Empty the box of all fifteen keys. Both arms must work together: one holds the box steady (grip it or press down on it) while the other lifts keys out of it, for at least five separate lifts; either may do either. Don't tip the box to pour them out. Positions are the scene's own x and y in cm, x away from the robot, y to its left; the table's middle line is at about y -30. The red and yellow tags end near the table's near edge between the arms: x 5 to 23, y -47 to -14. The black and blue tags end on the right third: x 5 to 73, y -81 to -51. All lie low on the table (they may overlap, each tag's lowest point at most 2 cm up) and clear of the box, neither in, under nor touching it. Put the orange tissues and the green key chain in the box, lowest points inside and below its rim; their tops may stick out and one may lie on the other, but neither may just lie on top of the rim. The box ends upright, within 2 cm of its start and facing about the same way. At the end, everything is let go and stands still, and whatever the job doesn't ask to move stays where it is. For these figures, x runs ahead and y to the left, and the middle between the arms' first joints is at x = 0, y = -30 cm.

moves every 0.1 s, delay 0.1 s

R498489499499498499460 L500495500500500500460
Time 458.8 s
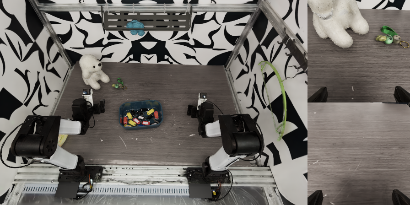C556 R565699382507550586600495495086 L415694386504544590600497497086

R497479499497496497460 L501490499500500500460
R492469497494491493465 L503484498498500500468
R486463499491486490486 L504476499497500499489
R480472494486482487492 L508472498493499498494
R475484487481480486500 L510475496490499498500
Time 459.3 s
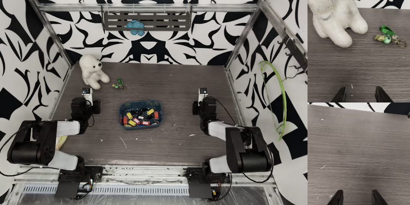C556 R563688383504551586599489502034 L415690385505547588600497496037

R470496480478478485500 L513484490485498497500
R469498478478478484500 L512492485483497497500
R468498477479479484500 L513497482481497497500
R468496478481479484500 L513497481481497497500
R469496478482480484500 L514496482482496497500
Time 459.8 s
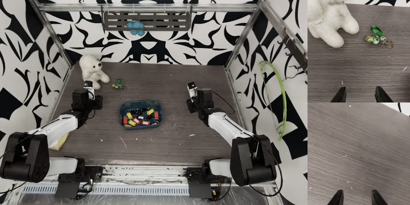C556 R551683379493568573592476531033 L422683383507558581600494496037

R472498479482480484500 L514495481483496498500
R473502479481481483500 L514496480484496498500
R474505479481481483500 L514496480484496498500
R474505478482481482500 L514496481485495498500
R474504478482481482500 L514496482485495498500
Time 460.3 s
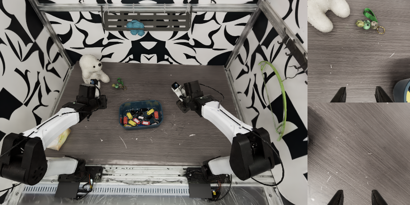C556 R537680375488582556575471559033 L430681378508573568600491497037

R475504478483481482500 L514500482484495498500
R476504478483481483500 L513504481483495498500
R477505478483481483500 L514505480482495498500
R477505478482481482500 L514504480483496498500
R477505478482481482500 L515504481483496498500
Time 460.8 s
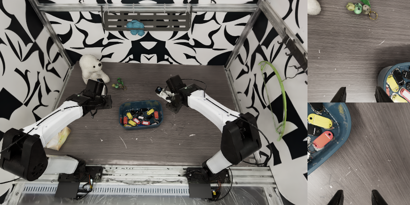C556 R523681370492593537552472581033 L437680373510583555599488501037

R478505477482481482500 L516504481483496498500
R480506475482481482500 L517505480483497498500
R481506475482481481500 L517506479483497498500
R482506475483481482500 L516506479484497498500
R487505476484483483500 L515506481485497498500
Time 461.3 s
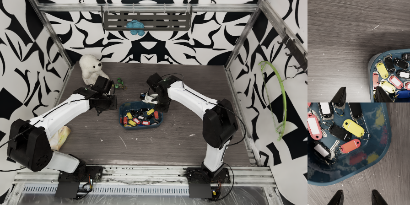C556 R509683366502598519525481595033 L444681368510591540599487505037

R493504478486486485500 L512505483487497498500
R497504481488490487500 L509504487491497498500
R500503483491493490500 L506504489494498499500
R501503484492495491500 L504503491496498500500
R501502486493496492500 L503503492496498500500
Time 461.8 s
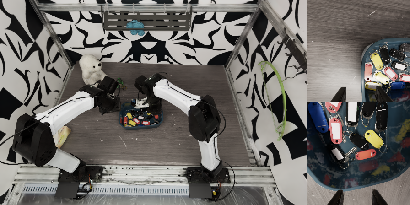C556 R502685362510599509510490599033 L449683364511595531599486508037

R499502489494496493500 L503504493497498500500
R499503489495496494500 L502505493497499501500
R500503489495497494500 L502506493497499501500
R502502489495497494500 L501507493497499501500
R503501491495498494500 L499507494497499501500
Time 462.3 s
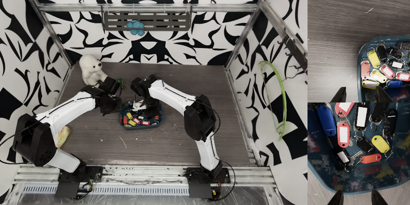C556 R499687360513599507506492600033 L450683364512595530599485508037

R506500492496498495500 L498506494497499501500
R507499493496499495500 L498505495497499501500
R507499493496499495500 L498505495497499501500
R507499492496499495500 L498505495497499501500
R506500493497499496500 L498505495497499501500
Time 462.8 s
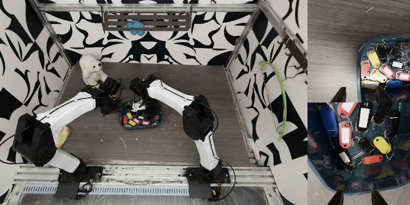C556 R499687360514599505505494600033 L451684363512595530599485508037

R505500494498499497500 L498504495
R503500497 L499503496
R501501499 L499502497
R500501500 L500501498
hold
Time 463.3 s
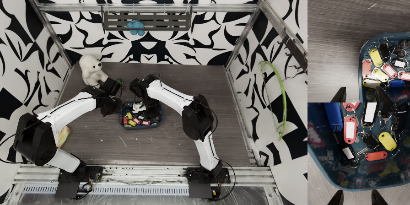C556 R500686358517598503504496600033 L450685362511595528599486510037

hold
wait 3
R495494502500502502500
R491488503500504503500
R485496505501511508500
R482507505502518511500
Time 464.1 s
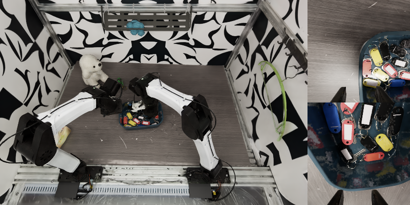C556 R499685360516599504505495600033 L450685362511595528599486509037

R480520504501523514500
R477525506502526517500
R475526508503527519500
R472523511504528521500
R470519514505528522500 L505508498
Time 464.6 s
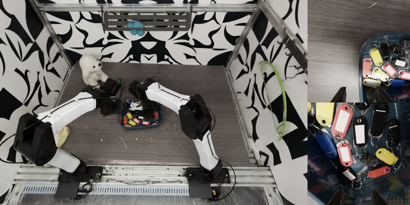C556 R493695360506600503529495596033 L450685362511595528599486509037

R471514516506527522500 L509516497
R476505516506522519500 L509516498
R481501514505516516500 L505515502
R485497513505512513500 L503511506503498500500
R488498511504509511500 L501511507503499500500
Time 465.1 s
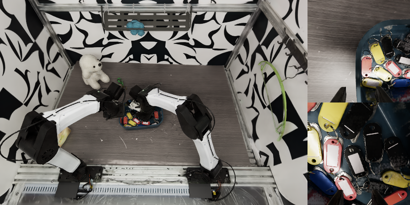C556 R487704362493599507551498586033 L452691359510596525599487509037

R491497510503508509500 L501511507503499500500
R492497509503507508500 L500509507503499500500
R493498508503506508500 L500507506503499500500
R495500507502506507500 L500506507503499500500
R496500506501505506500 L500507506503499500500
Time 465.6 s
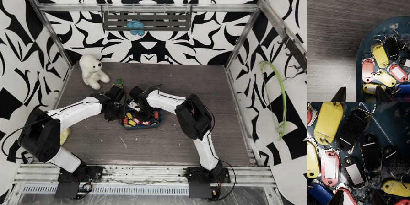C556 R485706363489599510555498583033 L453696359510596525599487509037

R495498507502505506500 L500506506503499500500
R496498506501504506500 L499503505503499500500
R498498505501504505500 L500500506503499500500
R498497504501504505500 L500499506503499500500
R498497504501504504500 L499498505
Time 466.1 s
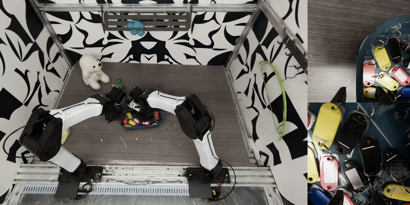C556 R484707364487599511557499582033 L453698360510596525599487509037

R498496504501503504500 L499499505
R498495504501502504500 L498499504
R499495504501502503500 L498499503
R499494502 L498500501
R498493501
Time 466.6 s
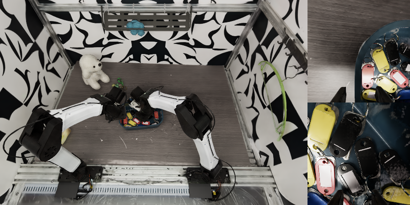C556 R485708364485598511559500581033 L453697361511596527599486509037

R498494500
R499495500
hold
hold
hold
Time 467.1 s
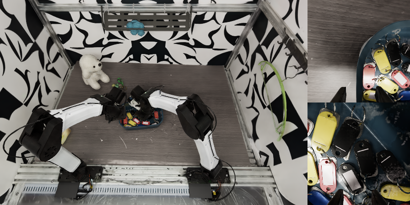C556 R484706365484598512560500580033 L453698361510596527599487509037

hold
R500504499499500500506
R499507499499500500506
R499510499
R498512499
R498515500
R498514500
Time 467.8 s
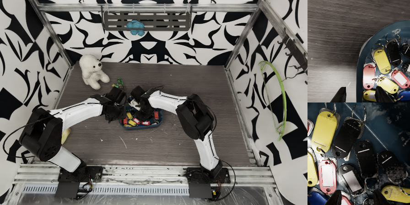C556 R484706365483598512560500580038 L453698361510596527599487509037

R499514500
R501514499
R501514498
R502514498498501498500
R501513498498501498500
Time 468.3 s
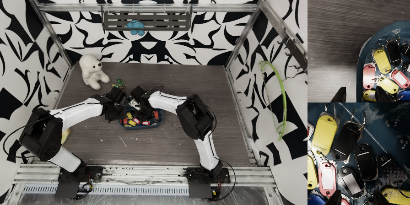C556 R483707366482597513560500580038 L453698361510596527599487509037

R502513498498500498500
R502511498
R501506499
R500502500
R501502499
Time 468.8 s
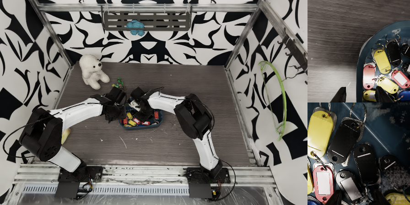C556 R483709365483598512561500580038 L453698361510596528599487509037

R501502499
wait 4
R501501499500500499470 L500499500500500500464
R501501500500500499470 L500499500500500500464
R500501499499500499483 L500499500500500500485
R500501499500500499484
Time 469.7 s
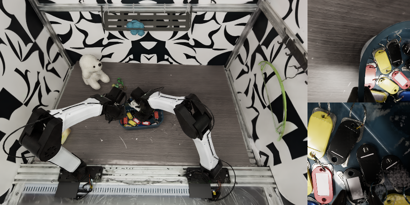C556 R483709365483598513561500580026 L452698361510596528599487510004

R500501499500500500484
R500501500500500500484
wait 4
R500488499500501500490
R500475499499502499490
R504453498499506499490
R505432500500509500490
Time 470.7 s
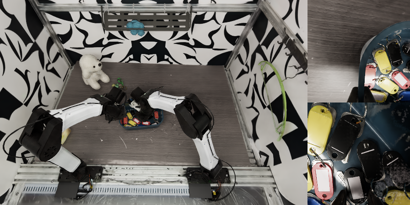C556 R484708365486598510561501579026 L452698361510596528599487510005

R519421499500512500490
R533413497500514500490
R531430496501511501490
R542435497502512501490
R551442496501512500490
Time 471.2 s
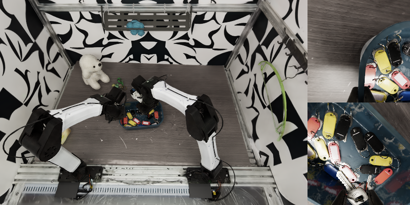C556 R490688364488599509569502572026 L452698361510596528599487510005

R554446495501512500490
R553449495501512500490
R549455493501510500490
R537467492501507500490
R537469492501507500490
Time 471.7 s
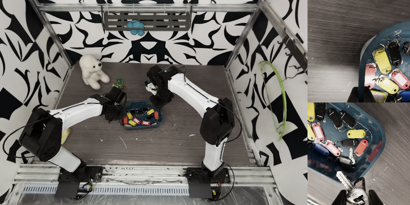C556 R507674363491599508579502561026 L452698361510596528599487510005

R539468492502507500490
R545465492502507500490
R537468492503505501490
R538471491502505501490
R539473490502505500490
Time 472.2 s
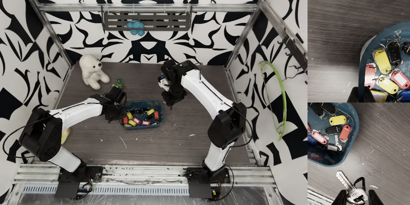C556 R521667363493600507585502553026 L452697361510596528599487510005

R545473490502506500490
R538475490502504500490
R537487489502504500490
R536499489502504500490
R538507489502505500490
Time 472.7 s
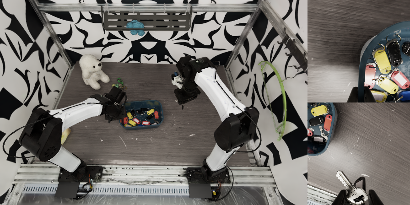C556 R534663362495600506589502545026 L452697361510596528599487510005

R529515495504506501490
R516521500506506501490
R507528502507506501490
R503519506508505502490
R502518508509506502490
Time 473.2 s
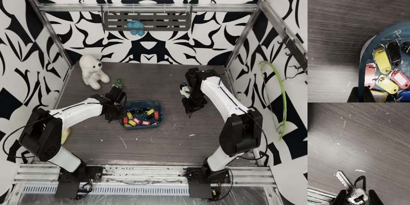C556 R545677355498600497593503538026 L452697361510596528599487510005

R502519509510508501490
R503527507509509501490
R503520507509508501490
R505519508509509501490
R507520508509509500490
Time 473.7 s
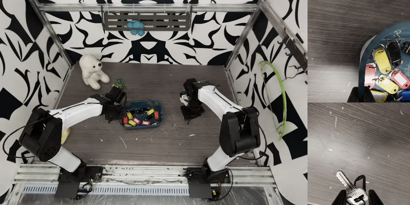C556 R545691354498600497595503532026 L453697361510596528599487510005

R509523505508509500490
R508521505507508500490
R506510509508506500490
R507506507508505500490
R511509496504505499490
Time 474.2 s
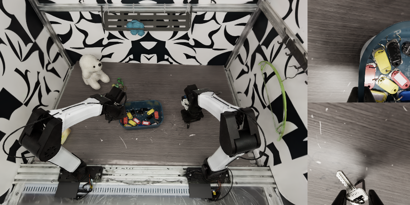C556 R547700354497600501597502525026 L453697361510596528599487510005

R512506494503504499490
R510500500505504499490
R508497503507503500490
R508496502507503500490
R508495502507503500490
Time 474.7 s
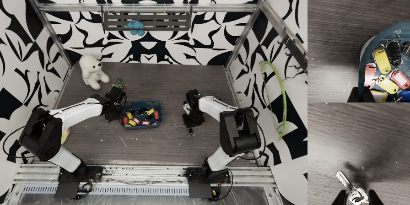C556 R550706349499600497598502522026 L453697361510596528599487510005

R507494503507502500490
R506493504507502500490
R505492505507501500490
R504491506507501500490
R503489507507501500490
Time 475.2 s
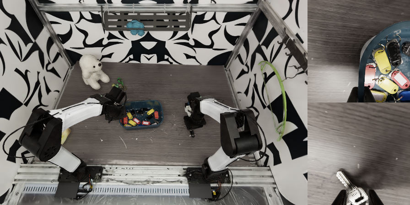C556 R551708348498600498598502520026 L453697361510596528599487510005

R503489506506501500490
R503489506506501500490
R503489506506501500490
R503491505505501499490
R502495503503500499490
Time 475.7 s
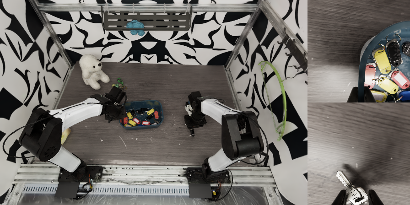C556 R552706349498600502598502519026 L453697361510596528599487510005

hold
hold
hold
hold
R493492501500499501514
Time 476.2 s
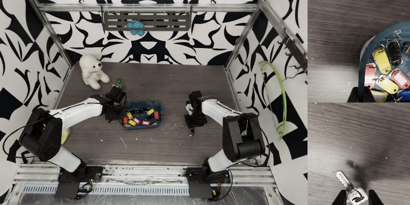C556 R552705349499600503598500519026 L453697361510596528599487510005

R486483502500498501509
R468472505501490503507
R452463510503484505500
R448465510504482505500
R452471506502483506500
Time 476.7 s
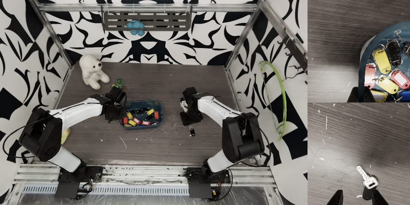C556 R546700352498600505596500528035 L453697361510596528599487510005

R456478502499484505500
R469487500498489503500
R467491502498488503500
R464492502498487503500
R455489505499484504500
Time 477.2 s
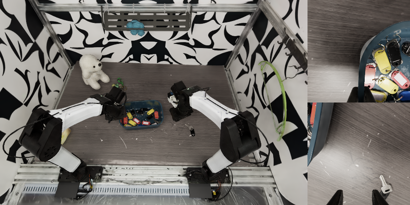C556 R529690355492599510589503546035 L453697361510596528599487510005

R463490504499487504500
R463493504499487504500
R462495504499486504500
R454495507499483505500
R461496504499486504500
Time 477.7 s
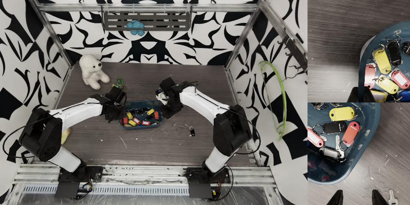C556 R515687358486599510580505560035 L453697361510596528599487510005

R462499505499486504500
R460502505500485504500
R452504508500483505500
R461504505500486504500
R461508506500486505500
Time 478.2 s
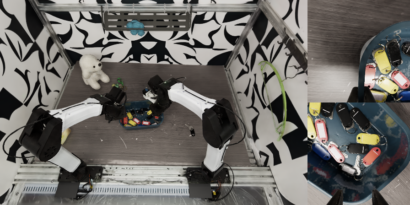C556 R501687362482598508568507573035 L453697361510596528599487510005

R460512508501485506500
R452517511501482506500
R460514508501485506500
R463519507501485506500
R467522507501485506500
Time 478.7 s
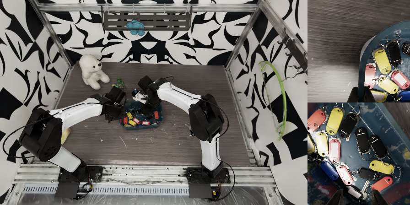C556 R490693365478597506555508583035 L453697361510596528599487510005

R466525509502484507500
R467526507502485507500
R474516504501489506500
R477513504501491505500
R481512503501493505500
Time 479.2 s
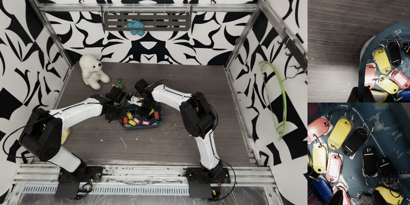C556 R483701367474596504543508590035 L453697361510596528599487510005

R482514503500493505500
R484515501500494504500
R485516500499494503500
R487516499499495503500
R487516498498495502500
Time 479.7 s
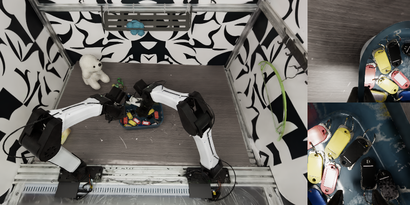C556 R481704369471596505539507592035 L453697361510596528599487510005

R487516498498495503500
R488515497498496502500
R489511497498496502500
R490508497498497502500
R490507496498497502500
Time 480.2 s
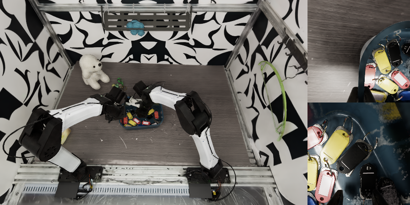C556 R480707370471596504537507593035 L453697361510596528599487510005

R490507496498497502500
R490507496498497502500
R492506497498497502500
R494505498
R497505497
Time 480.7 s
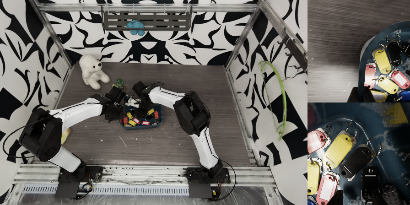C556 R478707370469595504535508593035 L453697361510596528599487510005

R499505497
R500505497
R501505497
R501504497
R501504497
R501505497
R501504497
R501504497
R501504498
R501504498
R505506494498500498500
R510508490497500497500
R513508486496500497500
R516508482496501496500
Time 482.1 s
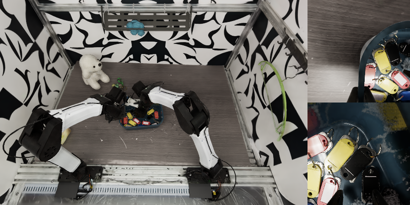C556 R477707370468595503534509594035 L452697361510596528599487510005

R518508480495501495500
R521508476493501494500
R525508473491500492500
R527509470490500491500
R530509467489501489500
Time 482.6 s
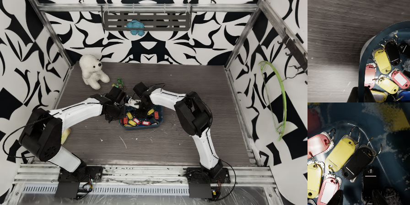C556 R477708369465593505534507594035 L453697361510596527599487510005

R533509465488501489500
R533509466489501489500
R533509468489501489500
R532509470490502489500
R532509471491502489500
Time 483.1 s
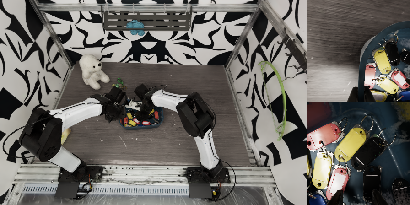C556 R479707365465594503532509594035 L453697361510596527599487510005

R533510471491502489500
R532509472491502489500
R527505479493503491500
R523501484495503492500
R515490493497503494500
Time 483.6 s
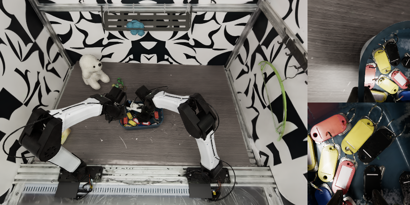C556 R480707363465594502532509594035 L453697361510596527599487510005

R508478502499503496500
R508478502500503496500
R506480505501503498500
R505483506503503499500
R505484507503503500500
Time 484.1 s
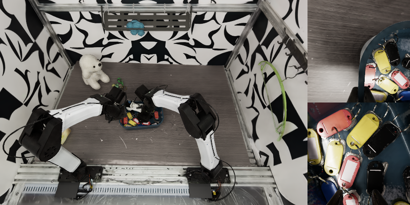C556 R481706361468595499532512594035 L453697361510596528599487510005

R503483509504503500500
R503483509504503501500
R502484509504503501500
R502485508504503501500
R501486506504502501500
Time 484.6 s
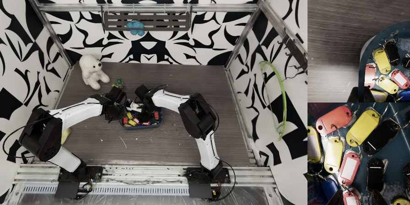C556 R482706361470595499533512594035 L453697361510596528599487510005

R499487505503501502500
R499491504
R499497502
hold
R501503500
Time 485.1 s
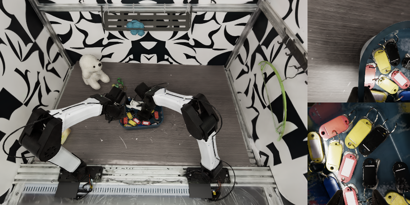C556 R482702362468595502533509594035 L453697361510596528599487510005

R501502500
R501502500
R501502499
R500502499
R500502499
R500502499
R500502499
R500502499
R496502509502499499500
R493502516504498498500
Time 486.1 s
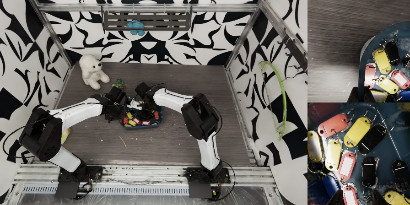C556 R482702362469595502534509594035 L453697361510596528599487510005

R491503521505498498500
R496513515504498497500
R502522506501499496500
R504523502500499496500
R503523502
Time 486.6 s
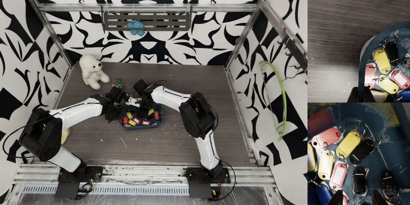C556 R479701367468595506533505594035 L453697361510596528599487510005

R504524501
R504525501
R504524500
R503523500
R503521500
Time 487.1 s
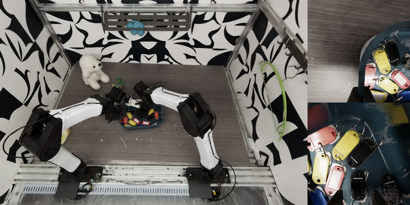C556 R479704368468595506533505594035 L453697361510596528599487510005

R504521500
R504519499
R504518499
R504517499
R504516499
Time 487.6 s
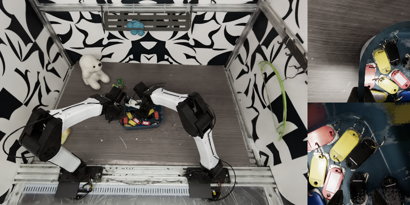C556 R479705368468595506533505594035 L453697361510596528599487510005

R504516499
R504516499500499497500
R504514499
R503509499
R500502500
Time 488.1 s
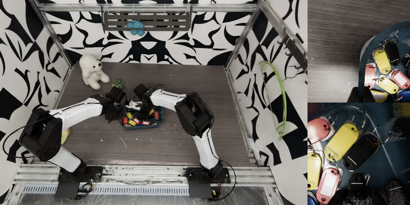C556 R480709367470595505532505594035 L453697361510596528599487510005

hold
hold
hold
hold
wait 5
R501501500500500500474
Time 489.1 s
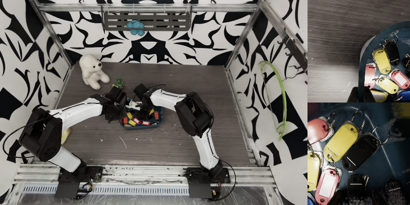C556 R480709368470595506532504595035 L453697361510596528599487510005

R501501500500500500474
R501501497499500500486
R501501496498500500488
R501501496498500500488
R502501497498500500488
R501501497
R501501496
R501501496
R501501497
R500501498
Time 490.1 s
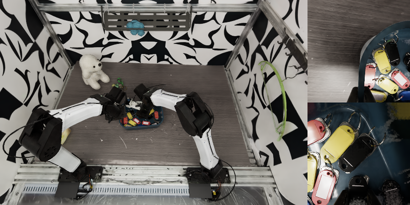C556 R480709369469595507532503595022 L453697361510596528599487510005

R501501498
R501501497
R501501498
R500501497
R501501498
R501501498
R501501499
R501501499
hold
R502488498499501499490
R502475497499503499490
R509454498498508498490
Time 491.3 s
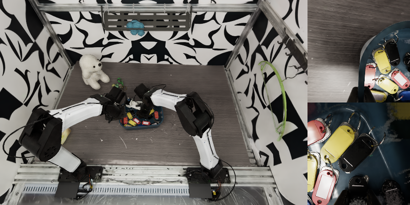C556 R480709368469595506532504594021 L453697361510596528599487510005

R514432501499513498490
R524416510502517500490
R515424516507513503490
R526425521508515502490
R538434522507517500490
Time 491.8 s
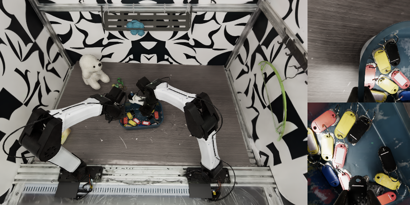C556 R487694365475597502544510589021 L453697361510596528599487510005

R550434524506519499490
R538443522507515501490
R540441522508514501490
R544442521508514501490
R547444520508514500490
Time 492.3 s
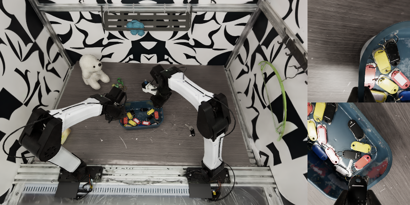C556 R505681370480598502560510579021 L453697361510596528599487510005

R547445521509515500490
R543448520509513500490
R530457515509509500490
R530460515509508500490
R535461515509509499490
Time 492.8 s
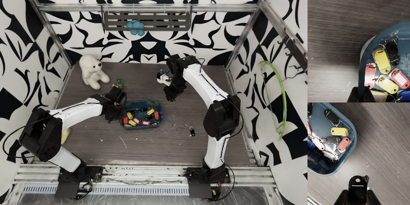C556 R520671374482598504572510568021 L453697361510596528599487510005

R541458518510511499490
R534461517510508499490
R534473516510508499490
R535485515509508498490
R538493516509509498490
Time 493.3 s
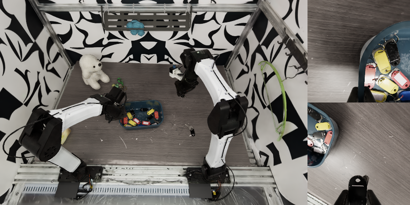C556 R534666376485599504581510557021 L453697361510596528599487510005

R531505515510510497490
R520513516511510497490
R511519516513510497490
R505509521514508498490
R505509523516510498490
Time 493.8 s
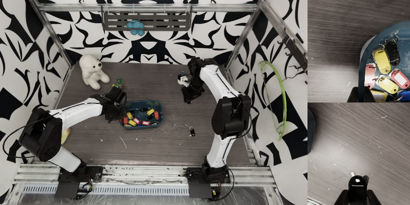C556 R544677374488599499587511547021 L453697361510596528599487510005

R504510525516511498490
R505519521515512497490
R504511523514510498490
R505511524516508498490
R506511525516506499490
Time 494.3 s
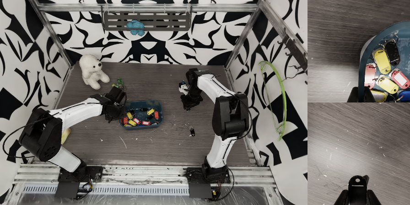C556 R546693372492600499593508537021 L453697361510596528599487510005

R508515520515505498490
R508510522515505499490
R506499526515504499490
R508493526515503499490
R510491523515502499490
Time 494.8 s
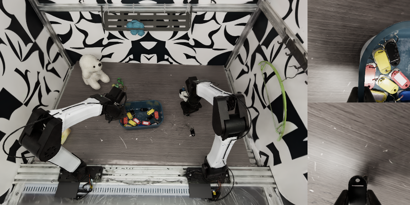C556 R547704370492600500594507534021 L453697361510596528599487510005

R512493517513502499490
R512490517513501499490
R509486521514500499490
R508484522514500499490
R507485521513500499490
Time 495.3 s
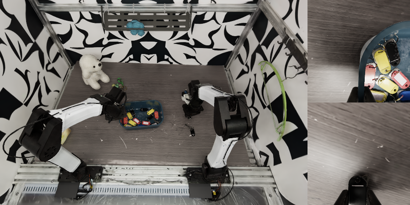C556 R550708368492600501595507531021 L453697361510596528599487510005

R508486519513500499490
R508486519512500498490
R507486518511500498490
R506486519510500498490
R506486519510500498490
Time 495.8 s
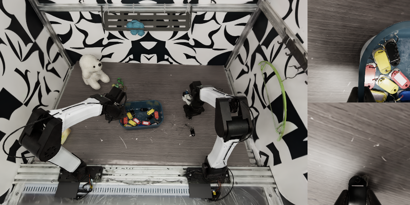C556 R551708368492600504595507532021 L453697361510596528599487510005

R505486519510500498490
R505486519510500498490
R504486517510500498490
R502488514508499499490
R501491510505500499490
R500497505
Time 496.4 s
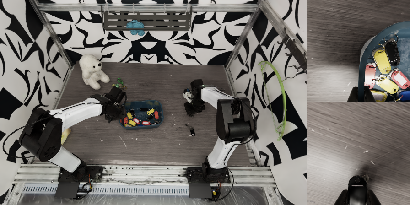C556 R553706371493599511595503532021 L453697361510596528599487510005

R500499503
R499499502
R499499502
R499499502
hold
hold
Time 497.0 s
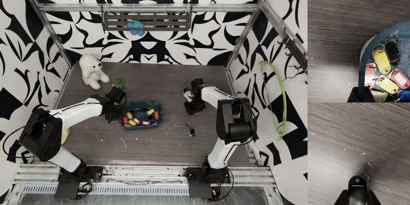C556 R553705372494599513595501532021 L453697361510596528599487510005

R499502499
R499502498
R499502498
R500502498
R495492498499501500518
R489482497499502501518
R472471495500509500513
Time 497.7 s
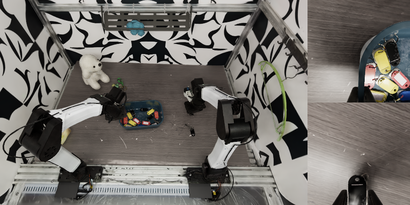C556 R553704373494599513595501532030 L453697361510596528599487510005

R456464491501516500500
R451467488501519500500
R456472488501521500500
R464479488501523500500
R479486491500519499500
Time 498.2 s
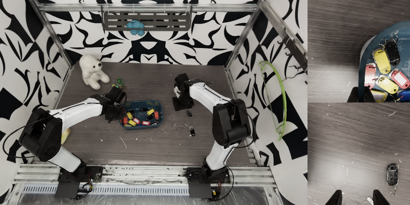C556 R534693371494599515598502520037 L453697361510596528599487510005

R478488492500519499500
R472489493501519499500
R465490493501520498500
R472496493500515498500
R475500493499517497500
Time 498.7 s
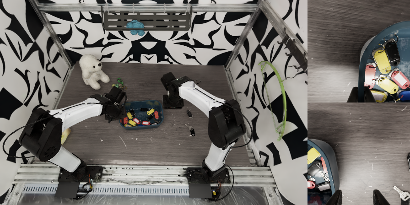C556 R520687369496598518600503502037 L453697361510596528599487510005

R474501492499518497500
R467500494500520497500
R473501493500515498500
R475507493500516497500
R476513493500518497500
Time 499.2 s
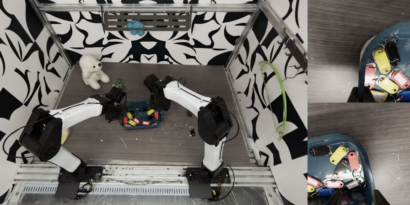C556 R506686367499598518599504487037 L453697361510596528599487510005

R469516495500519496500
R476514494500515497500
R485523495501515497500
R496530497501516497500
R501526500502513496500
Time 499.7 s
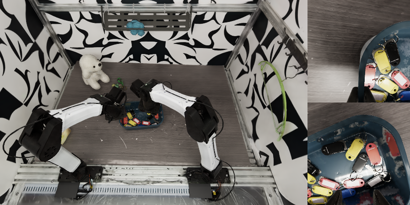C556 R494691365502598517595503469037 L453697361510596528599487510005

R504522501501509496500
R504514499501505496500
R504508500501503497500
R505508499501502496500
R505508499501501496500
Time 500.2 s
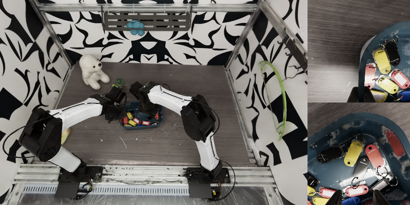C556 R493695365504598518592503460037 L453697361510596528599487510005

R504508498500500497500
R504507498
R502504499
hold
hold
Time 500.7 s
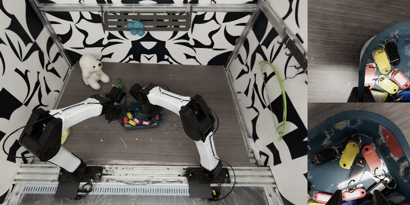C556 R494697365507598518592500460037 L453697361510596528599487510005

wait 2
R499497500
R497494500
R496502500501503502500
R495508500503506504500
R495512500503508505500
R496510500503507504500
R494504503503505505500
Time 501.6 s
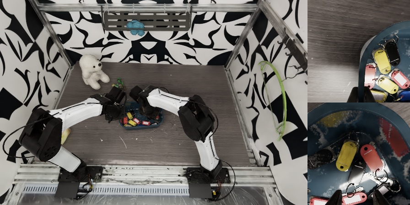C556 R494700364507598518590501457037 L453697361510596528599487510005

R493503504503503504500
R495505503502502503500
R496506502502502503500
R497508501501502502500
R498509500
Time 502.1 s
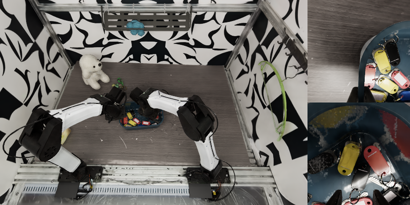C556 R493704365505598520588505453037 L453697361510596528599487510005

R497505501
R498503501
R498501500
hold
hold
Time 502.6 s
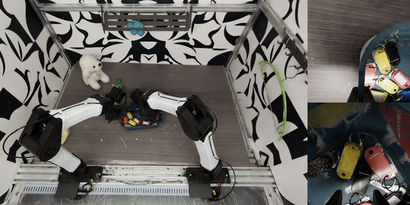C556 R493705365504598521587506452037 L453697361510596528599487510005

hold
R500503499
R500506499
R500508499
R500509499
R499510500501500501500
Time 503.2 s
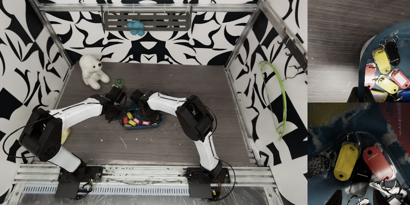C556 R493707365505598520587506452037 L453697361510596528599487510005

R499508500
R498505501
R498503501
R499503500
R499503500
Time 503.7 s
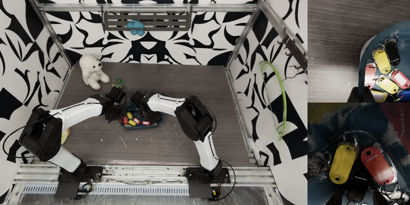C556 R494709364505598521587506452037 L453697361510596528599487510005

R499503500
R499502500
R499502500
R499502500
R499502500
R499502500
R499502500
R499502500
R499502500
R499502500500501501471
R499502500500501501471
R498503500499500502484
R500502498498500500488
R501503497498500500488
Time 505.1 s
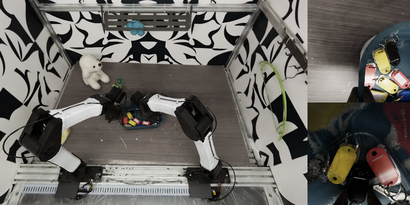C556 R493709365504597523587508452022 L453697361510596528599487510005

R501503497498500500488
R500502498
R501502498
R501502498
R500502498
R500502498
R500502498
R501502498
R501502498
R501502498
R501502498
R501502498
R501502498
R501502498
R500489498499499499490
R499477498498498499490
R501455496498493499490
R503434497498489499490
R513419495500485500490
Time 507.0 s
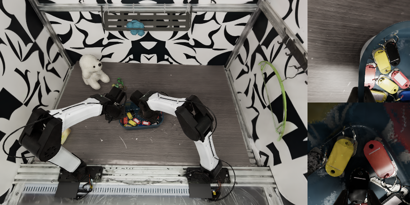C556 R493706363504598517588505453022 L453697361510596528599487510005

R513428497503488501490
R524424492503487500490
R535429488503485499490
R546428483502483499490
R538441487503487500490
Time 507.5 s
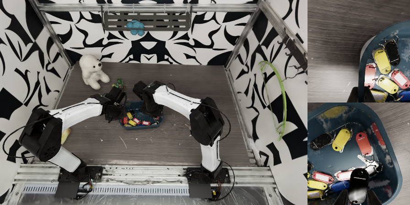C556 R498687359501599514594503466022 L453697361510596528599487510005

R544447482502486499490
R549454478501484498490
R552458475500483498490
R551456477502484499490
R545459478503485499490
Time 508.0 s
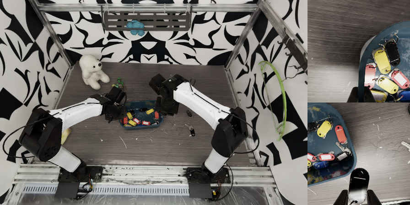C556 R513673352499599511598503479022 L453697361510596528599487510005

R533469483502487499490
R534474483502488499490
R537475482502487499490
R543473479502487499490
R535473482504488499490
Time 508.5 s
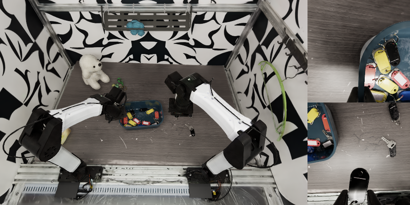C556 R528665345497600508600504492022 L453697361510596528599487510005

R533488482503487499490
R533503482502486499490
R535511482502486499490
R525516491505486500490
R512521498507484501490
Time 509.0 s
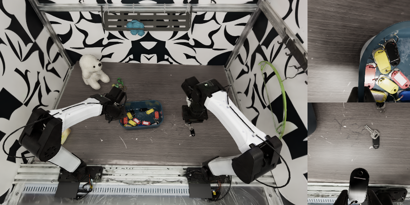C556 R541668337498600502600502502022 L453697361510596528599487510005

R505528503507484501490
R502519508508488502490
R502518511509489502490
R501519512510489503490
R502527509509488502490
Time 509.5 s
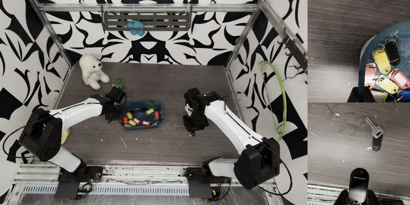C556 R544682333498600498599503515022 L453697361510596528599487510005

R502518510509490502490
R503517512510489502490
R504518513510489502490
R506522509508489502490
R505518509508490502490
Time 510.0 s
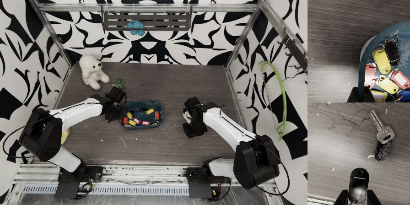C556 R547697331497600497597504526022 L453697361510596528599487510005

R502507513509492502490
R503503512509493501490
R505500510508494501490
R508500506507495500490
R508498506506496500490
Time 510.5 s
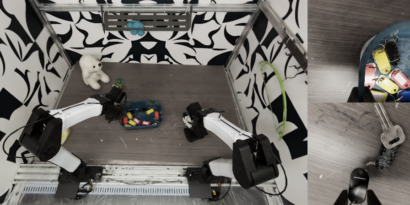C556 R549704330496600497595505532022 L453697361510596528599487510005

R506496507507496501490
R506495507507496501490
R505495507507496501490
R505495506507496500490
R504494508507496500490
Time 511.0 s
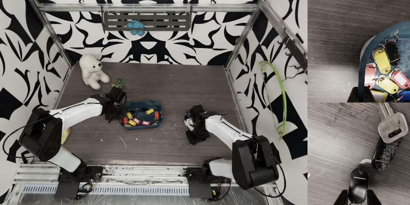C556 R551707328495600497594505534022 L453697361510596528599487510005

R503492509507497500490
R502490510507498500490
R501490510507498500490
R501490509507498500490
R501490509507498500490
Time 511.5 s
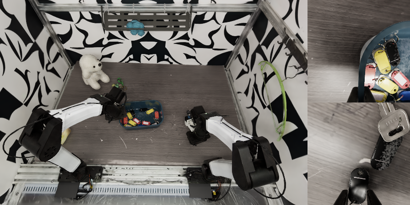C556 R552707328495600498594505535022 L453697361510596528599487510005

R501492508506499500490
R502495506503499499490
R502497505
R501498504
R500498504
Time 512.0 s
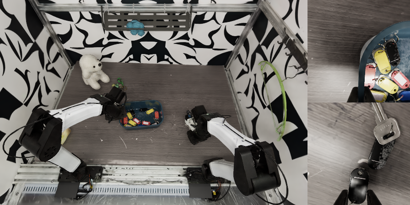C556 R552706329495600502593504537022 L453697361510596528599487510005

R500498503
R500498502
hold
hold
hold
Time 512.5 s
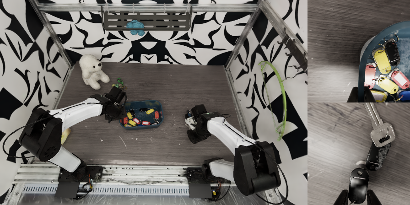C556 R552705330495600503593503537022 L453697361510596528599487510005

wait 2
R493491503500499501514
R486483507501498501514
R475477513502494502511
R468477514503491503500
R466479513502489504500
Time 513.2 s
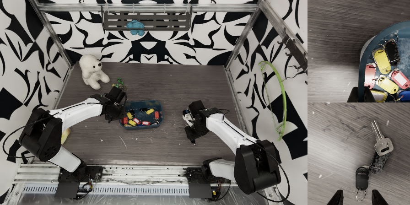C556 R548699334494600506591503542034 L453697361510596528599487510005

R477487506500493503500
R475489507501493504500
R471489509501491504500
R462486514502488505500
R468487513502491505500
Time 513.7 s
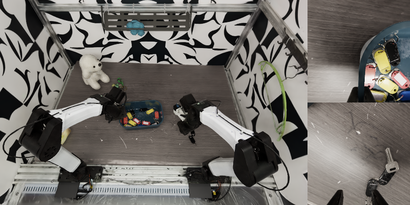C556 R537693340491599509585503553034 L453697361510596528599487510005

R468489514502490505500
R466491514503489505500
R459490518503486506500
R466492514503488506500
R465492516504488506500
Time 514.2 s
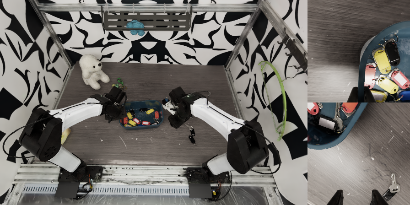C556 R525689347486598510576505565034 L453697361510596528599487510005

R463494517504488506500
R456494520504486506500
R463495517504488506500
R463498517504488507500
R461500518505487507500
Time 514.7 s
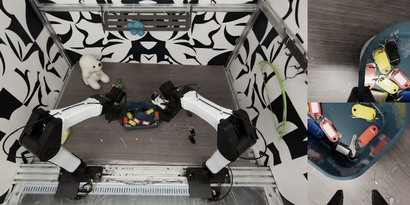C556 R513687355480597512566505575034 L453697361510596528599487510005

R454501522505485507500
R461501518505487507500
R462505518505487507500
R462510518505486507500
R456514521505485508500
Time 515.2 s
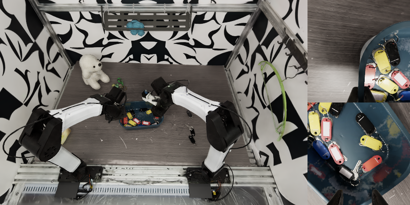C556 R502688362474596513555503584034 L453697361510596528599487510005

R462512516504487507500
R465516514505487508500
R467518513505486508500
R466522514505486508500
R467522513505487508500
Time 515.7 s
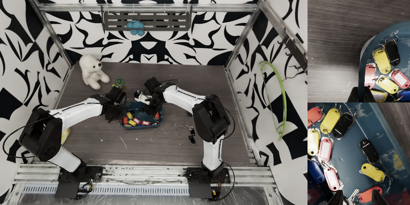C556 R493695368469594512543502590034 L453697361510596528599487510005

R474513508504490507500
R478509506504492507500
R481508506504493507500
R482511505503494506500
R484513503502495505500
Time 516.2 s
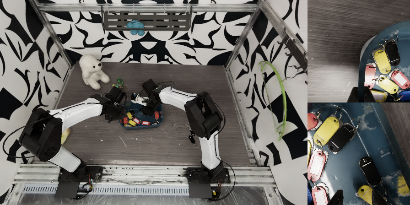C556 R487703373464593512533500594034 L453697361510596528599487510005

R486512501501496504500
R487511500501496504500
R488510499501496504500
R488511499500496504500
R489511498500496504500
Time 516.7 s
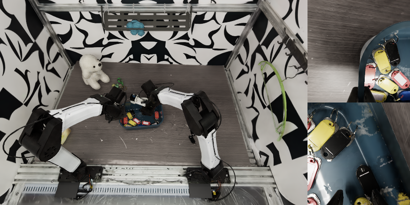C556 R485706374463592513531499595034 L453697361510596528599487510005

R490510497499497503500
R491507497499497503500
R492505496499498503500
R492504496499498503500
R492504496499498503500
R492504496499498503500
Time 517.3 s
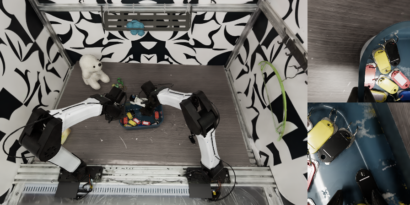C556 R484708375462592513529499596034 L453697361510596528599487510005

R493504496499498503500
R495504496
R498504496
R501504496
R502505496
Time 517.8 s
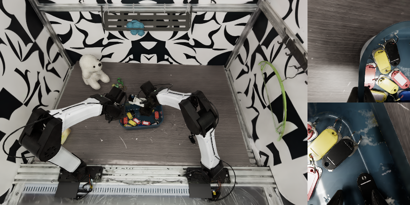C556 R482708375459590513528499596034 L453697361510596528599487510005

R503504497
R503504497
R503504497
R503504497
R503504497
R503504497
R503504497
R503505492
R502506487497500499500
R501506483496500499500
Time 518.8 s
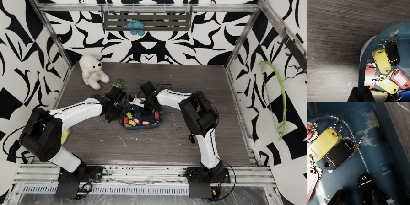C556 R482708375458590513528499596034 L453697361510596528599487510005

R498506480495500499500
R497505477493500499500
R497505474492500499500
R499505472491501498500
R500505471490501498500
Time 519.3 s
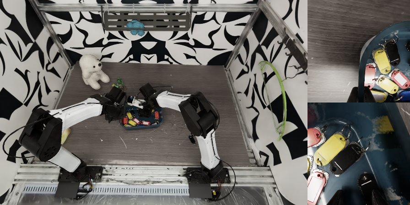C556 R479708373455588514527498596034 L453697361510596527599487510005

R501505472490501498500
R502505473490501498500
R503506474491501497500
R504506474491501497500
R504506475492501496500
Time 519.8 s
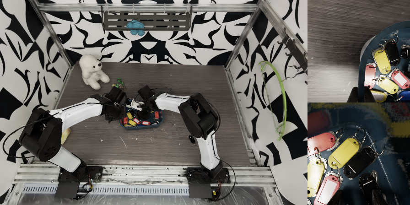C556 R477708369454588512526501596035 L453697361510596527599487510005

R505506475492501496500
R508503482494502495500
R511499489496502494500
R515489499498502494500
R518478507501502493500
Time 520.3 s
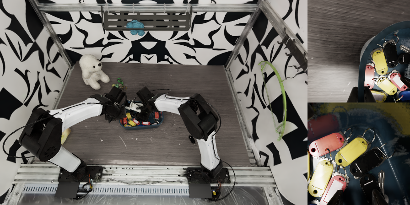C556 R476708366453588511526501597035 L453697361510596527599487510005

R517478507501502493500
R513479508502502495500
R509479510503503497500
R507479511504503499500
R505479512505503499500
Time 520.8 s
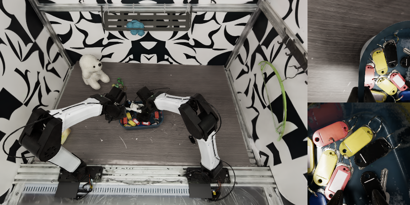C556 R479707364459591507525504597035 L453697361510596528599487510005

R504479513505503500500
R502480512505502501500
R498481511505502503500
R496487507504501503500
R496494504
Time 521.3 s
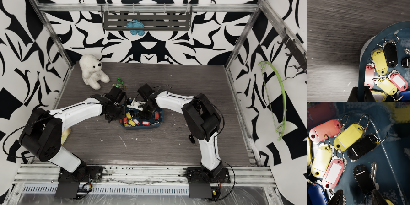C556 R481703366461591510527501596035 L453697361510596528599487510005

R497499502
R497501501
R497501501
R497501501
R498501500
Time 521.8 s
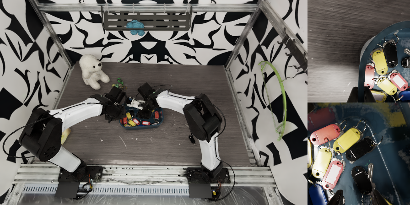C556 R481702367460591512527500596035 L453697361510596528599487510005

R499502499
R499502499
R500502499
R500503499
R501503499
R501502499
R500506504499498499509
R499510508499497499509
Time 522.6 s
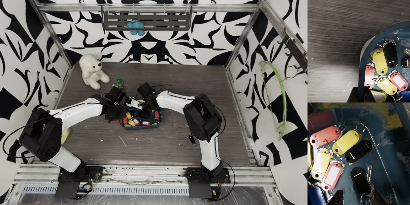C556 R480702368459590513527499596036 L453697361510596528599487510005

R499511508499497499505
R502516504498497499500
R503517500498498498500
R501516499498498499500
R501518498
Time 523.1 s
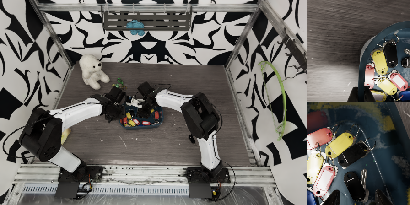C556 R479703370459590513526498596043 L453697361510596528599487510005

R502519498
R502520497
R504519496498498499500
R505518495498498498500
R505516494497498498500
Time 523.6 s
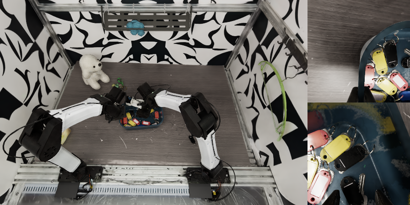C556 R479705371458590514526498596043 L453697361510596528599487510005

R505515495497498498500
R505515494497498498500
R505515494497498498500
R505513495497499498500
R504508496
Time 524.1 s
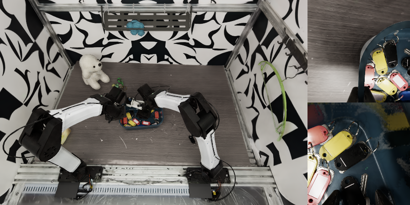C556 R479708370459590512525499597043 L453697361510596528599487510005

R502503498
R501501498
R501501499
R501501499
R501501499
hold
R501501499
R501501499
R501501499
R501501499
R501501499
R501501499500500499466
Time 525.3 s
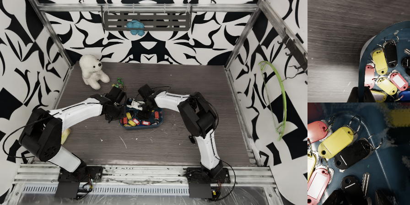C556 R480709370459590511525500597043 L453697361510596528599487510005

R501501499500500499466
R501501500500500499481
R501501501501500499488
R501501501501500499488
R501501501501500499488
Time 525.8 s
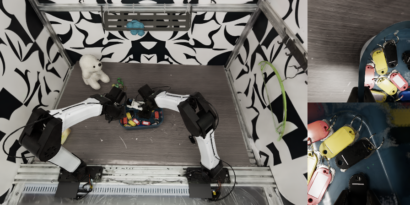C556 R480709370459591510525500597022 L453697361510596528599487510005

R502501501
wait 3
R503488498
R506475496
R511452494500502500490
R514430492500504500490
R517411497501510503490
R509423503503509505490
R515424505501514504490
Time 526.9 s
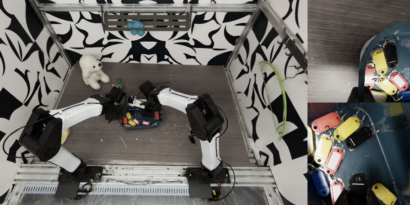C556 R485696367465593510527500596022 L453697361510596528599487510005

R527433510499518502490
R539431515497522501490
R542434520499522503490
R540441519500519503490
R535451515500516503490
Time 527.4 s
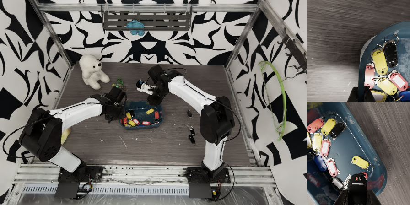C556 R498677373470594516548500588022 L453697361510596528599487510005

R524461509500512503490
R524463512501512503490
R526464515501512504490
R531462521502514504490
R525468518502512504490
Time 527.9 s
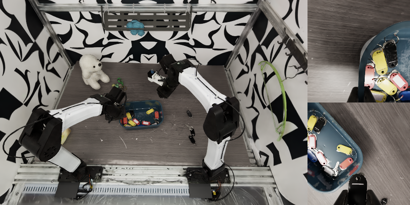C556 R511668379475595519561500579022 L453697361510596528599487510005

R524474518500511503490
R524479518499511502490
R528479522499513502490
R525480518500511502490
R527481518500512502490
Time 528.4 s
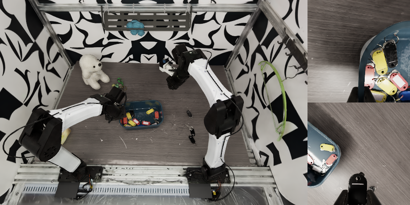C556 R524662387479595522572500569022 L453697361510596528599487510005

R527482519500512502490
R531483523500513502490
R526485519501511502490
R524496516501512502490
R521507514500513502490
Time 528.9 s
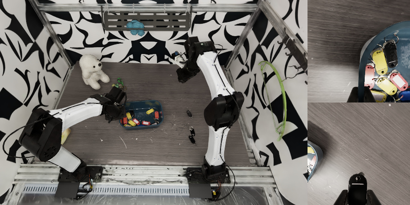C556 R537660396484596523581499558022 L453697361510596528599487510005

R523515518501514502490
R517527517501515502490
R512533516502516502490
R505535514504516502490
R500518515507513503490
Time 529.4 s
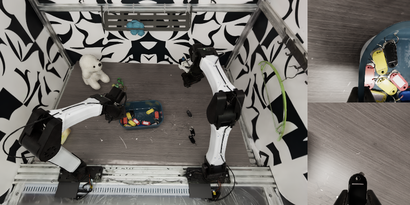C556 R546674396491598517589501545022 L453697361510596528599487510005

R499513516510512503490
R498511517511511503490
R498518513510512503490
R497508513511510503490
R498506514512507504490
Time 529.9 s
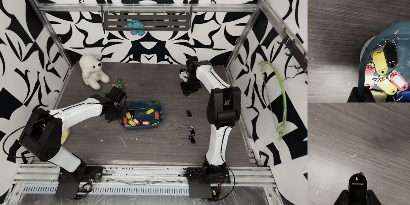C556 R548690395495599515594500535022 L453697361510596528599487510005

R499506514513504504490
R501507511512503504490
R501504511512502504490
R499492516512502504490
R502485516512502505490
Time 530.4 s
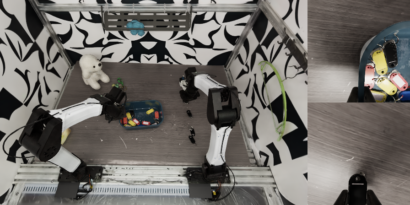C556 R549705392496599515595499531022 L453697361510596528599487510005

R503482514512502504490
R505484508510502504490
R503484507509501504490
R502482509510500504490
R501482510510500504490
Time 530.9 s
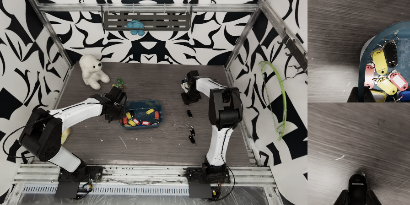C556 R552708391496598517596498529022 L453697361510596528599487510005

R501484508509500504490
R501485507507500504490
R501486506507500504490
R500486506506500504490
R499485506505500503490
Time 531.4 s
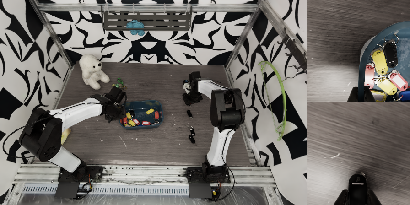C556 R553708391496598521596498529022 L453697361510596528599487510005

R498485507505500503490
R498485506505500503490
R498485507505500503490
R498485506504501503490
R497485506504501503490
R497487506504500503490
R497490505503500502490
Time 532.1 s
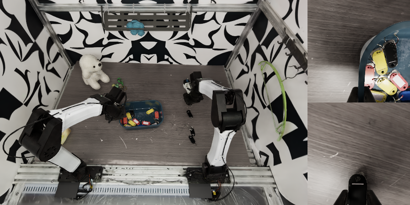C556 R554707391495597523596498529022 L453697361510596528599487510005

R498494504
R499498503
R499498503
R499498503
R500499503
R500499502
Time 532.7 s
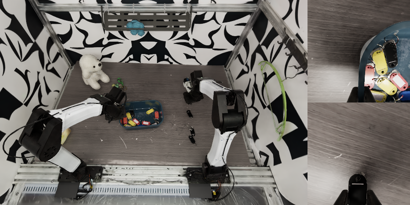C556 R553705392493597525595499530022 L453697361510596528599487510005

hold
hold
hold
R495492499500501500517
R491483497500503500517
R476473492500510501513
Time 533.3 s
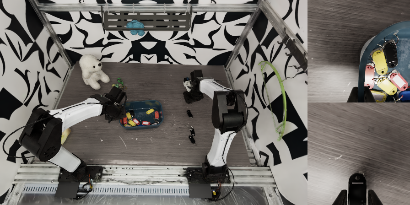C556 R553704392493597525596499529030 L453697361510596528599487510005

R462466487499516501500
R455469483499520501500
R458476482498522501500
R468485481497523500500
R471490482496524499500
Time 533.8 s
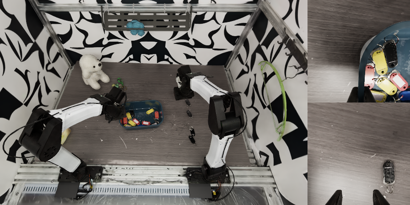C556 R536693389494596527599503515037 L453697361510596528599487510005

R470489483497524499500
R469491485498522499500
R468496484497522498500
R469501483496523498500
R470505484496523497500
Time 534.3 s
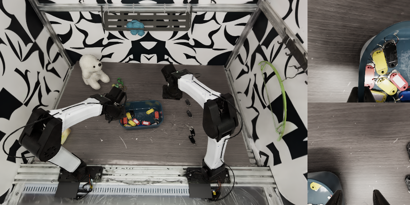C556 R520685385497596527599506492037 L453697361510596528599487510005

R470511482495523497500
R470512483496523496500
R471513484496523496500
R471519485496523496500
R473526485496523496500
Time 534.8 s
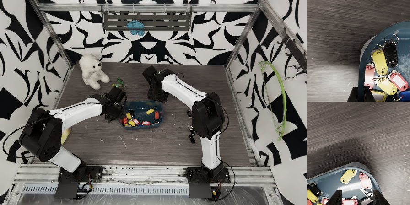C556 R502684380500597525595508469037 L453697361510596528599487510005

R477530486497522495500
R485540488497522495500
R493543492498521495500
R499543495499519495500
R501540498500516495500
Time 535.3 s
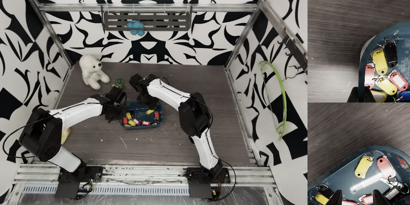C556 R492692375504598521586507450037 L453697361510596528599487510005

R503539497500512495500
R504536497499508495500
R506533497499506494500
R507530498499504494500
R508529497499503494500
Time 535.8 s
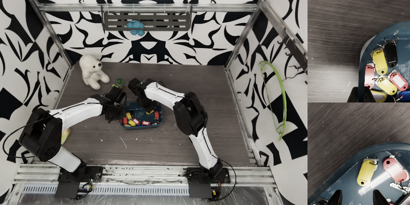C556 R490700376505598520577508437037 L453697361510596528599487510005

R509529496499502494500
R509529496499502493500
R509529496499502493500
R509526496499502493500
R509524495499501493500
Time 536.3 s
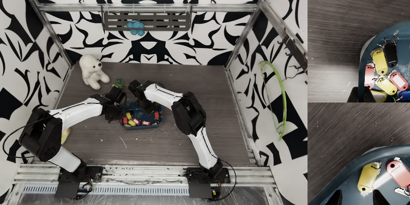C556 R490703376505598520576509435037 L453697361510596528599487510005

R509521495499501493500
R509520495498500493500
R510520494498500493500
R510520494498500493500
R509517494498500493500
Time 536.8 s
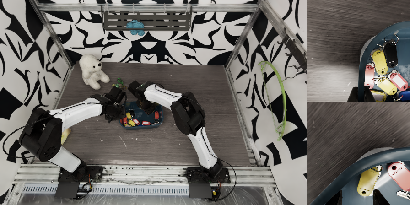C556 R490706376507598519575508434037 L453697361510596528599487510005

R506510497499500495500
R503502499
R503501499
R503501499
R503501499
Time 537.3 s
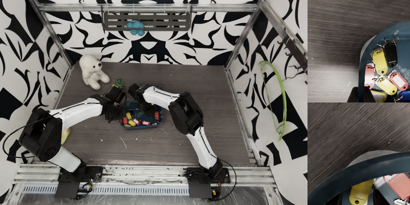C556 R492709375511598519575504434037 L453697361510596528599487510005

R502501499
R502501499
R502501499
R502501499
R502501499
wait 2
R501501499500500500472
R500501499500500500472
R498500501501500501484
R497500502501500502486
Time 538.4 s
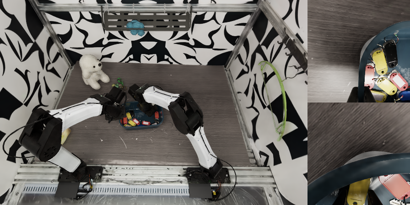C556 R493709374513598518575502434024 L453697361510596528599487510005

R498500502501500502486
R497500502501500502486
R497500501
R497500501
R497500501
R498501501
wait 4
R498500500
R498500500
hold
hold
hold
R501488501
R505476502
R507456495501497501490
R510435487501493501490
R513419472503487501490
R509429477504488502490
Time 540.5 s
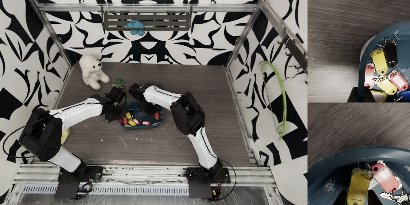C556 R495704372513598517577501436023 L453697361510596528599487510005

R512434467504484501490
R514446456504480499490
R520448444503476496490
R520441439505474498490
R519438441507474499490
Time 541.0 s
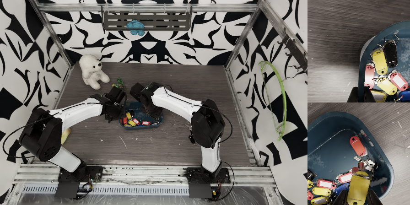C556 R498684356508597523588504454023 L453697361510596528599487510005

R521448448506477499490
R521458455505480498490
R521466461504483497490
R517474471503487497490
R517475470504488497490
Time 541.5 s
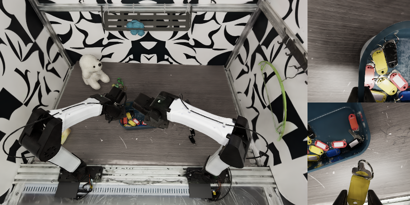C556 R502668337501596529598506479023 L453697361510596528599487510005

R519474468504487498490
R521472461505485498490
R519473469504488500490
R519488472504488499490
R520505472504487498490
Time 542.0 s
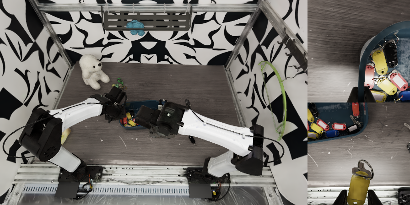C556 R505662324497595531600505496023 L453697361510596528599487510005

R519512472505486498490
R510517482505485502490
R503521495506486505490
R499529502506485505490
R494520503505487505490
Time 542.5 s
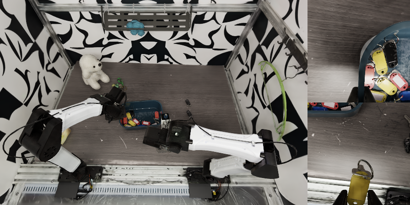C556 R512671314498595532599499511023 L453697361510596528599487510005

R490519505506487506490
R489520506506486507490
R492528506506484507490
R492519506505487507490
R489517511505491508490
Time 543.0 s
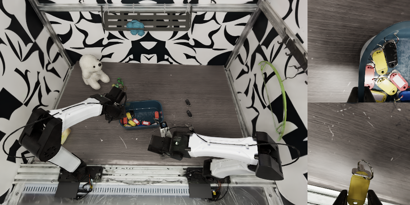C556 R515689314495594533596495528023 L453697361510596528599487510005

R488517514504494509490
R490521514503496508490
R491519512502497507490
R487508508502497507490
R487504510501497507490
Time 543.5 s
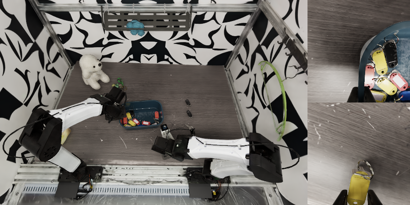C556 R516700318492593536595496531023 L453697361510596528599487510005

R492505509499496505490
R494503512500497504490
R492500511501497505490
R491498509501496505490
R492498509501497504490
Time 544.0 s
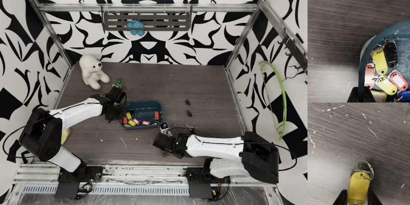C556 R517704321491593535595497531023 L453697361510596528599487510005

R493498509501497504490
R493499509501497504490
R493498508500497504490
R492496505500497504490
R491494503501497504490
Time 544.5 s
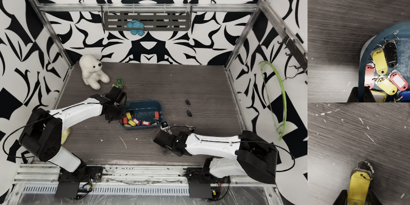C556 R517707324491593535595498532023 L453697361510596528599487510005

R492493502501497504490
R492493502501498504490
R493493501501498504490
R494493501501498503490
R495493502501499503490
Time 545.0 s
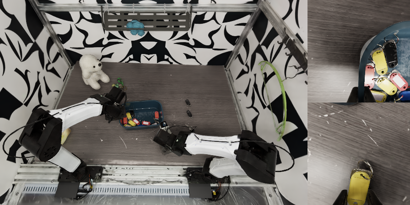C556 R516706324489593535594499533023 L453697361510596528599487510005

R496494502
R497495502
R497497502
R498498501
R498498501
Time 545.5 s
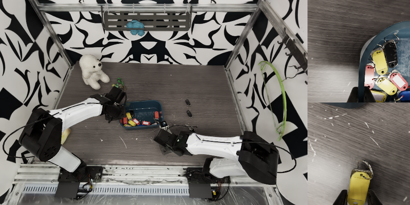C556 R516705324487593535594500534023 L453697361510596528599487510005

R498498501
R498498501
R498498501
R499499501
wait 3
R499490503500498499540
R498480506499496498540
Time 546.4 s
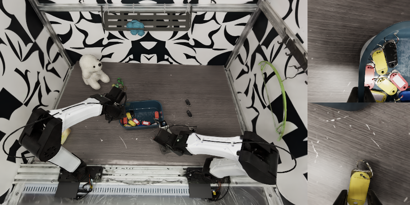C556 R515705325486592536594501534023 L453697361510596528599487510005

R497473512498489495527
R498473514496482491500
R501480515494476487500
R502487515492472484500
R502493515491470483500
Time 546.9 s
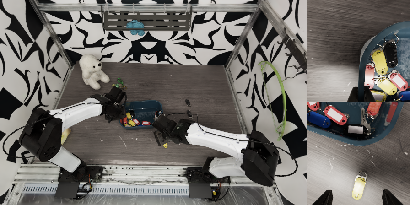C556 R511692334484593534589499545061 L453697361510596528599487510005

R500495515491469483500
R498496516491468484500
R498497517491468484500
R498500519491469485500
R499502519491469485500
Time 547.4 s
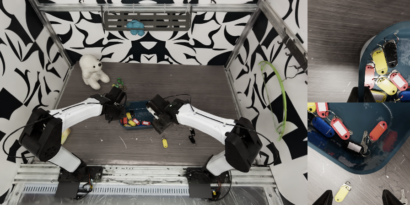C556 R509687345489596525572490569061 L453697361510596528599487510005

R498506519490469485500
R498509519490469485500
R498514518490470485500
R499517517490470485500
R500523515489470485500
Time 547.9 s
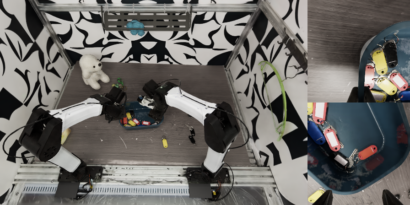C556 R504686360496598518541485590061 L453697361510596528599487510005

R501527514489471485500
R503533511489471484500
R505536508490471484500
R506537503490472485500
R506535499491475486500
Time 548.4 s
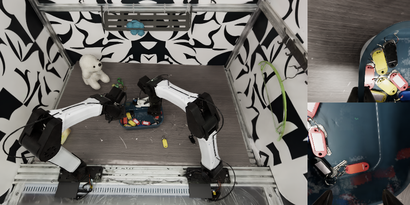C556 R502694369505599511508489599061 L453697361510596528599487510005

R506530497492479488500
R506526495493484490500
R506523494494488492500
R505521493494492494500
R505521494495494495500
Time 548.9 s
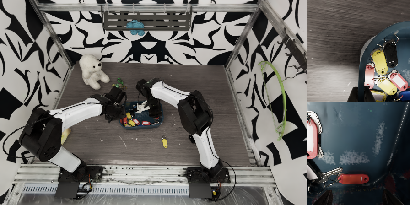C556 R502702371512599508488493599061 L453697361510596528599487510005

R505521493495495495500
R505522492495495494500
R506524490494495494500
R507523490494496494500
R507520489494496495500
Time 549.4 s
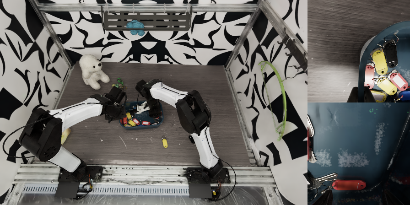C556 R502705372513599510483493598061 L453697361510596528599487510005

R507518488494497495500
R508517487493498495500
R508517486493498494500
R508517486493498494500
R508515487494498495500
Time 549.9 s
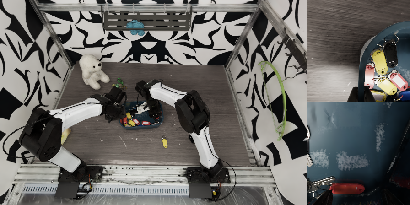C556 R501706373513599510482493598061 L453697361510596528599487510005

R507509489495499496500
R506507490496499497500
R506506491496500497500
R506506491496500497500
R506506491496500497500
R506506491496500497500
R506506491496500497500
R506506491496500497500
R506506491496500497500
R506506491496500497500
R506506491496500497500
R506486491496500497500
R506465491496500497500
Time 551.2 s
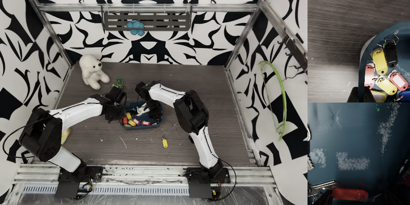C556 R502708372515598508480495598061 L453697361510596528599487510005

R505466493496500498500
R497469501
R495479503502501503500
R495484503503502503500
R492491505504502504500
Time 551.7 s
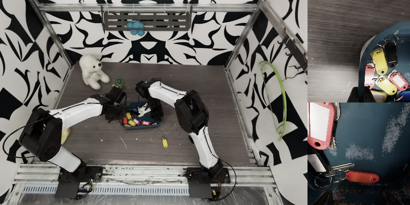C556 R506703368521598501480503598061 L453697361510596528599487510005

R491498507505502505500
R492498507505502505500
R492503507504502505500
R492504507504502505500
R492504508504502505500
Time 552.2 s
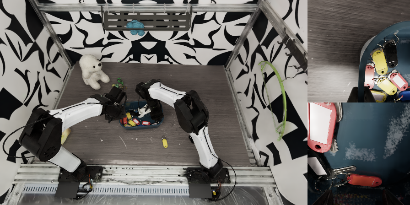C556 R505705367521598501480503598061 L453697361510596528599487510005

R493506507504502504500
R492506507504502504500
R493505507504502504500
R493505507503502504500
R493505507503502504500
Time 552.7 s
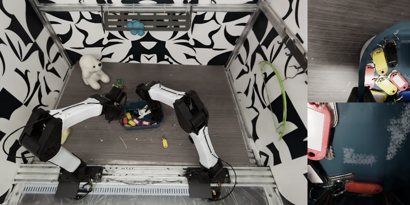C556 R505707368521598502480502598061 L453697361510596528599487510005

R494505507503502503500
R494506506503502503500
R494505506503502503500
R494503506503502503500
R495502506502502503500
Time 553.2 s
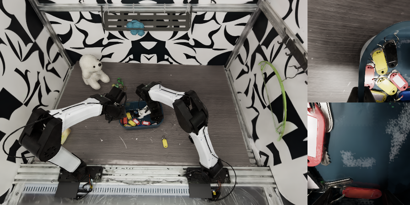C556 R505709368520598503480501598061 L453697361510596528599487510005

R495501506502502502500
R495501505502502502500
R495501506502502503500
R495501505502502502500
R495501505502502502500
R495501505502501502500
R495501505502501502500
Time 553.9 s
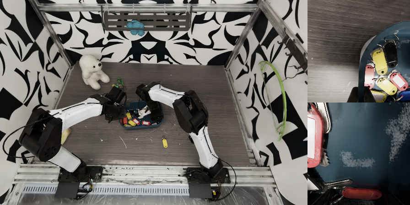C556 R505709368520598503481501598061 L453697361510596528599487510005

R495501505
R496501505
R497501504
R497501503
R498501503
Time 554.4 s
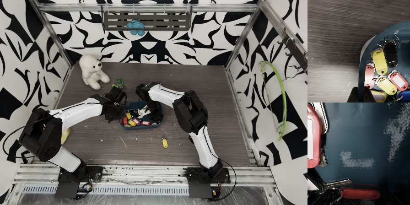C556 R504709369519598504481500598061 L453697361510596528599487510005

R498501502
R499501502
R498501501
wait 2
R499501501500500501472
R500501501500500501472
R499501502501500501484
R500501500500500500487
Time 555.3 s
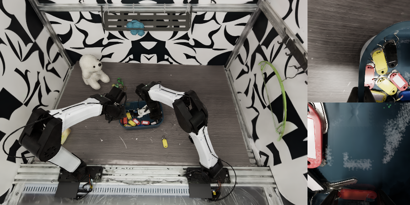C556 R504709369518598504481500598047 L453697361510596528599487510005

R500501500500499500487
R501501500500500500487
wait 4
R500489499
R500476499
R501454498500499501490
R505435494498499501490
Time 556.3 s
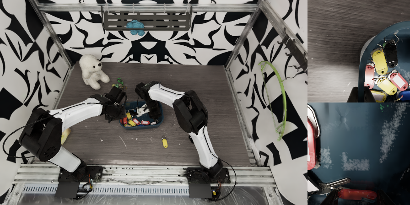C556 R501707371515599507482496598047 L453697361510596528599487510005

R512420482495499500490
R516433477494498498490
R520427469494498498490
R523430452493498498490
R522443455494498497490
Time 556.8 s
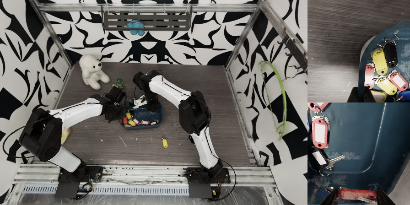C556 R499690372509599508482494598047 L453697361510596528599487510005

R523442444494498498490
R522460438494498498490
R524476432493499497490
R525485431494499498490
R519487450496500499490
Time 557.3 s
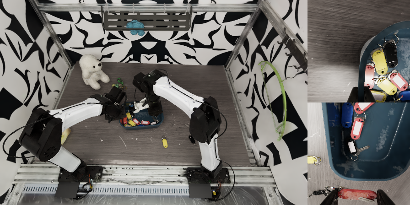C556 R501678356507600505480496598047 L453697361510596528599487510005

R516493457
R514500459499501501490
R517508452498501500490
R515501461
R512504467499501502490
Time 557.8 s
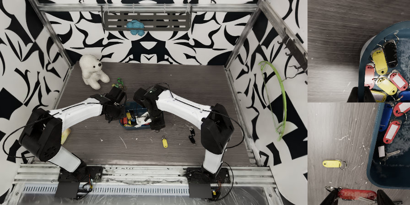C556 R503683340507600502480499598047 L453697361510596528599487510005

R512510469500501503490
R515518464499500502490
R512510469
R508511474500500503490
R508513477500501503490
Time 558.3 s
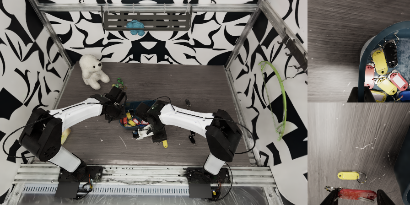C556 R504693330504600502480499598047 L453697361510596528599487510005

R511517474499500502490
R511514477
R508504484
R508499485
R508496484501500501490
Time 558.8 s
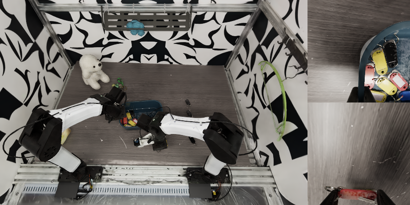C556 R504703323502600501480499598047 L453697361510596528599487510005

R512497481
R513497482
R513496485
R513495487499500499490
R514495486
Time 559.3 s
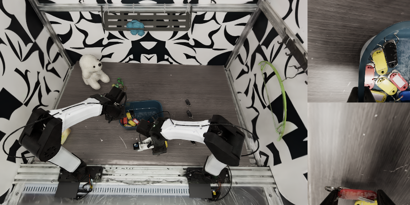C556 R504705320499600502480498598047 L453697361510596528599487510005

R514495486
R514494487
R513492489
R513490492
R514490492
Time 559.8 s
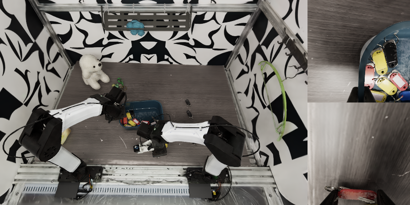C556 R504707317498600502481497598047 L453697361510596528599487510005

R514490492
R515490492499499497490
R514491493499499497490
R514495494498499496490
R512500495498500495490
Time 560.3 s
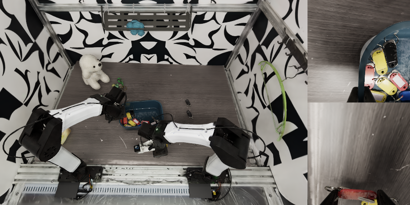C556 R504705317497600503480496598047 L453697361510596528599487510005

R508502496498500496490
R504501498
hold
hold
hold
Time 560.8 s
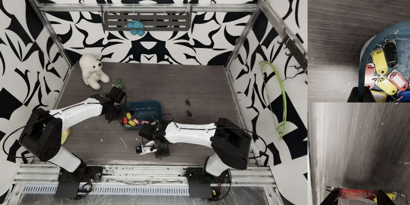C556 R507704315500600501480499598047 L453697361510596528599487510005

hold
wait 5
R496492506501502501514 L500491500500500500526
R492483512501504501507 L500482500500500500526
R487477520503512502500 L494468501500500499519
R484474526504519503500 L489456504
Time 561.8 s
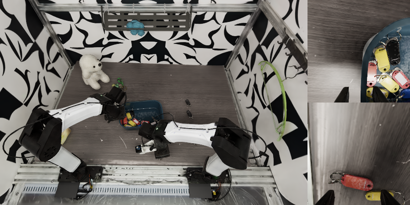C556 R506702316500600501481499598055 L452696360508596526599489510029

R491482521503517502500 L490462503502501498500
R494486520503518501500 L479473500
R494487520503519500500 L469485497
R492486522504519501500 L465490497
R489484526505521502500 L463493496500502497500
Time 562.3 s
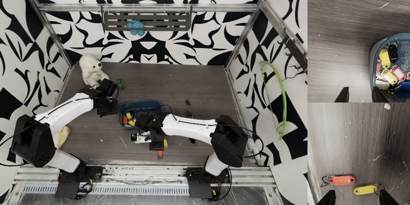C556 R501696323496600504501496600054 L443685362507596528599489512029

R490485527505522502500 L465496494500504497500
R490486526505521502500 L469498495500504497500
R488486529505523502500 L476498497500505496500
R487485532506526502500 L482498498500505496500
R483484537506529503500 L489498497501505496500
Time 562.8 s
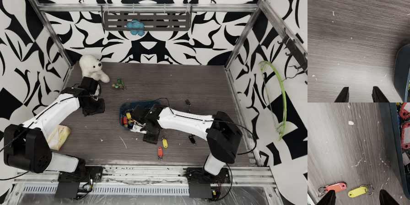C556 R495692331495600508525493597054 L427684362506596527599490513029

R483485539507530503500 L494498497501504496500
R484487539507530503500 L499497498501504496500
R484489539507531503500 L501497499501503496500
R485491539507531503500 L502497500502502496500
R484492540507531504500 L503497500502502496500
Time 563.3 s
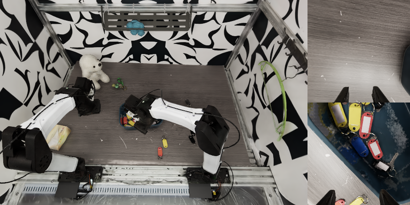C556 R487688344495599516556490582054 L423685361507596526599490511029

R484495541507532504500 L503497501502501496500
R484497541507532504500 L503497501502501496500
R484502540507532503500 L504497500502501496500
R485506539508532503500 L504497500502501496500
R487511537508532503500 L504497500502501496500
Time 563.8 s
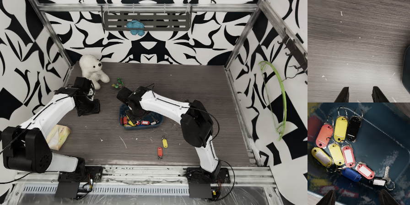C556 R479689357497598522581490557054 L422685361507596526599490510029

R488514536508532503500 L503497501502500496500
R491517533508531503500 L502498502501500497500
R493516530508528503500 L501499502
R496514526508524503500 L500500502
R497511523508519503500 L500500502
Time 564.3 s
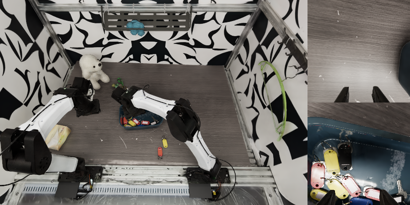C556 R474697365502597525595490530054 L423684361510596527599487510029

R497508521508514502500 L499500502
R497505520507511502500
R496504519507508502500
R497504518507507502500
R497504517507507501500
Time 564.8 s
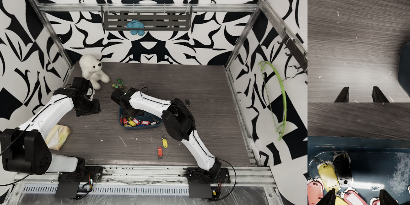C556 R473702367505596527598491515054 L423684361511596527599486509029

R498505517506506501500
R499505516506506500500
R499502515506505500500
R499498515506504500500
R499496515506503501500
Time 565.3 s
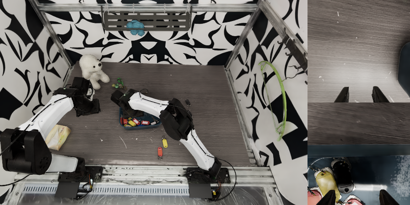C556 R472705368506596527599491511054 L423684361511596527599486509029

R499495514506503501500
R500496514506503500500
R501496513506503500500
R501496512505502500500
R501498509503501500500
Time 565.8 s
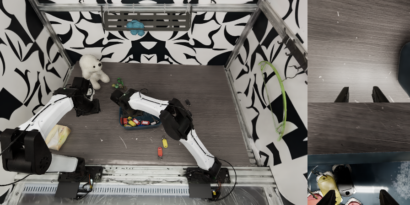C556 R472705370506595530599491509054 L423684361511596527599486509029

R500499505
hold
hold
R499501498
hold
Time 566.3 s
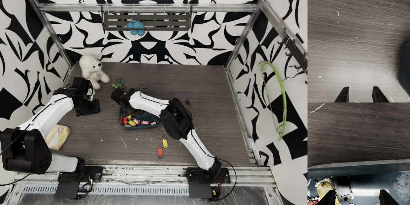C556 R472704372507595532599490508054 L423684361511596527599486510029

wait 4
R500503499500500500479
R500506498500500500479
R500509498500500500488
R501512497
R503515495
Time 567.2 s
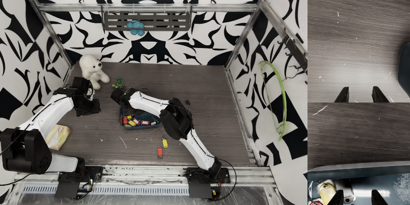C556 R472704373505594533599492508033 L423684362511596527599486509029

R504516494
R504513495
R503509496
R503507496
R503507495
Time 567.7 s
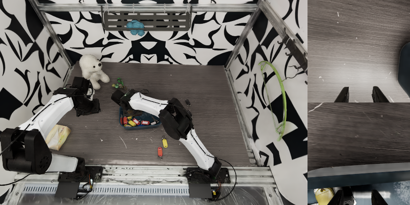C556 R472707373505594533599492508033 L423684362511596527599486509029

R504507495
R503506495
R502504496
R502504496
R502504496
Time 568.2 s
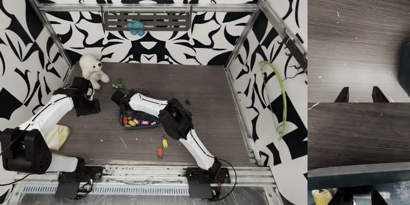C556 R472708372506594533599491507033 L423684362511596527599486509029

R502503497
R502503497
R501503497
R502503497
R501503497
R502503497
R501503497
R501503497
R502503497
R502503497
R507505496
R512507496498500498500
R515507495497500497500
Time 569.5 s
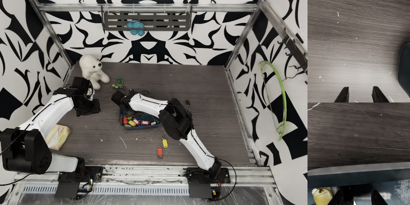C556 R472708372505594535599492507033 L423684362511596527599486509029

R519507494496499495500
R522507493496499493500
R525507491495499492500
R529506491494499491500
R532507490494499490500
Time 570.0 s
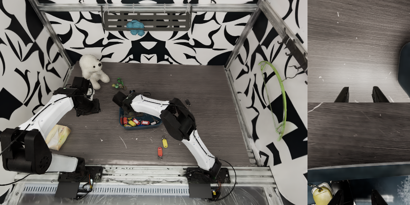C556 R473708372503593537600494507033 L423684362511596527599486509029

R534507491494499489500
R534507491494499489500
R533507492494499489500
R533507492494499489500
R532507493494499490500
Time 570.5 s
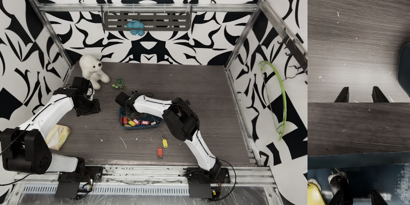C556 R476708371504593536600493507033 L423684362511596527599486509029

R532506493494499490500
R532507493494499490500
R531507493494499490500
R525503493495499492500
R519500494495499494500
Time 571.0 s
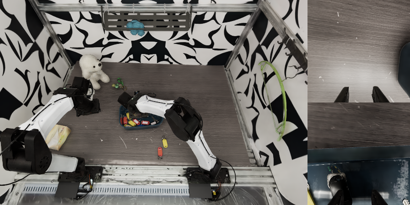C556 R480708370505593536599492507033 L423684362511596527599486509029

R509489496496499497500
R499478497496499499500
R499478498496499499500
R497480500
R498487502
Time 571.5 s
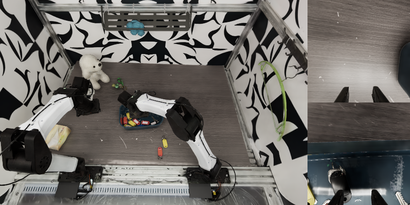C556 R480705369507594533599490507033 L423684362511596527599486509029

R500491501
R498490503
R497490504
R496490504
R497493504
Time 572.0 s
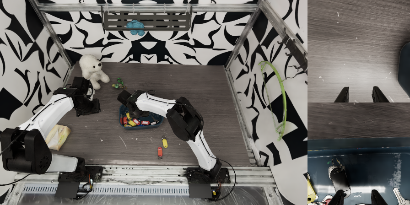C556 R481704369507595532599490508033 L423684362511596527599486509029

R499496502
R500498502
R500498502
R500498502
hold
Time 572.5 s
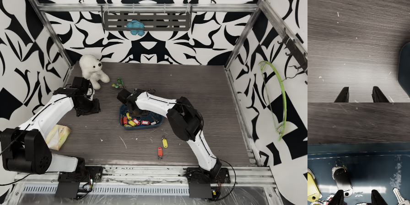C556 R480703369506595532599491508033 L423684362511596527599486509029

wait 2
R489499500500495505506
R481499499499492509506
R480499499499491509500
R485505499499494507500
R492510498500496504500
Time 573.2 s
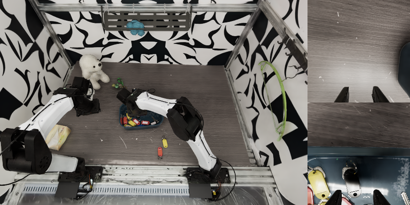C556 R477703370500595531599495513038 L423684362511596527599486509029

R497513498500498502500
R499514498
R499513499
R499514499
R501515498
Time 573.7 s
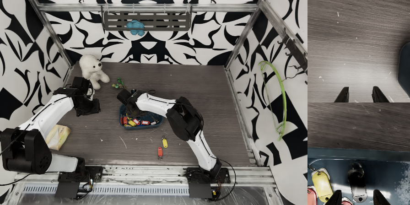C556 R475705370496595531599499516038 L423684361511596527599486509029

R501516498
R501516498
R501516497
R502515497
R502515497
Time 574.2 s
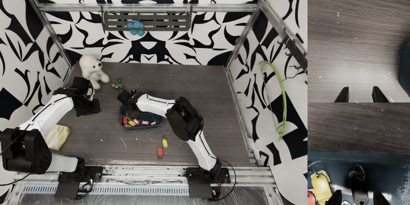C556 R474706370495595532599500516038 L423684361511596527599486509029

R502514497
R502514497
R502514497
R503512496
R502508497
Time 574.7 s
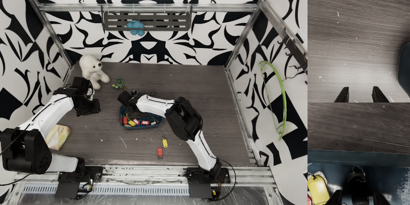C556 R475708370496595531599499516038 L423684361511596527599486509029

R500502499
hold
R500502499
R500502499
R500502499
R501502499
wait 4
R500501499500500500471
R500501499500500500471
R503501499500500499483
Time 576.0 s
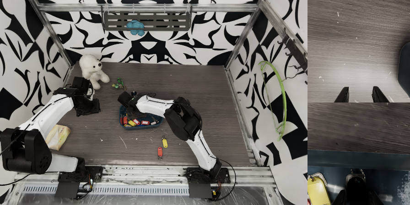C556 R474709370494595532599500516024 L423684362511596527599486509029

R504501498499500498488
R504501498499500498488
R504501498499500499488
R503501498
R503501498
R503501498
R503501498
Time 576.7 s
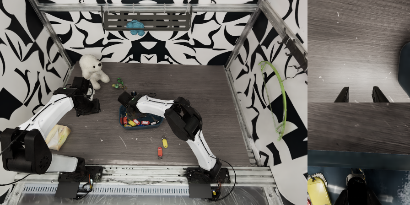C556 R474709370494595532599501516022 L423684362511596527599486509029

R503501498
R503501499
R503501499
R503501498
R503501498
R503501498
R503501498
R503501498
R503501498
R508490496 L508497500500501500500
R514480494 L515493499501502500500
R521467491 L521493499501507501500
R524455490 L523495500501510501500
R521444493 L521497500501512502500
R517436495504499504490 L519499500501513502500
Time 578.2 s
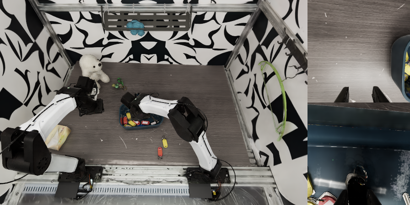C556 R481706365500596528599496516022 L429682361513595527599486502029

R517436494505497505490 L520501499501514502500
R520440492504496504490 L520501500501515502500
R514454495503497504490 L515500501501512502500
R516456497504496504490 L516500502501512502500
R520457495504494504490 L517500501501513502500
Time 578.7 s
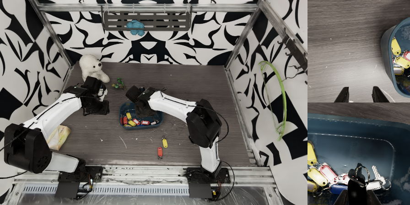C556 R488691362498595530598497519022 L435683360515596525598488487029

R526452493505493504490 L521501501502515502500
R518455497505495505490 L516501500502512501500
R519456499506494506490 L516501501502512501500
R523461498505493505490 L517501502502513501500
R532461496505492504490 L522502503502515501500
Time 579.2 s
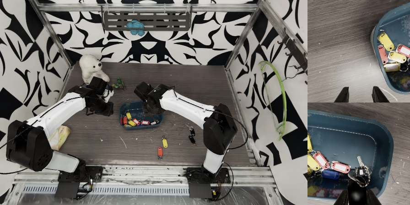C556 R498681359496595531597496525021 L441684359516596522596490472029

R522463499505494505490 L518501503502512500500
R522463500506492506490 L518501504503512500500
R525467500505491505490 L519501503503513500500
R534467500504489505490 L524501503503515500500
R524469501505491505490 L519501503502512500500
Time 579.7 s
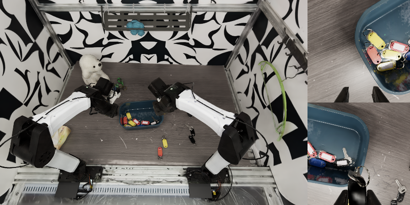C556 R511673358493595531595496532021 L446685359517596520590492458029

R523469501506490505490 L519501503502512499500
R526472502505489505490 L520501503502513499500
R533472501505488505490 L524502502502516499500
R525473503506490505490 L521501501502513499500
R523474502506488505490 L520502501502513499500
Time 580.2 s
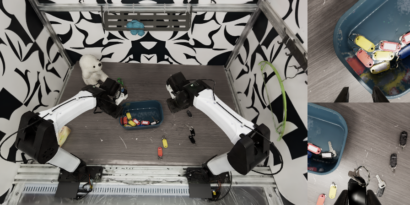C556 R526668359489594532592497538021 L452687359518597517583494445029

R524475503506487505490 L521502501502514499500
R532475505506487505490 L525503502502516499500
R524476504506489505490 L521502501502513499500
R521476504507487505490 L521502501502513499500
R522476507507486505490 L521502500502513499500
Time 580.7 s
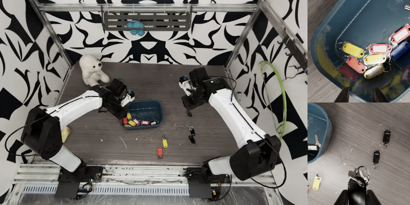C556 R540664360485594531589499546021 L458688359519597515574496433029

R530473511508485505490 L525503501502515499500
R521473510509488504490 L520503500501512498500
R517474514509486505490 L520503500501513498500
R518479517509485505490 L521504500501514499500
R528480522508485505490 L525504500501516499500
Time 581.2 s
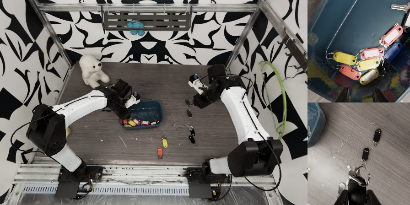C556 R553663362480593530584501555021 L463690359520597513564497423029

R520480518509488504490 L521504499501513499500
R511491517509485504490 L521504499501513498500
R507503516509484504490 L522504499501514498500
R510512519509483504490 L525505499501516499500
R510523517509484504490 L527507498500517499500
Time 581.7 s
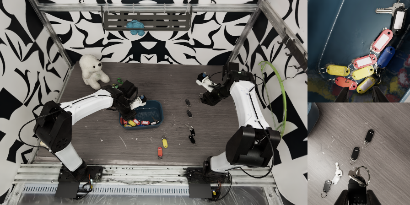C556 R563666367474592528577502564021 L469692359520597511551499414029

R505527514510484504490 L526508497500518499500
R501527513511483504490 L525508497500518499500
R499513514511487503490 L519505497500513499500
R500513516512489503490 L519505497500513499500
R500517515512491503490 L520506496500514499500
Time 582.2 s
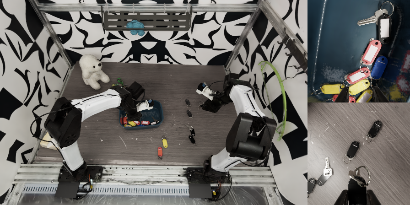C556 R567681367468592523567505574021 L476695358520598507536499407029

R501526512510492504490 L523509495500516499500
R500517513509494503490 L518508494499513499500
R499516518510496503490 L519509495499514499500
R498514522511497502490 L519508496500514499500
R498518521509498503490 L520509495500514499500
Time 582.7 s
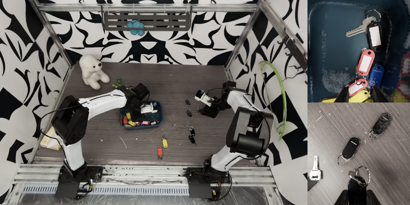C556 R568695367465591523561503580021 L481698358520598505520501402029

R498517520508498503490 L518509493499513499500
R498505520509499502490 L514506494499509498500
R497506516505499500490 L513506496499507498500
R496501518505500500490 L513508496499506498500
R497497523506500500490 L513510496499505498500
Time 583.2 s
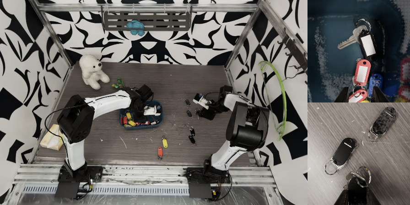C556 R567704369463590524560503580021 L485700357519598503510501400029

R496495523506500501490 L513510495499505498500
R496494523506501501490 L512508495499504498500
R496491524506501501490 L511507495499504498500
R496490525507501501490 L511508495499504498500
R497489525507501500490 L510508495498504498500
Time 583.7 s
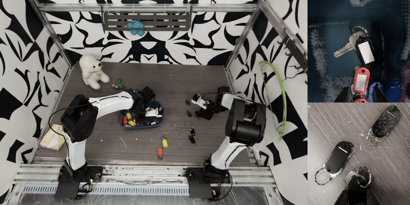C556 R566708371463590524559503581021 L487703357519598503506501400029

R498488523507501500490 L510507495498503498500
R499486521506501501490 L509505495498503498500
R499486520506501501490 L508503496499502498500
R499486518506501501490 L508502496499502498500
R499486517506501501490 L508502496499502498500
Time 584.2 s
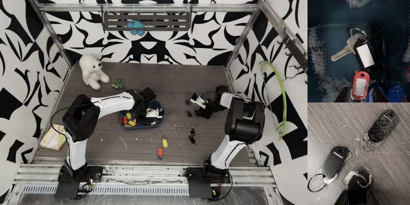C556 R566708373463590524559502581021 L488705357519598502505501400029

R499486517506501501490 L508502496499502498500
R499487515505501501490 L507502496499502498500
R498490510504500501490 L504501498
R498494504 L502500499
R498496501
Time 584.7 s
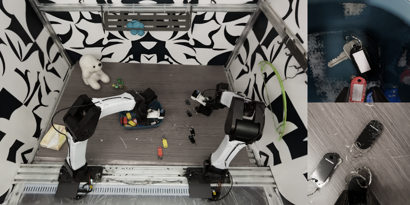C556 R566706377464589528560499580021 L489705356521598501503500400029

R498497500
R498497500
R499497500
R499498500
R500498500
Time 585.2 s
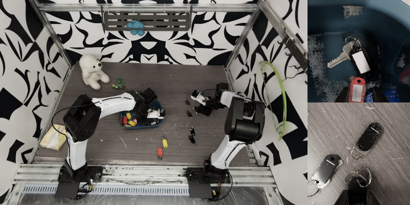C556 R565706377463588529560499580021 L490705356521598501503500400029

hold
hold
hold
hold
hold
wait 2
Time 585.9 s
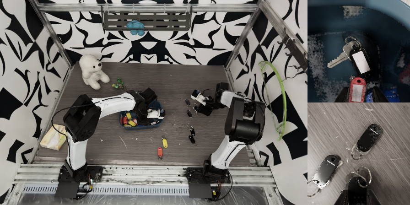C556 R565705378463588529560499580021 L490705356521598501503500400029

L499503501
L498506502
L497509502
L497511502
L496512501
L495512500
L494510500
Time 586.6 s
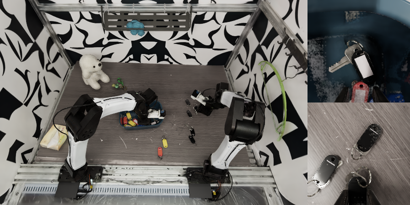C556 R565705378463588529560499580021 L491707357522598502502501400029

L494508500
L494506499
L494505499
L494506498
L494506498
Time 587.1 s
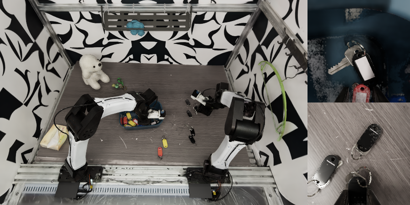C556 R565705378463588529560499580021 L491707357522598502502501400029

L495505498
L497503499
L498502499
L497502499
L497502499
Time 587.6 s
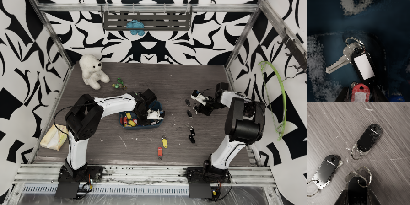C556 R565705378463588529560499580021 L490708357522598501502500400029

L498502499
L498502499
L498502499
L498502499
L498502500
L498502499
L498502499
R500500500500500500522 L498502500500500501480
R500500500500500500522 L498502499500500501480
R500500500500500500517 L497502499500500501488
L497502499500500501488
L497502499500500501488
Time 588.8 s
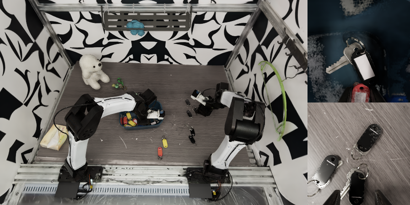C556 R565705378463588529560499580042 L490708357522597501502500400022

L497502499
L497502499
L497502499
L497502499
L497502499
L497502499
L497502499
L497502499
L497502499
L497502499
L497502499
L497502499
L497502499
L497502499
R495491498500499500493 L497491500
R490482497499499499493 L496479501499498501490
R477475495499495498495 L496465503500493501490
R468472494499492497500 L496451505500489500490
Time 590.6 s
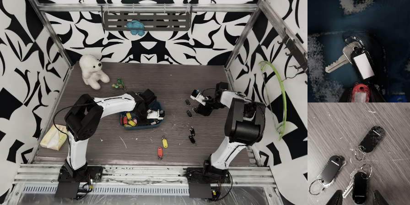C556 R563703377462588528558499581036 L489708356521598500503499400022

R468475494499492496500 L500442508502487499490
R467480492498492495500 L499433507503484497490
R467484490498493494500 L497430504503483497490
R464484491498492494500 L494430501503482497490
R477488495499496495500 L495445501503486498490
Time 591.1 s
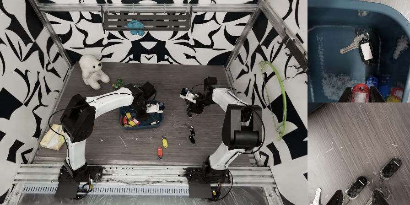C556 R548694373461590522545497589036 L488694358520598501516498401022

R478488496499496495500 L489451492502485498490
R474489495499496495500 L484455484502484499490
R467488494499494494500 L480451478502482498490
R474489496500495496500 L485458483503486498490
R475491497500496495500 L483472478503486498490
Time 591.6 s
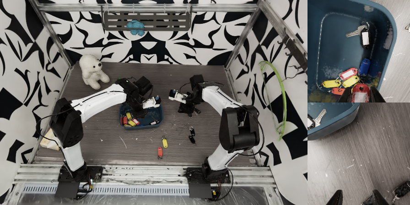C556 R534691370463592516533497594036 L483681354519598505533498406022

R474493496500496495500 L481486471502486499490
R465492495500493494500 L477492463502484499490
R472495497500495495500 L488485477504487497490
R474499497499496495500 L491487482506486495490
R473504496498496494500 L491495483506484495490
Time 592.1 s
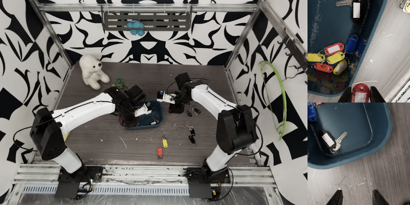C556 R521686367464593513522495597036 L474681342515599505546498411022

R465505494497494493500 L485505475505483496490
R472504496498495494500 L492498484505486495490
R473506497499495494500 L497500491507486494490
R472508496498495494500 L499507493507484494490
R465509495499494493500 L495517487506483495490
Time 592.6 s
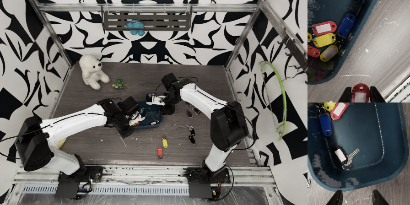C556 R509686364467594508512496599036 L467686333513599507558498418022

R472508496499495494500 L498507493506486495490
R473510495499495494500 L502507498507485494490
R472513496499495494500 L503510500508484493490
R465516496499493493500 L499520494507483494490
R473515496499495494500 L501511498506486494490
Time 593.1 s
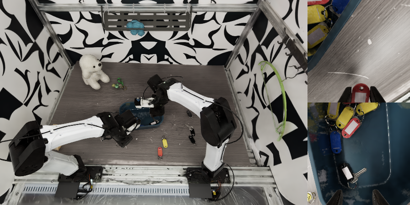C556 R495688361471596503500496600036 L461698326510599510570500429022

R476520495499495494500 L505504500506489493490
R480523496499495494500 L507498502505491494490
R478525498500495494500 L507495501506492494490
R478525497500494495500 L505494500506493495490
R484518499501496496500 L505491503506495495490
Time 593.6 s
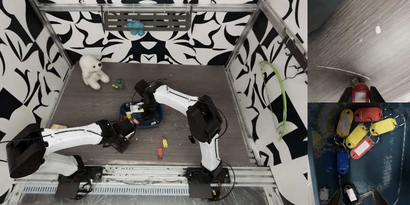C556 R485694357476597498490499599036 L459705322510599512577500436021

R490516503501498497500 L506490504505496495490
R493517506502499498500 L506490505505497495490
R493519505502499498500 L505491504505497496490
R493520504502499498500 L504491503505498496490
R495520502501498497500 L505490503505498496490
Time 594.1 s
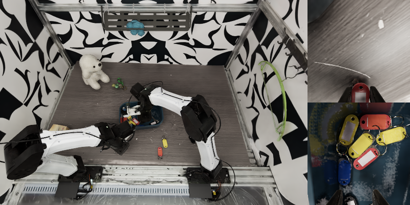C556 R481698357477597498487499599036 L458706320510599513579500438021

R496521502501498497500 L505490504505498496490
R498523501500498496500 L506490504505498496490
R498523501501498497500 L506490504505498496490
R498520500501498497500 L506490504505498496490
R499517500501499497500 L506489505505498496490
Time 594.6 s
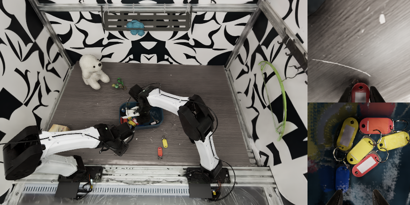C556 R480700357477597498486499599036 L457707319510599513579500438021

R500515501500499497500 L507488506505498496490
R501515501500499497500 L507488506504499496490
R502515501500499496500 L507488506504499496490
R501515501500499496500 L507488506504499496490
R502513501500500497500 L506489506504499497490
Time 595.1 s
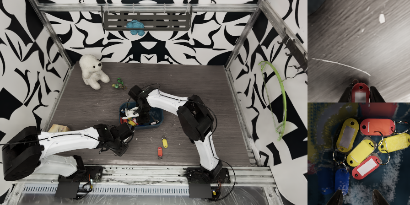C556 R480702356478597498485499599036 L457706319511598514579499439021

R500507501 L505492505503499498490
L505494504
L504496503
L502498501
hold
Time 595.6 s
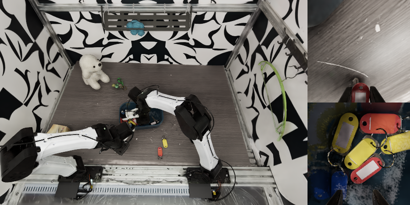C556 R480705357480598498485499599036 L459704321514598517580499439021

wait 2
R501503498
R501506498500499500500
R501508497
R499508498
R498508499500498500500
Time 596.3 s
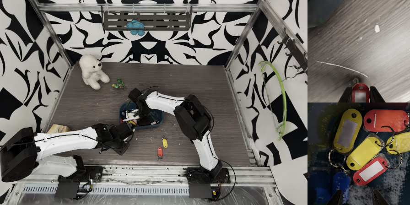C556 R480707356480598498484499599036 L459704321514598517580499440021

R498507500
R499506500
R499505500
R499504500
R500505500
R500504500
R500505499
R500504499
R500504499
R500504499
R500504499
R500504499
R500504499
R500504499
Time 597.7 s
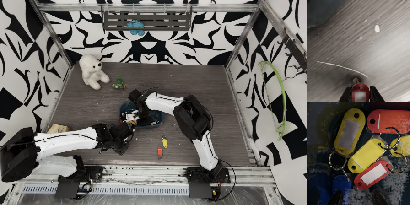C556 R480708356480598498483499599036 L459704321514598517580499440021

R500503500
R505505501
R509506502501500499500
R510506505
R511506507
R511506509
R513506512502501497500
R513506514502501497500
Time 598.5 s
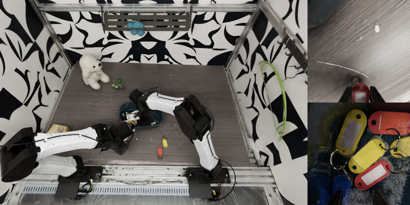C556 R480708356478598497481499598036 L459704321514598517580499440021

R515506517503502496500
R516506519503502496500
R517506522504502495500
R518506523505503495500
R518506523505503494500
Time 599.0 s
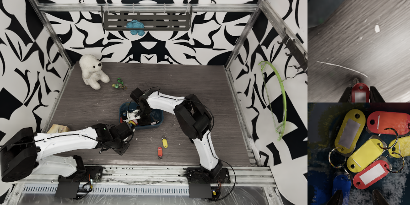C556 R480708357476597495480500598036 L459704321514598517580499440021

R519506523505503494500
R519506523504503494500
R517503520503503494500
R516500515503503494500
R513489507502503495500
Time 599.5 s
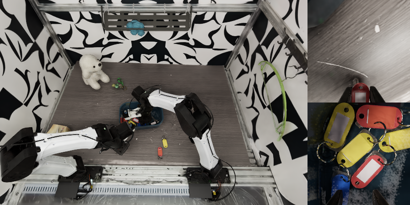C556 R481708360476597495480499598036 L459704321514598517580499440021

R509478501501503496500
R510478501501503496500
R508479501501503497500
R505480503501503499500
R502480505502503500500
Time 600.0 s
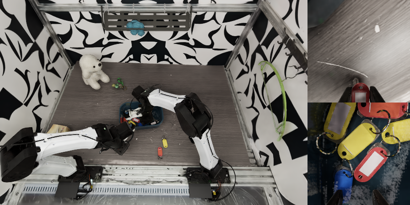C556 R484708359481598495480501598036 L459704321514598517580499440021

R501479506502503501500
R501480506502503502500
R500482505502502502500
R500485503502502502500
R500486503502501502500
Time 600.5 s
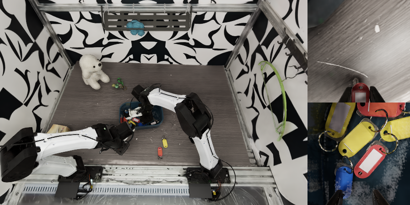C556 R484706359482598495481501598036 L459704321514598517580499440021

R499488503
R499494503
hold
R501503500
R501503500
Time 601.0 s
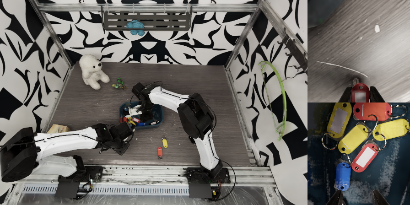C556 R484702360480598497482499598035 L459704321514598517580499440021

R500503499
R500503499
R500503499
R500502499
R500503499
R500503499
R500502499
R500502490498498499500
R500502482496497499500
R500502480496497499500
R500506484497497499500
R498507488498498500500
R498506492
R497506495
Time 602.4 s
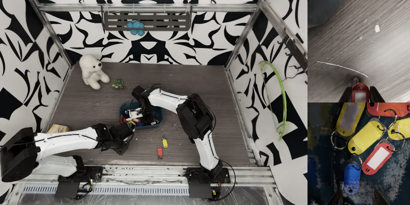C556 R485705357482598494481502598035 L459704321514598517580499440021

R496507496
R496508496
R496508495
R497509495
R496509495
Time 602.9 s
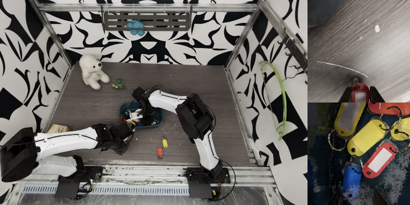C556 R485707357482598495480501598035 L459704321514598517580499440021

R497509494
R497509494
R498508494
R498507494
R498507493
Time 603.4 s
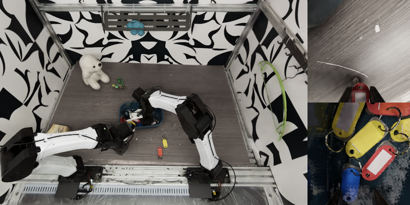C556 R484708357481598496480500598035 L459704321514598517580499440021

R498507493497499500500
R498506494
R499506495
R500506496
R501506497
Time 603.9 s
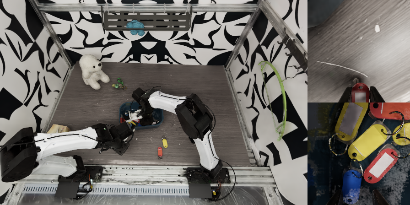C556 R484708356480598495480501598035 L459704321514598517580499440021

R501505497
R501505497
R501505497
R501505498
R501505498
R501505498
R501505498
R501505498
R501504498
R501504498
R501485498
R501465498
R501466498
R500469501
R501477502
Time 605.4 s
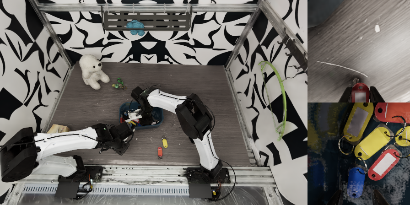C556 R484706355481598492479505598035 L459704321514598517580499440021

R501479501
R499486503503500502500
R498492504504500502500
R499493505504500502500
R499497506504500502500
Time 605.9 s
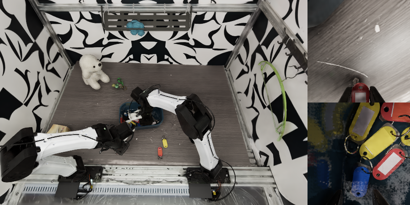C556 R484706353483598490479507598035 L459704321514598517580499440021

R497497508504501503500
R498499508504501503500
R498499507504501502500
R499500507504500502500
R499498507503500501500
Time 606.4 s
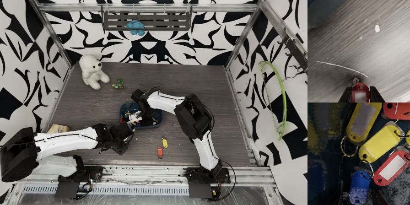C556 R484708353482598490479506598035 L459704321514598517580499440021

R499497507503500501500
R500499507503500501500
R500500507503500501500
R500502507503500501500
R500501507503500501500
R501501506
R501501507
R501501506
R501501507
R501502506
R501502506
R501501506
R501501506
R501501506
R501502506
R501502506
R501501506
R501501507503500501474 L500499501500500500523
R501502506503500501474 L500499501500500500523
R502501504502500500485 L500500500500500500517
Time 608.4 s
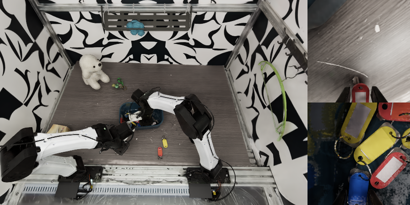C556 R483709354481598492479504598023 L459704321514598517580499440034

R502501503501500499488
R502501503501500499488
R502501503501500499488
R502501503
R502501503
R502501503
R502501503
R502501503
R502501503
R502501503
R502501503
R502501503
R502501503
R502501503
R502501503
R502501503
R502488505501501500490 L500500501500500500491
R502475506501503500490 L500500501500500500491
R503460507502506500490 L500500500500500500494
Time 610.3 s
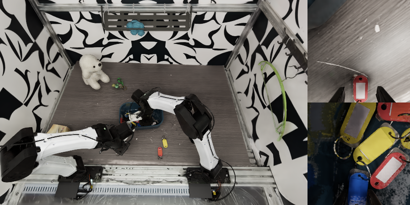C556 R484709354480598492479504598022 L459704321514598517580499440037

R503446509502508501490
R501435511504510503490
R502441511505508504490
R508437509505509504490 L500494501
R515435509505510504490 L500489502
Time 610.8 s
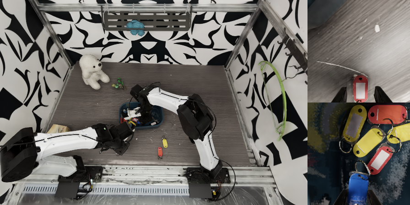C556 R483700355481598491485506599022 L459704321514598517580499440034

R519430510505512505490 L501484503500499500500
R516436509506510505490 L504483504
R523440507506510505490 L505479508502496498500
R530445504506511505490 L503476511502492498500
R539446503505512504490 L503472515503489498500
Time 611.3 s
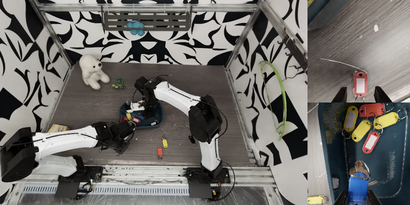C556 R489687356479598495496505600022 L459701321512598516580500440034

R534454501505510504490 L502476514503490498500
R536461499505509504490 L500478517503489499500
R540468496504509503490 L498480520503487500500
R546470495504510504490 L499478526504485500500
R538469499505509504490 L500483522504488501500
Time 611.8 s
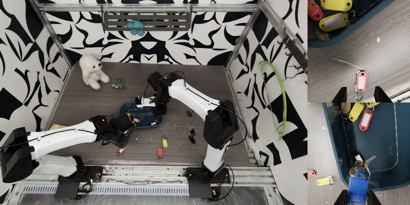C556 R503678355477597498508504600022 L460693326512598518586499450034

R537472498506508505490 L500487523503488501500
R538476497506508505490 L499488525503487502500
R544480495506509504490 L499487530503485501500
R536478500507507504490 L500488525503488501500
R534480500508506504490 L500490526503488501500
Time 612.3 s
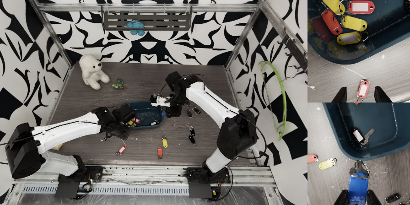C556 R519676353476597501522505597022 L461689334509597521593500463034

R536484499508506505490 L499492527503487501500
R543488496507507504490 L499493531504486501500
R535485500508505504490 L499493526504488501500
R532487501509504504490 L500494527504488501500
R533492500509505504490 L500496530504487501500
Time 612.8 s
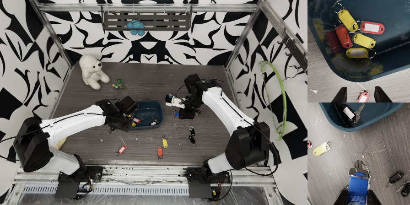C556 R534677351474596504534505594022 L462688342505597523597501475034

R540496498508506503490 L500497534504485501500
R533492500509505503490 L499497528504488501500
R530494502510504502490 L499498527504488500500
R531498502509504502490 L499500529505487500500
R537502501509506502490 L499502534505485500500
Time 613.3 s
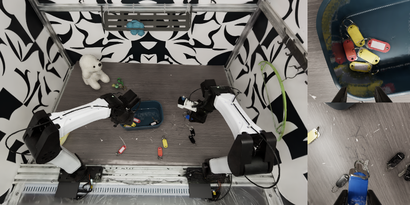C556 R547681349472596508543506590022 L462688350501597524599502488034

R531499503509504502490 L500502530505488500500
R527502504510503501490 L500504529505488500500
R527506505510504501490 L500505529506487500500
R531511505510506501490 L500508532506485500500
R527506507510505500490 L500506528506487500500
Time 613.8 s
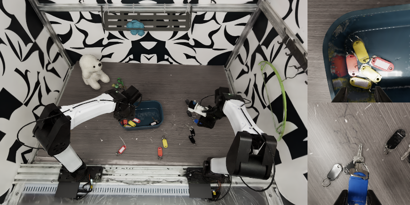C556 R560689346470595511553507584022 L462692359496597525600503502034

R521510513510504500490 L499509527506487500500
R517515517510504500490 L498511526506487500500
R516521518508505500490 L497513526506486501500
R517518518508506499490 L497512524505487501500
R513505519509503498490 L498505520505490500500
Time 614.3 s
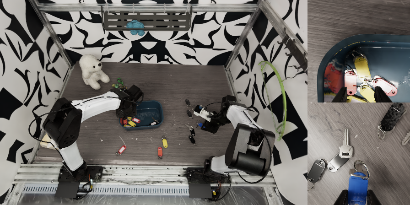C556 R566700347467593516560508580022 L462698365492596526599504515034

R511503518507503495490 L499503517505493500500
R509503516504503495490 L498504515505494500500
R506500519505503496490 L498506514505495500500
R505498518505504496490 L497508513504496501500
R505496517505503496490 L496508511504496501500
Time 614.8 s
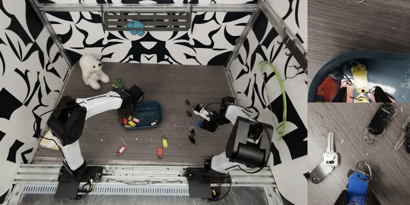C556 R567705351467592519562506578022 L463701368492596527598502521034

R505495517505503496490 L494509508503496502500
R505496515504503496490 L494509507502496502500
R505495516504503496490 L493510506502496503500
R506494515504503496490 L493510506502496503500
R507492514505503496490 L493508505501497503500
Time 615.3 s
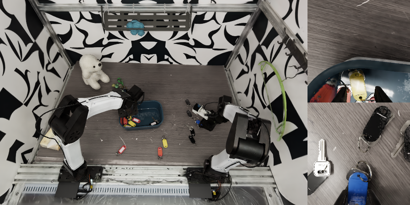C556 R566707354467592520563506577022 L463703369492596529597501523034

R507489512505502496490 L493506505501497502500
R507488511505502496490 L493504505501497502500
R507488510505501496490 L494504505502497502500
R507488510505501496490 L495504504501498502500
R507488510505501497490 L495504503501498502500
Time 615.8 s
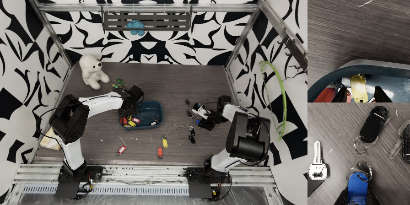C556 R566708355468593520564505577022 L462704370492595528597502523034

R505488509505501497490 L495504503501498502500
R504490507504501498490 L496502502
R502495504 L497501501
hold
hold
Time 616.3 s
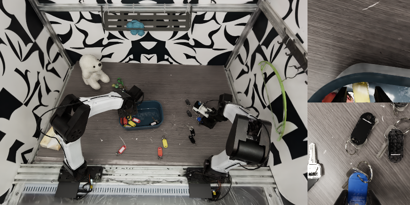C556 R568705357471593525565500576022 L461705371490595529597503525034

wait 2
L501503500
L501506499
L501508499
L502510498
L503510499
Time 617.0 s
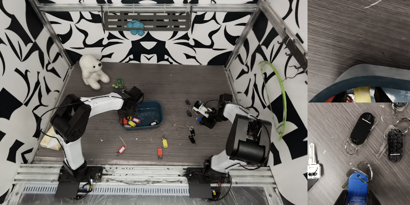C556 R568705357472593525565500576022 L461706370489595529597503526034

L503507500
L504504500
L504502500
L503502499
L503502498
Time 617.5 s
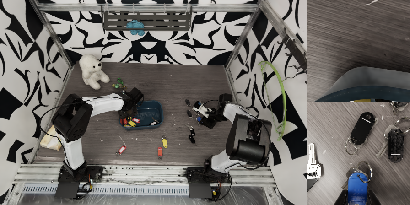C556 R568705357471593525565500576021 L461708371489595530597503526034

L502502498
L502502498
L501502499
L501502499
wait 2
R500500500500500500522 L501501499500501500476
R500500500500500500522 L500501499499501500476
R500500500500500500516 L499501498499501501486
L499501498499501501487
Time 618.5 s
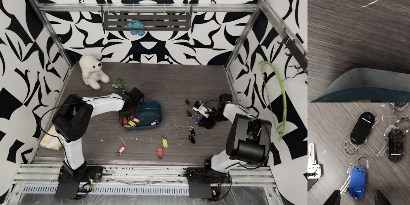C556 R568705357471593525565500576041 L462708371490595531597502526024

L499501498499501501487
L499501498
L499501498
L499501498
L499501498
L499501498
L499501498
L499501498
L499501498
L499501498
L499501499
L499501498
hold
L499501499
hold
R494493499500499500495 L501488497
R489486500500499500495 L504476495499502500490
R480481499499495498500 L507462495499504500490
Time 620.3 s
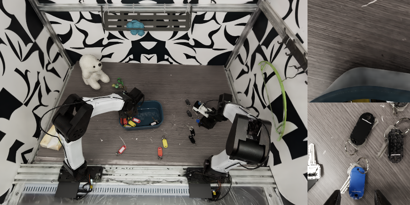C556 R567705357471593524565500576039 L461708370489595530597504525023

R475477498498493496500 L513448499502506498490
R473477496497491494500 L517437504505507496490
R484485494497495495500 L515444507506505494490
R484487492497495494500 L514441505507506494490
R481487491496494493500 L514439503506506494490
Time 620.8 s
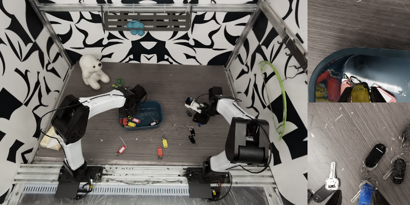C556 R557698359472594520556499583038 L463698367486596525598510517023

R474483493497491492500 L516433501507508494490
R479484495498493494500 L516439502508506493490
R481487494497494493500 L512445490508507493490
R480489492496493493500 L509452478508507493490
R475488494496491492500 L509452470508508493490
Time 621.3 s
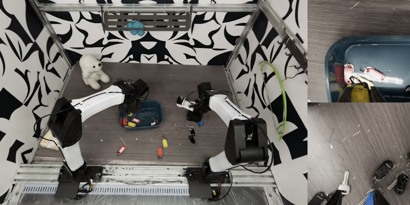C556 R547693359476596515545497589038 L466685363488596526599510508023

R481493493496493493500 L507459477508506492490
R483496493495494492500 L505464476508505493490
R481496492495494491500 L503470472508505493490
R475493494496492491500 L503471465508505493490
R480494494497493493500 L504471474509504492490
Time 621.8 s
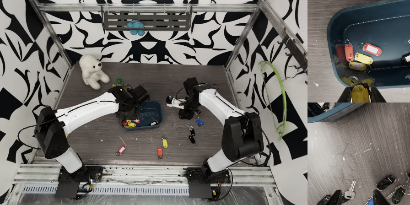C556 R537689359481598510535497594038 L467678351491596528599510497023

R482496493496493492500 L503473476510502491490
R481498493495493491500 L501479474510502492490
R476497495496491490500 L499482468510503492490
R481498493496493492500 L502481476509502491490
R483499493496493492500 L501487479509501490490
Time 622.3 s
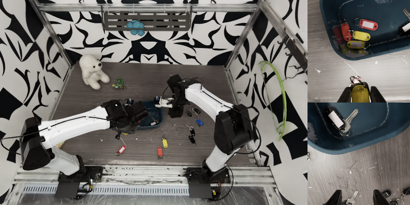C556 R523686360487599506520497598038 L467676333495595531598510484023

R482501493496492491500 L500496479509501490490
R476502494496491490500 L499504474509502490490
R481502493497492492500 L505497482508501488490
R484505492497492491500 L508502490509500486490
R485508492496492491500 L509510494510501485490
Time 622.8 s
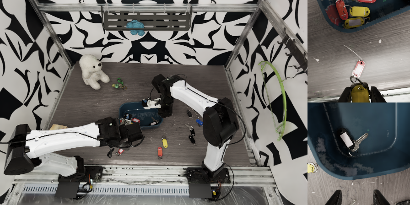C556 R511686359493600502507499600038 L462681320497594533596512475023

R479512494496490490500 L506520492510502486490
R483511493497492491500 L512510496509502485490
R489517492497491491500 L520511504509502483490
R495520493497491491500 L524513509509502482490
R495523495497491491500 L523518509509503483490
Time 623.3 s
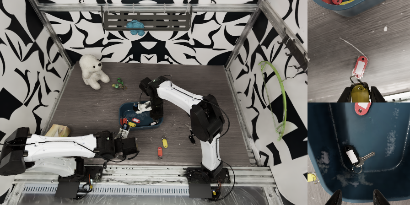C556 R502691358500600498497502600038 L458694315500593536594513469023

R495523495497490492500 L525513509509504483490
R498514495498492494500 L528501510508503483490
R501510497500494495500 L532495513508503484490
R503509499501495497500 L533492516507502485490
R503511499500495497500 L531494516507502487490
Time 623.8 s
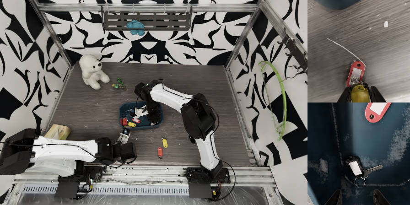C556 R499697357506600496490505599038 L459703315506592539593509464023

R504514498499496496500 L528494515506502489490
R506516496499496495500 L525493515506501489490
R507516495498496495500 L524492515506501489490
R507515494498496496500 L524492515506500489490
R507514494498496496500 L523492515505500489490
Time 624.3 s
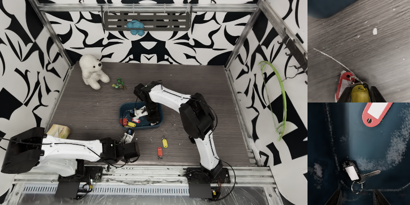C556 R498700358506600497488504599038 L463706317509591540591508460023

R507513494498496496500 L522491514505500489490
R507511494498497496500 L520488513505499489490
R507510494499497496500 L519487510505499490490
R508509494498497496500 L517487510504499490490
R508508494498497496500 L517487509504499490490
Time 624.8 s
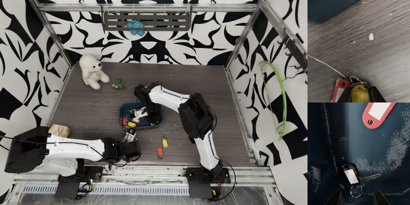C556 R498702358507600497487504599038 L465707318511591541591508459023

R507507495498497496500 L517486509504498490490
R507506495499498496500 L515487508504498491490
R505505496499498497500 L512488507503498493490
R503502497 L509490505503499494490
L506492504502499496490
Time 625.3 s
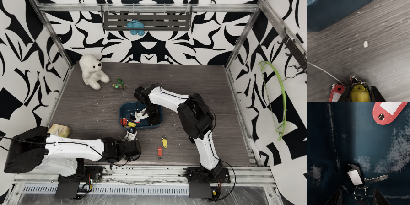C556 R500703357510599496485505599038 L468706320515589543591504460023

L504495502
L502498501
hold
hold
hold
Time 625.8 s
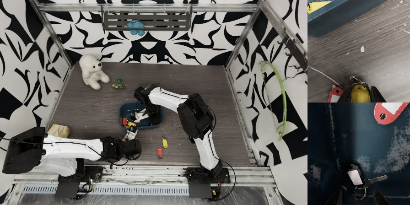C556 R500704356510599496485506599038 L469704320518588544592501460023

hold
R500505500
R499509501500499500500
R499510501
R498511501
R498510502
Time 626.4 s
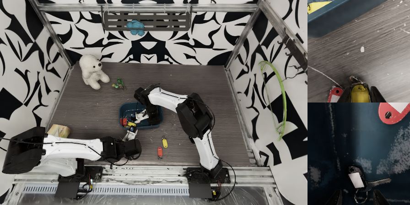C556 R500705356511599495484507599038 L469704320518588544592501460023

R497510502
R497511502
R497511502
R497509503
R498506502
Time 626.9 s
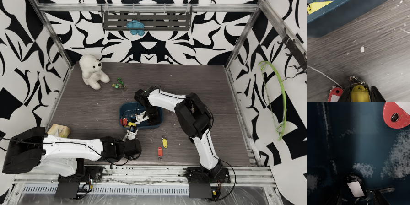C556 R500708356511599495484507598038 L469704320518588544592501460023

R498504502
R498504502
R498504502
R498504502
R498504502
R498504502
R498504502
R498504502
R498504501
R499504501
R499504501
R499503501
R499503501
R499503501500500501472 L500500499500500500521
R498504502500500501472 L500500499500500500521
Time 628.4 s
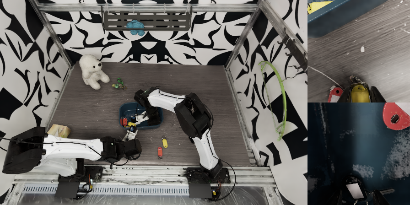C556 R500709356511599496484506599031 L469704320518588544592502460025

R499503499499500501484 L500500500500500500516
R500503498499500501489
R500503498499500501489
R500503498499500501489
R500503498
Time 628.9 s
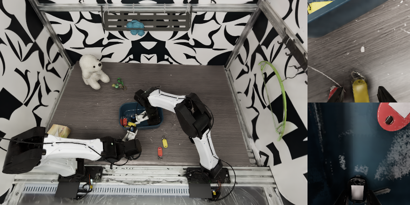C556 R500709357511599497484505599021 L469704320518588544592501460043

R500503498
R500503498
R500503498
R500503498
R500503498
R500503498
R500503498
R500503498
R500503498
R500503498
R500503498
R500503498
R500490498 L500500499500500500491
R500477498 L500500500500500500491
R500462498499501500490 L500500500500500500494
R501448498
R501438499500503500490
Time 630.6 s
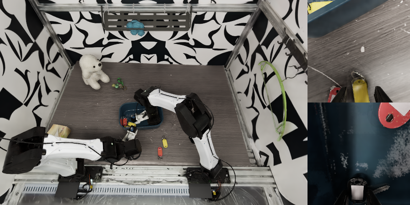C556 R500706357511599496483505598021 L469704320518588544592501460035

R503448497
R508445494500503500490
R512442492500503499490
R514434493501504500490
R512440495502504501490
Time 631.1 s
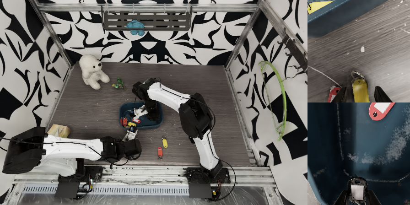C556 R500694357512599495484507598021 L469704320518588544592501460034

R523444492502505500490 L500493500499502501500
R534449489501505499490 L500486500499503501500
R542449489501505498490 L500480500499504501500
R536456491502505499490 L500483499499504500500
R540469489501503498490 L499483501498508502500
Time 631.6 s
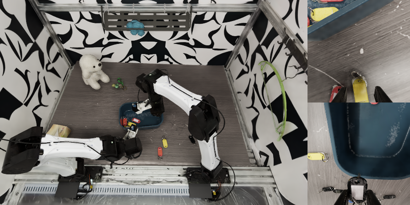C556 R504681356511599497487505599021 L470701321517588544591502460034

R545482486500502498490 L498484503497512503500
R552488486500502498490 L499481505496516504500
R541485493503502500490 L501483502497515503500
R536487496505501501490 L503485503496517503500
R535494496505501502490 L503488506496518504500
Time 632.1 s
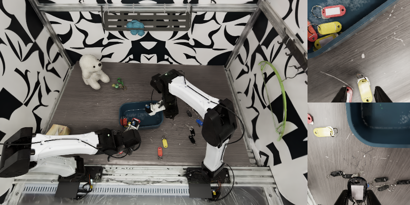C556 R522677352515599494492508599021 L470694324519589541586505450034

R541500493504501501490 L503488511496519504500
R533497497505501501490 L504491507497517502500
R531498500506501501490 L505494507496518503500
R531503500506501502490 L505497508495519504500
R537509496505501501490 L506495513495520504500
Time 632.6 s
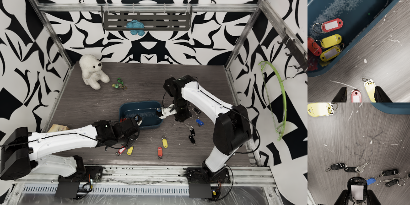C556 R535682348515599494494507600021 L470690329520591536577507437034

R530503499505501501490 L506496509496517502500
R526505501506500501490 L506497508496518502500
R526508502507500501490 L506498509496519503500
R532515498506501500490 L507497514496520503500
R527508501506501500490 L507497510496517502500
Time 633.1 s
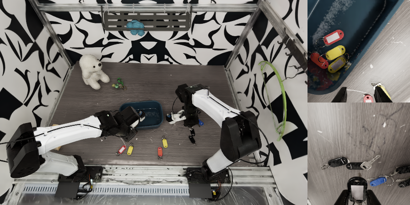C556 R548690345516599493496508600021 L471689336520593529565509425034

R524510504506500501490 L507498509496518502500
R524514505506499501490 L507498509496519502500
R529520502505499501490 L507498513495520502500
R522513503506499501490 L506499510496517501500
R519511507507498501490 L507500513495521502500
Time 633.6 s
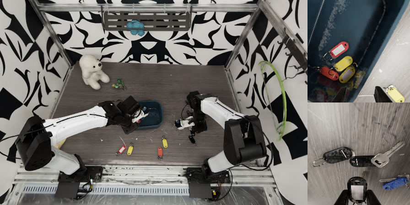C556 R559700341516598492499508600021 L472688344520595523551510415034

R520508507506498501490 L508501517494525503500
R519503507505499500490 L509503524494528504500
R516500505505499500490 L509506525494530505500
R509496506504498500490 L507513520493531505500
R507495504504499500490 L506518517492532505500
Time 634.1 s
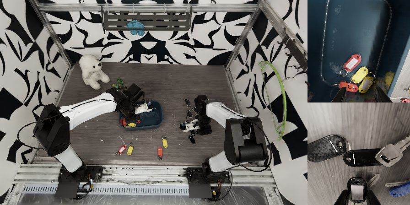C556 R565706341515599495498505600021 L474688354517597516531510405034

R506492504503500500490 L504524508492531505500
R506492502 L503525501492528504500
R505491502 L503522496493524502500
R504491502 L504518495494518500500
R503491501 L504514495496513498500
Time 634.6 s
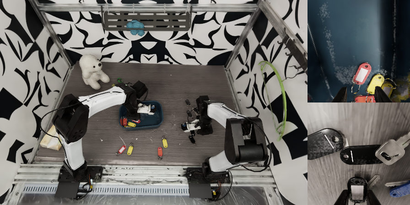C556 R567707342514599496497504600021 L475698361510599504497505400034

R503491501 L504512495496509498500
R503492501 L505512496496507497500
R503492501 L504515495496506498500
R503492501 L504515495496506498500
R502494500 L504515495496505497500
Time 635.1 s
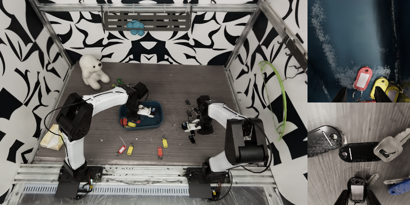C556 R567706342514599498497503600021 L475701361509600503488504401034

R501496499 L503514494496504497500
R501497499 L502512493496503498500
R500498500 L502510492495503498500
R500498502 L502509492495502498500
R500498503 L502508492495502498500
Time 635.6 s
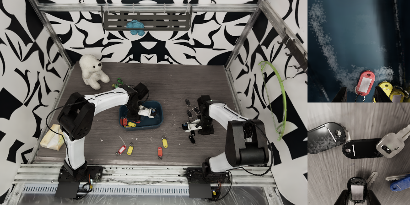C556 R568705341515599497497503600021 L476703362509600503485504401034

R500498503 L502507492495502497500
R500499502 L501506493496502498500
L500505494497501498500
L500503497
hold
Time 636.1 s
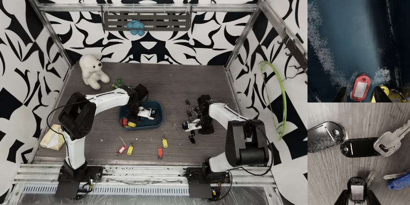C556 R568705342515599498497503600021 L476704360511599499483501401034

hold
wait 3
L500502500
L501505500
L501508499
L501510499
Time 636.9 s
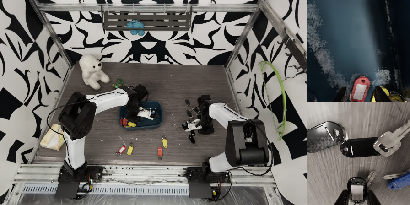C556 R568705342515599498497503600021 L476705360512599498483500401034

L502511499
L502507500
L502504500
L502501500
hold
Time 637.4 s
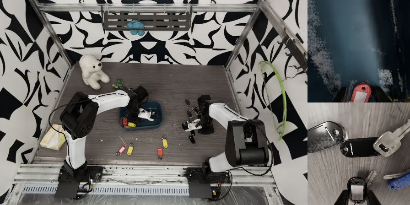C556 R568705342515599498497503600021 L476708360512599498483500401034

hold
hold
hold
R500500501501500500522 L501500499500499501475
R500500500501500500522 L500500499500499501475
R500500500501500500516 L500500500500499501487
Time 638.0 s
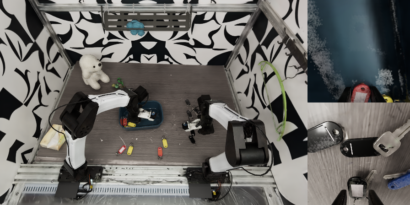C556 R568705342515599498497502600033 L476708360512599498483500401023

L500500500500499501487
R500502499 L500500500500499501487
R500502499
R500502499
R500502498
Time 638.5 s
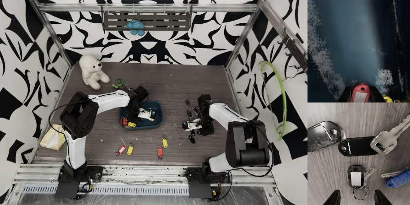C556 R568704343515599499497501600041 L476708360512599499484500401023

R500502498
R500502498
R500502498
R500502497
R500502498
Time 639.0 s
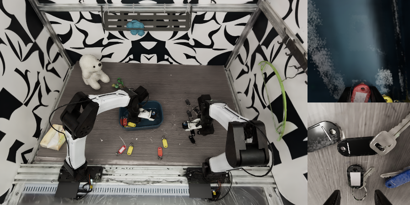C556 R568704343515599500497501600041 L476708360511599499485500401023

hold
hold
hold
R500500500499500500518 L500489499
R500501500499500500518 L501477498500498500490
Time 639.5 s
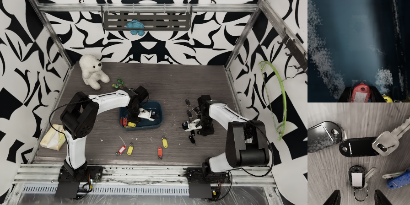C556 R568705342515599499497501600045 L476708360511599498485500401023

R500500500499500500510 L502463493500494501490
L504453491501491501490
L504447488501489501490
L503442484501487501490
L503440481502486501490
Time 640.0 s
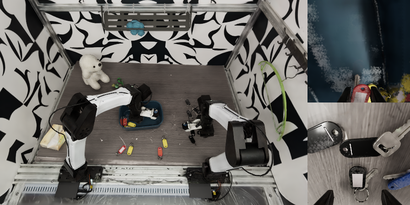C556 R568705342515599498497502600058 L478699357507600497491497400023

L502441477501485502490
L499454481501488502490
L499457480501488502490
L498457477501487502490
L501452474501486502490
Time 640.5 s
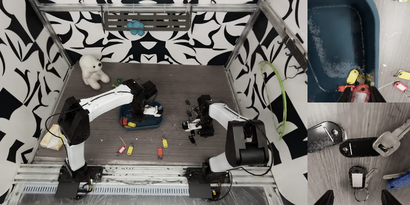C556 R568705342515599498497502600058 L482685350503600497504497400023

L501457479502489500490
L501460475502488500490
L500465469502486501490
L504464464502485501490
L503468473502488499490
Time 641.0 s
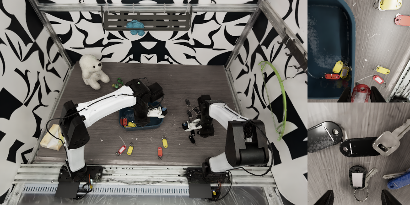C556 R568705342515599498497502600058 L485675339499600496516496401023

L500485478502487499490
L498504480502485500490
L499517477502484501490
R495496501 L502526481503485500490
R490491501500499500500 L504529489504485497490
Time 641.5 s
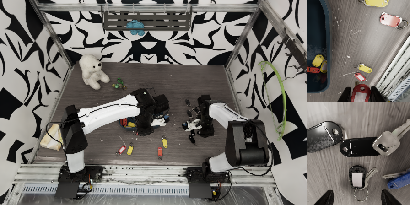C556 R568705342515599498497502600058 L486678327493600494530496405023

R486487502500498501500 L504531496504484496490
R488489500 L505518501505487494490
R481488500499498502500 L505518500505491493490
R472486500498496504500 L504523497505494493490
R463482502498493506500 L500531493504495495490
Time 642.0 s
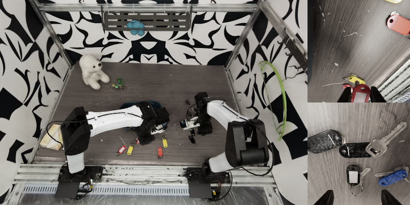C556 R563700344515599499493502600058 L485693323490599493543498410023

R471487499497496506500 L502519496504497494490
R470489497496496506500 L505508498504497492490
R466490496495495506500 L504503497504498492490
R457487499495492507500 L501506493504499493490
R467490499496495506500 L503506494503499494490
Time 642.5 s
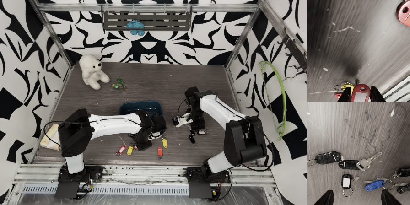C556 R551694347509600499482503598058 L481700319489599495545500411023

R467491498496496507500 L507506497503499493490
R465491497495495507500 L507501500502499493490
R457489499495493507500 L502500499502499495490
R465492498496495506500 L501498498501499496490
R466493497496495506500 L501496498501499496490
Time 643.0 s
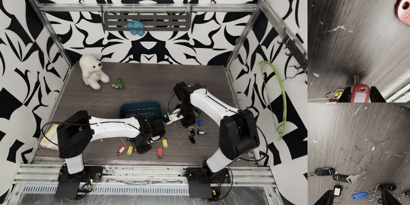C556 R538690349503600497472503596058 L482704318491600496545500411023

R465493497495494506500 L501495499501499495490
R457491500495493508500 L500495498501499496490
R465493498496494507500 L500494498501499496490
R466495496496495507500 L502493499501499495490
R464495496495494506500 L501493499501500495490
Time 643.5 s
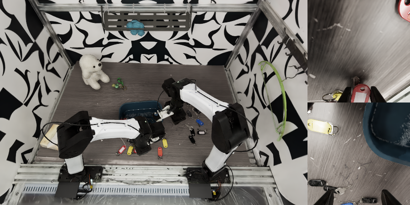C556 R524687352496600495462503592058 L481705317491600496545501411023

R454494499495491507500 L501493499501500496490
R464496498496494506500 L501492500501500496490
R465497497495494507500 L502491500501500495490
R464498496495493507500 L502491500501499495490
R454497499495491508500 L502491500501500495490
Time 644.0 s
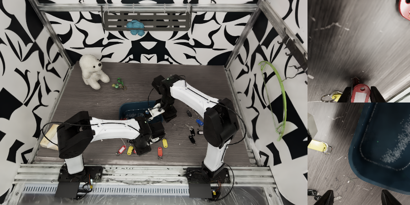C556 R510685354491599492454503589058 L481706317491600496545500411023

R463499496496492506500 L501492500501500496490
R464501495495492506500 L501495500
R463503496495491506500
R454504499495490508500
R464504496495492506500
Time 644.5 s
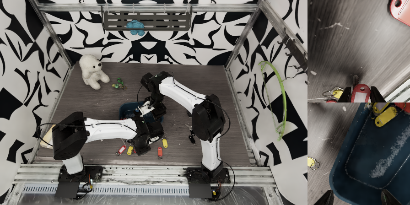C556 R496685357486598489445501583058 L481703316495600497545499411023

R466508494495491506500
R465510494495491507500
R456514496495489508500
R465512494495491507500
R469518493496494505500
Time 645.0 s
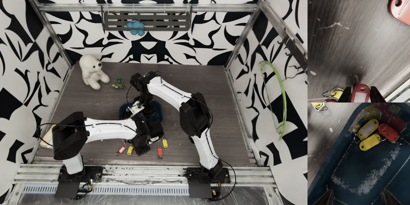C556 R482689358481597484436500577058 L481703316495600497545499411023

R473521492496496504500
R470523495498497504500
R469524496498498504500
R477516496499499504500
R482513498499500504500
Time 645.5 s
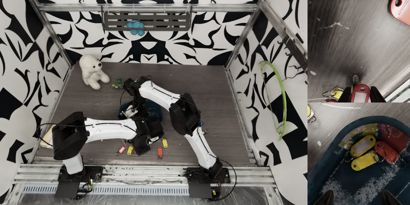C556 R474697357481596480431502573058 L481703316495600497545499411023

R486511498499501504500
R487514497499501504500
R488516496498501503500
R490518494497501502500
R491518493497501502500
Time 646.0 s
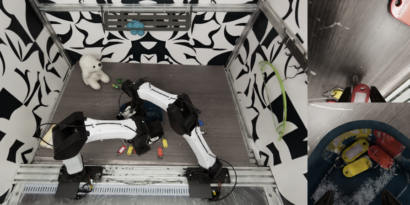C556 R471700358479596482431498573058 L481703316495600497545499411023

R492518492497501501500
R492518492497501501500
R492515492497501501500
R494513493497501501500
R495511493497501501500
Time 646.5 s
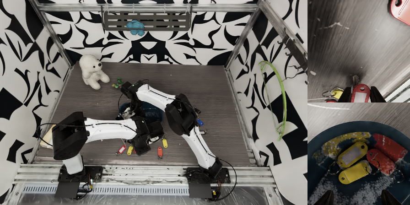C556 R470703358479596482431498573058 L481703316495600497545499411023

R496509493497501501500
R496509492497501501500
R496509492497501501500
R496507493497500501500
R496503496
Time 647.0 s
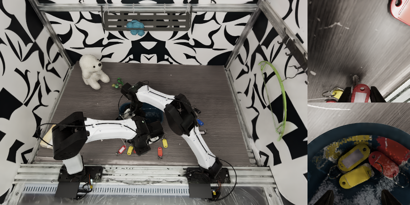C556 R470705357479596481432499573058 L481703316495600497545499411023

R498502498
hold
hold
hold
hold
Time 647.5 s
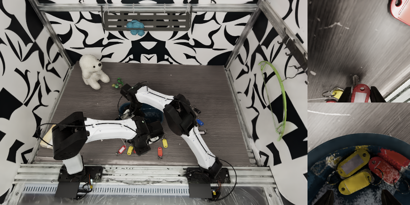C556 R468706356478595480432499573058 L481703316495600497545499411023

hold
R501503499
R501506498500498500500
R501508498500497500500
R500508498500496500500
R499508498501495501500
R499509497501494501500
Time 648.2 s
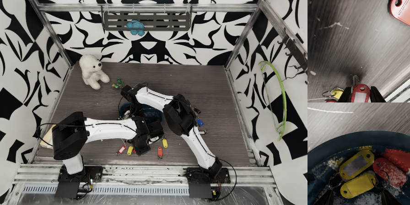C556 R469708355478595479431500573058 L481703316495600497545499411023

R499507497501495501500
R498503499501496501500
R498502500501497501500
R498502500
R498502500
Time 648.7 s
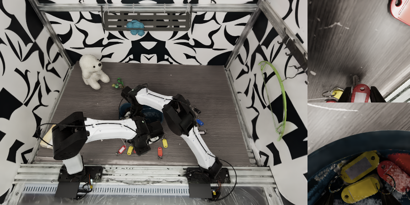C556 R469709355479595478430500571058 L481703316495600497545499411023

R498502500
R498502500
R498502500
R498502500
R499502500
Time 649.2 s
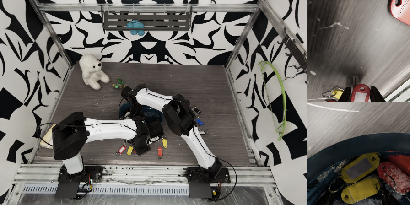C556 R469709354479595478428500570058 L481703316495600497545499411023

R499502500
R499502500
R499502500
R499502500500500499475 L500500500500499500521
R500502500500500499475 L500500500500500500521
R499502501500500500485 L500500500500500500516
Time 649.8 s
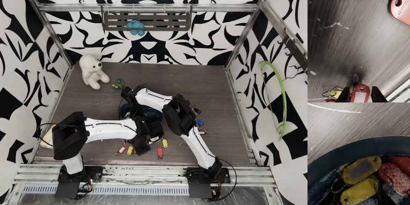C556 R469709354479595478428500569046 L481703316495600497545499411034

R501502501500501499490
R502502501500501499490
R502502501500501499490
R502502501
R501502501
R501502501
R501502501
R501502501
R501502501
R501502501
R501502501
R501502501
R501502501
R501502501
R501502501
R501502501
R505491501 L500500500500500500495
R510480502 L500500500500500500495
R519469504 L497494500
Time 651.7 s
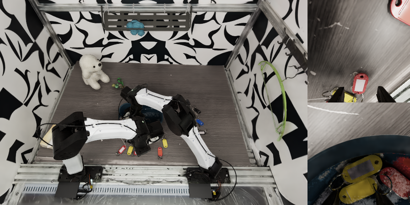C556 R469709354478595479428499569044 L481703316495600497545499411040

R527457506 L493487500
R534448506 L490482500
R540439506 L480478499
R541433504502502503490 L469477500
R543434500501502503490 L460479500
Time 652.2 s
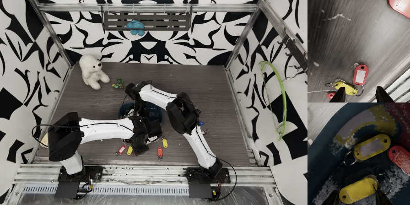C556 R477704357481596478429502570044 L478700316496600497546499411038

R534446497 L468484500
R535454494500501502490 L468487501
R540458489500501501490 L464489503
R546456485500502502490 L456488504
R537455490501502503490 L466488503
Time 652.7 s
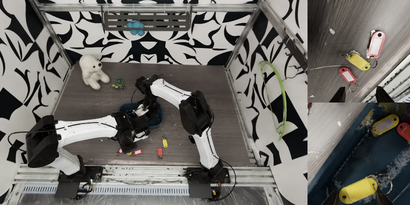C556 R489694356480595478431503572044 L465695317496600496547498412038

R536457487502502503490 L468487505501503501500
R537463481501502503490 L465489508500503501500
R544466474500503502490 L457488512500503502500
R534467481501502503490 L466489509500503502500
R531469478503502504490 L472489514500504502500
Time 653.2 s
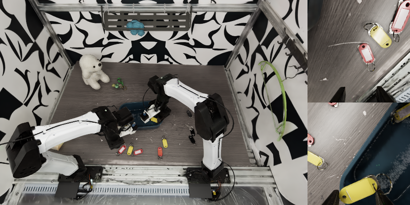C556 R503688351480595478434503575044 L451690321497600496550498413038

R530474471502502504490 L475491519500504501500
R535477462501503503490 L472489527
R526475475503503504490 L481489523501504500500
R521479474504503505490 L492488521503500499500
R520484469503503504490 L498491520503496499500
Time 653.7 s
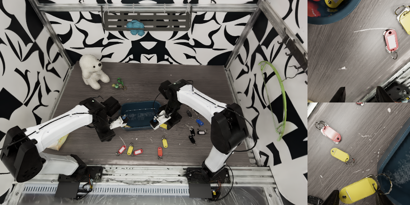C556 R514685341479595479437503577044 L441687328496600496551499414038

R524489460502504503490 L500493522503490499500
R517485470502504504490 L500495518503491500500
R512488471503505504490 L503495519504489499500
R510494467502505504490 L506495522505486499500
R512499458501505503490 L508495527506483498500
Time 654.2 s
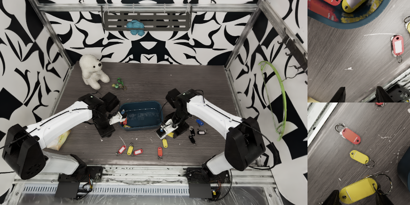C556 R521686329478596480439502579044 L441686333497600497558499419038

R509494467502505504490 L507496524505486498500
R505498471502506504490 L508497523505485498500
R502504470502507504490 L509497524505484498500
R503511463501506504490 L512497527506482498500
R502504473502506504490 L509497524506486498500
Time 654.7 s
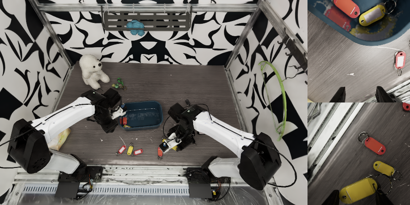C556 R524691315478596480441503581044 L443686339498600500571501430038

R496510486503507505490 L510497524506484498500
R491519494503508505490 L512498525506483498500
R490527494502508504490 L514498527507481498500
R487520507502507504490 L518500530508478498500
R483510521503507506490 L521500532508475497500
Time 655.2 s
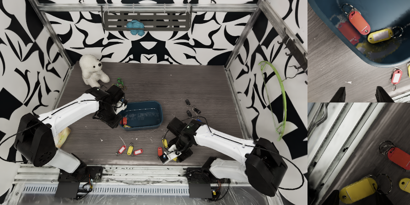C556 R525701307479596481444504583044 L446687344500600503582502442038

R483502525504505506490 L525501534509472497500
R486496522505504507490 L526503533509471497500
R488491516505502507490 L527504531509470497500
R489489514504501506490 L527505531510470497500
R492489511503501505490 L527507529510470497500
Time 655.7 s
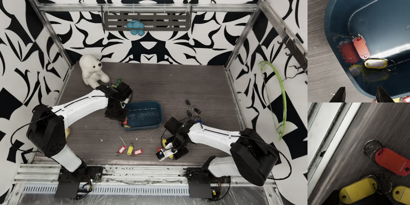C556 R521708311477596482449504586044 L455690353499600509596503472038

R493488509503500504490 L527510528510469497500
R493486509503500505490 L519516523510470497500
R493486509503500505490 L512518518509472497500
R494486508503500505490 L506517514509477497500
R494486507503500505490 L501517510506483499500
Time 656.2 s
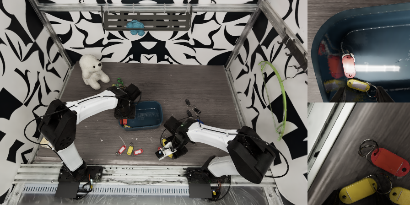C556 R521709312477596482449504586044 L463695358498599515600501502038

R494485507503500505490 L501517509505488500500
R495486507503500505490 L501515508504491500500
R496487505503500504490 L500514507504493501500
R497490501501500503490 L500513506503495501500
R499495498 L500512506503495501500
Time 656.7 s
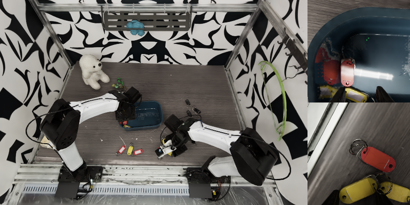C556 R520706315474595486449499586044 L463700359498598518598499518038

R500498497 L499513505503496501500
R500500497 L499511505503497501500
L499508505503498502500
L500505506503498502500
L500504505502498502500
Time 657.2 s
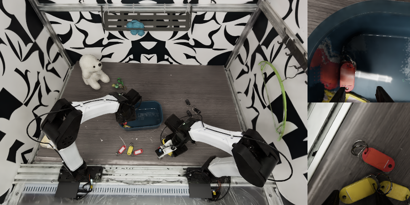C556 R520705314473595485449500586044 L462703359498598519598498520038

L500504504
L500504504
L500503504
L500501503
L501499503
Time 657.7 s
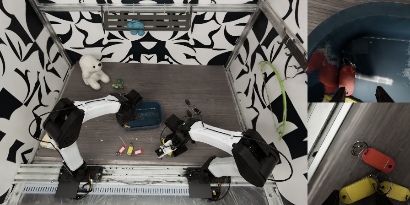C556 R520705314473595485449500586044 L462704360496598520598500522038

L501498502
L501498501
L501498501
hold
L501499501
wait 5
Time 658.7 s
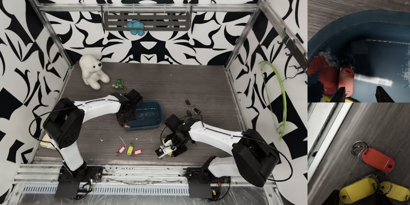C556 R519705314473595485449499586044 L462704360496598521598499522038

hold
L499501500496505499500
L497502500491510498500
L498506499491510498500
L497509496492508499500
L498512493493507500500
L499512493494506499500
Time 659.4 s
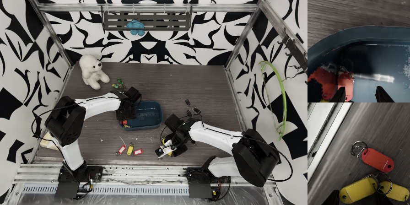C556 R519705314473595485449499586044 L462705362498599517599499516038

L498513494494505499500
L498509495495504499500
L498507496496503499500
L499505496497502499500
L499504496498502499500
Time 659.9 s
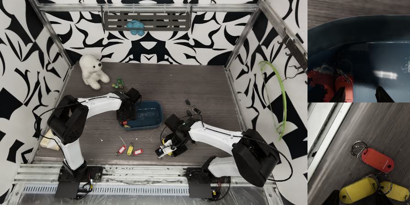C556 R519705314473595485449499586044 L462707361498599513599500512038

L498504496
L498504496
L498504496
L498504496
L498504496
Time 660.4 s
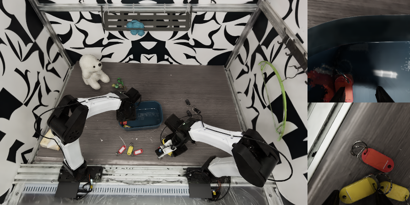C556 R519705314473595485449499586044 L463707361499599513599499510038

L498504496
L497504496
L497504496
L497504496
L497504496
L500504495
L503505493498499500500
L506505493
L509505493498499499500
L511505494
L514505493498499498500
L517505493498499498500
L519505493497499497500
L520505494497499497500
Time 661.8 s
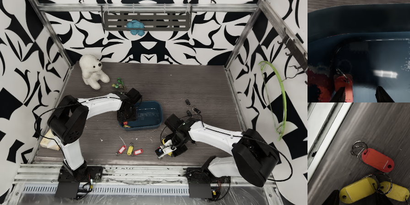C556 R519705314473595485449499586044 L464707360499599514600499510038

L521505494497499497500
L520505494497499497500
L520505494497498497500
L519505494497498497500
L519505494498498497500
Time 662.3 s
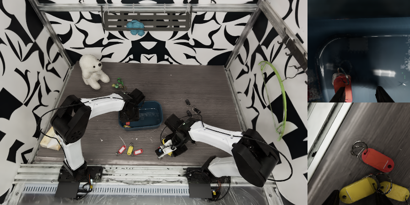C556 R519705314473595485449499586044 L467707360500599513600499510038

L519505494498499498500
L519506494498499498500
L514503495
L509500496498498500500
L501489497
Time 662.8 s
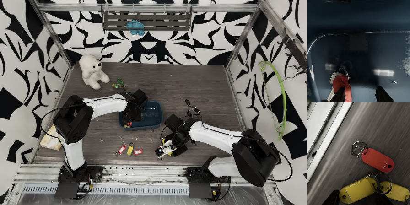C556 R519705314473595485449499586044 L470707359501599513600498509038

L495478498498499502500
L495479498
L497481500
L499484501
L500485502
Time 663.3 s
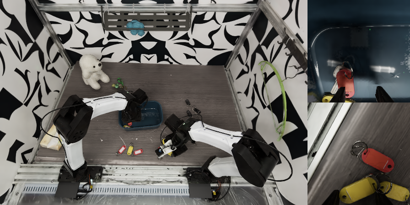C556 R519705314473595485449499586043 L470705358499600509600500510038

L501485504503499499500
L502485505503499499500
L502486505503499499500
L501488504503499499500
L500493502
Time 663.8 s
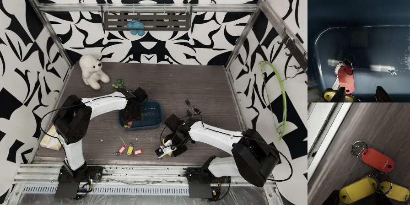C556 R519705314473595485449499586043 L470703358499600510600500510038

L499498501
hold
L499502500
hold
hold
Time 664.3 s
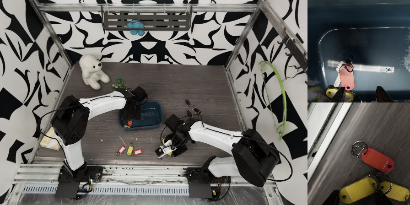C556 R519705314473595485449499586043 L470701358500599511600499510038

hold
L490501499505499502500
L483501498509498505500
L481501497510498505500
L488504501509499503500
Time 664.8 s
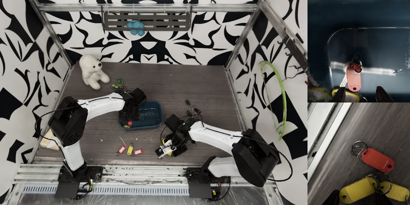C556 R519705314473595485449499586043 L466702358496599515599502511038

L497509504506500501500
L500512503504500500500
L502512502
L501514500
L501515499
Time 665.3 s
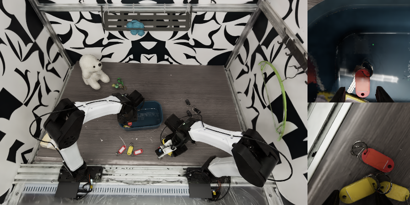C556 R519705314473595485449499586043 L464703359495598521599503513038

L501515498
L502515497
L502516497
L501517496
L499516496498501502500
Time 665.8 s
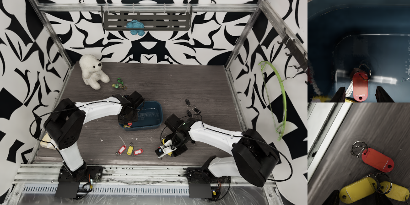C556 R519705314473595485449499586043 L465704359496597523599501513038

L498515495498501502500
L498514495497501502500
L498514495497501502500
L499513496498501502500
L499511496498501502500
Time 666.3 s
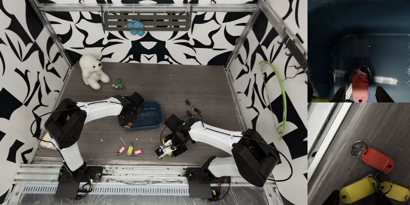C556 R519705314473595485449499586043 L465706359496597523599501513038

L500507497
L500502499
hold
hold
R500500501500500500514 L500501499500500500472
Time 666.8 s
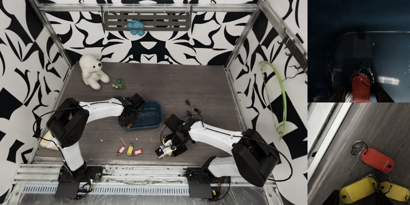C556 R519705314473595485449499586043 L464708358495598522599502513038

R500500500500500500509 L500501499500500500472
R500500500500500500506 L500501499499500500484
L500501499499500500488
L500501499499500500488
L500501499499500500488
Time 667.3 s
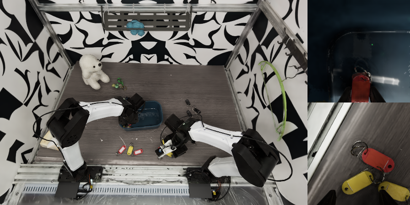C556 R519705314473595485449499586052 L464708358495597522599502513022

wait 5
R500500500500500500492 L502488501
R500500500500500500491 L505476502
R500500500500500500495 L506462503
L508450504
L507446502
R498494502 L503443497501502499490
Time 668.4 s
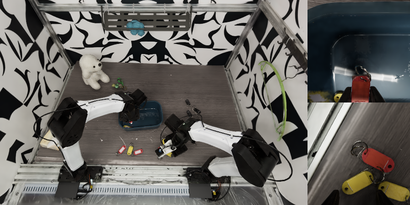C556 R519705314473595485449499586044 L467700360494598520599504512022

R496489503 L499440494502504499490
R494484505 L496437492502506499490
R493484506 L496447493503505498490
R488482510500502502500 L494448490503507498490
R484481512499504502500 L491449484502508499490
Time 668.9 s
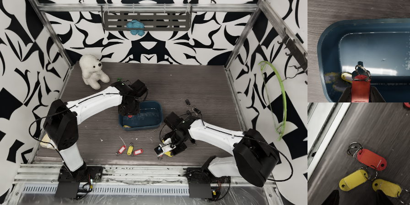C556 R518702316473595485449499586044 L467685359494598520600504509022

R478477516498505503500 L490443482502510498490
R481480512499504503500 L493450486504508497490
R478482513498505504500 L491455478504508497490
R475483513497505504500 L490461469504508498490
R468480518496506505500 L489461462504509498490
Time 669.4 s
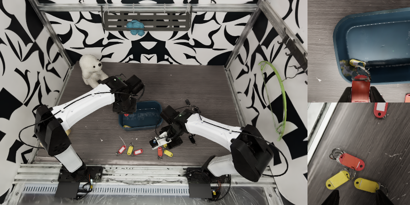C556 R513697321470595487454498589044 L465673354496598520600504501022

R473482514497505505500 L489468470504507498490
R473483514497505505500 L487476468504505499490
R471484514497505505500 L486483464504505499490
R465483519497505506500 L485485457504506499490
R471485514498504505500 L487484468505503498490
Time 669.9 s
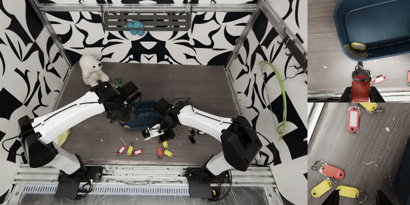C556 R504693328467593487460499592044 L463665341499598521599503490022

R471485515498505506500 L486491472506502497490
R469486516498505506500 L486503472507501498490
R463484521498506507500 L484512467507502498490
R470487516498504506500 L491504478507501496490
R469487516499504506500 L495508487508500494490
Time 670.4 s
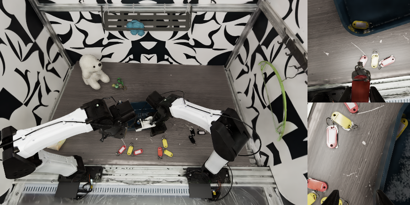C556 R493689337462592488467499594044 L458668323499598522598505479022

R467487517499505506500 L498517492508500494490
R461486522498506507500 L497528488508502495490
R468488517499504506500 L500518493508501494490
R468490517498504507500 L505517499509500492490
R466491517498505507500 L508521502509500491490
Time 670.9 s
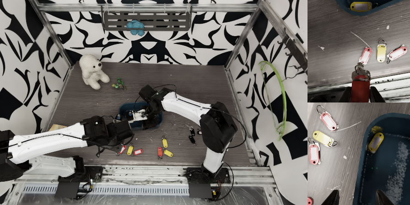C556 R483687344458590489474499596044 L455679316499597524596507474022

R460491521498505507500 L507531500509501492490
R467492516499504506500 L508521502508501492490
R467496515499504507500 L515519507509500490490
R467501515499505507500 L520521512510500489490
R460505520499505508500 L521530512510501490490
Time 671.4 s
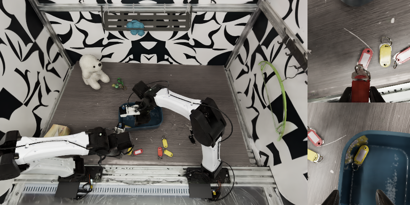C556 R475688350455588490479501598044 L454691313501596527595507471022

R466502516500504507500 L518521511509501492490
R471509511501502506500 L521510514509501491490
R476513506501501506500 L517510509504501494490
R476517506501500505500 L517505511504501494490
R479520505501500504500 L517501512504502493490
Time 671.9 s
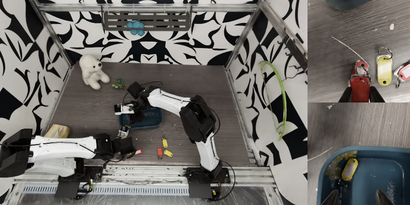C556 R466694354451587491484501599044 L458702316505594534595506470021

R483514503501499504500 L513498510504502494490
R486510502502499504500 L510498509503501495490
R488508501502499504500 L509498508503500496490
R490511500501499503500 L508498508503500496490
R491513500 L508498508502500496490
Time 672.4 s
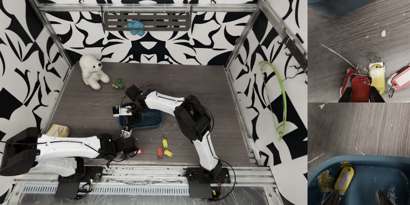C556 R463699355450586492484501599044 L462704318508593535595504469021

R492512500 L507497508502500496490
R492512499 L507497508502500497490
R492511499 L508497507502500497490
R492509499 L508496507502500496490
R493507500 L508494507503500496490
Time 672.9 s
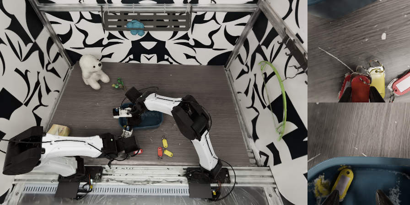C556 R462703355450586491484501599044 L462705319507594535595505469021

R493504500 L508493506503500495490
R493503500 L507493506503500496490
R494503500 L506493505502500496490
R494503499 L505493505502500496490
R495502499 L505493505502500496490
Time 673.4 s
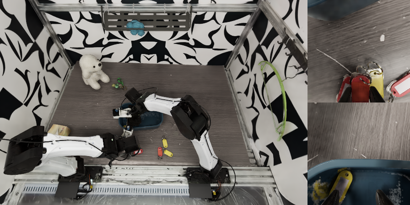C556 R462704355450586492484500599044 L463705319508593535595504469021

R496501499 L504493504502500497490
R498500499 L504494503502500497490
L503495502
L502497502
L501498502
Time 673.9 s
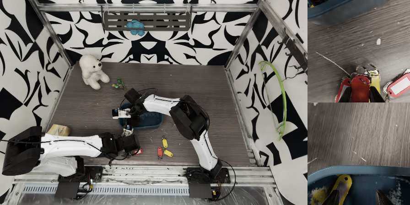C556 R461705355449585492484499599044 L464704320510593536595501469021

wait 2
R500503500
R500506501
R500508501
R500510501
R499510501
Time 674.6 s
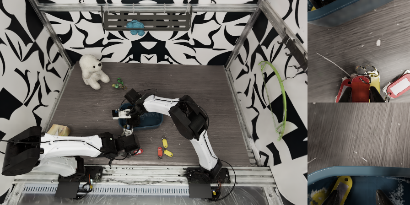C556 R461707355449585491483500599044 L464704320511592537595501469021

R499507502
R499504502
R500504502
R501505501
R501504501
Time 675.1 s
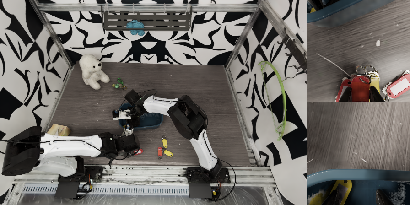C556 R460708355448585491483500599044 L464704320511592537595501469021

R502504501
R502504501
R502504501
R502504501
R502504501
R502504501
R502504501
R502504501
R502504501
R506505501
R511507501
R512507503501501498500
R513507505502501496500
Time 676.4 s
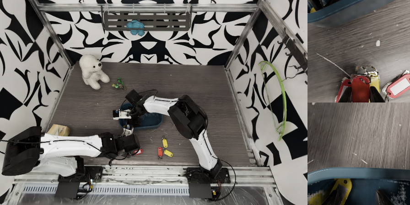C556 R460708355446583490483501599044 L464704320511592537595501469021

R514507507503501495500
R515507509503501494500
R517507512503501494500
R518508514504501493500
R519508517504501493500
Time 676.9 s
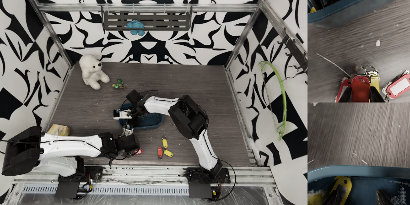C556 R460708355444582490482500598044 L464704320511592537595501469021

R520508518504501493500
R520508518504501493500
R520508518503502493500
R520508517503502492500
R519508517503502492500
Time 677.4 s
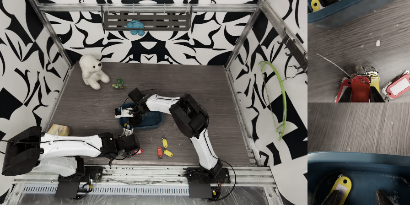C556 R461708358443582491482498598044 L464704320511592537595501469021

R519508516503502492500
R520508516502502492500
R518504513502502493500
R516500509501501493500
R512489502500501494500
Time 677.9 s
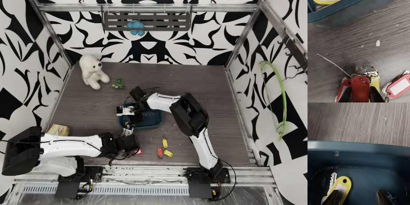C556 R463708361443582492482498598044 L464704320511592537595501469021

R508478495499501494500
R507479495499501495500
R505479496499501497500
R504479498
R503479499
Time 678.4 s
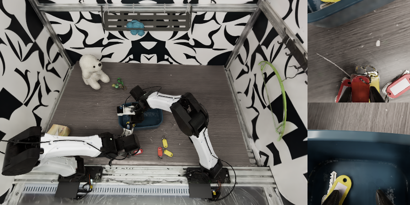C556 R465708361447585491484500599044 L464704320511592537595501469021

R502479499
R502479499
R501479499
R498479501
R494481504503500504500
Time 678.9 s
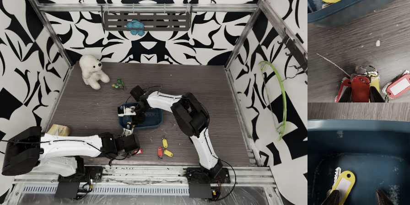C556 R467708360451587490484503599044 L464704320511592537595501469021

R493485505503500504500
R494492504502500503500
R496498502
R497501501
R497501501
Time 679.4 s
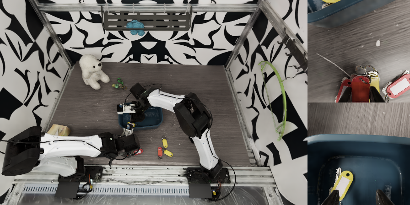C556 R467703360449586492485501599044 L464704320511592537595501469021

R498501500
R498501500
R499501499
R499502499
R500502498
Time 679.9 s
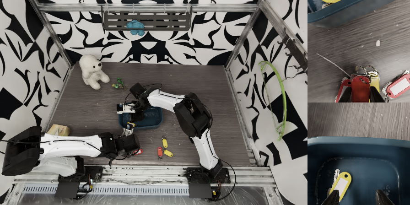C556 R466702361449585493485499599044 L464704320511592537595501469021

R500502498
R500502498
R500502498
R500502492497501496500
R499502486496502492500
R499502481495503489500
R500504480495504486500
R506514487496505487500
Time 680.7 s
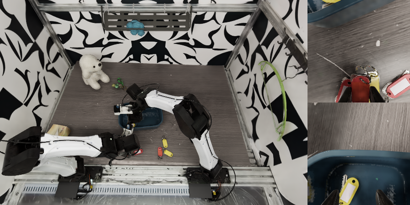C556 R463700357451587491485502599044 L464704320511592537595501469021

R509521494497504490500
R512525499497504491500
R511527500498503493500
R511528500498502493500
R511528501498502494500
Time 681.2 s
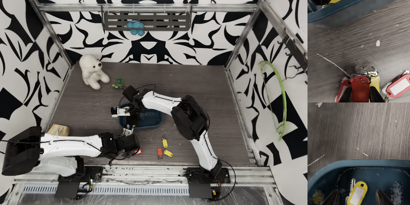C556 R462701354455589490487505599044 L464704320511592537595501469021

R510527502499502494500
R510527501499501495500
R509525501499501495500
R509524501499501495500
R508522501499501495500
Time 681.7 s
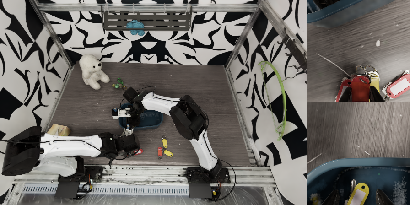C556 R463704354456589490488505599044 L464704320511592537595501469021

R509521500499501495500
R509520500499501495500
R510519500499501495500
R510519500499501494500
R510519501499501494500
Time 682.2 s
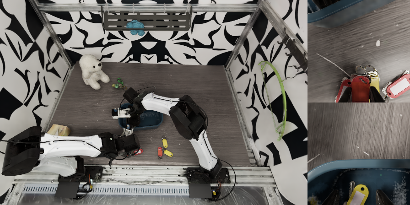C556 R462705354455589490488505599044 L464704320511592537595501469021

R509517500499501495500
R507511499499501496500
R504504500
R503502500
R502502500
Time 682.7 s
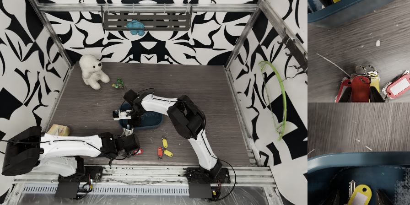C556 R464709354459590489488507599044 L464704320511592537595501469021

R502502500
R502502500
R502502501
R502502501
R501501501
hold
R501501500500500500465 L500500499500500500523
R501501500500500500465 L500500499500500500523
R501501498498500500480 L500500500500500500517
R500500497498499500489
R501500497498499500489
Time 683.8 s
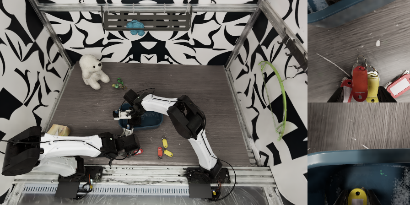C556 R464709355459591491489505599021 L464704320511592537595501469043

R500500497498499500489
R500500497
R500500497
R500500497
R500500497
R500500497
R500500498
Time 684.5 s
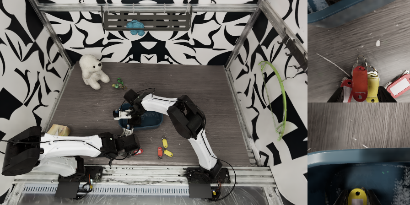C556 R464709355459591490489506599021 L464704320511592537595501469043

R500501498
hold
hold
L499488500500500500507
L499477499500500500507
L485473500
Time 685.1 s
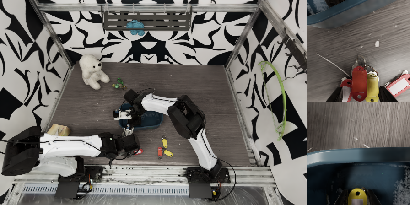C556 R465709354459591489489507599021 L464703320511592537595501469046

L467479500
L452488499498501505500
R500493500500501500490 L446497500497502507500
R500485500500502500490 L445503501496503508500
R501478500500503500490 L447505503495504508500
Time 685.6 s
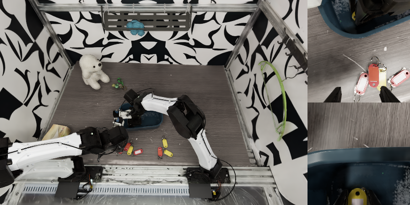C556 R465709354460591489489507599021 L454691324515590541596496472049

R500477502501504500490 L462507500495506507500
R498465505502508501490 L468507504494507506500
R496453507503513502490 L470508509494508505500
R495441510505516503490 L466506517495507504500
R491440512507514505490 L478506510496509503500
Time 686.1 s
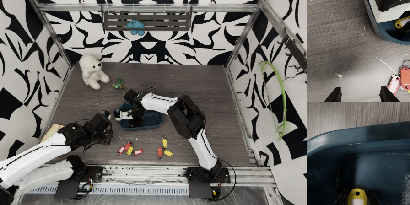C556 R468708352466593485496515599021 L438689331510591541597500477049

R494434513509515506490 L487505515496512502500
R499434513509516505490 L492504523497514500500
R505433512508518504490 L489501535498512499500
R502441512508515505490 L496497530501511498500
R510445510508516505490 L503496534503517498500
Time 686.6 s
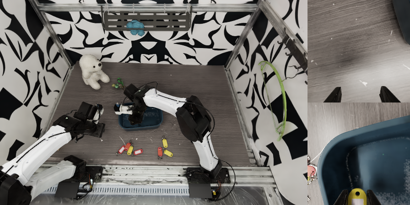C556 R470696352467594489510515598021 L428691339506593535597503475049

R520448508508518505490 L504495538505521498500
R527450505508519504490 L501497544504522499500
R532452500508521503490 L503498548505523499500
R532455499508522503490 L507497549506525499500
R532460496507522503490 L508498549506525499500
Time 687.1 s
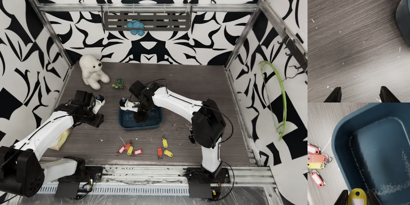C556 R480684348468595497529513595021 L425690355511593535590505457049

R528462491507522503490 L509499549506525499500
R525463486507522503490 L510500549506524499500
R522464483508522503490 L511500547506524499500
R514470477508522503490 L513501547505523499500
R506478473508522503490 L513502547505523499500
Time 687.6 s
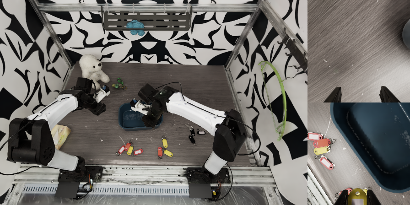C556 R492676339473596503551511586021 L426690373518592536576510436049

R502484472507523503490 L514503546504523499500
R498498480507524503490 L514505544504523499500
R495508489507526504490 L514506543503523499500
R492514496508526505490 L515507540502522498500
R488518502509526507490 L516509539501522498500
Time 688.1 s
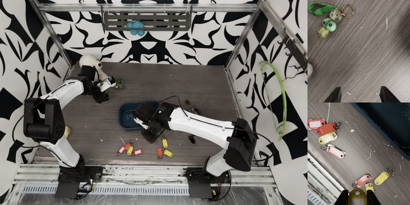C556 R495681324483598507567507574021 L429689393523590537558517420049

R485520506510525508490 L516511537501522499500
R485522509510524508490 L517512535500522499500
R486524509510524508490 L518514533499522499500
R487521508510523509490 L519515530499521498500
R487517508509521509490 L520516524498520498500
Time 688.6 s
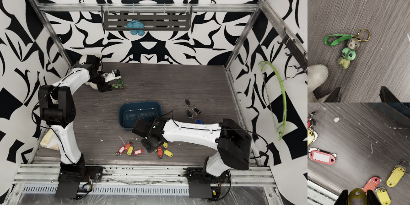C556 R497696319491599512583501556021 L433690412528589536538524411049

R486511509509518510490 L519516516497517498500
R487505509509514510490 L518517511496514497500
R489500507509511510490 L516518506495511497500
R491501505508509509490 L515519504495509496500
R492503503507508509490 L515519501495508496500
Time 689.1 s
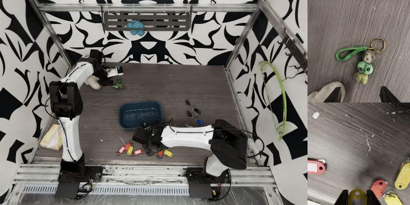C556 R498702317494599516590499543021 L435691422531589534524527407049

R492505502506507508490 L515519501495507496500
R494506502506506507490 L515518501495507496500
R495507503506506506490 L515517502496506496500
R496508505507506506490 L515518501496506496500
R493501509507505506490 L514518499495505495500
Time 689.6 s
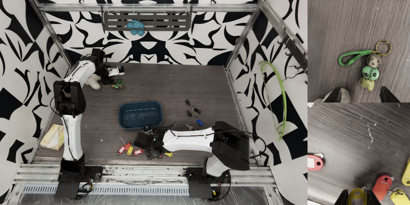C556 R500706314494599516592500539021 L436693425531589532520527406049

R485490512508504509490 L514516497495505495500
R483487513508503510490 L513515495495504495500
R484487512508503509490 L512515494495504495500
R485488512508503509490 L512514494496504495500
R485488512508503509490 L512514495496504495500
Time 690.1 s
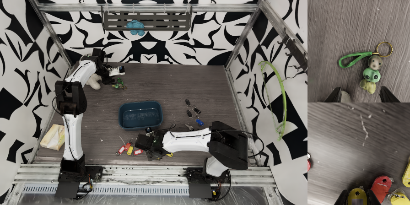C556 R501708313495599516593499537021 L437694426532589531519526405049

R487488510507502508490 L510513495496503496500
R490489507505501506490 L508510496497502497500
R494492504503501504490 L504504498
R497496502 L502499500
L500498500
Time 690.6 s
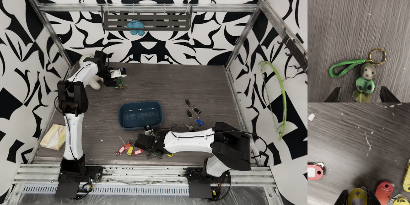C556 R498706316489597522594502535021 L440698424537589527517522404049

L499498500
L499498500
L499498500
L499499500
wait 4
L500507499501501501500
L500513498501503501500
L501512499501503501500
L501508502502503500500
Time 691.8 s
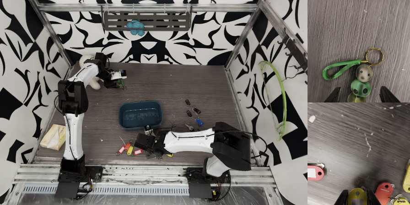C556 R497705316489597523594502535021 L440701423537590525516520403049

L501507504503502500500
L501511502
L501512501
L501510502
L501509503
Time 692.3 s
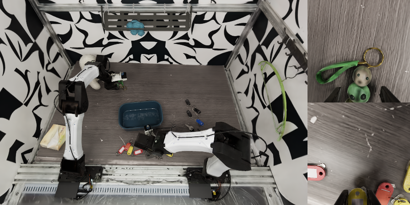C556 R497705316489597523594503535021 L440704423537589526515522403049

L501511502
L501510501
L501508501
L501507500
L501506500
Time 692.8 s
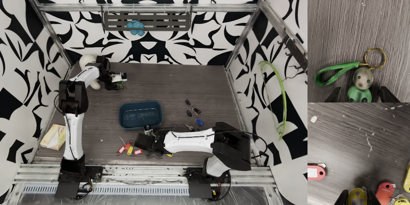C556 R497705316489597523594503535021 L440706423537589527515523404049

L501506500
L501506500
L501506499
L501506499
L501506499
L501505499
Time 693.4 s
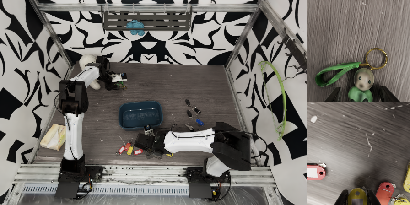C556 R497705316489597523594503535021 L440706424537589527514524404049

L501503499
hold
R500500500500500500523 L500500500499500500463
R500500500500500500523 L500500500499500500463
R500500500500500500516 L500500500499500500479
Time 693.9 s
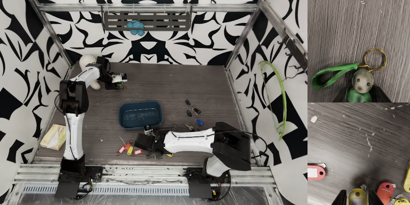C556 R497705316488597523594503535034 L440707424537589527514523404030

L500500499499500500486
L500500499499500500486
L500499500500500500486
hold
hold
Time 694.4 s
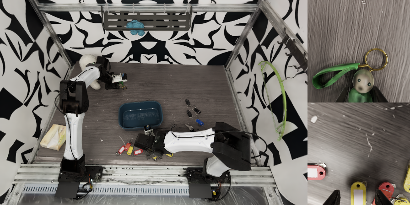C556 R497705316488597523594503535042 L440707424537589527514523404027

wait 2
L500489497500497500490
L499478494499495500490
L504470485499487500490
L509463476498479501490
L514458468498473501490
L517456471500470502490
L515456478503468502490
L511458482505466502490
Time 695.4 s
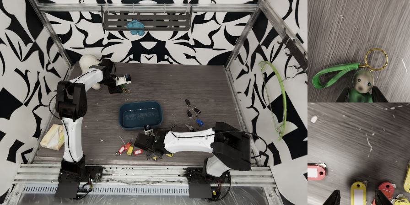C556 R497705316488597523594503535042 L446703412532592523529514405027

L509461482505464502490
L508462481506463502490
L509462480506463502490
L509462479506463502490
L508463478505463502490
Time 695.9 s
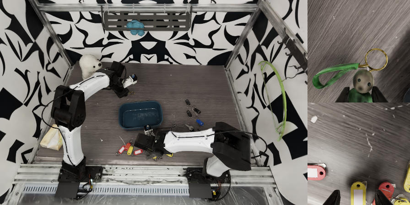C556 R497705316488597523594503535042 L456694398517594530561514422027

L506465474504463502490
L505467472504463503490
L504467471504463503490
L505466471505462502490
L506464473506462502490
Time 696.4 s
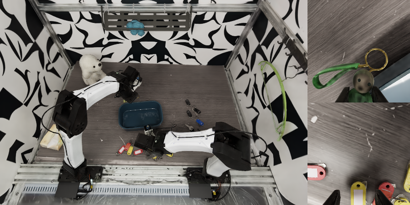C556 R497705316488597523594503535042 L465689385502596529583514446027

L506464474507462502490
L506466473507462502490
L505475471506463503490
L504484470504463504490
L502500471503463505490
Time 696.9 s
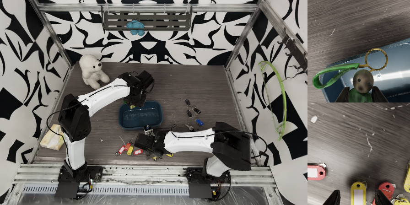C556 R497705316488597523594503535042 L475681372492596528597515479027

L500512473502463505490
L495522480502463506490
L493527487503464505490
L491528495504466505490
L491525499504470504490
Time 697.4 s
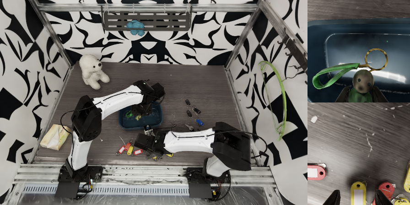C556 R497705316488597523594503535042 L479690361478596517597519515027

L490521500504475503490
L491512501504482503490
L492509502505487502490
L492509503504490502490
L491510503504492503490
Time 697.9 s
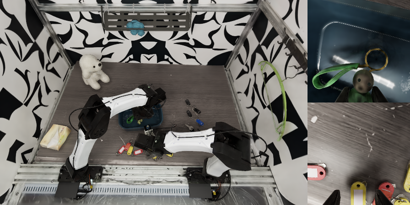C556 R497705316488597523594503535042 L479698360473596512591520537027

L491510503503493503490
L491510502503494503490
L491509502503494503490
L490509502503494503490
L491508503503495503490
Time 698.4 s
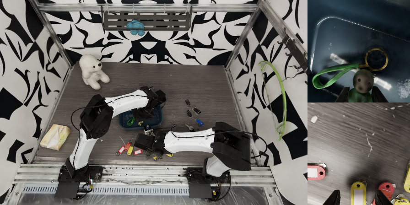C556 R497705316488597523594503535042 L479702359473596511589520542027

L490505503503496504490
L491502503503497504490
L490500503503497504490
L490499503503497503490
L490499503503497503490
L490499503503497504490
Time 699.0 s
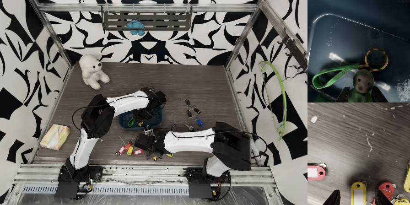C556 R497705316488597523594503535042 L479704359473596510588520543027

L490499503503498504490
L491499502503498503490
L493498502502499503490
L495497501
L497497501
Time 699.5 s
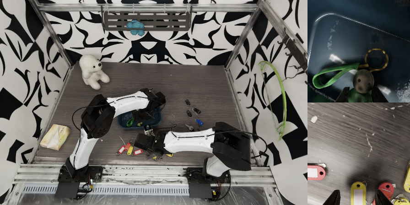C556 R497705316488597523594503535042 L478705360470595512586522546027

L498497501
L498497500
L499497500
L500497500
L501497500
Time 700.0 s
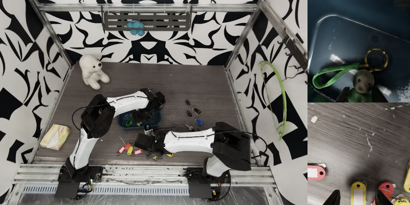C556 R497705316488597523594503535042 L477705360469594512586522546027

L501497500
L502497501
L502497501
L502497501
L502497501
L500486501500501498540
L497474500500502498540
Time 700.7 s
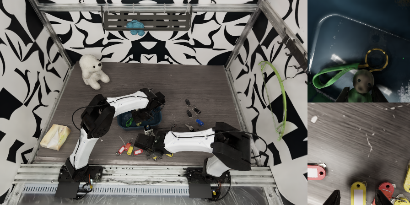C556 R497705316488597523594503535042 L477705359469594511586523546033

R500497500 L487465498500504496536
R500493501 L478459497500507494510
R500489501 L471462494498508494505
R501486504 L465473490496510496500
R502485507500501501500 L464484488495511496500
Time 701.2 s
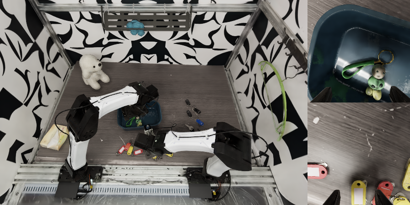C556 R497704316488597523594503535042 L469691359474595514588518543074

R504486509 L463491486494512496500
R504490508 L477495491495510495500
R504490512500501499500 L479496494497510493500
R505490515499502499500 L477499494497511492500
R506488519 L468500490496511492500
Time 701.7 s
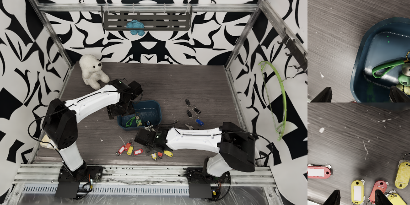C556 R497699319487596523594504533042 L453685355476596512592519534074

R505490515499501500500 L479498495498509492500
R505491515499501500500 L480498496499511492500
R505491517499501500500 L478502496499512491500
R505489522500502501500 L470504493497512491500
R503491518 L478502497499510492500
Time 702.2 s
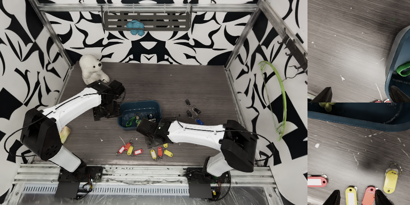C556 R499696327488596523596505529042 L438684352482598509595515527074

R503493517499500501500 L481502498499512492500
R504494518499500500500 L479504497499513492500
R504493523499502501500 L470505495498513491500
R503495518 L478504498500512492500
R503498517 L480504498500513492500
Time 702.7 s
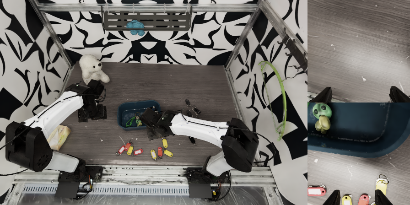C556 R501692335486596525597507525042 L422683349488599507597511521074

R504500518498500499500 L478506498500515492500
R505500523498501499500 L471506497500514491500
R504501518 L479505499501513492500
R503502517498501499500 L480505500501514492500
R503502518 L477506500501515492500
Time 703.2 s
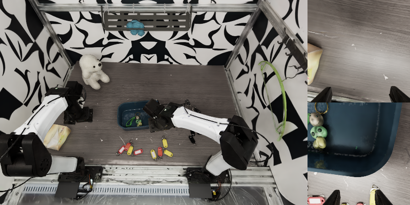C556 R502690342486596525597509522042 L409683345492600505599507515074

R504502523497502500500 L469508498501515491500
R504503519 L478507500501513492500
R504504518498501500500 L479508500501515492500
R503504519 L477509500501516491500
R503504524498501500500 L468510499500515491500
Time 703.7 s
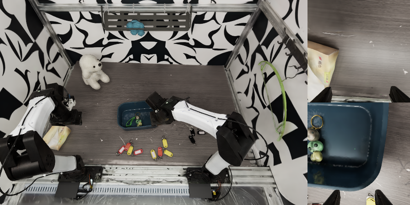C556 R504689350486596525598510519042 L395684342498600503600502504074

R502504520 L476509502501513492500
R503506519498501500500 L476507505502515492500
R503508519498501500500 L473506506503515492500
R503510524498502501500 L465507504503514491500
R502509520 L473507505503512493500
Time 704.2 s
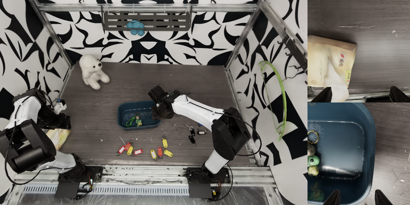C556 R506689358486596525598511515042 L381687338505600498600495495074

R501511519 L474508504504513493500
R500513517499500501500 L474508504504513492500
R499514518500501501500 L470509504504512492500
R500514517 L473509504503511493500
R498510514 L484508506504510494500
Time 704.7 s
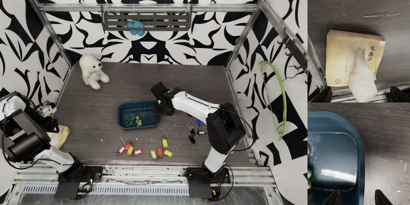C556 R508692363486596524599511512042 L368689336509599496599490488074

R498510511 L489507507504509494500
R497510509 L490508507504507495500
R498511508 L489509507504505495500
R499512506 L490510507504504495500
R500513505 L491509508504503496500
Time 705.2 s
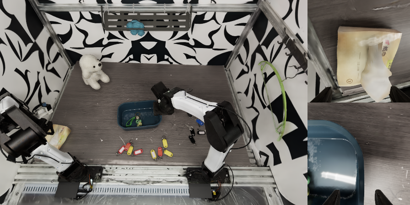C556 R508694366486596525599512512042 L362691335512599494597487480074

R500514504 L492509508504503496500
R501515503 L491509509504503497500
R502516502 L488511509504502497500
R502515501 L486512509505501497500
R503515500 L486513510505500498500
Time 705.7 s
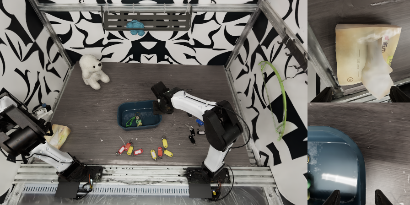C556 R507695367485595526598512512042 L361691333515599492596484476074

R503515499497500499500 L485514511505499499500
R503515499497500499500 L484514511506498499500
R504515499497500499500 L484514511506498499500
R504514499497500499500 L484514512506498499500
R503512498 L484514511505498500500
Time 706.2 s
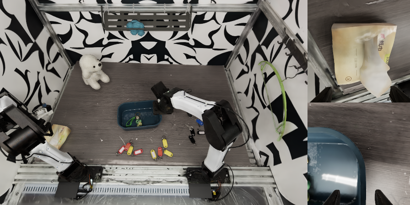C556 R507696368485595526598513512042 L362690333516598492595482474074

R501506499 L483515511505497501500
L482516510505497502500
L482516510505497502500
L482516510505497502500
L482516510505497502500
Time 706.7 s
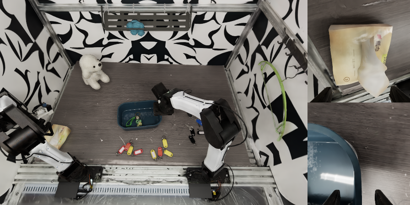C556 R508699367486596524599512512042 L363690333518598492595481474074

L482516510505497502500
L482516510505497502500
L500500500500500500500
hold
L504499501
L503499502
L502505503503501504500
L501511504505502507500
L501513505506502508500
L501509506505502508500
L500503508505503508500
L501502508505503507500
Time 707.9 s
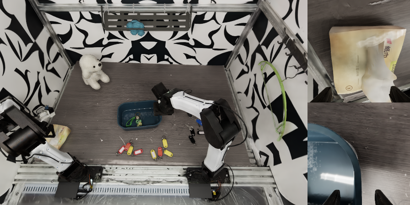C556 R508699367486596524599512512042 L362695333513599495595486474074

L503503507504503505500
L504503507503503504500
L505502507503503504500
L506500506502503503500
L508498504501503502500
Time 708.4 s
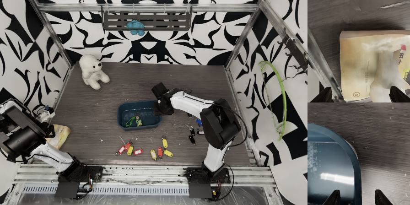C556 R508699367486596524599512512042 L360698335509600498596491473074

L508496504501503502500
L509496503
L509496503
L508496502
L505496501
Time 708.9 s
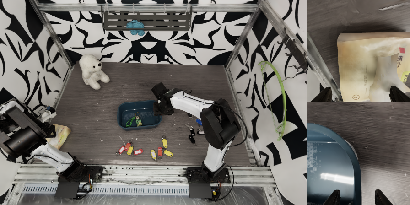C556 R508699367486596524599512512042 L361698335508600499595492471074

L503498500
hold
hold
hold
hold
R499500500500500500460 L500509497
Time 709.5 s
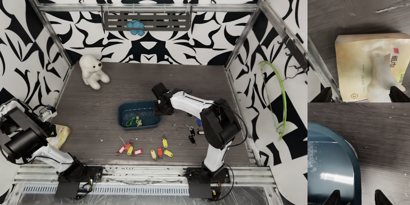C556 R508699367486596524599512512042 L362697336507600499595494470074

R499500500500500500460 L498518495499500498500
R499500500500500500478 L498522496
L497523500
L498519500499500498500
L501514499499500497500
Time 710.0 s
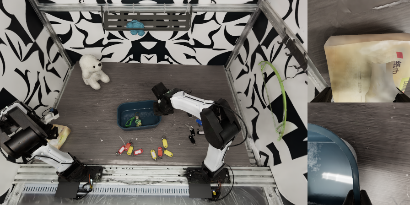C556 R508698367485596524598513512004 L363702335508600498595492470074

L505510499499500495500
L510510499499499494500
L517511500499498491500
L523511500499497489500
R502500501 L533512503499494485500
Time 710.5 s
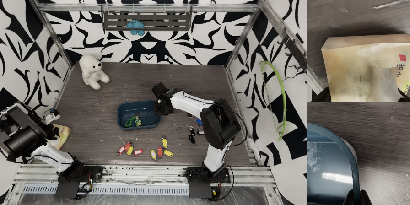C556 R508698367484596524598513512004 L363703334508600498595491471074

R503500501 L543513506499493481500
R504500501 L552512511500491482500
R504500501 L557511514502490485500
R504500501 L548510511502491488500
R505500501 L546510513503490490500
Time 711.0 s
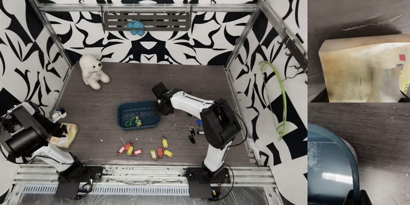C556 R508698367484596524598513512004 L376704337519598499595482476074

R506500501 L542509517503488492500
R506500501 L534508516503490494500
R507500501500501500496 L535508519503490495500
R507500501 L535507521504488496500
R507501500 L529507519504490496500
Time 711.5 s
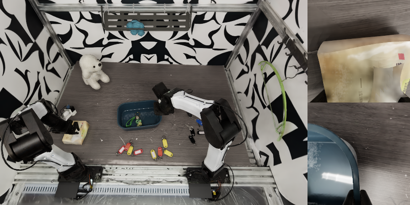C556 R508698368484596524598513512004 L391705341524597503596476484074

R506500500 L530507521504489497500
R506501499 L531506523504488497500
R506501499 L526506519503490498500
R506501499 L529506521504489498500
R505501498 L530506522503488498500
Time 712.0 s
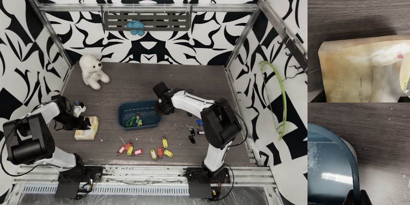C556 R509699368484596523598513512004 L404705347526596509596475491074

R504500498 L526505518503490499500
R503500498 L529505519503489499500
R503500498 L531505518503487499500
L525505516503489499500
L527505516503489500500
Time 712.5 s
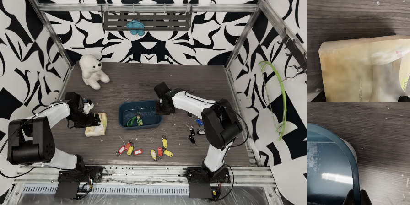C556 R510699368484596524598513511004 L416705352527595514596473498074

L529505516503487500500
L524504514503490501500
L525505513502491501500
L521505511501492501500
L521505512501493501500
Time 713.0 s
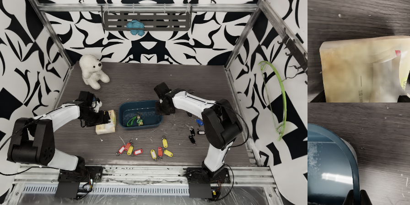C556 R510699368484596524599513511004 L430705356527594519596472505074

L515505510500494501500
L512505510500495501500
L511505510500496501500
L512504510500497501500
L511505509
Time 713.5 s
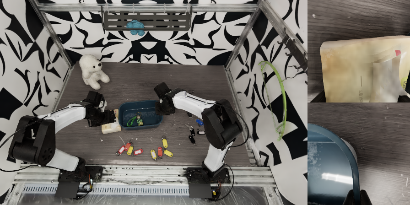C556 R510699368484596524599513511004 L437705357526594521596472508074

L509504509
L508503508
L508502508
L510501509
L510501509
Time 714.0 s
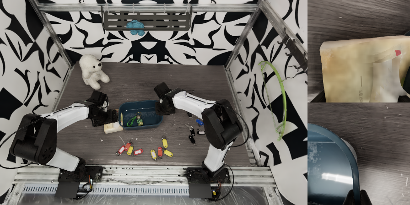C556 R510699368484596524599513511004 L439705357524595521596474510074

L509501509
L508501508
L507501508
L507501508
L507501508
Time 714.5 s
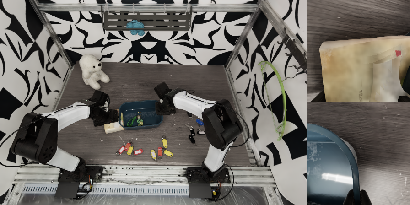C556 R510698368485596524599513510004 L440705357523595520596475511074

L506501506
R498500501 L505501505
R498500500 L504500505
R498501500 L504500504
R498500501 L504500504
R498500500 L504500504
L504500504
L503500504
L503500504
L503500504
L503500504
L503500504
L503500504
L500499503503501492500
L497498503503501485500
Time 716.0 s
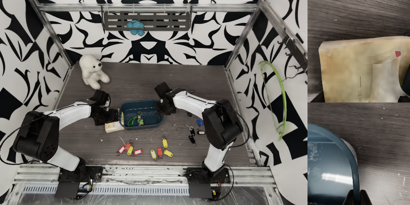C556 R511698368485596524599513510004 L441705358523595520596475511074

L500496502504501479500
L504493502506502476500
L503488501507503479500
L502484500506504481500
L501481499505505487500
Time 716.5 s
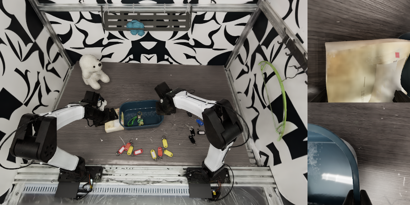C556 R511698368485596524599513510004 L440705359543588522587454514075

L501477498505505491500
L502473498504505497500
L503469498504504502500
L505466500503503505500
L506467500503503509500
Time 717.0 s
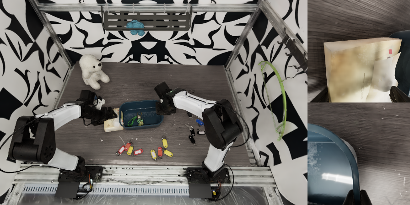C556 R511698368485596524599513510004 L439701359546586522586450513075

L509469501502502510500
L511469502502501510500
L514470503502501509500
L517471504503501508500
L520473504503501506500
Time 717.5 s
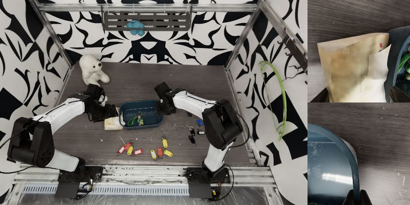C556 R511698368485596524599512510004 L441694358529594519594468512075

L523476505502500505500
L524481505502500503500
L522487504500500503500
L517493502499499503500
L510498500498498504500
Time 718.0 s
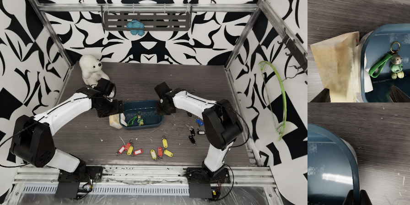C556 R511698368485596524599512510004 L451686361523595522596475508075

L500501497497497504500
L497501495497497504500
L500500495497498503500
L501499496498499502500
R503501501 L502499496
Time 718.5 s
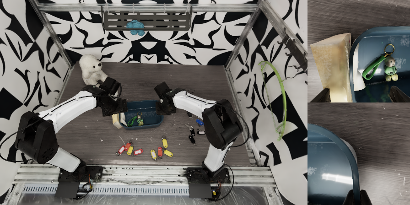C556 R511698368485596524599513510004 L454685362520595522597477509075

R506501501 L502499496
R508501501 L503499496
R508501501 L501500495
R507501500 L499500495
R506501499 L497500495
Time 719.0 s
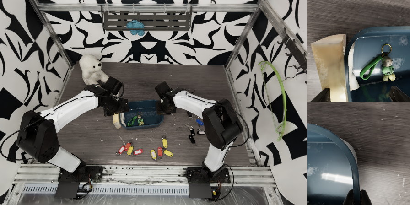C556 R511698368485596524599513511004 L456685362520595523597477509075

R506501499 L496500496
R506500499 L496500496
R506500499 L496500496
R505500498 L496500496
R504500498 L496500496
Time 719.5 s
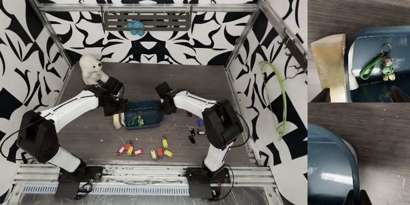C556 R511699369484596524598514511004 L456685361520595522597477509075

R503500498 L497500497
R503500499 L497500497
R503500499 L497500498
R503500499 L498500499
R503500499
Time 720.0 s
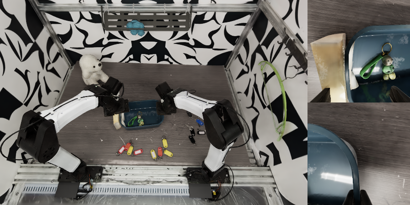C556 R511699368484596524598514512004 L456685361520596522597478510075

R502500499
R502500499
R502500499
R502500499
hold
hold
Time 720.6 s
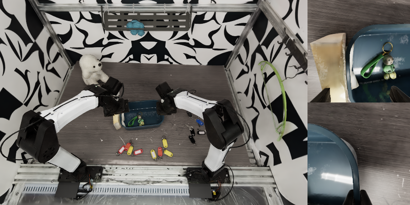C556 R511699368484596524598514511004 L456685361520596521597478510075

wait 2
L499492500
L499484500
L500480500
L500478502
L496487501501499501500
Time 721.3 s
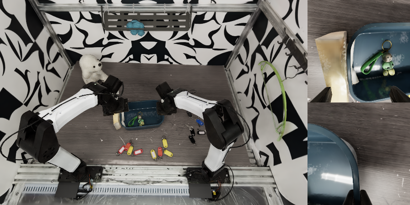C556 R511699368484596524598514511004 L455682360519596519597479510075

L491495501501499502500
L484502500501499504500
L479506501502498504500
L478513502502499505500
L481516501502499506500
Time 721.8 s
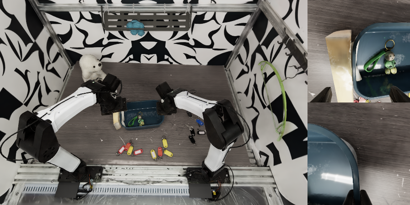C556 R511699368484596524598514511004 L452682359517597517597481512075

L488510505504500504500
L493508507506500502500
L494508508506500502500
L494509507505500502500
L495508508505500501500
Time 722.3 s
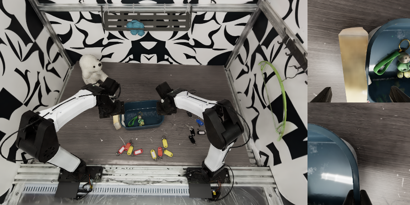C556 R512699368484596524598514511004 L449687358513598515598485513075

L495507508505501501500
L495508507504501501500
L496509507504501501500
L496508506504500501500
L496507506504500501500
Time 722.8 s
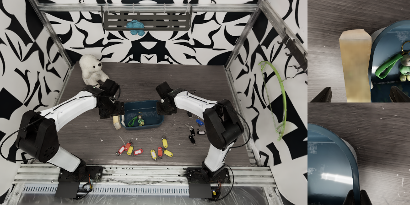C556 R512699368484596524598513511004 L449689359514598517598484513075

L496505506503500501500
L496503506503500501500
L496502505503500502500
L496503505503500502500
L497503504503500502500
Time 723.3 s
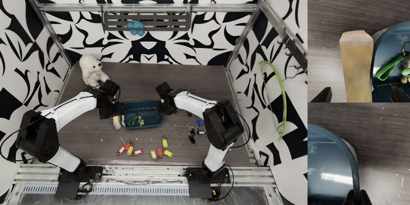C556 R512699368484596524598513511004 L449690359514597518598484513075

L497502503
L498500502
L499499502
hold
hold
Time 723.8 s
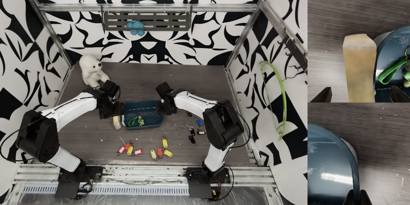C556 R512699368484596524598513511004 L448691360512597520598485512075

L500499499500500499460
L500499499499500499460
L500499499499500499460
L501499499500500499477
L502499499500501499485
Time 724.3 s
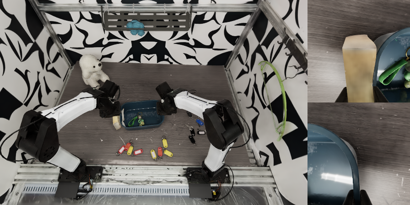C556 R512699368484596524598513511004 L448691360512597520598485512024

L502499499500500499492
L502499499499500499492
L501499499500500500492
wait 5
L497488499500500498490
L494476499500500496490
L491457499502501489490
L489440502504501482490
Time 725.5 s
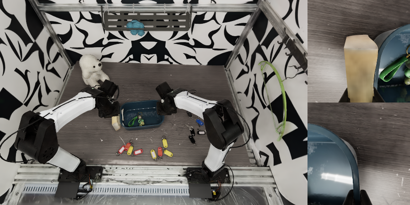C556 R512699368484596524598513511004 L447690359512597519598485513020

L497430502505502477490
L506429499504504474490
L528453497503506475490
L542476497501507476490
L547492498501505479490
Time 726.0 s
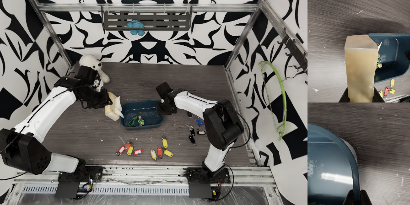C556 R512699368484596524598513511004 L444666362535590526591461514020

L549504503502503479490
L548511507503501479490
L546513511505500478490
L546512514507500477490
L547511517508500476490
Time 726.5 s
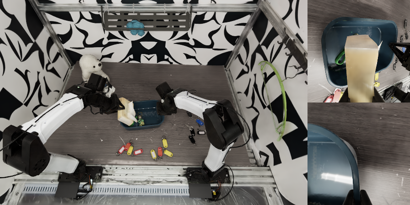C556 R512699368484596524598513511004 L460673358556581520581442511020

L546511518509500476490
L546513519508500480490
L543515518507500485490
L539514517506500488490
L533511514505500490490
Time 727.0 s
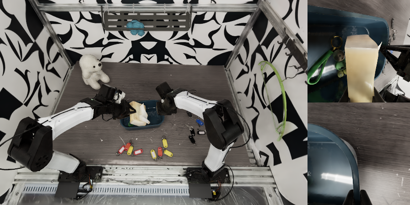C556 R512699368484596524598513511004 L474683359569569522569428509020

L523506512505499493490
L517506510504499495490
L513508509504499496490
L510511508503499497490
L508512507502499498490
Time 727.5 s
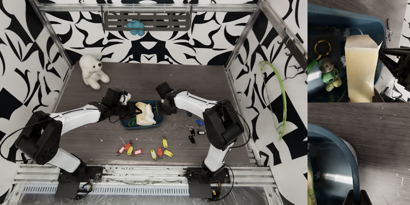C556 R512699368484596524598513511004 L481687360573565524565424508020

L508510507503499498490
L509509507503500498490
L508510506503500498490
L508510506502500498490
L506508505502500498490
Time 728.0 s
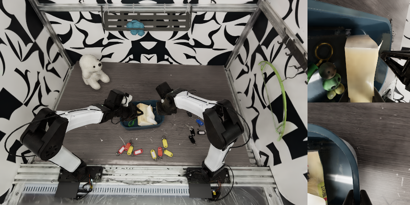C556 R512699368484596524598513511004 L482691361573564524565424508020

L506505505
L505503504
L505503504
L505503504
L505503503
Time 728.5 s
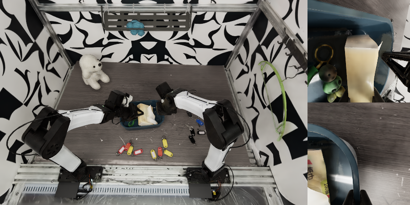C556 R512699368484596524599513511004 L483692361573564524564424507020

L504502503
L502502501
hold
hold
hold
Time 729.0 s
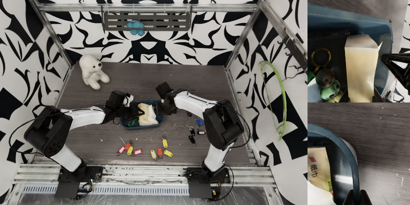C556 R512699368484596524599513511004 L484693362574563525563423506020

hold
R500500500500500500526 L500500500500500500531
R500500500500500500526 L500500500500500500531
R498499501500500501519 L500500500500500500521
R492498503501499505500
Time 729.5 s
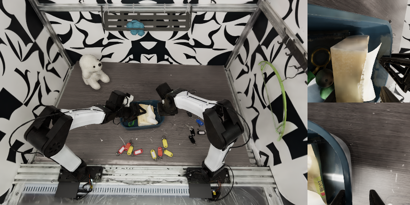C556 R514699367489597522599509510028 L484693362574562525563423506050

R490497504502499505500
R490497504502499505500
R492493502501499505500 L493494497
R495488500501499504500 L486488495
R499483497 L478477491
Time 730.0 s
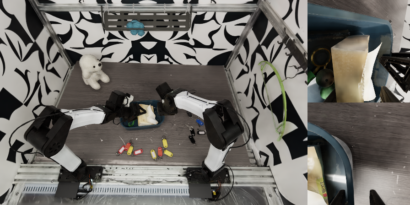C556 R513699367487596523599510510028 L483693362574563525563423507050

R501476496 L472465489
R501476496 L476466490
R503471495 L475465487500502506500
R505466494 L473465484497503514500
R509462493 L470456485497502520500
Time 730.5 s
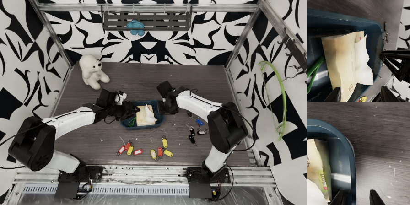C556 R514694366486596524599512511028 L476684360573563527563423507050

R512460493 L466448486498501523500
R512469494 L468463485497500521500
R510479494 L472482483495500518500
R507488494 L476496482494500514500
R505490496 L481496485496501511500
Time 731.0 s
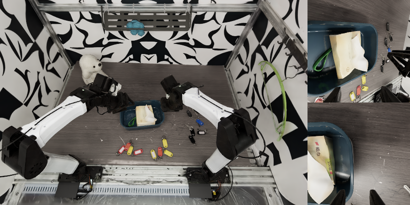C556 R517683364486596525599512510028 L469667358559576525577437507050

R504488498 L485489491499501508500
R504486499 L488484495501501506500
R503485500 L489483496501501506500
R502486501 L490486496501501505500
R501488501 L492489496501501504500
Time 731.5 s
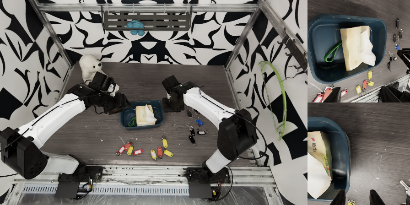C556 R519683363486596523599511510028 L465666356554581523582443509050

R501489501 L493493496501501503500
R500490501 L494494497
R500490501 L495493498
R500491502 L495493498
R500494501 L496492499
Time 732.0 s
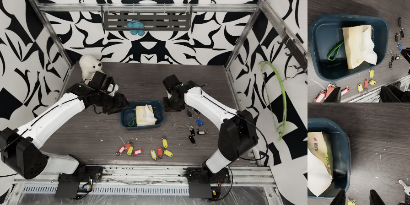C556 R519681363486596524599512511028 L464665355552583522583446509050

R500498500 L497493500
L498494500
L498496500
L499498500
hold
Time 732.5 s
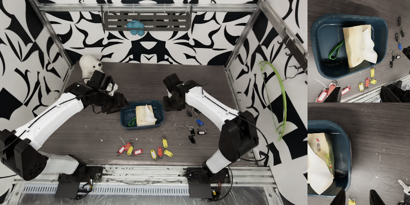C556 R519679363485596524599513511028 L463664355551583523584446507050

hold
hold
hold
hold
hold
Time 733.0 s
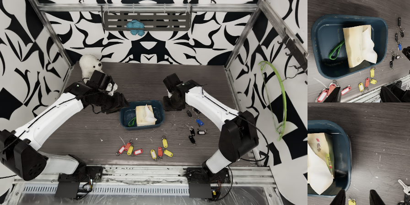C556 R519679363485596524599513511028 L463664355551583523584446507050

hold
hold
hold
hold
hold
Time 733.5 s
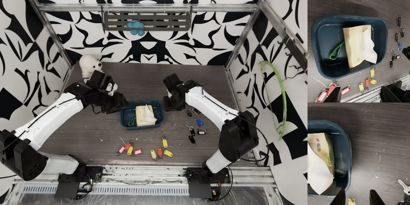C556 R519679363485596524599513511028 L463664355551583523584446507050

hold
hold
hold
hold
hold
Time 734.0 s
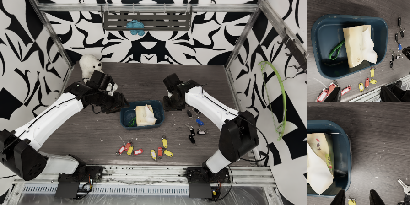C556 R519679363485596524599513511028 L463664355551583523584446507050

done
